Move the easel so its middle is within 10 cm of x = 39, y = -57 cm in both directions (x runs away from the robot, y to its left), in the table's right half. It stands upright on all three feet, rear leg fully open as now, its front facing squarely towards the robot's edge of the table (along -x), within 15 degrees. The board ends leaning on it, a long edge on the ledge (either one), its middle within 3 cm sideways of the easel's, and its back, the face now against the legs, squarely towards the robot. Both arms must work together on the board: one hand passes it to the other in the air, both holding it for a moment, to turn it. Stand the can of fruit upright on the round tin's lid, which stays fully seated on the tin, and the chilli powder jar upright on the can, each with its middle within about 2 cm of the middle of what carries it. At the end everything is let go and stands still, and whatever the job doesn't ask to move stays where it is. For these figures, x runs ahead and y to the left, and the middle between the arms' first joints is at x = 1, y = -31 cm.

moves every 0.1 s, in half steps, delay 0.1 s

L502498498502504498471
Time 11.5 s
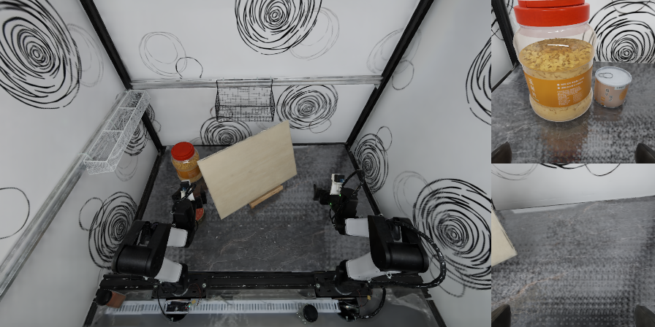C551 R591699381493534594599513503091 L435694375485519597599502515092

L503496493501508496471
L505492485504518489485
L507486476506528482500
L514480470507538478500
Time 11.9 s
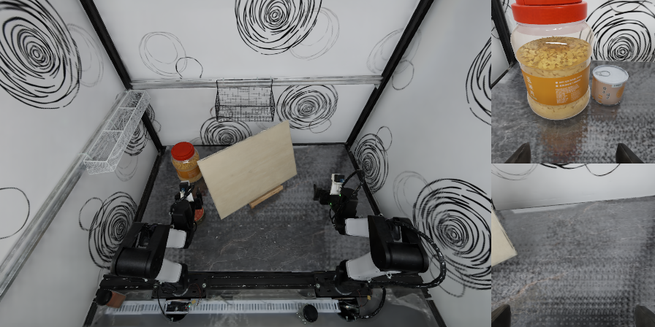C551 R591699381493534594599513503091 L434693374491518598599499510063

L525480468508546473500
L536480467506552472500
L543482464505554470500
L547476463504556470500
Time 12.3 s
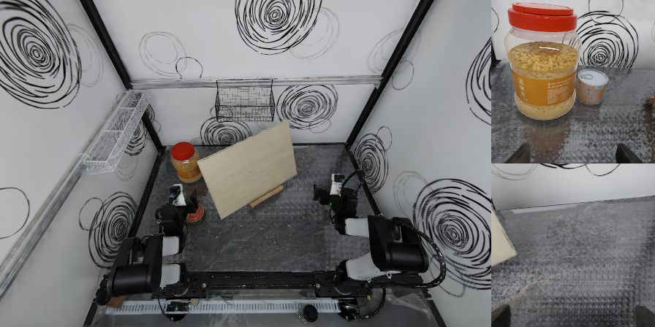C551 R591699381493534594599513503091 L435690369510514599599486492063

L550476460504556470500
L554474459504558470500
L558476458502558471500
L563470461500558473500
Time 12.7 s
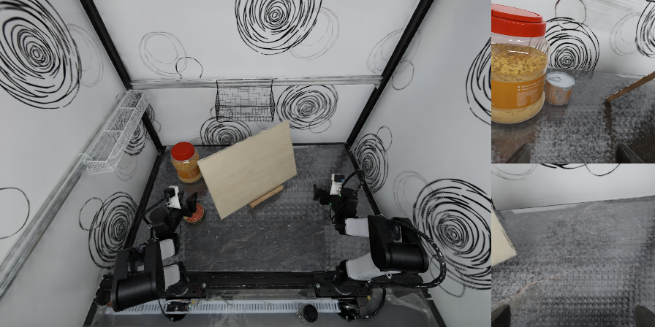C551 R591699381493534594599513503091 L439687366531510595593475472063

L568462464502558473500
L563458471503550477500
L551456482504542483500
L541460491503532487500
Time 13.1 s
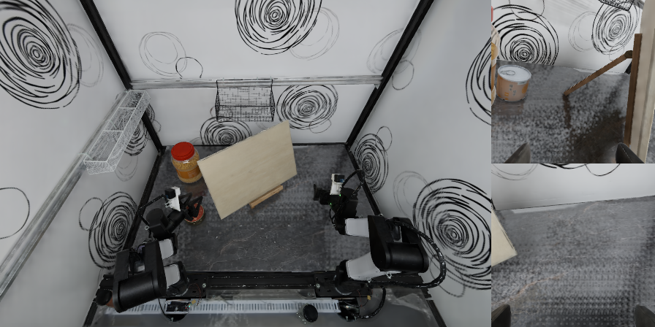C551 R591699381493534594599513503091 L448685361554505584579463452063

L534466494504526491500
L528472496502522491500
L526474496503520493500
L524474499503518493500
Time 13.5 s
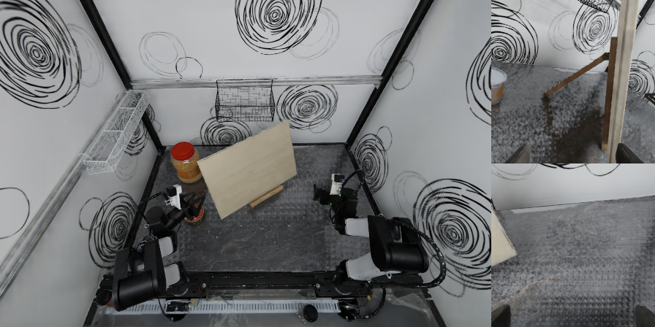C551 R591699381493534594599513503091 L452682360563503578571458444063

L524474499505516495500
L520476499503516495500
L515478501503512497500
L509480502506508499500
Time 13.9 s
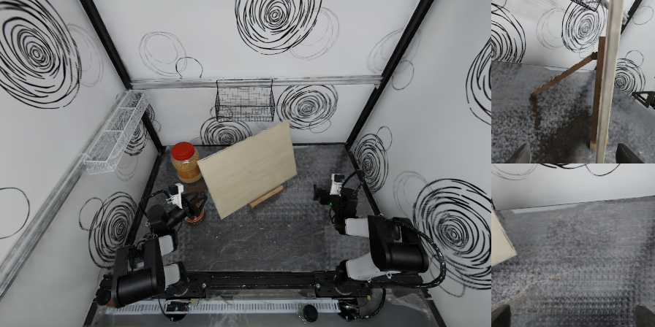C551 R591699381493534594599513503091 L455681360568501573566456439063

L506484501504506499500
L506486501504504499500
L504486501
L504488501
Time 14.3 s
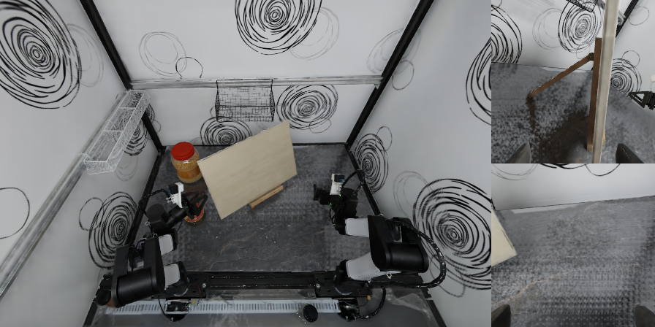C551 R591699381493534594599513503091 L455680360569501572565456438063

L502490502
L500494502
hold
hold
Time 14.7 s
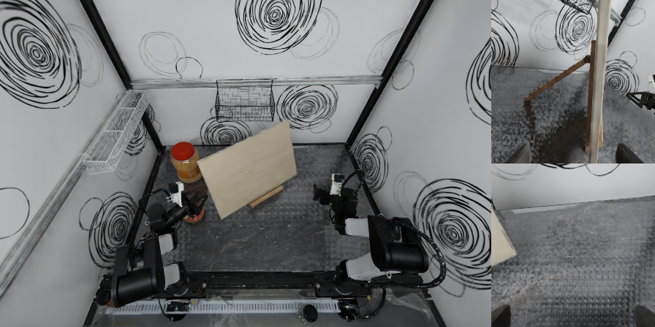C551 R591699381493534594599513503091 L456678360570499571564457437063

hold
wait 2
L501502496500506500500
L502502491500512500500
L509500486500524502500
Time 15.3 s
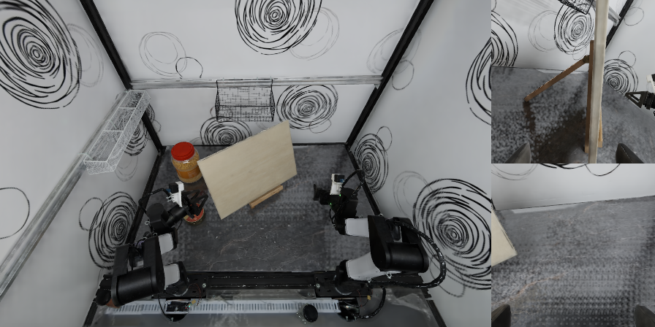C551 R591699381493534594599513503091 L456678360571499570563457436063

L514498482500532502500
L530496495500530502500
L545502506500524502500
L553502519500514500500
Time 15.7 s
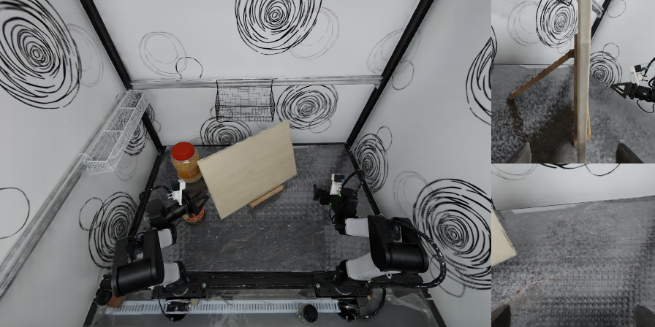C551 R591699381493534594599513503091 L459678359580499560554457428063

L558502528500508500500
L540500530
L524498532502492502500
L505500523502490500462
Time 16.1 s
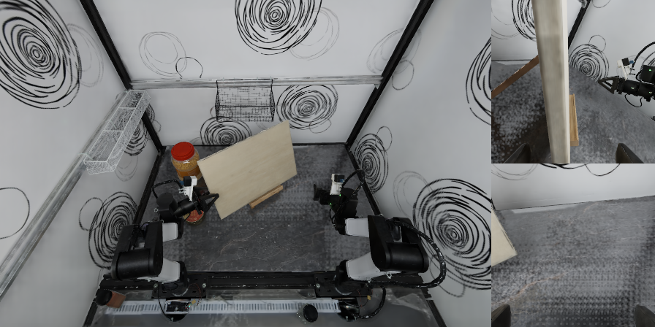C551 R591699381493534594599513503091 L469678362586499552546457423063

L498502517500490500462
L494502512500492500480
L495500507500494500500
L497500505
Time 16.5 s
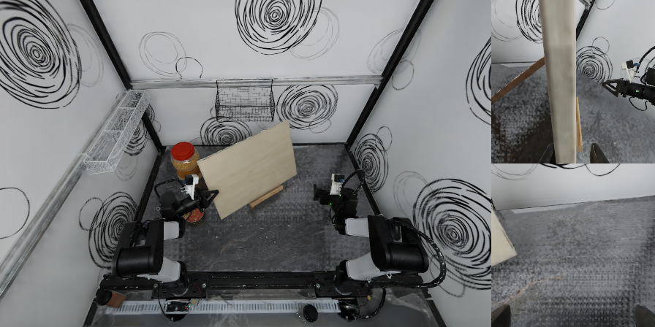C551 R591699381493534594599513503091 L470678363584499554548457424026

L497500505
L497500505500496500475
L498500502500496500475
L500500500500498500491
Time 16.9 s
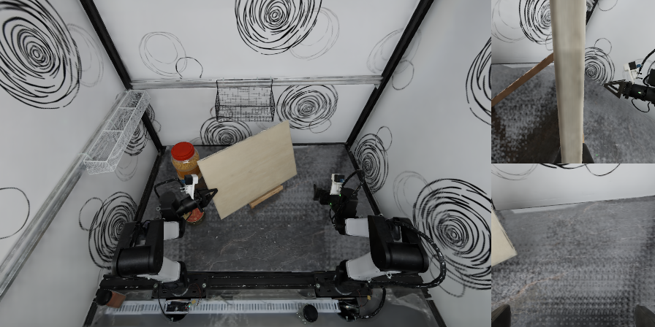C551 R591699381493534594599513503091 L469678364584499555549457425009

L500500500502498502493
L500500500502498502493
L500500500502498502493
L498478500509498502493
L498458500515498503493
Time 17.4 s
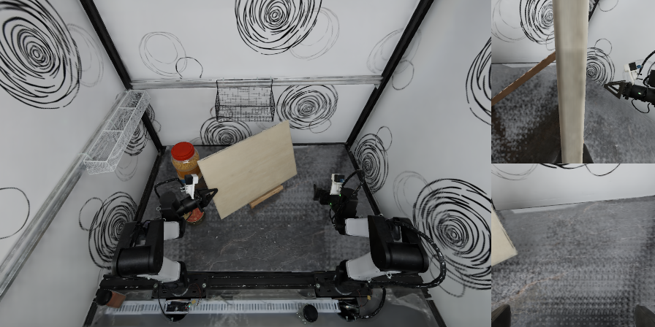C551 R591699381493534594599513503091 L469678364583499555550456425008

L498432500519498502493
L498410502521500503493
L499404504523500503493
L498410502521502503493
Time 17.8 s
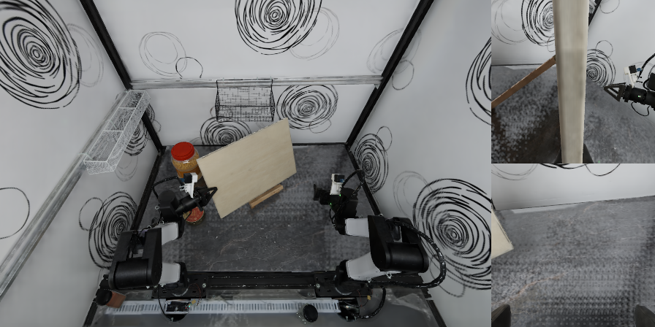C551 R591699381493534594599513503091 L469673364582499557551457425008

L500438500517502502493
L502460498513504501493
L502468500513504501493
L502464500515504501493
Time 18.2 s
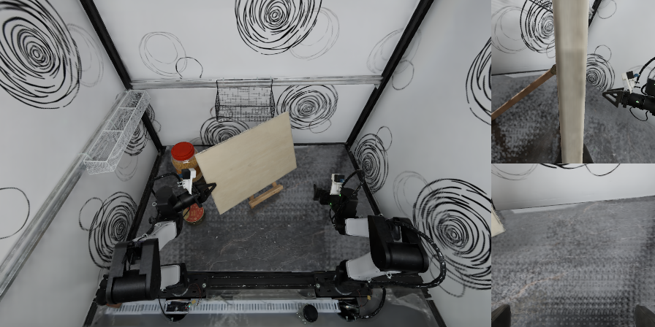C551 R591699381493534594599513503091 L469668364582499557551458425008

L502460500517504502493
L502458500519504502493
L502460498519502502493
L501468496516502500493
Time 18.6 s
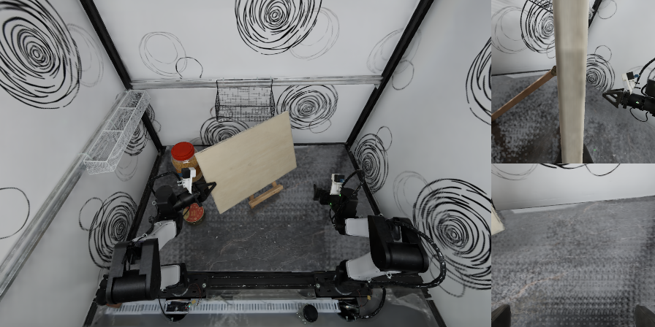C551 R591699381493534594599513503091 L469667365582499557551459425008

L501476496513502501493
L502484498508502500493
L500492498
hold
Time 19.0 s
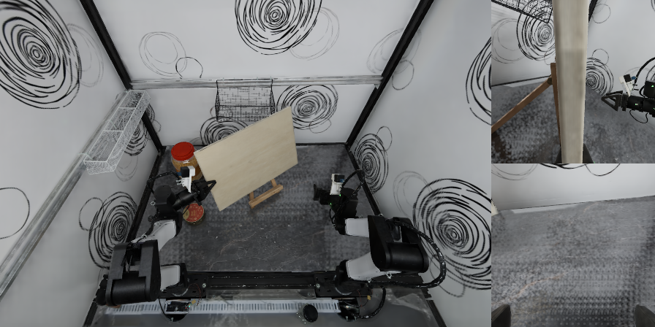C551 R591699381493534594599513503091 L469664365583496556551464422008

hold
hold
L498504502
L498504502
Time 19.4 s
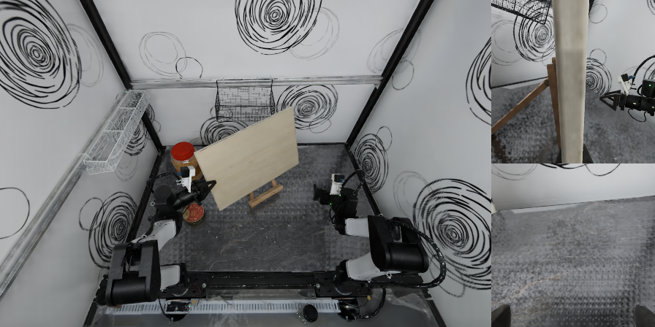C551 R591699381493534594599513503091 L470663364584495555550465421008

L501496496502500502493
L504490491505502503493
L511470477516504507493
L517458465525508511493
L523448458532510515493
L525446457535512519493
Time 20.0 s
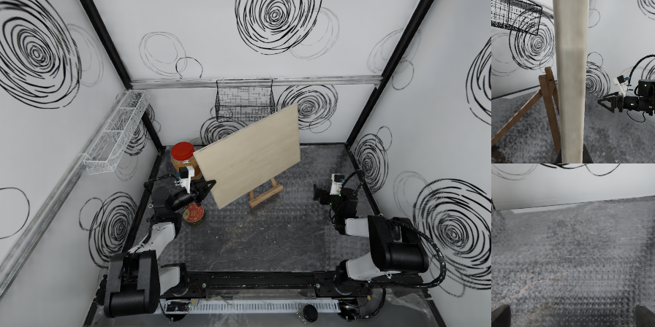C551 R591699381493534594599513503091 L471657360584492553550475417008

L522452462535510521493
L519460467534508521493
L515470476532504522493
L512476481530502522493
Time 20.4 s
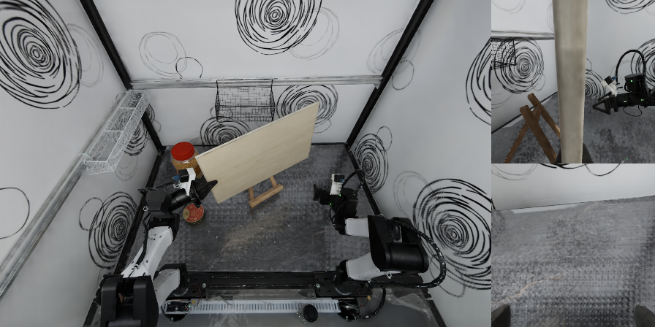C551 R591699381493534594599513503091 L474645353589488545545501411008

L508478488532500522493
L504480491532498522493
L505484493532498522493
L503484493532498522493
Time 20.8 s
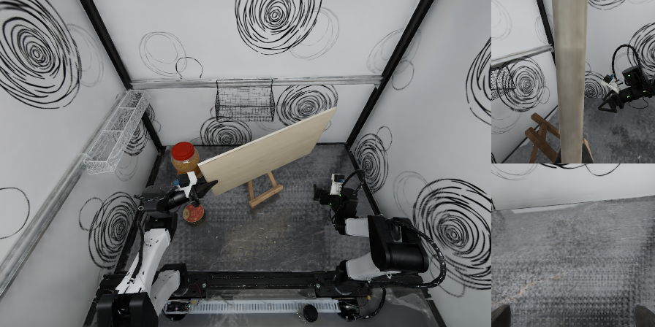C551 R591699381493534594599513503091 L476637349591488540542526413008

R488496501502496498464 L503484493532498522493
R476492501502492498464 L503484493532500522493
R451482503503484493480 L500488498530500522493
R427472504504476491500 L498492500527500520493
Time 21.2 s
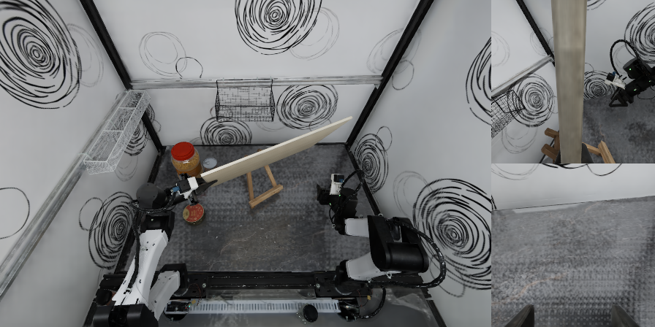C551 R589699381491535593599512505056 L476630345592489536537549421008

R433468505506478490500 L497502505518500516493
R432458509509478488500 L494508510513498513493
R428458510509476488500 L489508513513496513493
R424458507509474488500 L487508515513496513493
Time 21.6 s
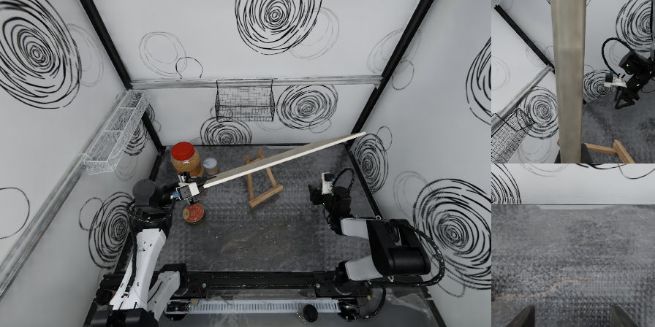C551 R578697381480534592598508518055 L477626343594491532530566431008

R422454508509474486500 L484508520515494513493
R419454506509474486500 L483514524516492515493
R421456506509474486500 L481520527511492514493
R421458504509474486500 L477524534511488514493
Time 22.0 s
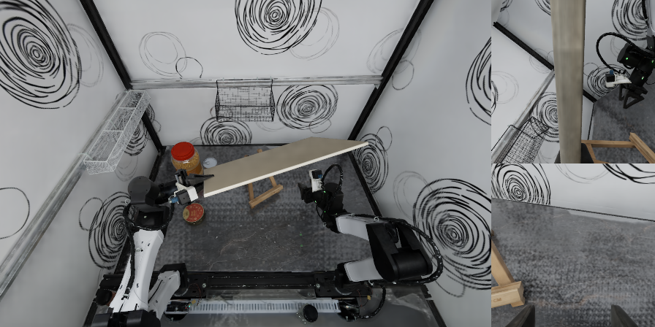C551 R565692382468533589594502533055 L476623342595493531524578443008

R420458502509474486500 L473528537511488514493
R422458499509474488500 L473530537509486512493
R426458500509476488500 L473532537507486513493
R436464500508480490500 L475532534505488511493
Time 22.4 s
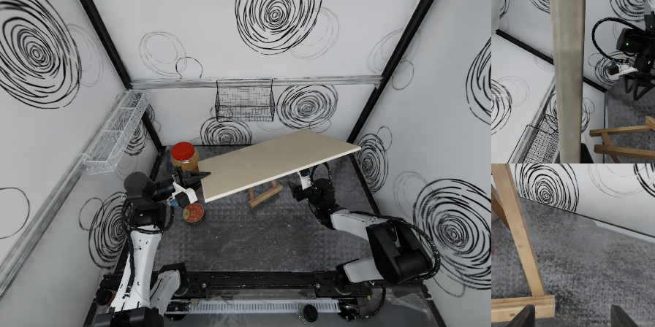C551 R552687382458532585589495546055 L473623344594495534520588456008

R443470501506482490500 L475532534502490510493
R451476501504484491500 L478532532497490507493
R459482501504488491500 L482532529495492505493
R469490501503490493500 L484528522490494502493
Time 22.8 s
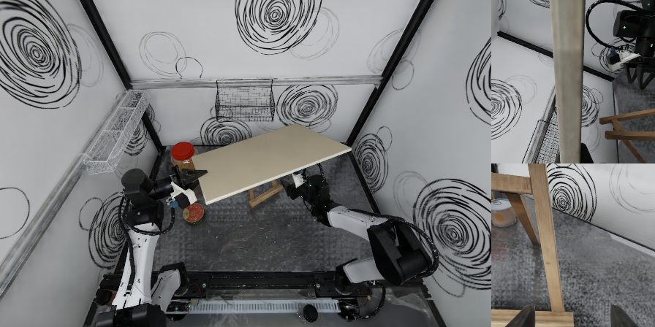C551 R544682382452531582584490553055 L470624346593497538517593466008

R474494502501492496500 L484526522490494502493
R478492503501492496500 L484528522488494501493
R474488504501492496500 L486528522488496501493
R474484502503492495500 L486528522488496501493
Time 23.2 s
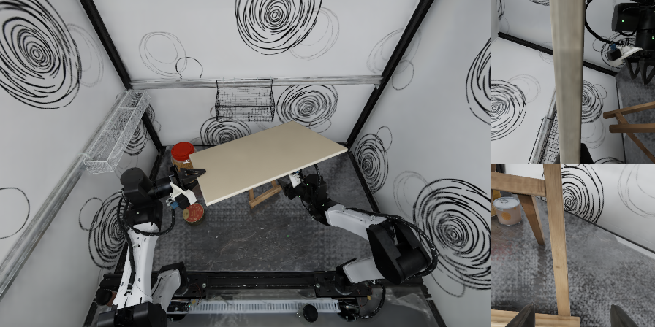C551 R541682381450532580582488556055 L469624347592497539515595471008

R472486502503490497500 L486528522488496501493
R474490502503492497500 L486526522488496501493
R480492502502494498500 L490526519485496499493
R484492502502494498500 L491526516483496498493
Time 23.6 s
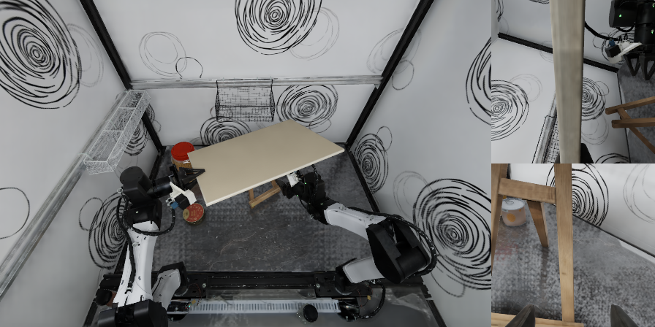C551 R538681381448532579580487558055 L468625348591498540513596475008

R488488503 L493526514481498496493
R490490502 L493524514481498496493
R490490502 L493524514481498496493
R490490502 L493522514483498496493
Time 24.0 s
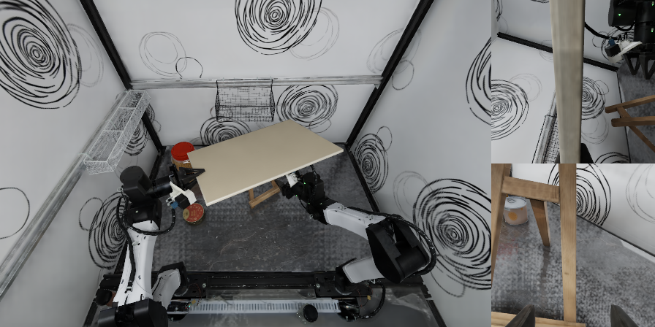C551 R538681381448532579580486559055 L467625349591499541513596474008

R490490502 L496516509487498497493
R492496502 L499510504491498498493
R496500499 L500506500
hold
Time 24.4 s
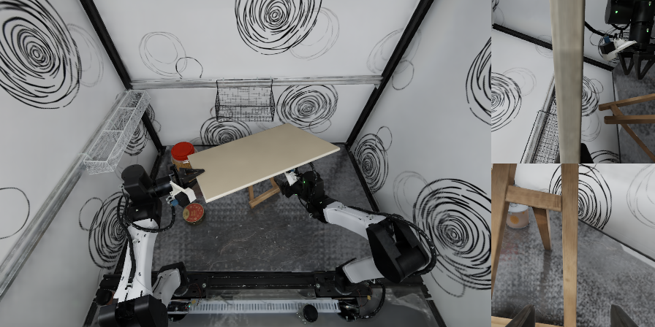C551 R536679382447531579579485560055 L467628350591500541515594468008

hold
hold
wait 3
R489504515
R478510528
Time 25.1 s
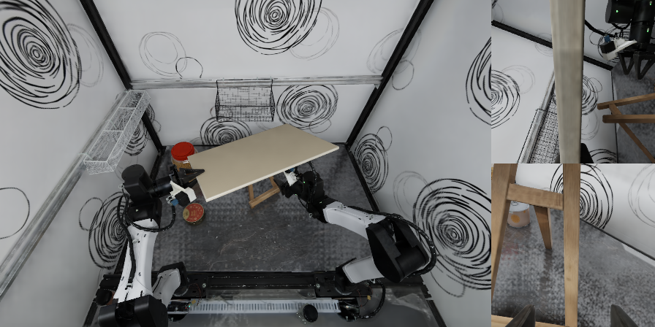C551 R536680382446532578579485560055 L467628350591500542515593467008

R462514550
R455512562
R460502560505504503500
R463500562507506505500
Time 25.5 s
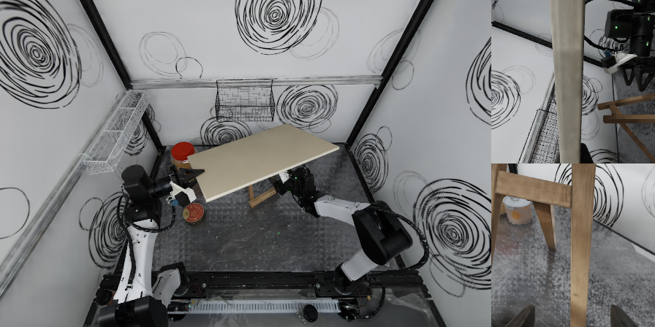C551 R528685389445535575577486563055 L467628350591500542515593467008

R464502568507506505500
R472502558507506505500
R480502546505506505500
R488498536505506505500
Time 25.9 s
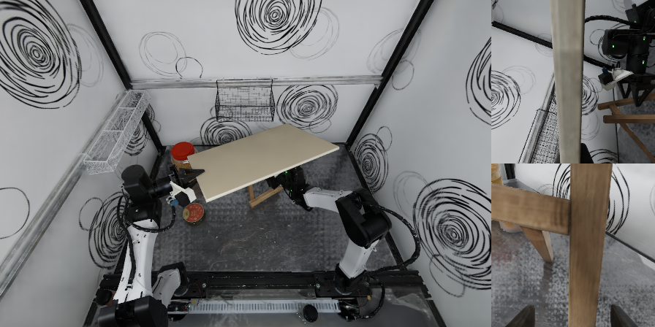C551 R523688397444534576576485563055 L467628350591500542515593467008

R492490527505506505480
R498490519503506503480
R504492509503506503489
R504492509503506503500
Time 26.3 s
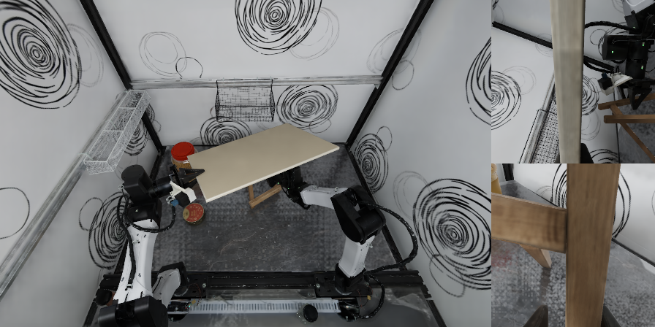C551 R521688400444533576576485563036 L467628350591500542515593468008

R506494509503506503500
R506494509503506503500
R504496507501506504464
R503498505500504502464
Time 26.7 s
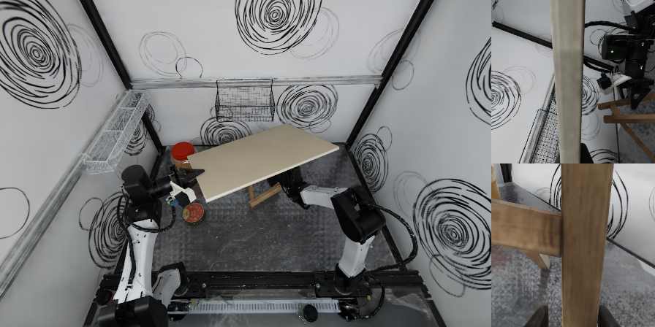C551 R521687400445532577578485561027 L467628350591500542515593468008

R501502504500502500482
R500500502500502500482
R500500502500502500482
R499496504498500498490
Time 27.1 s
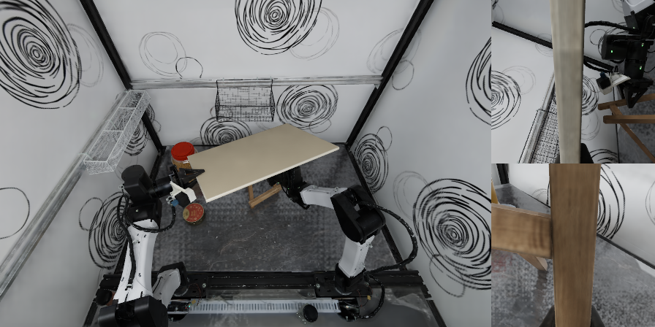C551 R522687401446532578578485560019 L467628350591500542515593468008

R495494507495500497490
R517492504493506495490
R538492497493510495490
R567494487493518497490
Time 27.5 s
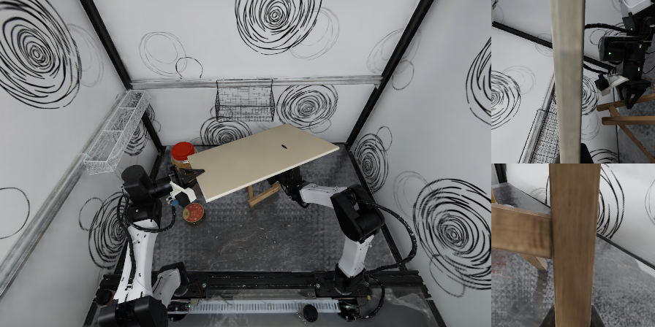C551 R521687402447533578579486560019 L467628350591500542515593468008

R592496479493522495490
R595498476495524497490
R599498477497526497490
R597500476498526498490
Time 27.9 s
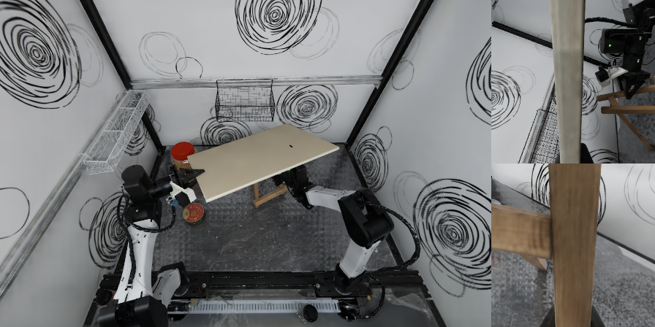C551 R531686400454535582584486553019 L467628350591500542515593468008

R589498476498522498490
R595498476498524498490
R599498475498524498490
R589498476498522498490
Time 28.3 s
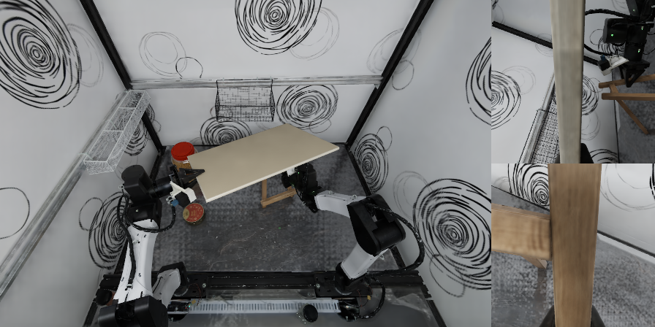C551 R544687398463536586589487544019 L467628350591500542515593468008

R591498475500524498490
R592498473500524498490
R584498473500522498490
R590498473500524498490
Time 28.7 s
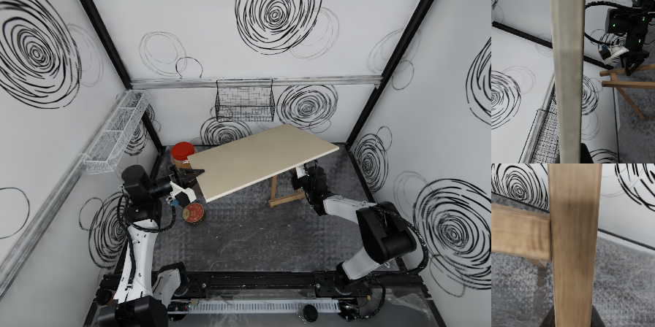C551 R556687395473536589593486534019 L467628350591500542515593468008

R590498473500522498490
R584498471498520498490
R576498473498518498490
R560498474500516498490
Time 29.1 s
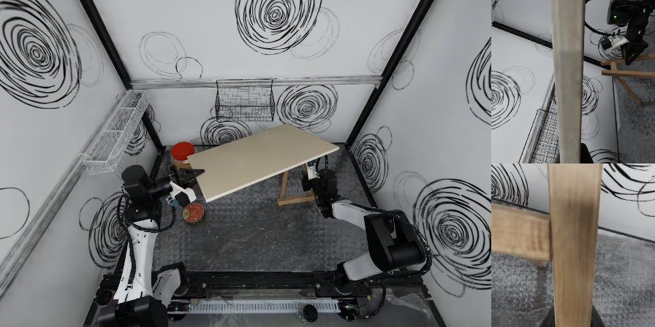C551 R569687393484536592596486523019 L467628350591500542515593468008

R550498476500512498490
R544498478500510500490
R541498480500510500490
R532498480500508498490
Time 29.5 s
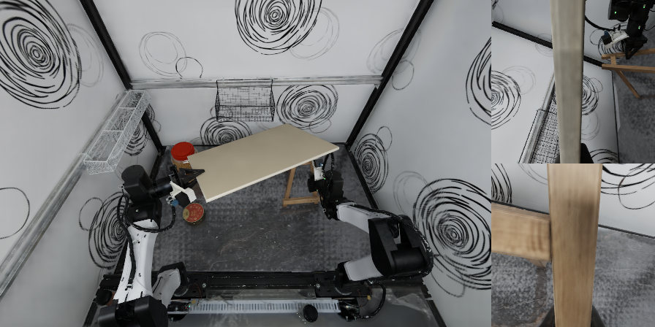C551 R576687392490536593598486516019 L467628350591500542515593468008

R526498480500506498490
R526498480
R529498481500506498490
R529498481500506498490
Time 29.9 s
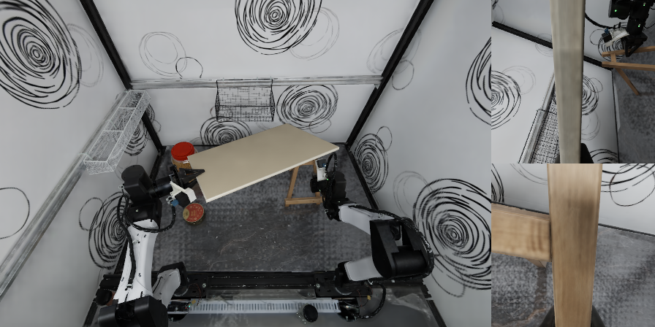C551 R580687391493537593598486513019 L467628350591500542515593468008

R520498481
R514498482
R511498483
R509498484
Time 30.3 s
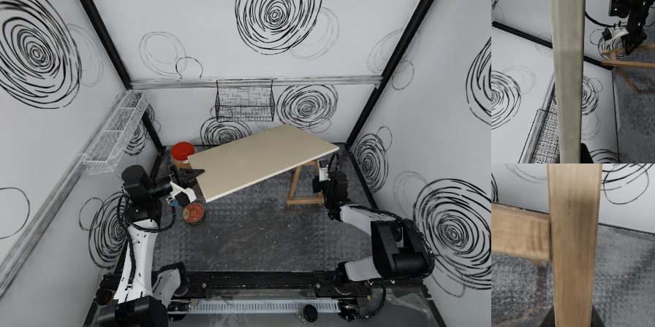C551 R582687391494537593598486512019 L467628350591500542515593468008

R509498484
R509498484
R508498488
R505498493
R502500498
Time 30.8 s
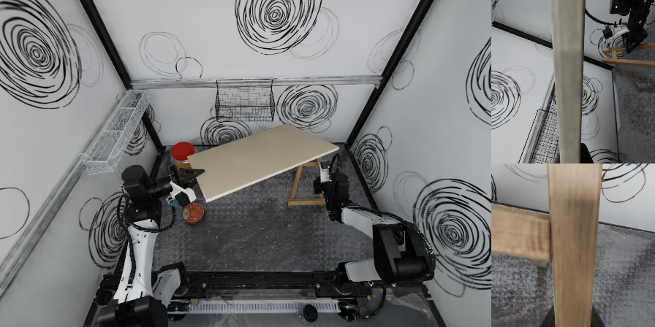C551 R583687389495537593598486511019 L467628350591500542515593468008

hold
hold
hold
R498500500500500502540
R498500500500500502540
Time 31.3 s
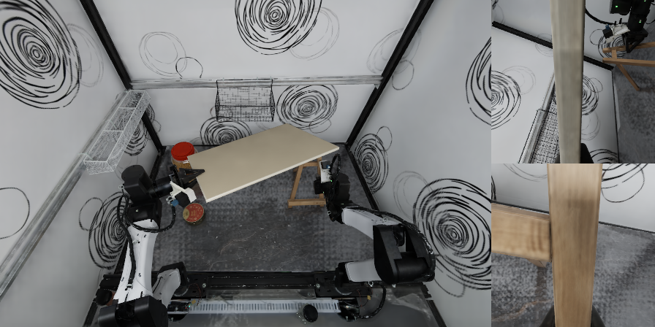C551 R583686389495537593598486511027 L467628350591500542515593468008

R498500500500500500530
hold
hold
hold
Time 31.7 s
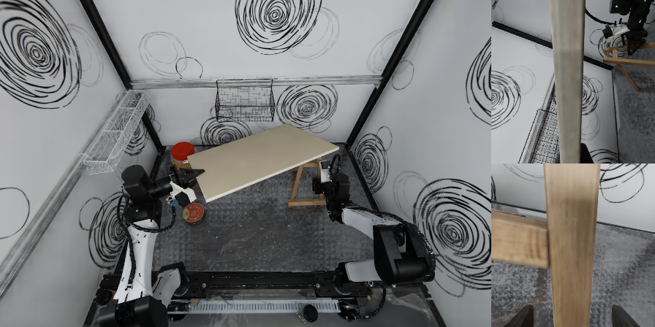C551 R583686389495537593598485511057 L467628350591500542515593468008

hold
R501496485
R502490471
R500478445499500504500
R496472429495500507500
R495482433492502508500
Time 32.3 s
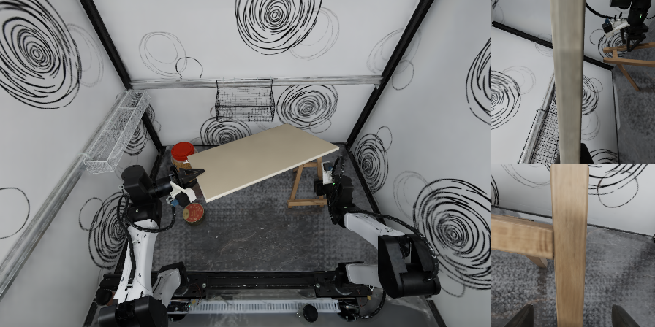C551 R583680382495532595599486510057 L467628350591500542515593468008

R481478435486504520500
R462478433478504532500
R453466427475508543500
R455446428475512551500
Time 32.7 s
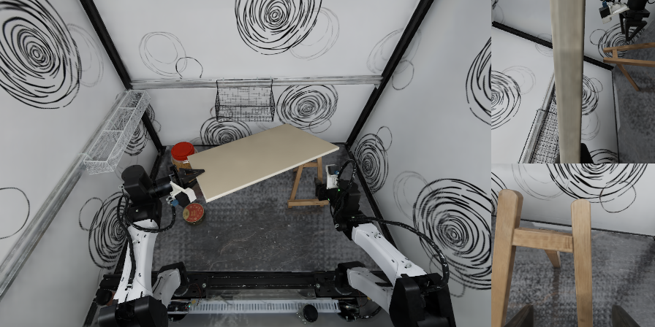C551 R579673373491532594599495511057 L467628350591500542515593468008

R460436431475514553500
R464440430473516553500
R465448428469516554500
R465450426469516554500
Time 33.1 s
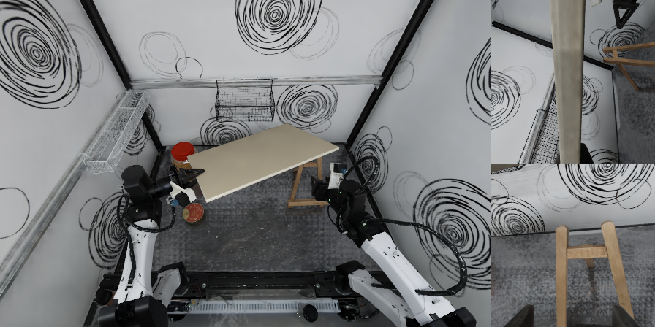C551 R569658363483532593597522510057 L467628350591500542515593468008

R468450429469518552500
R470452431468518550500
R473450436470518550500
R476450438470520550500
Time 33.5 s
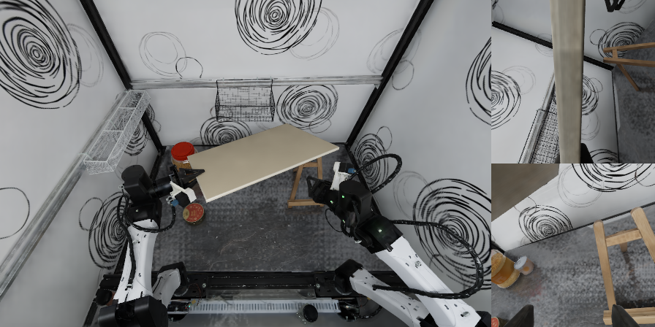C551 R560645351474535590587549506057 L467628350591500542515593468008

R475448442472518549500
R473444447474518549500
R471450455474520547500
R469450462473520545500
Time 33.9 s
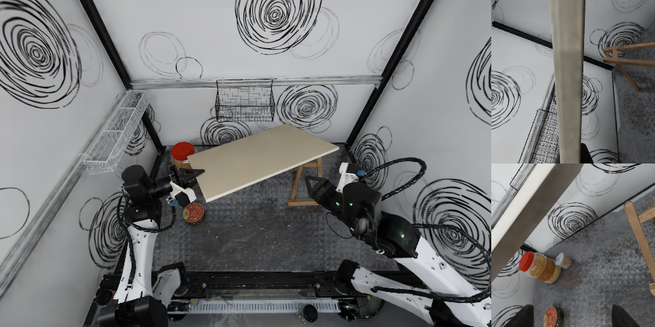C551 R552632341464534587569572500057 L467628350591500542515593468008

R478462474476520538500
R488470484480520531500
R494478491485520526500
R490478490487516523500
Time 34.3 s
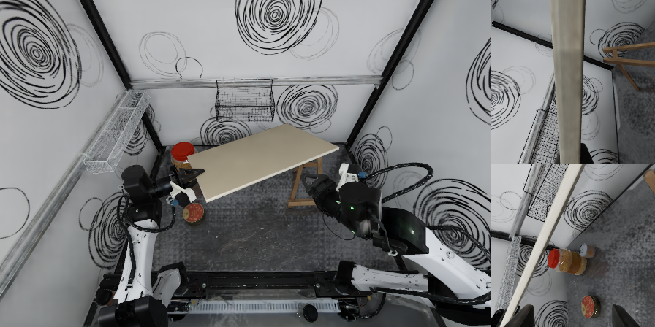C551 R545624335460534585552585490057 L467628350591500542515593468008

R468470493484516530500
R450462495482518537500
R435468504480520537500
R431478512478522538500
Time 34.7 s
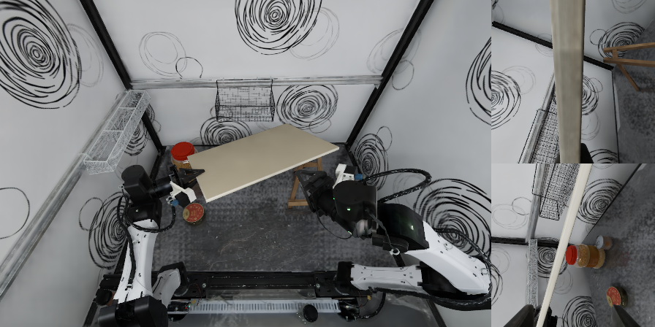C551 R537617333456533584535592482057 L467628350591500542515593468008

R438496526478522532500
R445504531481518525500
R469498526488514519500
R478498530493510514500
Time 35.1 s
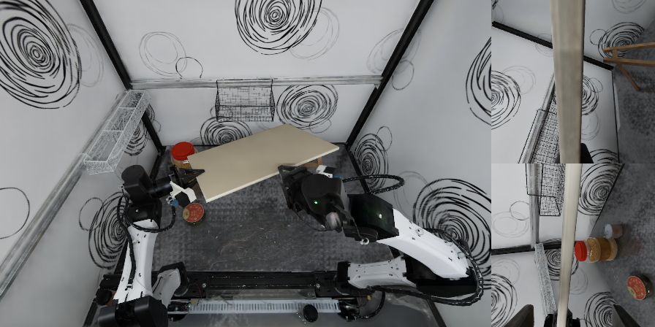C551 R525618337458536583521593470057 L467628350591500542515593468008

R482502531496506509500
R479506534
R475510526
R476514522
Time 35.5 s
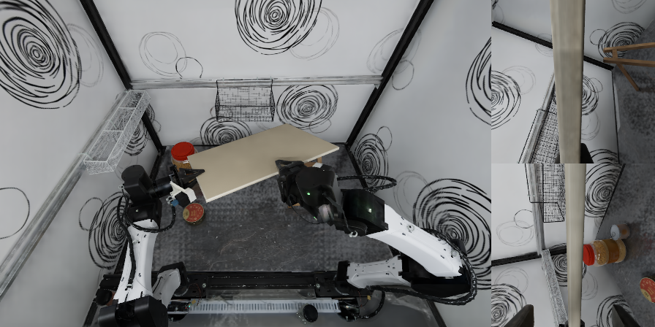C551 R524617341459535585513594468057 L467628350591500542515593468008

R480516519
R482518520499498494500
R482522520498498492500
R482526520498498490500
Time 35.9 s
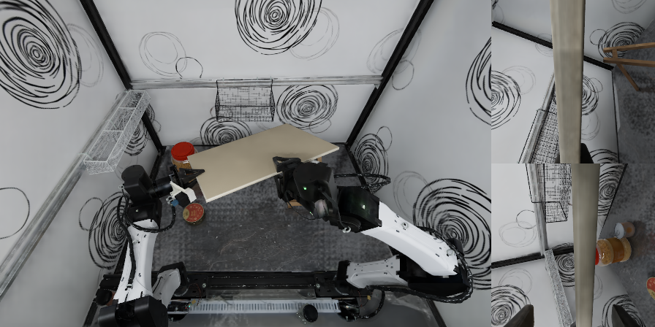C551 R522617344459534585510594468057 L467628350591500542515593468008

R482526519498498490500
R485524514498498490467
R488520509500498490467
R491518506500498490482
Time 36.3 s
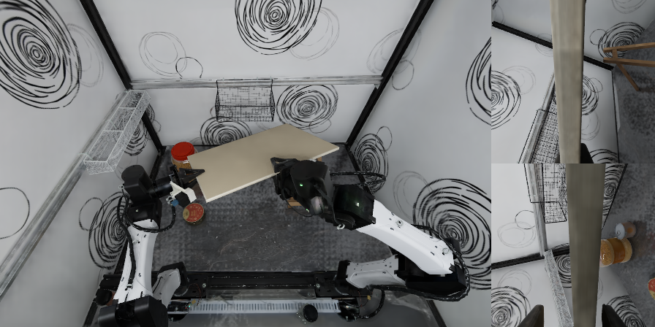C551 R521618346458534584510594467034 L467628350591500542515593468008

R491518506500498490500
R493518506498498490500
R493518506498500490500
R495518503498500490475
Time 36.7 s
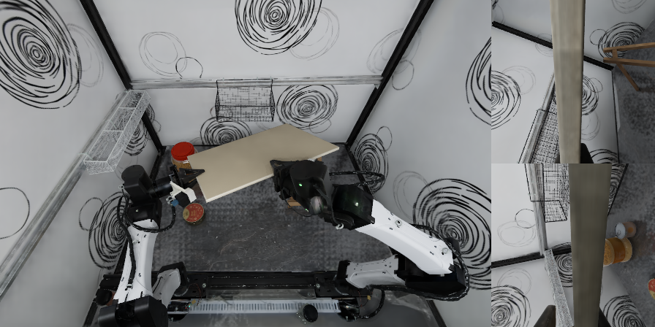C551 R520618346458534584511594468025 L467628350591500542515593468008

R496514501498500492475
R500506500499500496491
R500502500500500500492
R500502500500500500492
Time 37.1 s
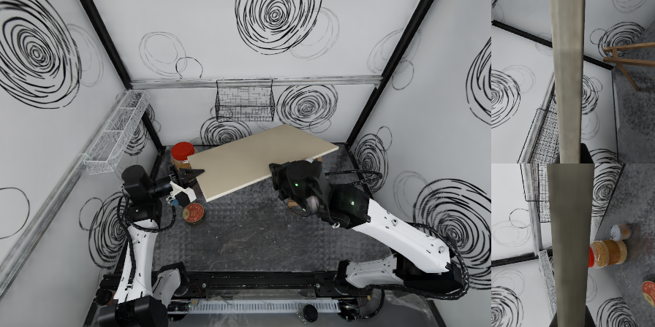C551 R520620347459536584514593467008 L467628350591500542515593467008

R500502500500500500492
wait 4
L500500500502500502540
L500498500502500502540
R500496500 L500500500500500500540
R502478502503502505492 L500500500498500498524
R502474502506502507492 L500502500498500498517
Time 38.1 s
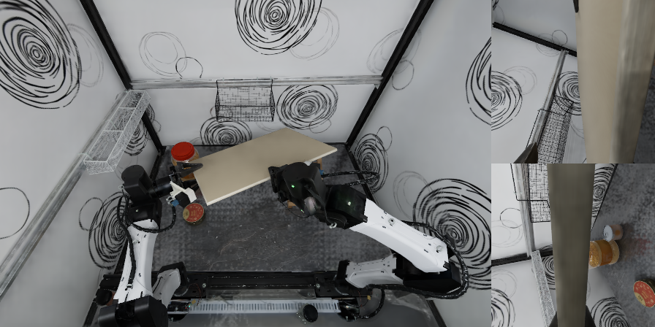C551 R519624347460540583518592465008 L467628350591500543515594469059

R502470502506502509492 L500502500496500499506
R502468502506502509492
R502468502506502509492
R502470502506502509492
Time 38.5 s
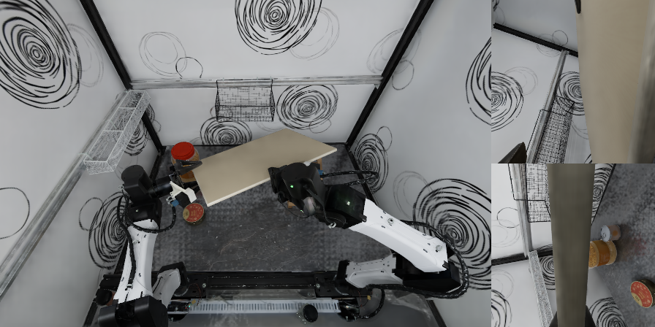C551 R519624347460540582519592464008 L467627350591500543515594470070

R509478502510502510492 L502502502493500497500
R515488503513502511492 L506502501491500498500
R530502504522504514492 L512500499488500494500
R542514503528504516492 L518498496486500493500
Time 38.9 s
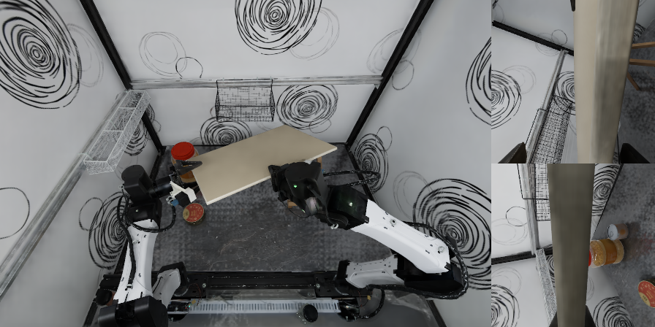C551 R520623346458536584516593468008 L467628350591500542515593467070

R551518507537504520492 L522498497484500491500
R554512510545504525492 L520498498484498491500
R550506513551502527492 L517502502484496493500
R546508514553500527492 L511502504486496493500
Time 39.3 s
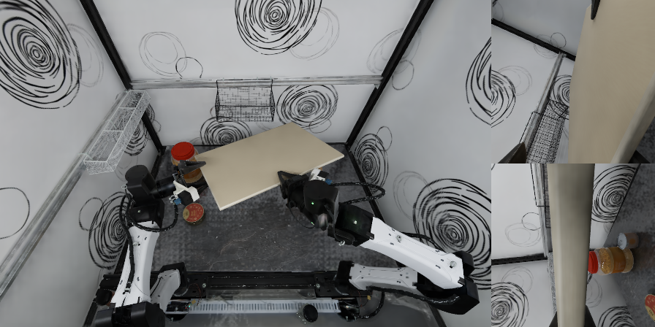C551 R528630347458519589508598482008 L470627349591500541518590461070

R536506512550498523492 L505504505447496475500
R527498508548492524492 L501504504408498457500
R515478501543488525492 L501504504378498442500
R506464492538486524492 L501504504362500435500
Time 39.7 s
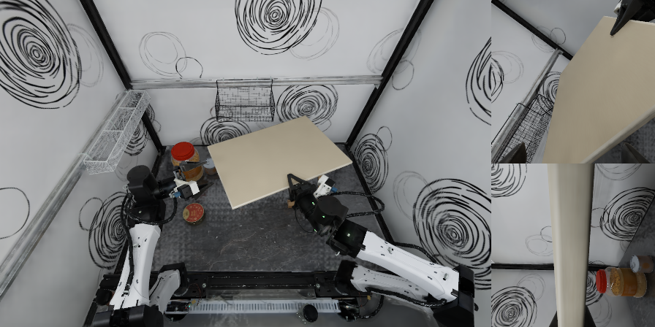C551 R537639351463501593503600501008 L471627349591500542529574439070

R496456484529484520492 L501506504353500431500
R492460481522484516492 L503506503351500429500
R490470484515486511492 L503506503348500428500
R491484486510488508492 L503506503346500428500
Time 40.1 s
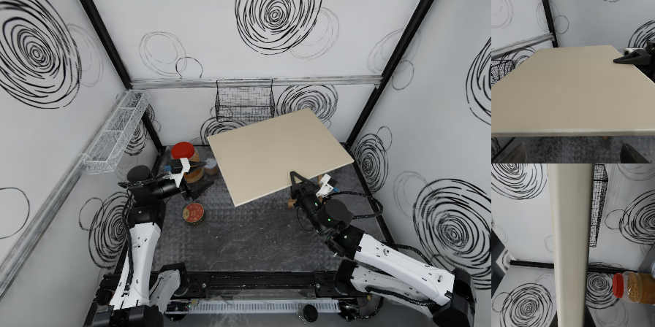C551 R539635352462488592496599512008 L471628349590499543543507410070

R489494488507488505492 L500504502346500426500
R489498488505488503492 L500504502346500426500
R490498490505490503492 L500502502348500428500
R492496492502492502492 L500502502350500427500
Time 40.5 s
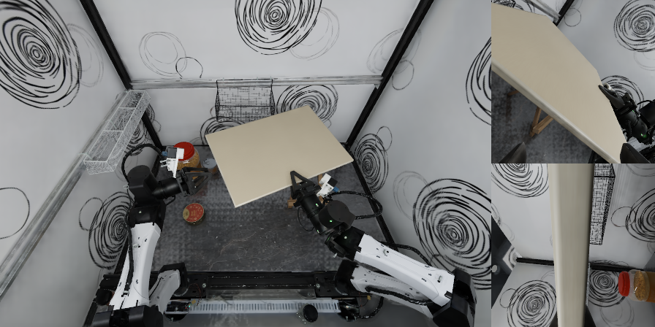C551 R538634351460485590494599514008 L472630348590500543531430435070

R495496495502494502492 L505502505394500448500
R497498497 L510502508435500468500
L525500513470500484500
L535500521488500492500
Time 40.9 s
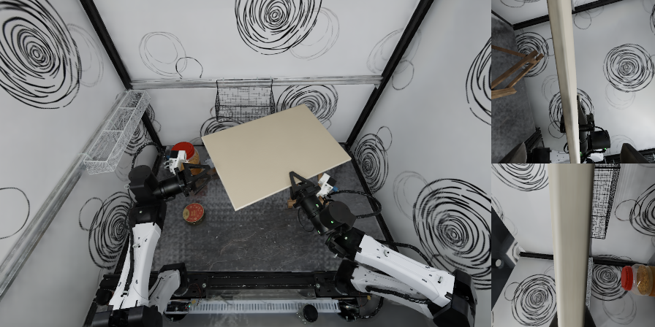C551 R537633350457483589493599515008 L473630347590500543509402481070

L539500528
L534496531504494499500
L527488529508492500500
L520482524512492499500
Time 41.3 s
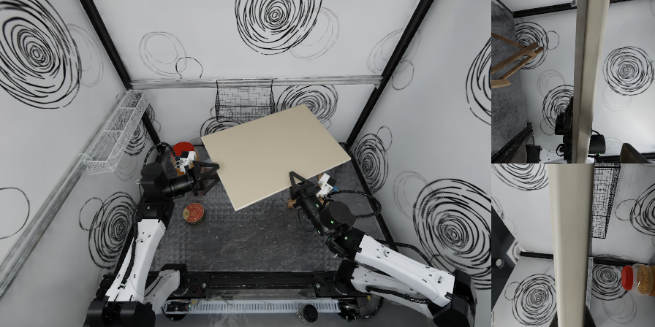C551 R537633350457483589493599515008 L480632350591502541507401489070

L511482520515494501500
L510486518513496501500
L512486516513496501500
L516484515513498501500
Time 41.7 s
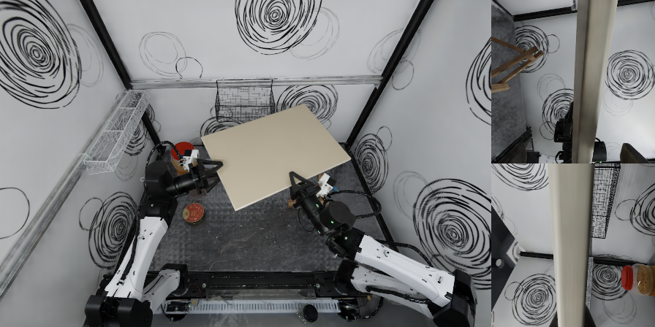C551 R537633350457483589493599515008 L482632352591502542507401489070

L518486514512498499500
L516486517514498499500
L511486514512498499460
L505486511513496501460
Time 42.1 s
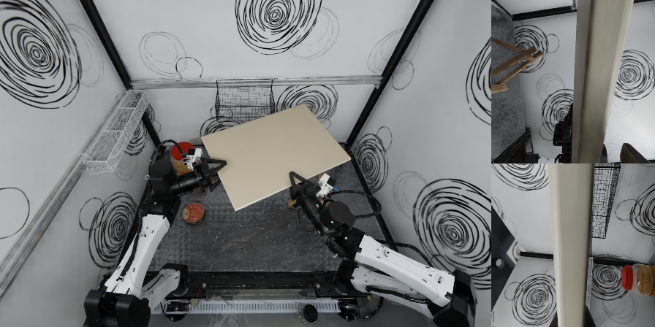C551 R537633350457483589493599515008 L485632353591502542507401489061

L502486508513496501474
L501486506513498501494
L501488504513500501500
L501488504513500501500
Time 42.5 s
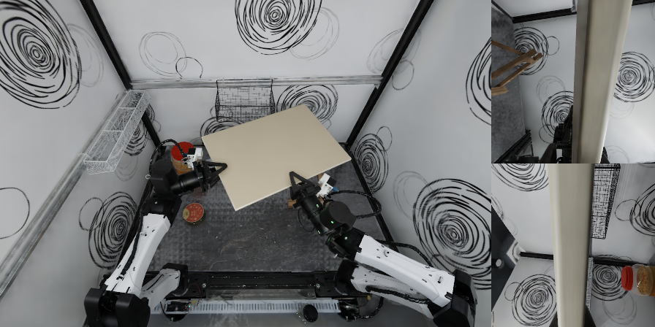C551 R537633350457483589493599515008 L485632353590502543507401489026

L503488503513500501500
L503490503510500500500
L500494502506500501475
L500498502504500499475
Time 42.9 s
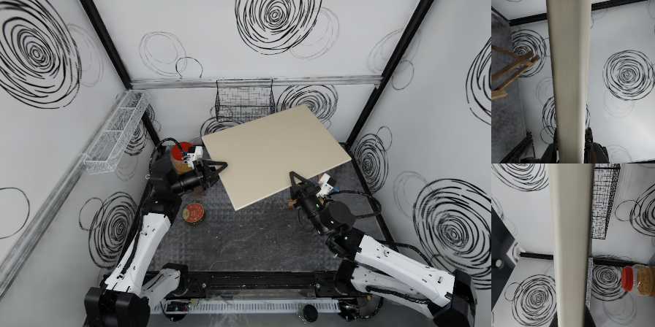C551 R537633350457483589493599515008 L485630354590500543507401485018

L500500500500500500491
L500498500502500500493
L500498500502500500493
L500500500502500500493
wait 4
R500502500500500500540
R500502500500500500540
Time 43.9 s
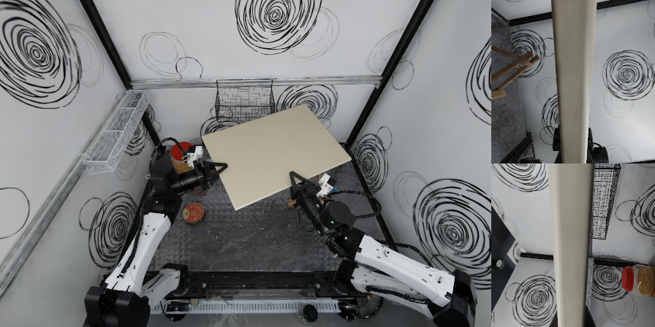C551 R537633350457482589491598516019 L485631354590500543507401485008

R498506500498500498540
R493522506494500491514 L499490496
R494526508492500492507 L499488496
R494526508492500492500 L499488496
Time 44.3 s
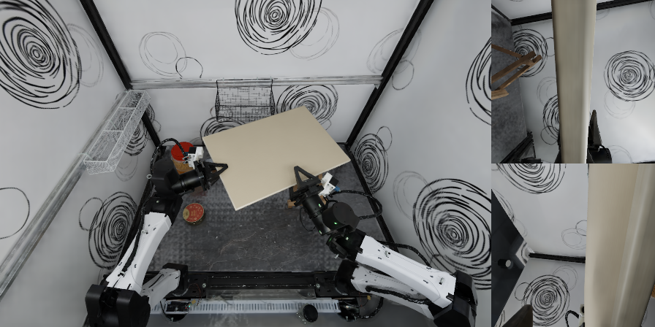C551 R538630349458478588488598518059 L485632355590501543507401486008

R493524506492500492500 L499488496
R495520505494500493500 L499488496
R502516491 L499488496
R509512477 L499490496
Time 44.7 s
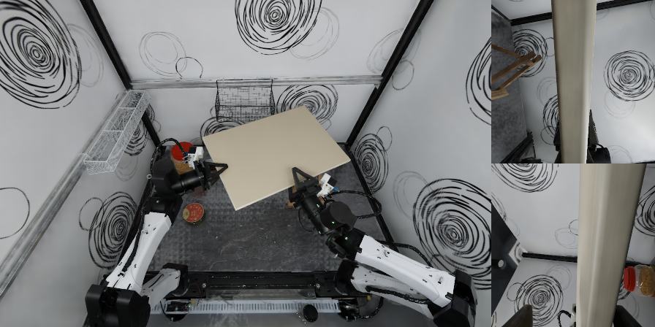C551 R537633350457482589492598516059 L485632355590500543507401486008

R524518453498502498500 L499490496
R537526436495502497500 L499492496
R535526447495504495500 L499492496
R553530463488510492500 L500494498
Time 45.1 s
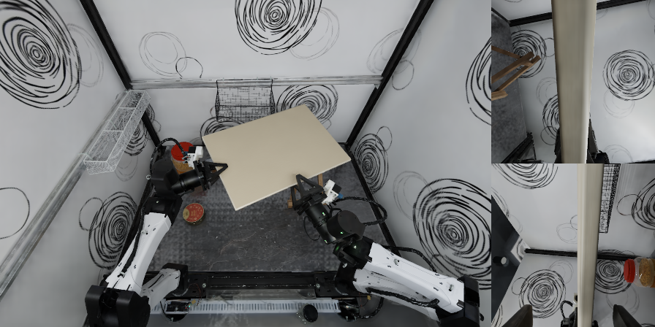C551 R540633342455481587489598515059 L485631354590500543507401485008

R568532474481514490500
R560540482479512488500
R567540489471512490500 L505502503502502502493
R572538494463514492500 L510504508507502503493
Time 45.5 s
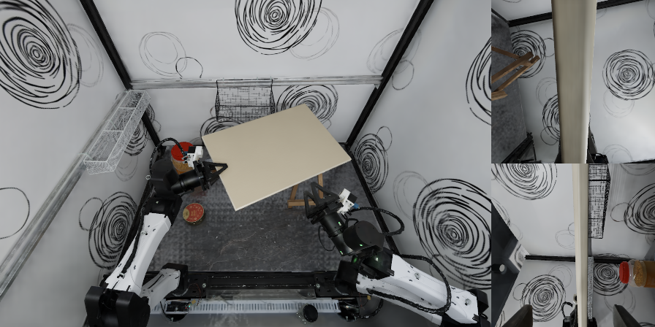C551 R550635336459487590490599510059 L485631354590499543507402484008

R569532495466512493500 L512504508509504504493
R568542493462514494500 L527520520520508508493
R564558492455514492500 L542536533527512512493
R564566492449516493500 L557550544536516514493
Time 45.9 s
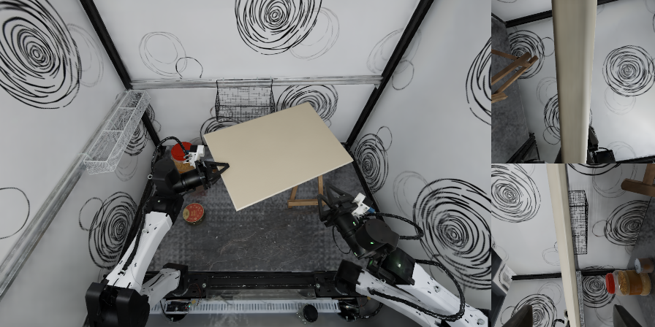C551 R562638336468502595492600495059 L488631355591498541508403478008

R565564489448516495500 L562556547542518515493
R558568485448516497500 L562556545549518516493
R547574483446514498500 L563552541555520514493
R539576481446512498500 L564548539558520513493
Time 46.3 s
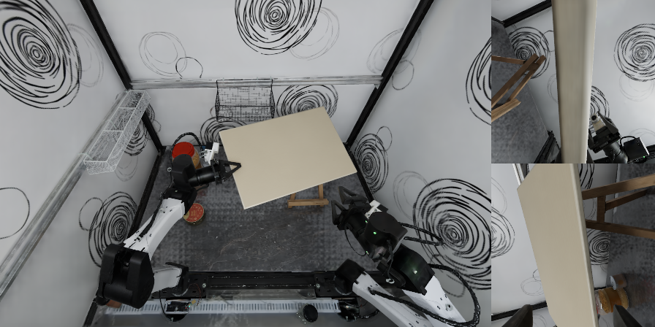C551 R575645336483524595491596474059 L497641363595500532512408463008

R536570479447512500500 L565542534560522511493
R521550483463506500500 L544518523549516507493
R518544480466506502500 L544516521550516505493
R522544479464506502500 L548520524552518505493
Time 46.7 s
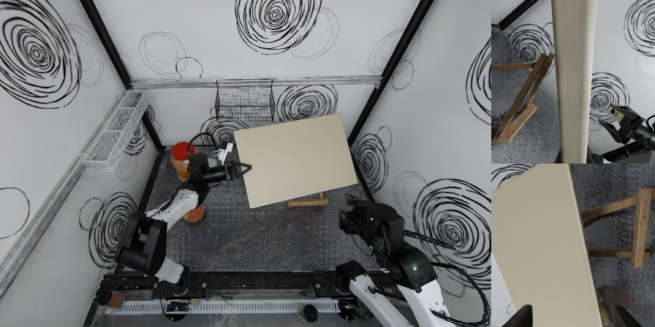C551 R582654334492547588487587453059 L506650369597500524514418445008

R523530484472508502500 L544518521544516504493
R525534484469508501500 L547538524540518505493
R520538481467504501500 L547548524541518507493
R521530483473504500500 L543540525536514504493
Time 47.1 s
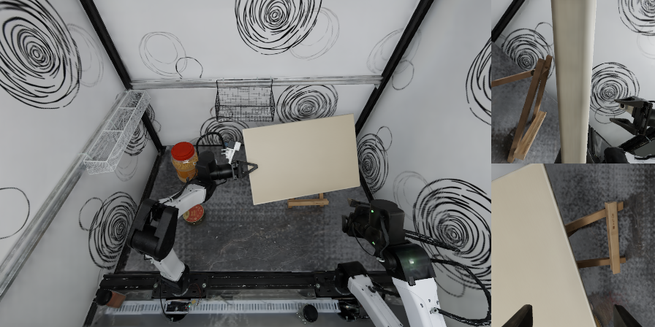C551 R588660332499561579481578440059 L512654374599498516510431428008

R521528483475504499500 L542544523534512505493
R513524485477498499500 L535540521530510504493
R513520487479500499500 L534536523530510504493
R514516489481500498500 L531536520526508504493
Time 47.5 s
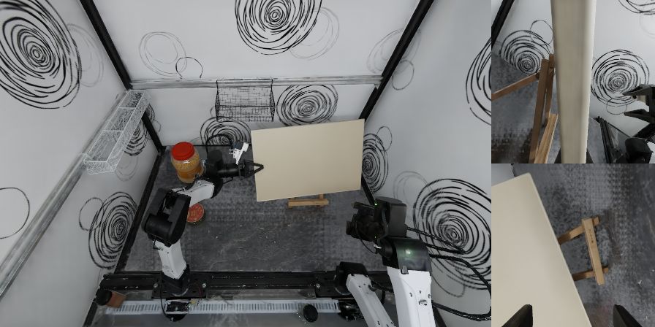C551 R592665330503571570475568431059 L518659378599498511507443418008

R508514490485498499500 L526534515521508503493
R508508492489498498500 L521532512515506505493
R507506494491498498500 L519530510513506503493
R505504495493498497500 L518530508509504504493
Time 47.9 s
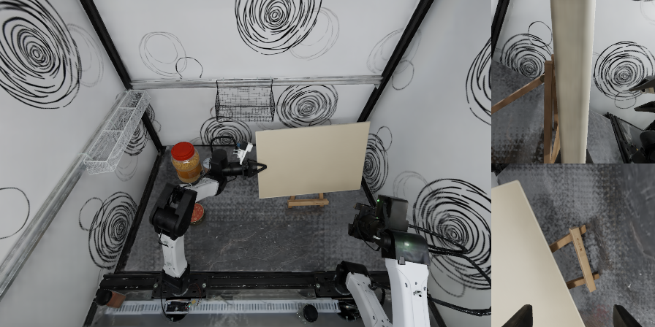C551 R594668328504577564473562427059 L521662381600498508506452413008

R505504495493498497500 L517530511507504505493
R509502496493500497500 L519532510507504505493
R509502496493500497500 L517534511505504505493
R505500497 L514532507
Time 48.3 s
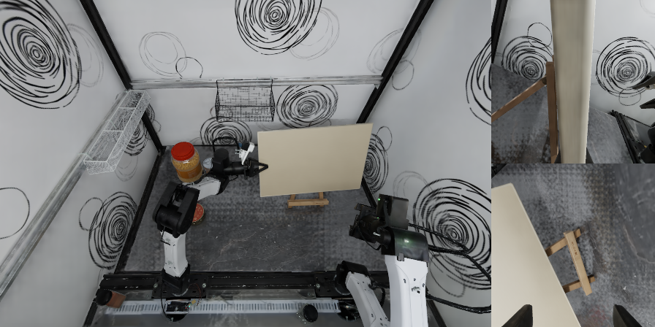C551 R596669328504580560471559424059 L523663383600498507505457410008

L511530504
R500496498 L509526502
R502496500 L509524502
R502494500 L509524502
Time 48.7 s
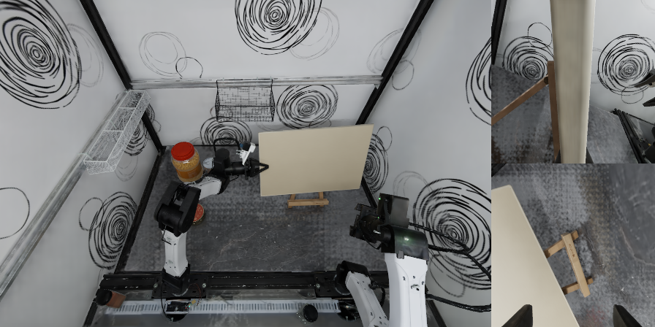C551 R596670327504581559471558424059 L523664383600498507505459409008

R500494500 L506522501
L504518499
L502510500
L500504500
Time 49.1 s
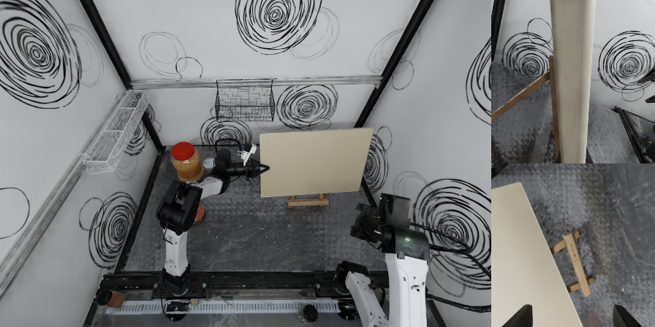C551 R596669327505580560472558424059 L524667383600499506505458409008

hold
hold
hold
hold
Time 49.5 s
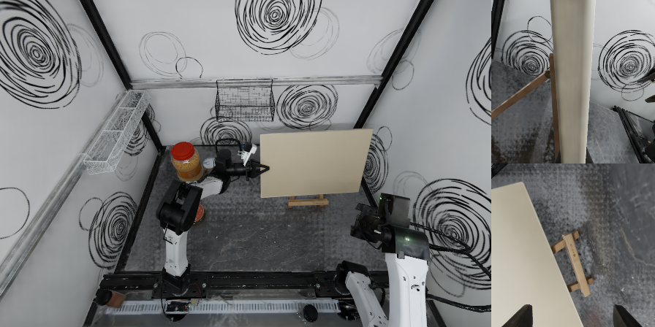C551 R596669327505580559472558424059 L524667383600500505505457410008

L500506500
L500512502
L498528502
L498536502500502500493
L498528500
L497524495
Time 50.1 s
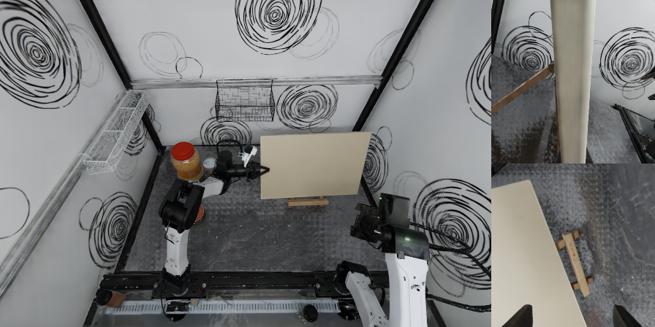C551 R596669327505580559473558423059 L525671384600501505505456411008

L496518493
L496518491505502497493
L495522489
L495528487
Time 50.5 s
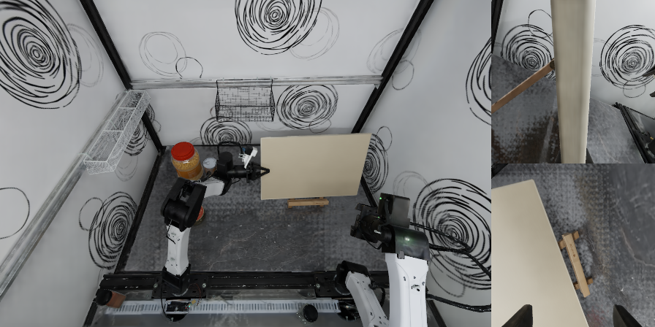C551 R596669327505580559473558423059 L525673384600500504504457410008

L495530485
L495530485
L495524487
L497520488
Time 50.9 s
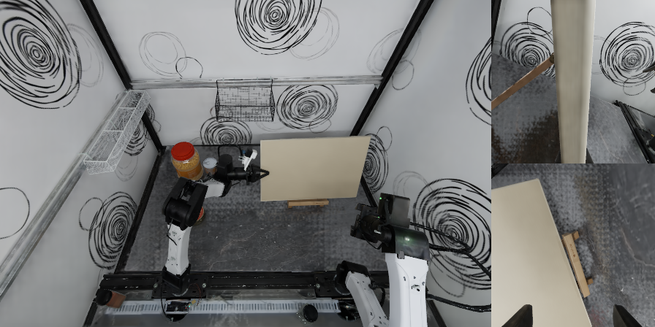C551 R596669327505580559473558423059 L525676383600500504503457410008

L498514490
L496512491
L496514491
L498514490
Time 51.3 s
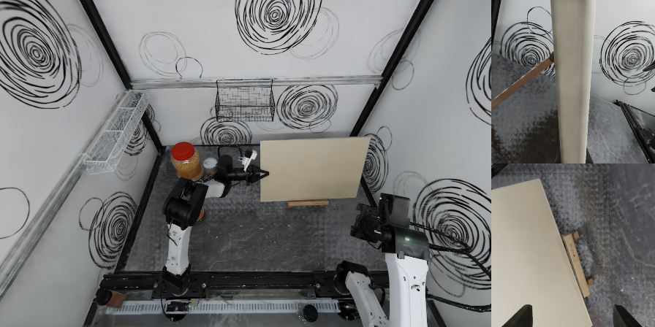C551 R596669327505580559473558423059 L525676383600499504503458409008

L498512492
L499506496
L499506496
L500506498
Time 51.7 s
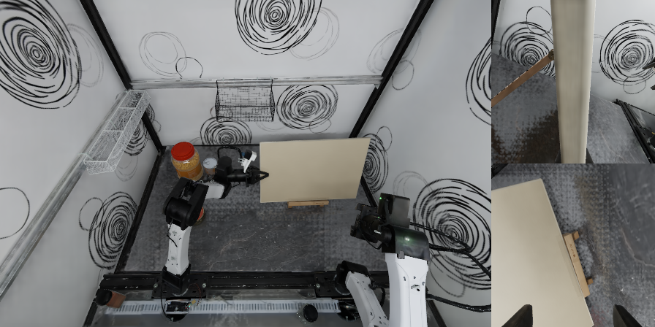C551 R596669327505580559473558423059 L524677382600499504503458409008

L500506498
L500506500
L500506500
L500506500
L500506500
L500506500
L500506500
L500504500
L500504500498500502538
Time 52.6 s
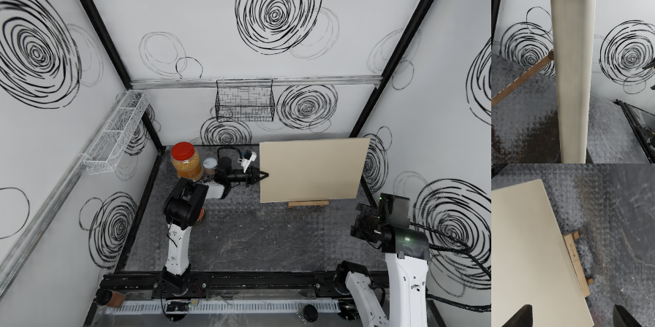C551 R596669327505580559472558424059 L524677382600499504503458409008

L500504498498500502538
L500504500498500502526
L500504500
L500504500
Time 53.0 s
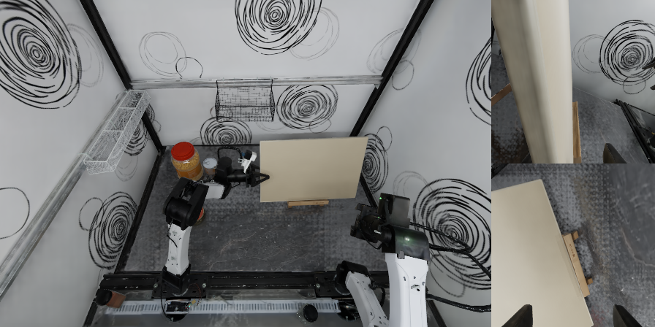C551 R596669327505580559472558424059 L525677382600499504503458409045

hold
L487504499498496500500
L475502499498494500500
L447500500500486500500
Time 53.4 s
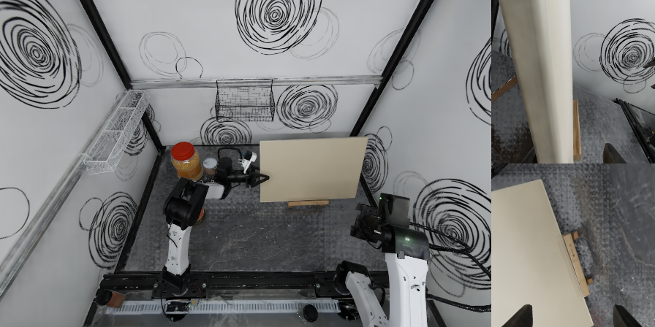C551 R596669327505580559472558424059 L524679381600500504504456410045

L423488503504480499500
L427474511508480498500
L427468523508474498540
L434474525506468501540
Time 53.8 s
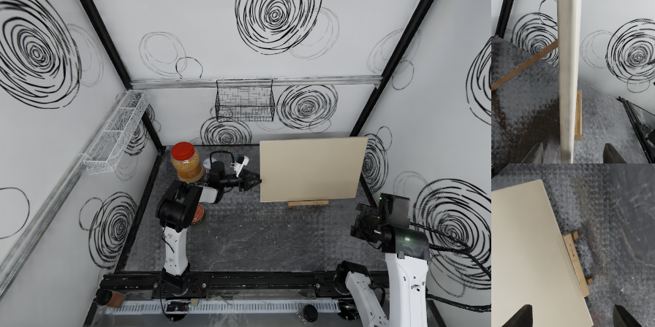C551 R596669327505580559472558424059 L515682380599503510510453412054

L437486531499460506527
L442492542494454510507
L448496551491450512500
L450504552487448513500
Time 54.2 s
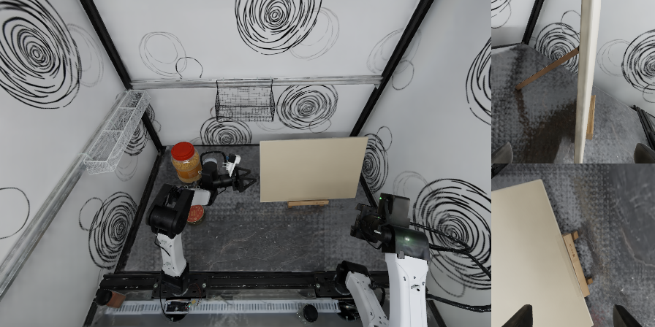C551 R596669327505580559472558424059 L507680383596506526525452416090

L449512555483444516500
L445514558481444517500
L445514556481444517500
L446514553484444518500
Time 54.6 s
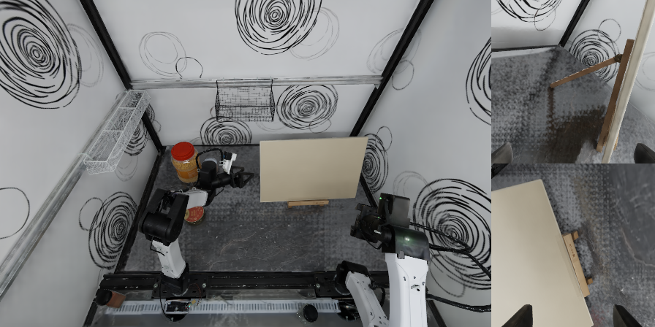C551 R596669327505580559472558424059 L502681389587516547548449429090

L448512553484444518500
L450508552484444518500
L454504551485444516500
L457494553487444515500
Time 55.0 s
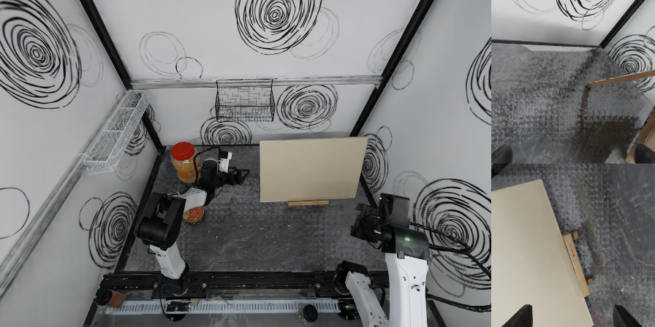C551 R596669327505580559472558424059 L494686395570530564569449448090

L454490551487444515500
L452488552487444515500
L451488548489442515500
L451492544489442515500
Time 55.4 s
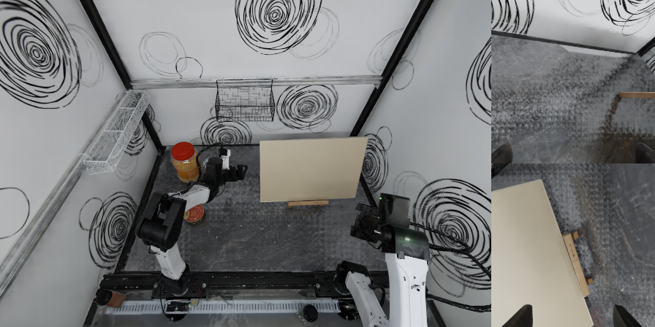C551 R596669327505580559472558424059 L490688400551541575583453469090

L450500542487442515500
L448506543485440516500
L446516541485440516500
L445530537483440516500
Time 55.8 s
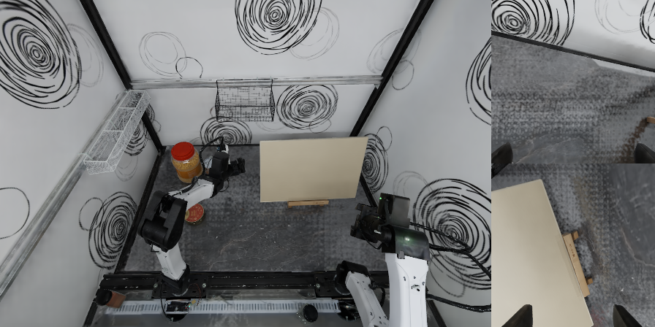C551 R596669327505580559472558424059 L486685406529548583591459492090

L444536531482440519500
L443532529484440518500
L445526527486440518500
L442526524486440520500
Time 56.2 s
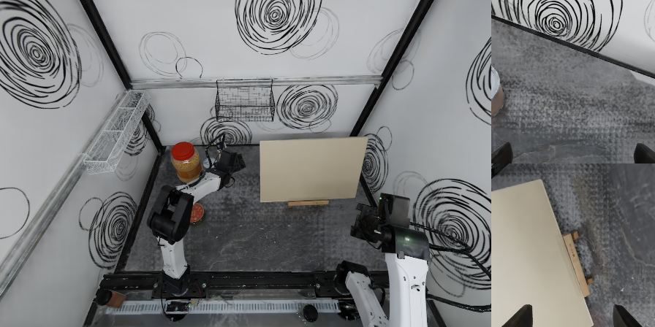C551 R596669327505580559472558424059 L480689410504556583593468518090

L441528520486438520500
L438532516486438522500
L437534510486440522500
L434534509489440523500
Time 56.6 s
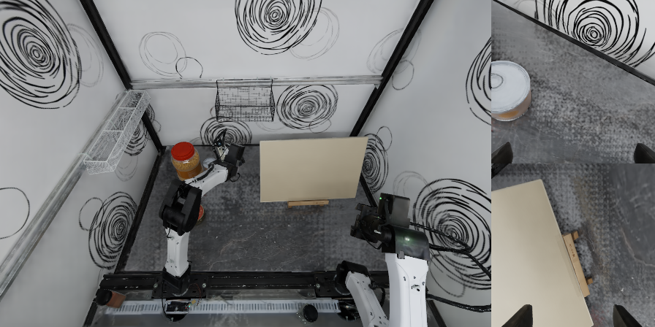C551 R596669327505580559472558424059 L475692415476561576587478545090

L433532505489440525500
L435532502492442527500
L443526494493454522500
L446524490495460522500
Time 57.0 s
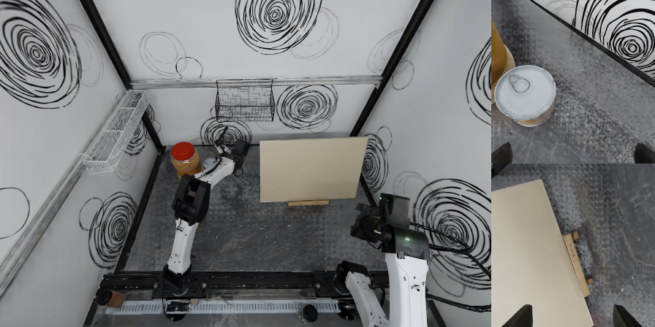C551 R596669327505580559472558424059 L470695418457561566577486563090

L448518489494464520500
L452514497498466519500
L456516496498470519500
L459516491498474519500
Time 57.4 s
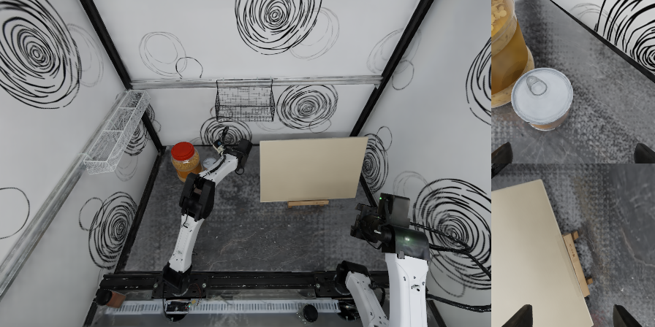C551 R596669327505580559472558424059 L467697418446560559568491572090

L459516493498476519500
L460514495498476519500
L460512497500476516500
L462510494500480516500
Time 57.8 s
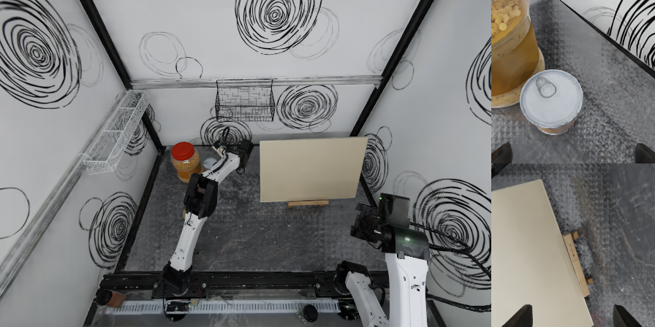C551 R596669327505580559472558424059 L465698418439558554563494578090

L463510492499484515500
L466506493499488513500
L469504497501488512500
L471504498501490512500
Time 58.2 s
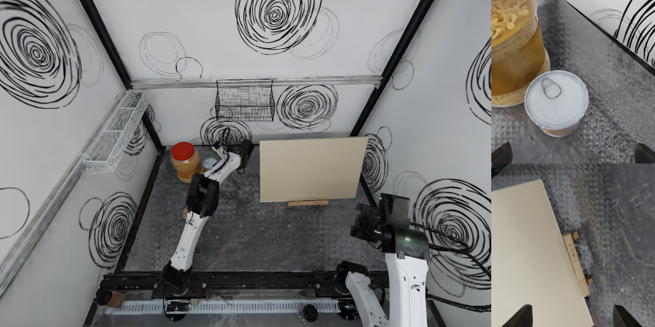C551 R596669327505580559472558424059 L464699417436558551560495580090

L471504500500490510500
L475508499500492508500
L484506500499494506500
L493500497
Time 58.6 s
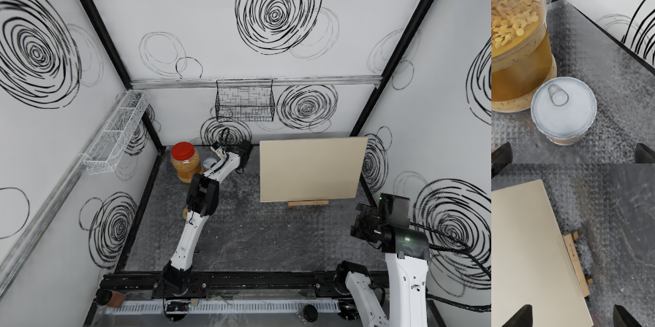C551 R596669327505580559472558424059 L460700417432555549557498582090

hold
L504496499
L504498501
L504498501
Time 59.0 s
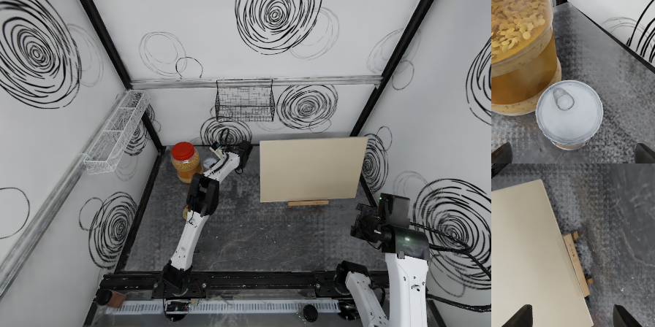C551 R596669327505580559472558424059 L460700417431554548556498583090

L504498501
L504500501
L504500501
L504500501
hold
L495510505
L486522509
L471544519
L454566525
L447568528
L451566530
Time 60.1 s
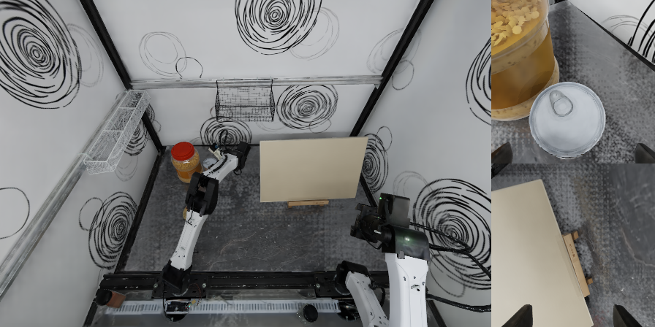C551 R596669327505580559472558424059 L456704419431553548556498583090

L469558526
L482550520
L489544515497506497500
L488540511495504497500
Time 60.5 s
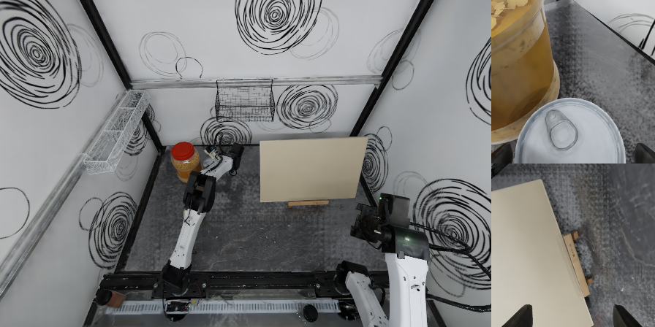C551 R596669327505580559472558424059 L451710423430552548555497583090

L489534507495502497500
L491528504
L494522501
L497518503
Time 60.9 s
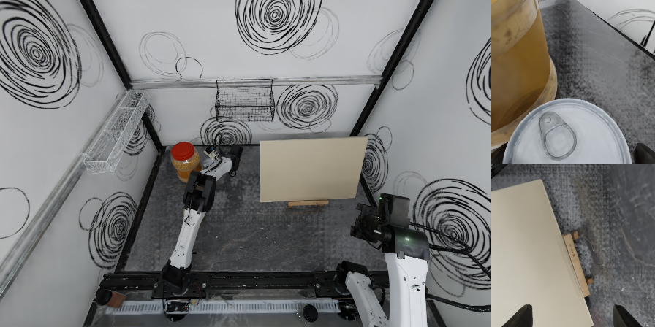C551 R596669327505580559472558424059 L450712424430552548556498583090

L496518501
L496518501
L496516501496502499460
L496516499496502499460
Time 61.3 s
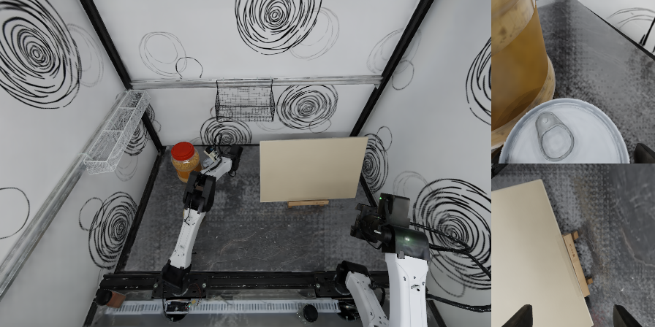C551 R596669327505580559472558424059 L450713424431553549556497583081

L498514498496502499460
L499514496498500498460
L499512494498500498460
L502500491
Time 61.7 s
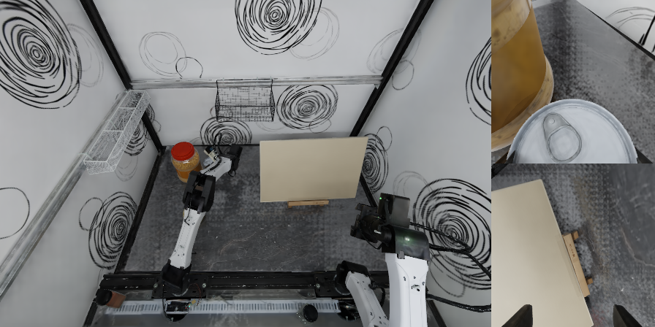C551 R596669327505580559472558424059 L450713425431553549557498582073

L506488488
L517464478
L529440467
L541428446498504498490
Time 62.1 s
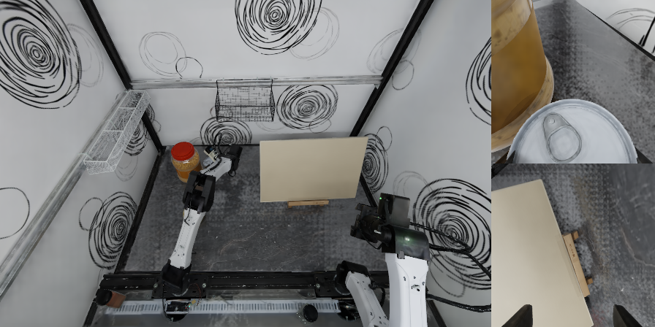C551 R596669327505580559472558424059 L449713424431553549556498583073

L550416429
L553410426504506499490
L544404424510506498490
L528400424514504497490
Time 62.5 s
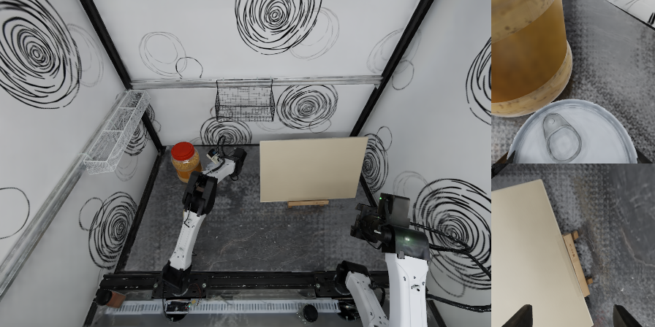C551 R596669327505580559472558424059 L455712413432557546559505581073

L516394425520502496490
L510392428524500497490
L506398427524500497490
L504406429524500497490
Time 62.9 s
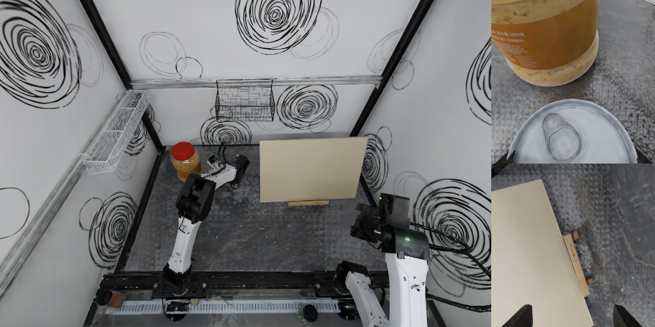C551 R596669327505580559472558424059 L456708397433559545561508579073

L508412428524502497490
L510416428526502496490
L510420428526504498490
L509424430526504498490
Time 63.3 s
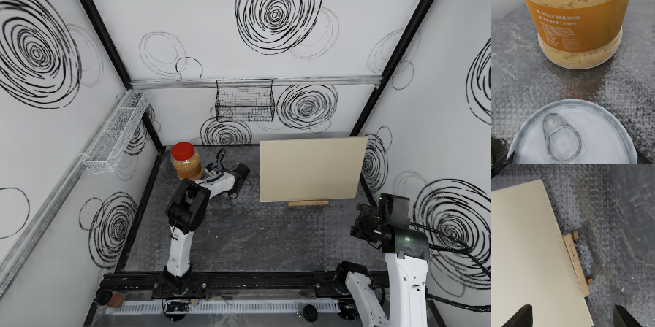C551 R596669327505580559472558424059 L456705385435559547563507577073

L509428439524504499490
L505430452524502499490
L504432462524502499490
L501436469523502501490
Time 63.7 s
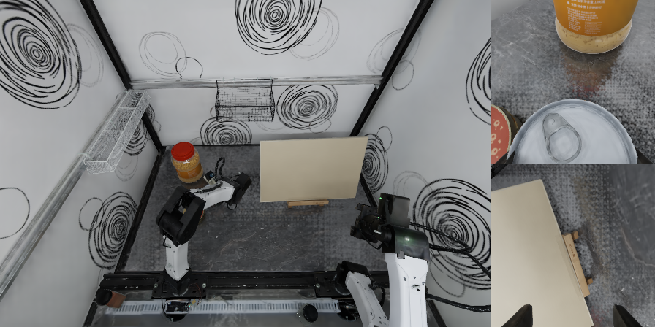C551 R596669327505580559472558424059 L458703374437560550565505575073

L499438480521500501490
L501438485521500501490
L501438487519500502490
L498440484519502504490
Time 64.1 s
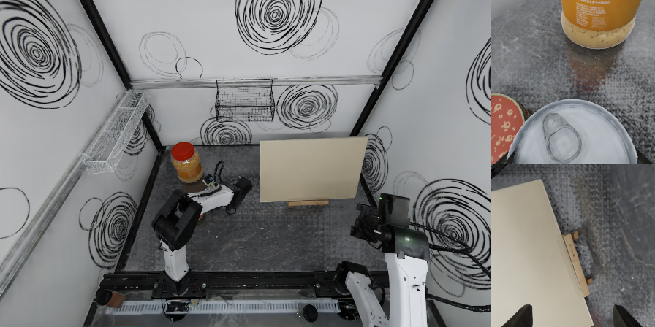C551 R596669327505580559472558424059 L458703369438560551566503575073

L498440484517502504490
L498440484517502504490
L499440486519502504490
L497442488519502504490
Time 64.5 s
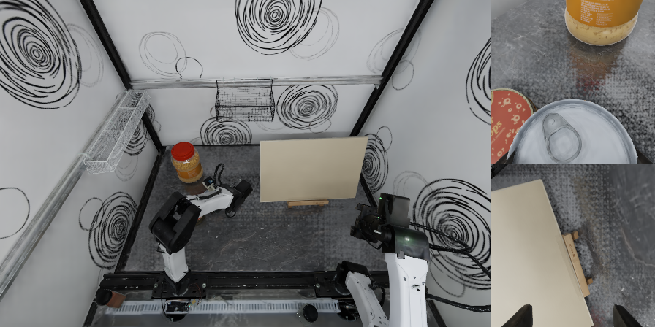C551 R596669327505580559472558424059 L458703366439560552567503574073

L496442493519500504490
L498442500519500504490
L499442504519500504490
L499442504517500504490
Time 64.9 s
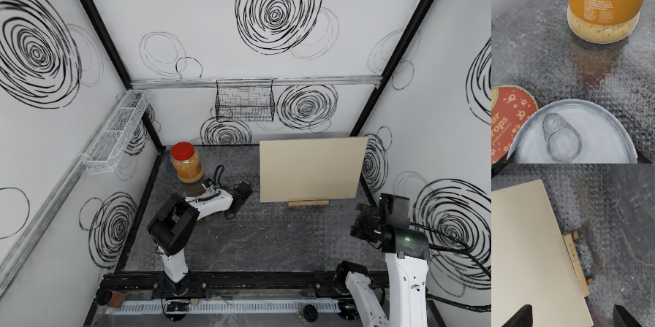C551 R596669327505580559472558424059 L458703365439560552567503574073

L499442504517500504490
L499446504517500504490
L497456507515500505490
L498470509511498504490
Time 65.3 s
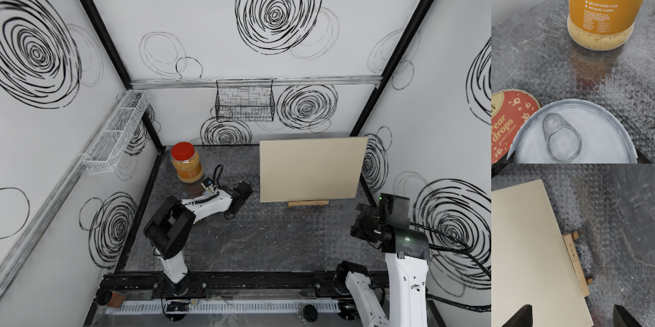C551 R596669327505580559472558424059 L458698364440557555567500574073

L500484508507500503490
L501494506
hold
hold
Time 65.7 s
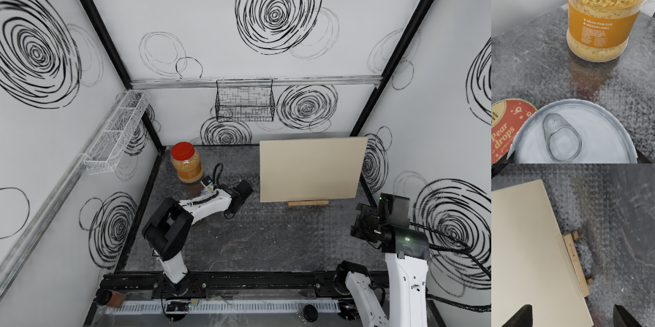C551 R596669327505580559472558424059 L458695365438554557567498574073

hold
L502504502
hold
hold
hold
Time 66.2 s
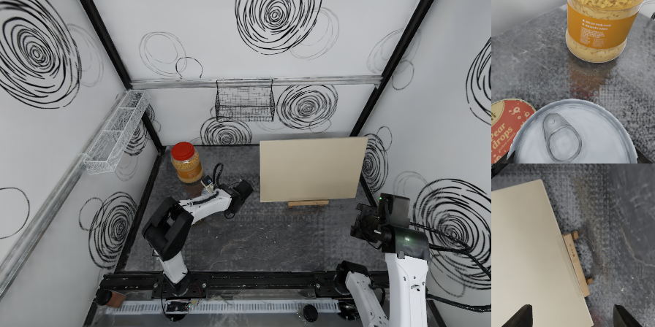C551 R596669327505580559472558424059 L458695366439554558567497574073

L500504498
L500504498
L500504498
L488502492
L478502486
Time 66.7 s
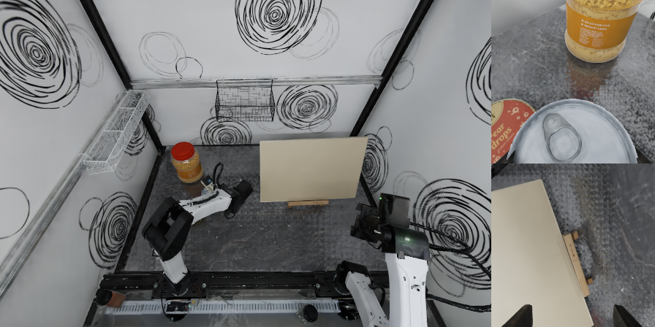C551 R596669327505580559472558424059 L458695366439554558567497574073

L453500474498504500490
L435496466498508500490
L438494473500506498490
L441500476500508498490
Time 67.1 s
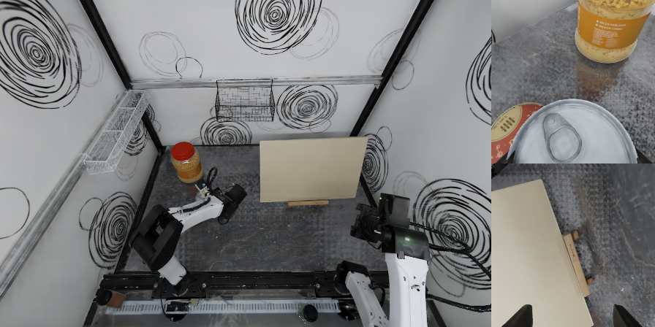C551 R596669327505580559472558424059 L450695360439553559569499572073

L453510482500510498490
L452520478498510498490
L468516487497508497490
L484520500501508494490
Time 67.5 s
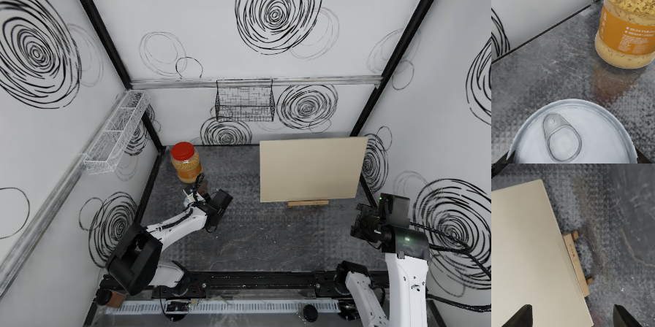C551 R596669327505580559472558424059 L440695355440552560571501570073

L493528506500506492490
L495534505500506492490
L497530505500504492490
L500522508502504491490
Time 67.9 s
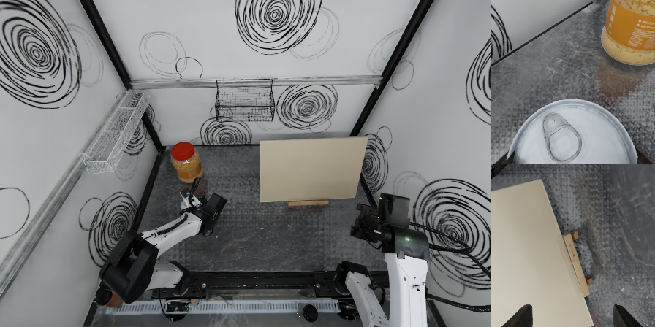C551 R596669327505580559472558424059 L437698353441552561573503568073

L503518512504502489490
L505518513504502489490
L505522511504502489490
L505526511502502491490
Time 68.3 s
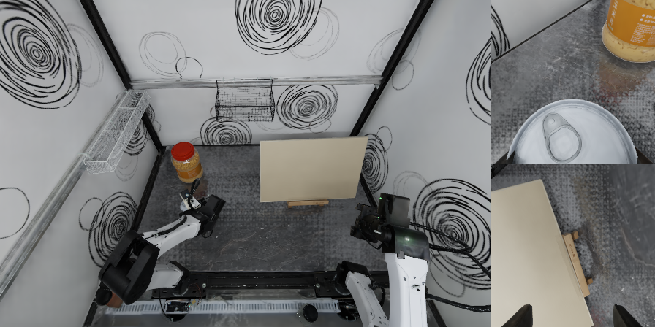C551 R596669327505580559472558424059 L436700353441552562574502568073

L506524509500500492490
L507518511500500492490
L507516511500500492490
L506512509500500492490
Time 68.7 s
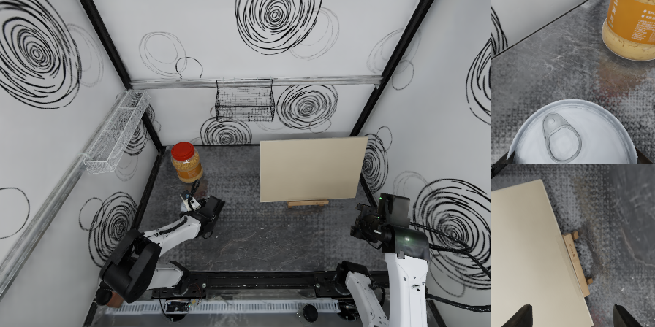C551 R596669327505580559472558424059 L436702354442552562574502568073

L506514509500500492490
L506514507500500492490
L506512507501500494490
L505512503
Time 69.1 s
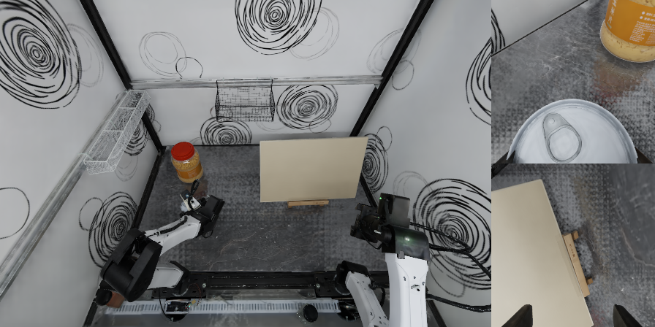C551 R596669327505580559472558424059 L436702355442552563574500568073

L504510499
L502510498
L501510496
L501510496
L501510496
L501508496
L501508496
L501508496
L501508496
L501508496
L501506496
L499506496
L501506496
L499506496
L499506496
L501506496
L499506496
L502506498
L502504498
L502504498
L502504498
L502504498
L502504498
L502504498
L502504498498502498519
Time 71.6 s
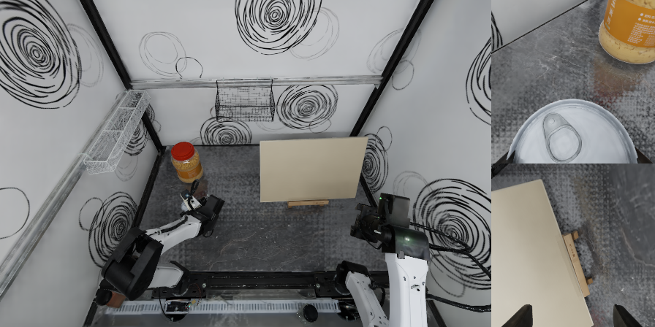C551 R596669327505580559472558424059 L437702355443552563573498568073

L502504498498502498519
L502504498498502498518
L497484507507498503500
L497474513511496504500
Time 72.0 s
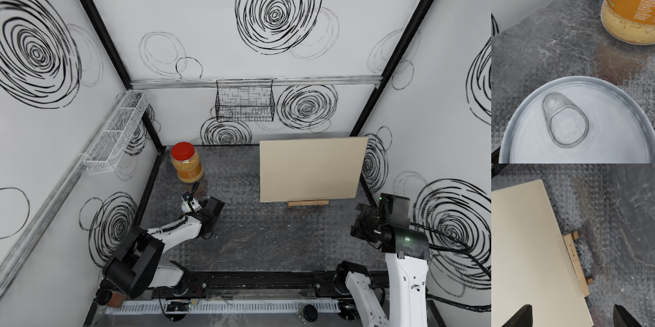C551 R596669327505580559472558424059 L437707353445558561575501566090

L497474513511496504500
L501464506511496504500
L508458500511496502500
L521438483509498502500
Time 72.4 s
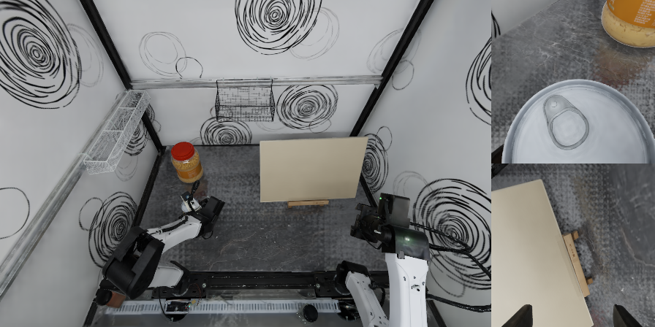C551 R596669327505580559472558424059 L437705353445557561574501567091

L531424464
L517416447502496500500
L491418434498492498500
L451436427493490495500
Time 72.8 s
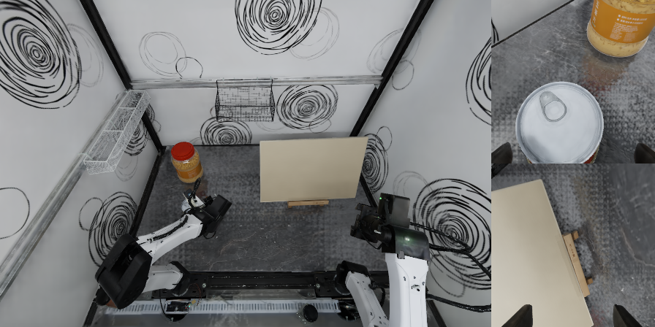C551 R596669327505580559472558424059 L444694350448556565575494566091

L430452428487490497500
L427466432485492495500
L426484437478494495500
L429492438476496495500
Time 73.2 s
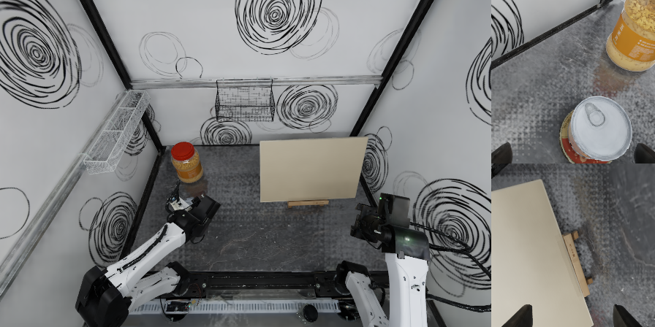C551 R596669327505580559472558424059 L434684341446558561569489571091

L429496440474498494500
L452502453476504495500
L459506454476506495500
L458506450478506495500
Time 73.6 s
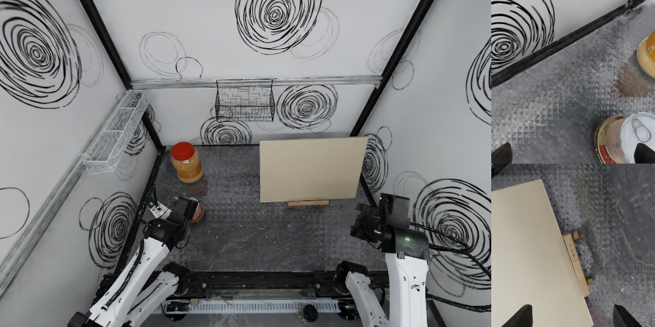C551 R596669327505580559472558424059 L421681332445564553564490577091

L446504443480502492500
L461504456484506493500
L469506456484508493500
L471508453482508492500
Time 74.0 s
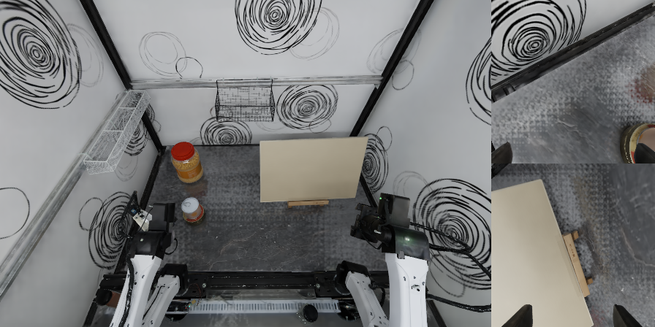C551 R596669327505580559472558424059 L412680323443568546557492582091

L464504449486504491500
L464502442488504492482
L470498447488510494482
L481496463493514495490
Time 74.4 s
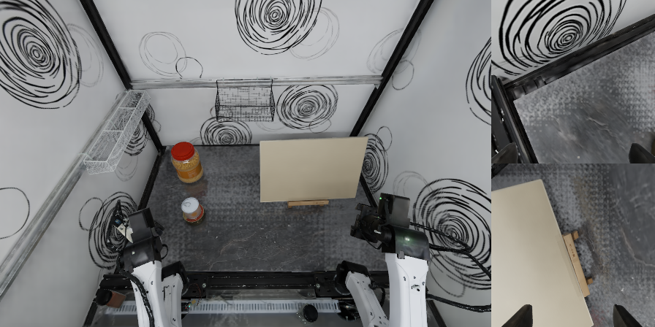C551 R596669327505580559472558424059 L403681311442573534546495588078

L484496467493516497500
L482492465496516499500
L486488474498514500500
L483488471498514502500
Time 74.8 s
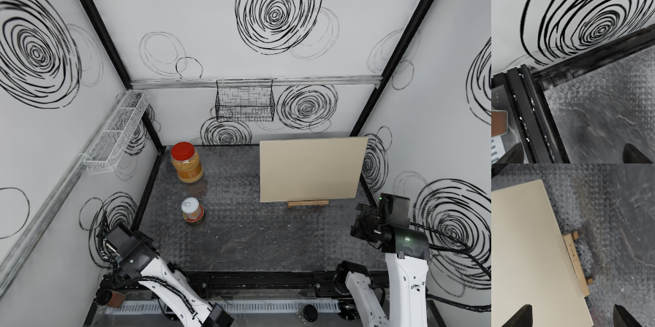C551 R596669327505580559472558424059 L398683299442578524538499593073

L481490471501518504500
L479490472501512504500
L477492470501516504500
L475494473499520506500
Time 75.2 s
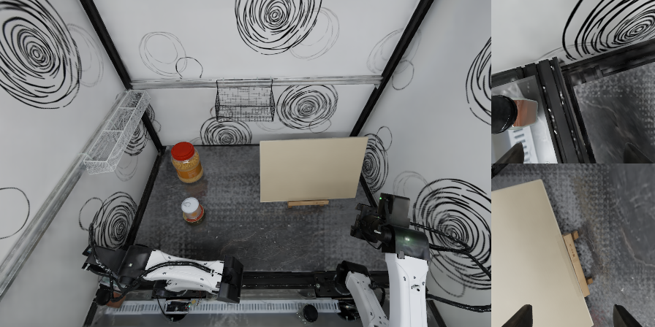C551 R596669327505580559472558424059 L395684290442579518531501595073

L473492463500512508500
L473492461500514510500
L471492463503518512500
L471492462503516514500
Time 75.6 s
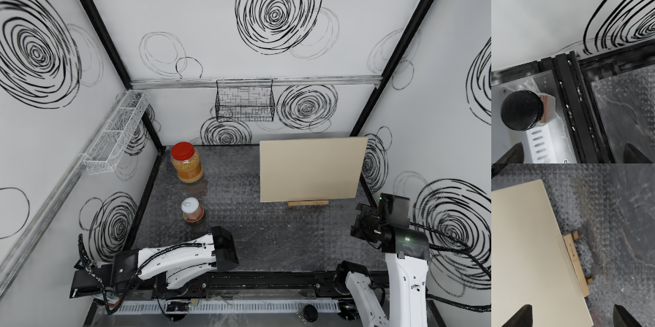C551 R596669327505580559472558424059 L393686280444581515527501596073

L471488470502518516500
L469482482500518518500
L470480486500516518500
L473480488500514518500
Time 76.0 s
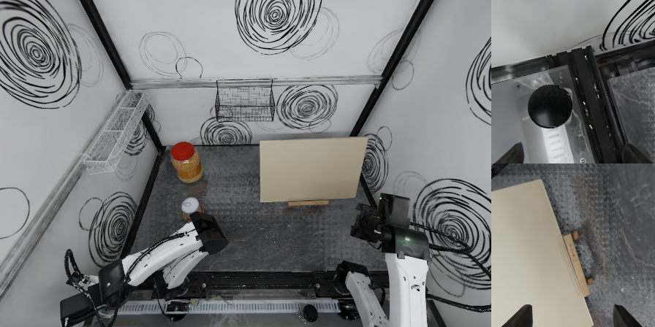C551 R596669327505580559472558424059 L391689272445582516527499596073

L475480487502512518500
L475480489502512518500
L475480491502510516500
L476480493502510516500
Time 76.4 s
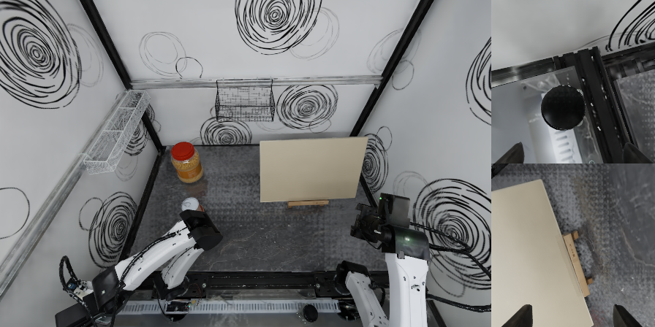C551 R596669327505580559472558424059 L390689269444581516527499596073

L475480491502508516500
L478478495502508516500
L479478499500508516500
L480476504500510516500
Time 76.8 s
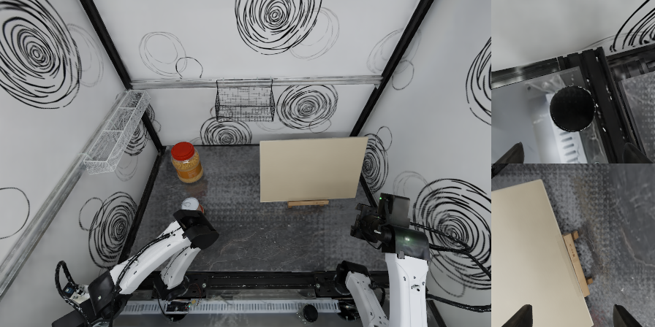C551 R596669327505580559472558424059 L389690267444581517527498596073

L480476504499508515500
L483478506501508514500
L483478506501508514500
L485480505501506512500
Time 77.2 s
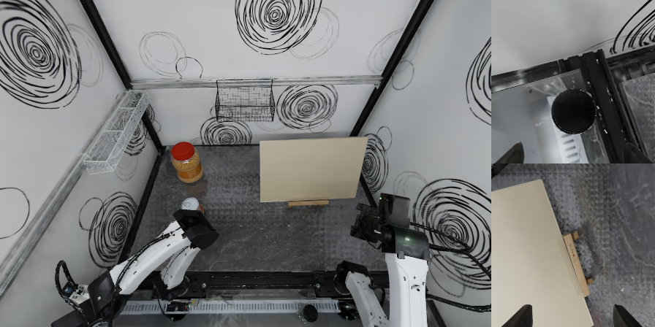C551 R596669327505580559472558424059 L388689267442580517528499596073

L490486502500504508500
L494492501
hold
hold
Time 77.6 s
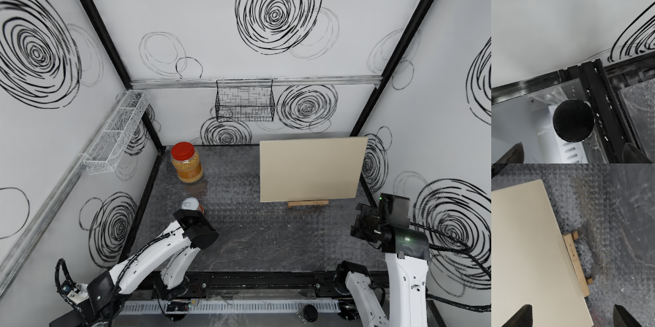C551 R596669327505580559472558424059 L387687268439577519530501595073

hold
hold
L498512500
L495524503
L489550505
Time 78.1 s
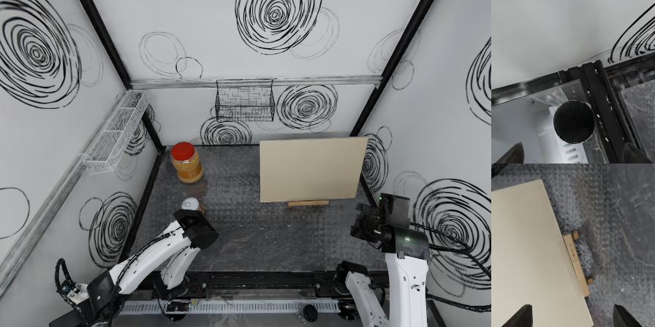C551 R596669327505580559472558424059 L386686267438576518530502595073

L485576507502496498500
L481590508503494495500
L476590501500492498500
L474576496498490498500
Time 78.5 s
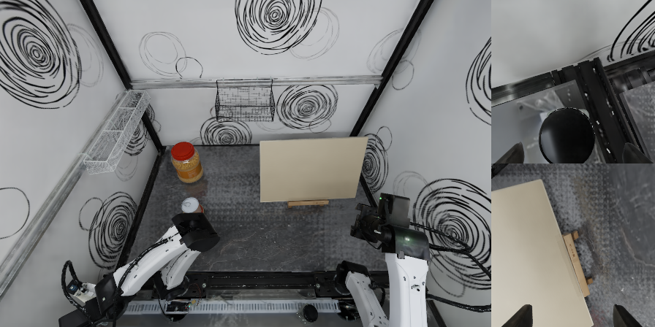C551 R596669327505580559472558424059 L384696270439576521532500595073

L475568491496490499500
L481548490496490501500
L485538489496490501500
L492528492496492499488
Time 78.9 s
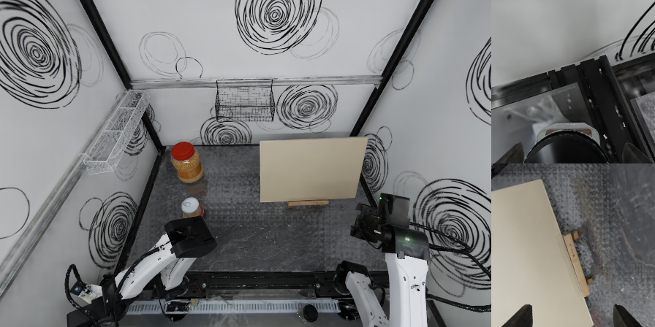C551 R596669327505580559472558424059 L381705270438576521531499595073

L499520494497494497488
L503520497499494494494
L508520498499494494500
L510522500500494492500
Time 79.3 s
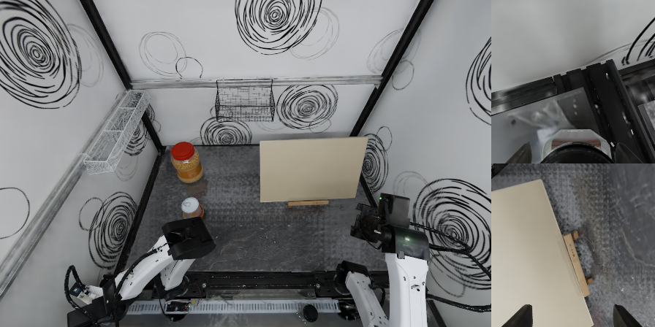C551 R596669327505580559472558424059 L379706270437575519530501595062

L510522500500496492500
L510518500501496494460
L506512501499498496460
L504506499500498498460
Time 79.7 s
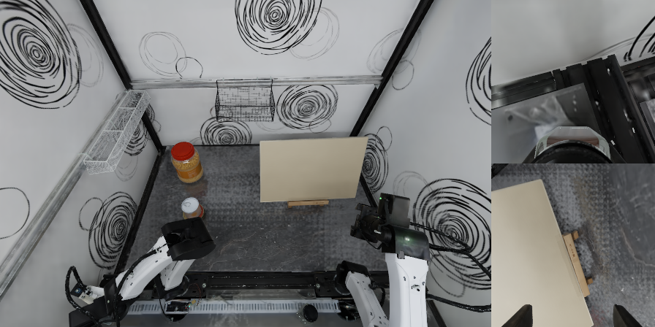C551 R596669327505580559472558424059 L380708270438576518528500596044

L504506501500500498460
L504506501500500498460
L504486501
L504466501
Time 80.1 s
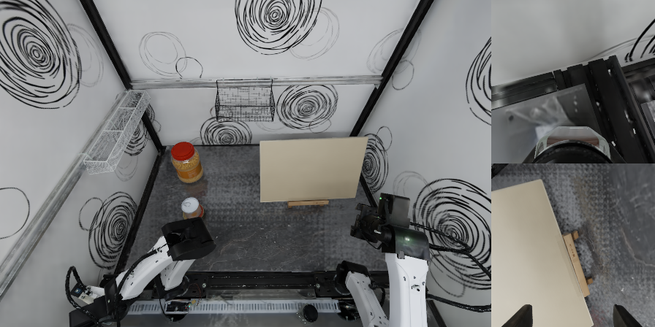C551 R596669327505580559472558424059 L380708270438576518528501596044

L512428509500502498490
L515390519500506500490
L512376524499508504490
L514390526501510504490
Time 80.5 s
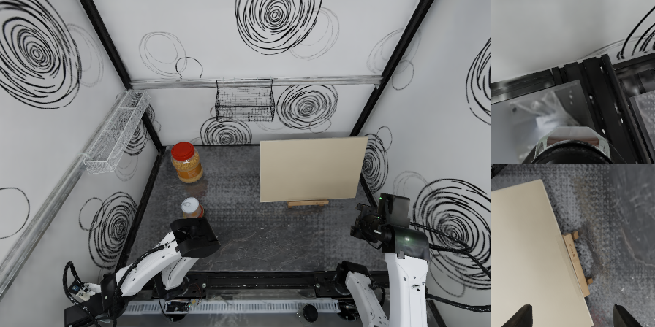C551 R596669327505580559472558424059 L382699271440578517529501596044

L517438523506506499490
L514468515506504499490
L505478511
L495472507501504506490
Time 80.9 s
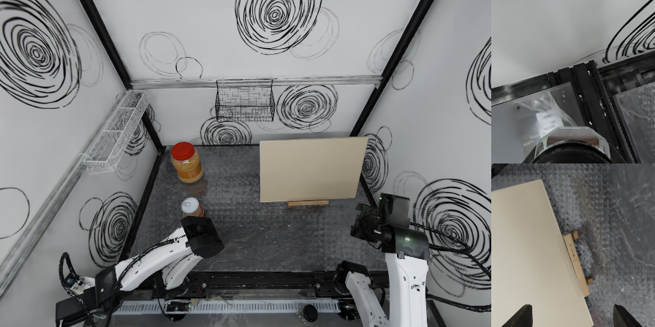C551 R596669327505580559472558424059 L384692273442579519530500595044

L491470504500504508490
L490470502500502510490
L488470501500502510490
L490476502500502508490
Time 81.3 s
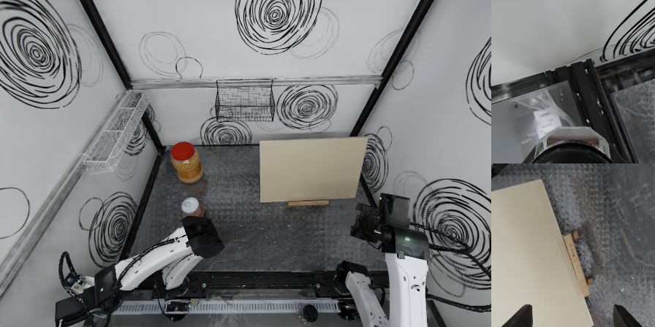C551 R596669327505580559472558424059 L385691273442579519531500595044

L493484504501502506490
L497494505
L499498504
hold
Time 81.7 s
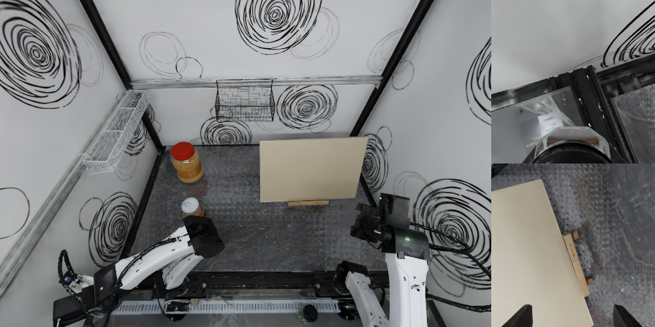C551 R596669327505580559472558424059 L384688273440578519531501595044

hold
hold
hold
L505500511500504500490
L510498524502510498490
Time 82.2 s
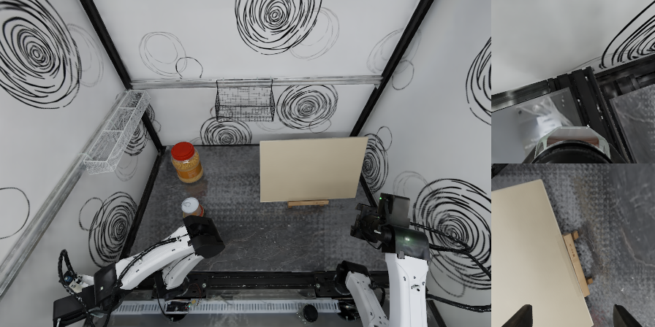C551 R596669327505580559472558424059 L383688274440577520532500595044

L520492551502520498490
L528490569501526496490
L530486567501524496490
L533486564499522496490
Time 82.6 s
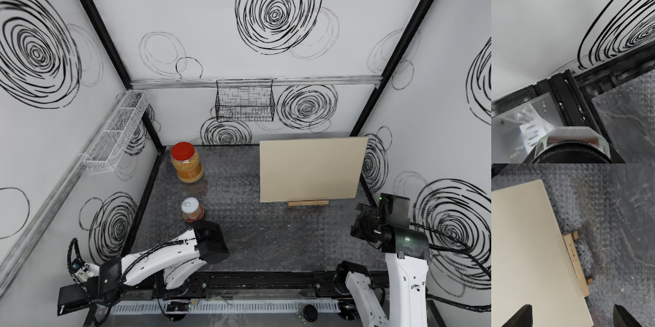C551 R596669327505580559472558424059 L386686285443576530547500588044

L535486562499522494490
L534490558497520495490
L535490556497520495490
L537488553495520495490
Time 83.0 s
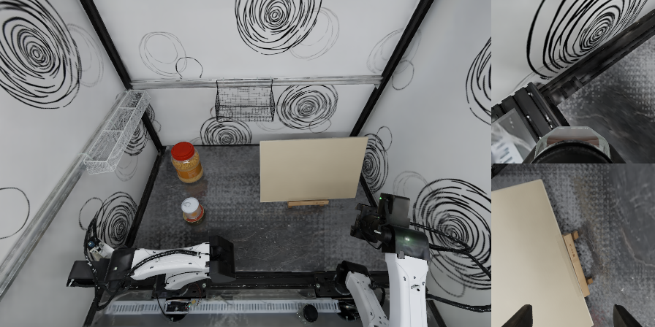C551 R596669327505580559472558424059 L391683296448575540561500579044

L530490542495516495490
L530488542495518497490
L531488544496518499490
L525490539494516499490
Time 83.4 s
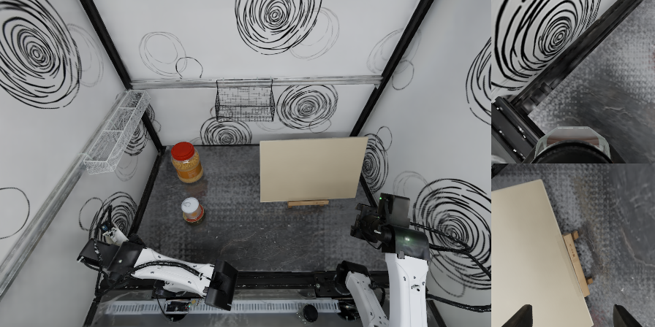C551 R596669327505580559472558424059 L398681307458576549574498567044

L526486543496516501490
L525486546494516501490
L519488539495512503490
L520488545497514503490
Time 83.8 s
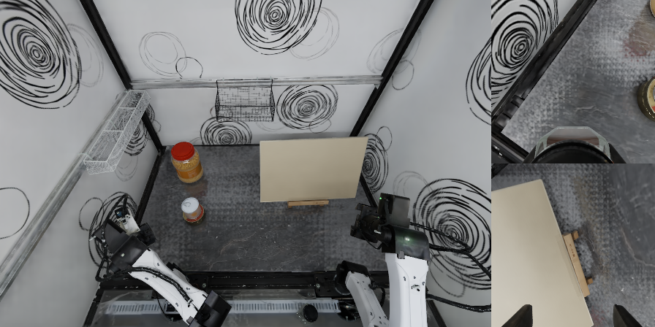C551 R596669327505580559472558424059 L406679318469577556586497551044

L519488549497512505490
L515484550497512507490
L517482558500514508490
L518480560504512509490
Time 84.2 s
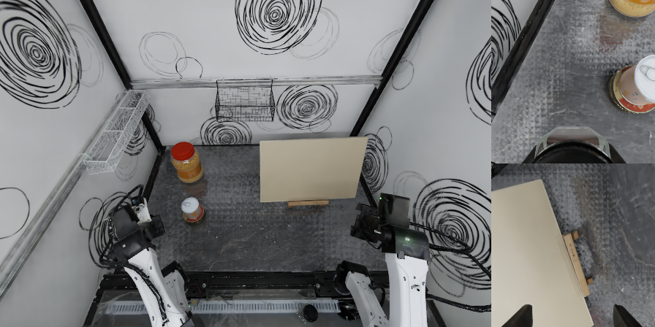C551 R596669327505580559472558424059 L414678326481579559593496535044

L518478562505512511490
L525480566507514511490
L526482570507514511490
L529486575507514511490
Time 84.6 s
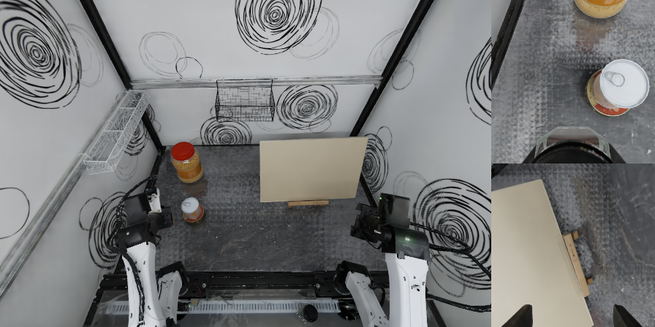C551 R596669327505580559472558424059 L422677335491579561598496520044

L511486557508504508490
L511488559509504510490
L516490560510506510490
L525490566510510510490
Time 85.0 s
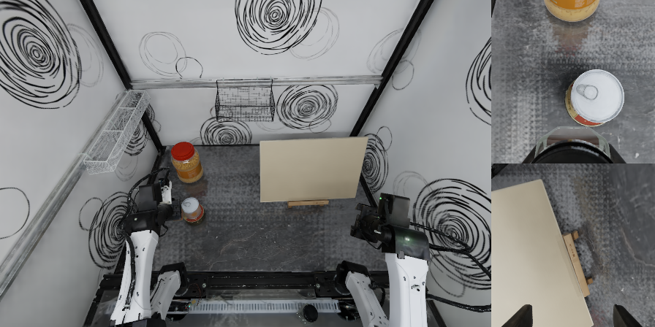C551 R596669327505580559472558424059 L430678343498580560599496509044

L518490560512506508490
L508496554512502508490
L502498547512500509490
L502504543510500510490
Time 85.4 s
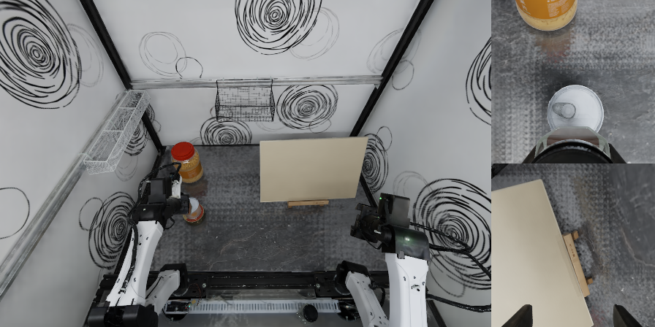C551 R596669327505580559472558424059 L436679350504580561600495500044

L498510537508498508490
L493512530506496509490
L489518523506494509490
L486522518504494509490
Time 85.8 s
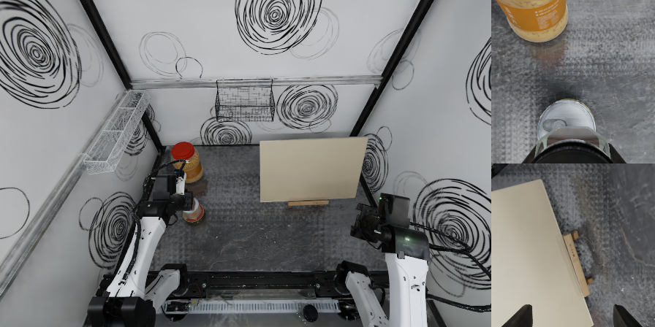C551 R596669327505580559472558424059 L438679354506578562600496496044

L483528514504492507490
L482526512504492507490
L482524512504492507490
L482518512504492507490
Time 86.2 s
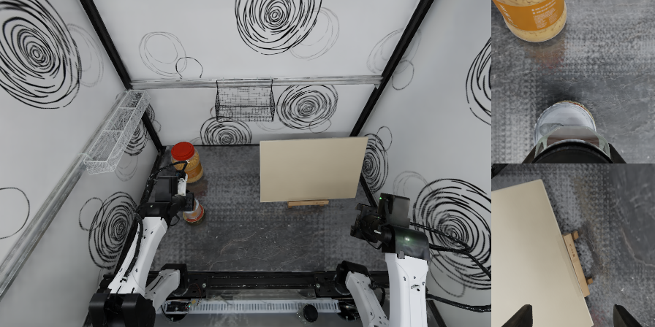C551 R596669327505580559472558424059 L439683355506578563600496496044

L482512512504492507490
L481512508502492508490
L481512508502492508490
L481512506500492508490
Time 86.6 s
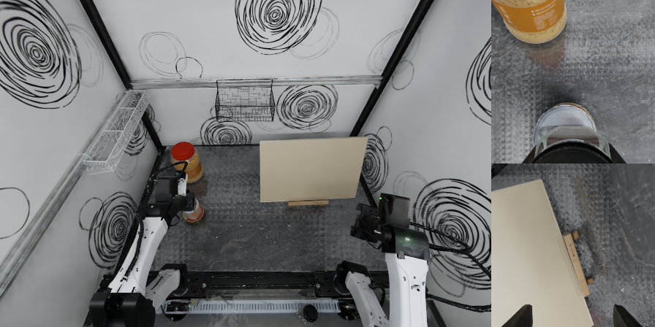C551 R596669327505580559472558424059 L439683355506577564600496496044

L481512508500492508490
L485512505499492506490
L488512501499494504490
L491512496
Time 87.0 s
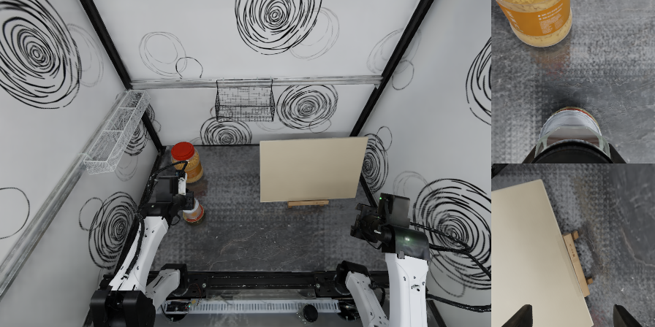C551 R596669327505580559472558424059 L437683357503576565600498498044

L496512493
L500512492
L500512490
L498510490
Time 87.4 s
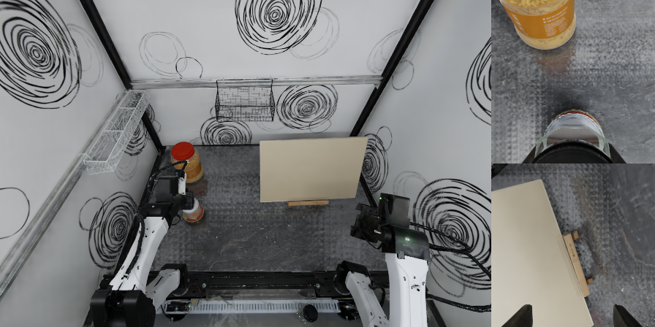C551 R596669327505580559472558424059 L437683357501575566600499499044

L500510490
L502510491
L502510491
L500510492
L500510492
L500510492494500501527
L500510492494500501527
L500508492496500501525
L500486508
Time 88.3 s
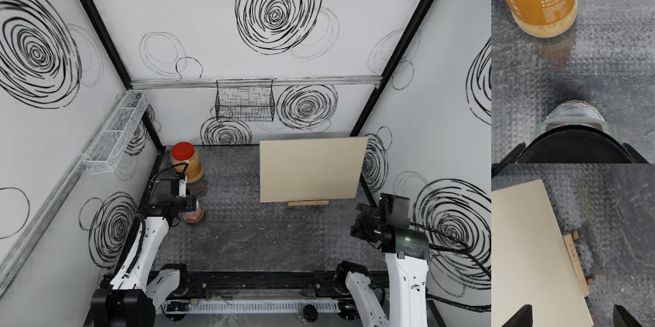C551 R596669327505580559472558424059 L436686354501579561600500499069

L500474518512500499500
L501474520512500499500
L502474520512502499500
L501466514510502500500
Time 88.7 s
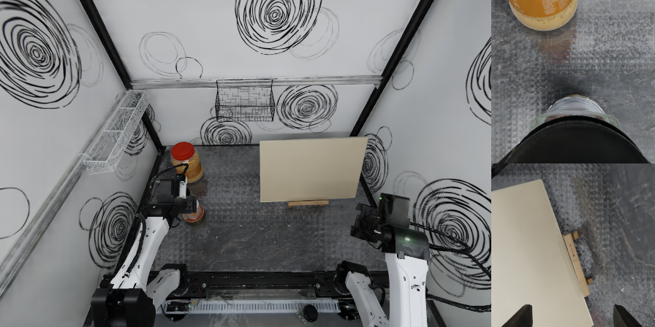C551 R596669327505580559472558424059 L436687354501580560600500499070

L501460506510500500500
L502438489506502499500
L502426471
L501410459
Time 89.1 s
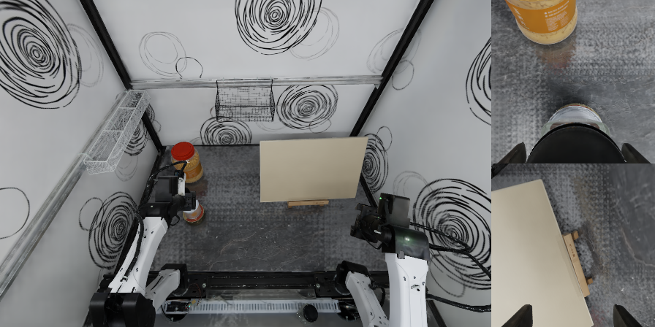C551 R596669327505580559472558424059 L436680355501576564600500500070

L503410448
L503436448492502500500
L501460451488502501500
L501492461486500501500
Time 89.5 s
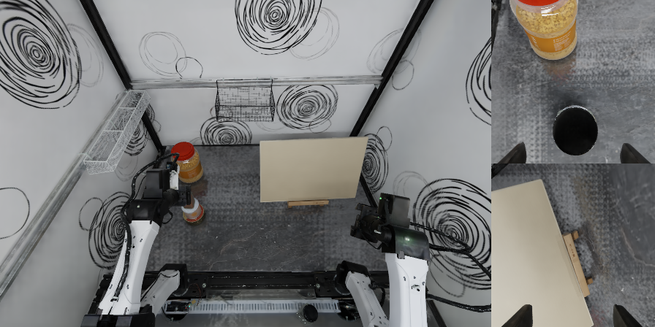C551 R596669327505580559472558424059 L436663351500573568600500500070

L502504473488500501500
L502510481490502500500
L501506487494502499500
L502504489
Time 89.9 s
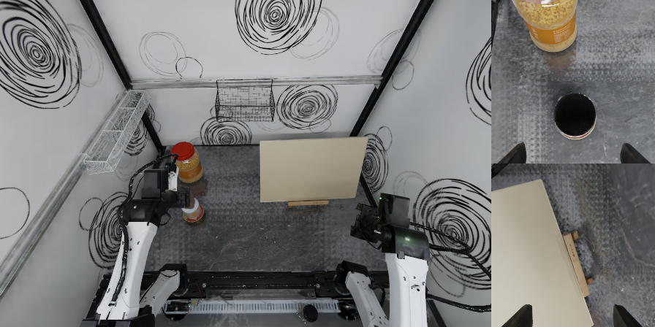C551 R596669327505580559472558424059 L436663348500576565600500500070

L502502491
L503500493
L501498496
hold
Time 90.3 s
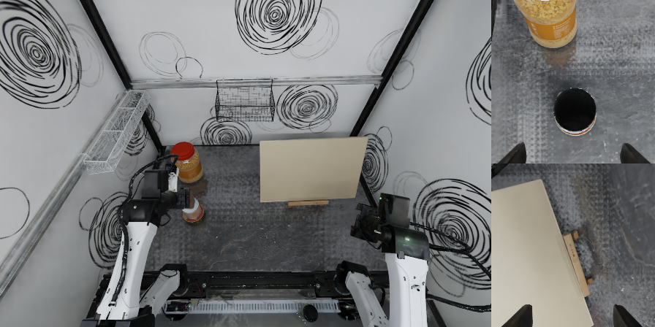C551 R596669327505580559472558424059 L436663347500577564600500500070

hold
hold
hold
hold
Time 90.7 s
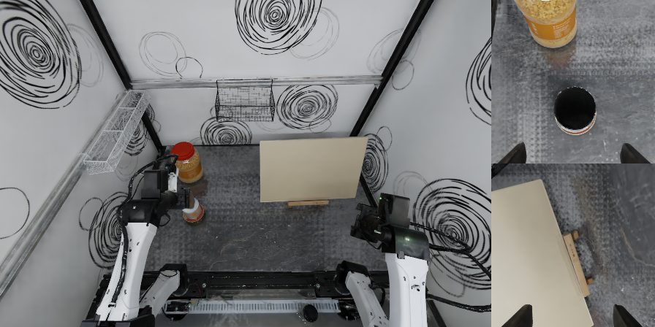C551 R596669327505580559472558424059 L436663347500577564600500500070

hold
hold
hold
hold
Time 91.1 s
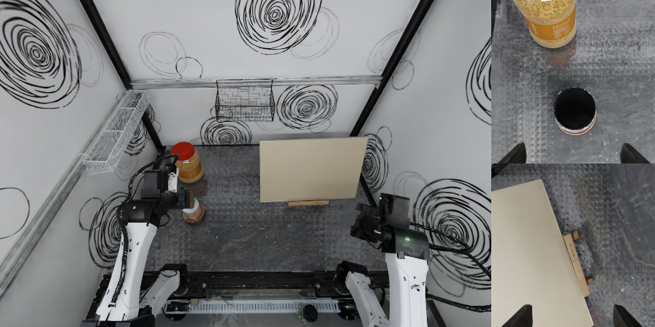C551 R596669327505580559472558424059 L436663347501577564600500499070

hold
hold
hold
hold
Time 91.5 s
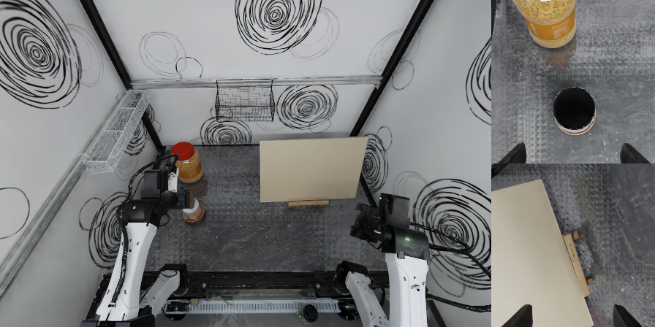C551 R596669327505580559472558424059 L436663347501577564600500499070

hold
hold
hold
hold
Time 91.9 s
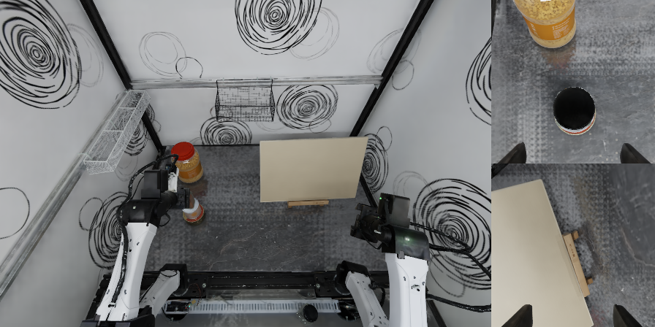C551 R596669327505580559472558424059 L436663347501577564600500499070

done
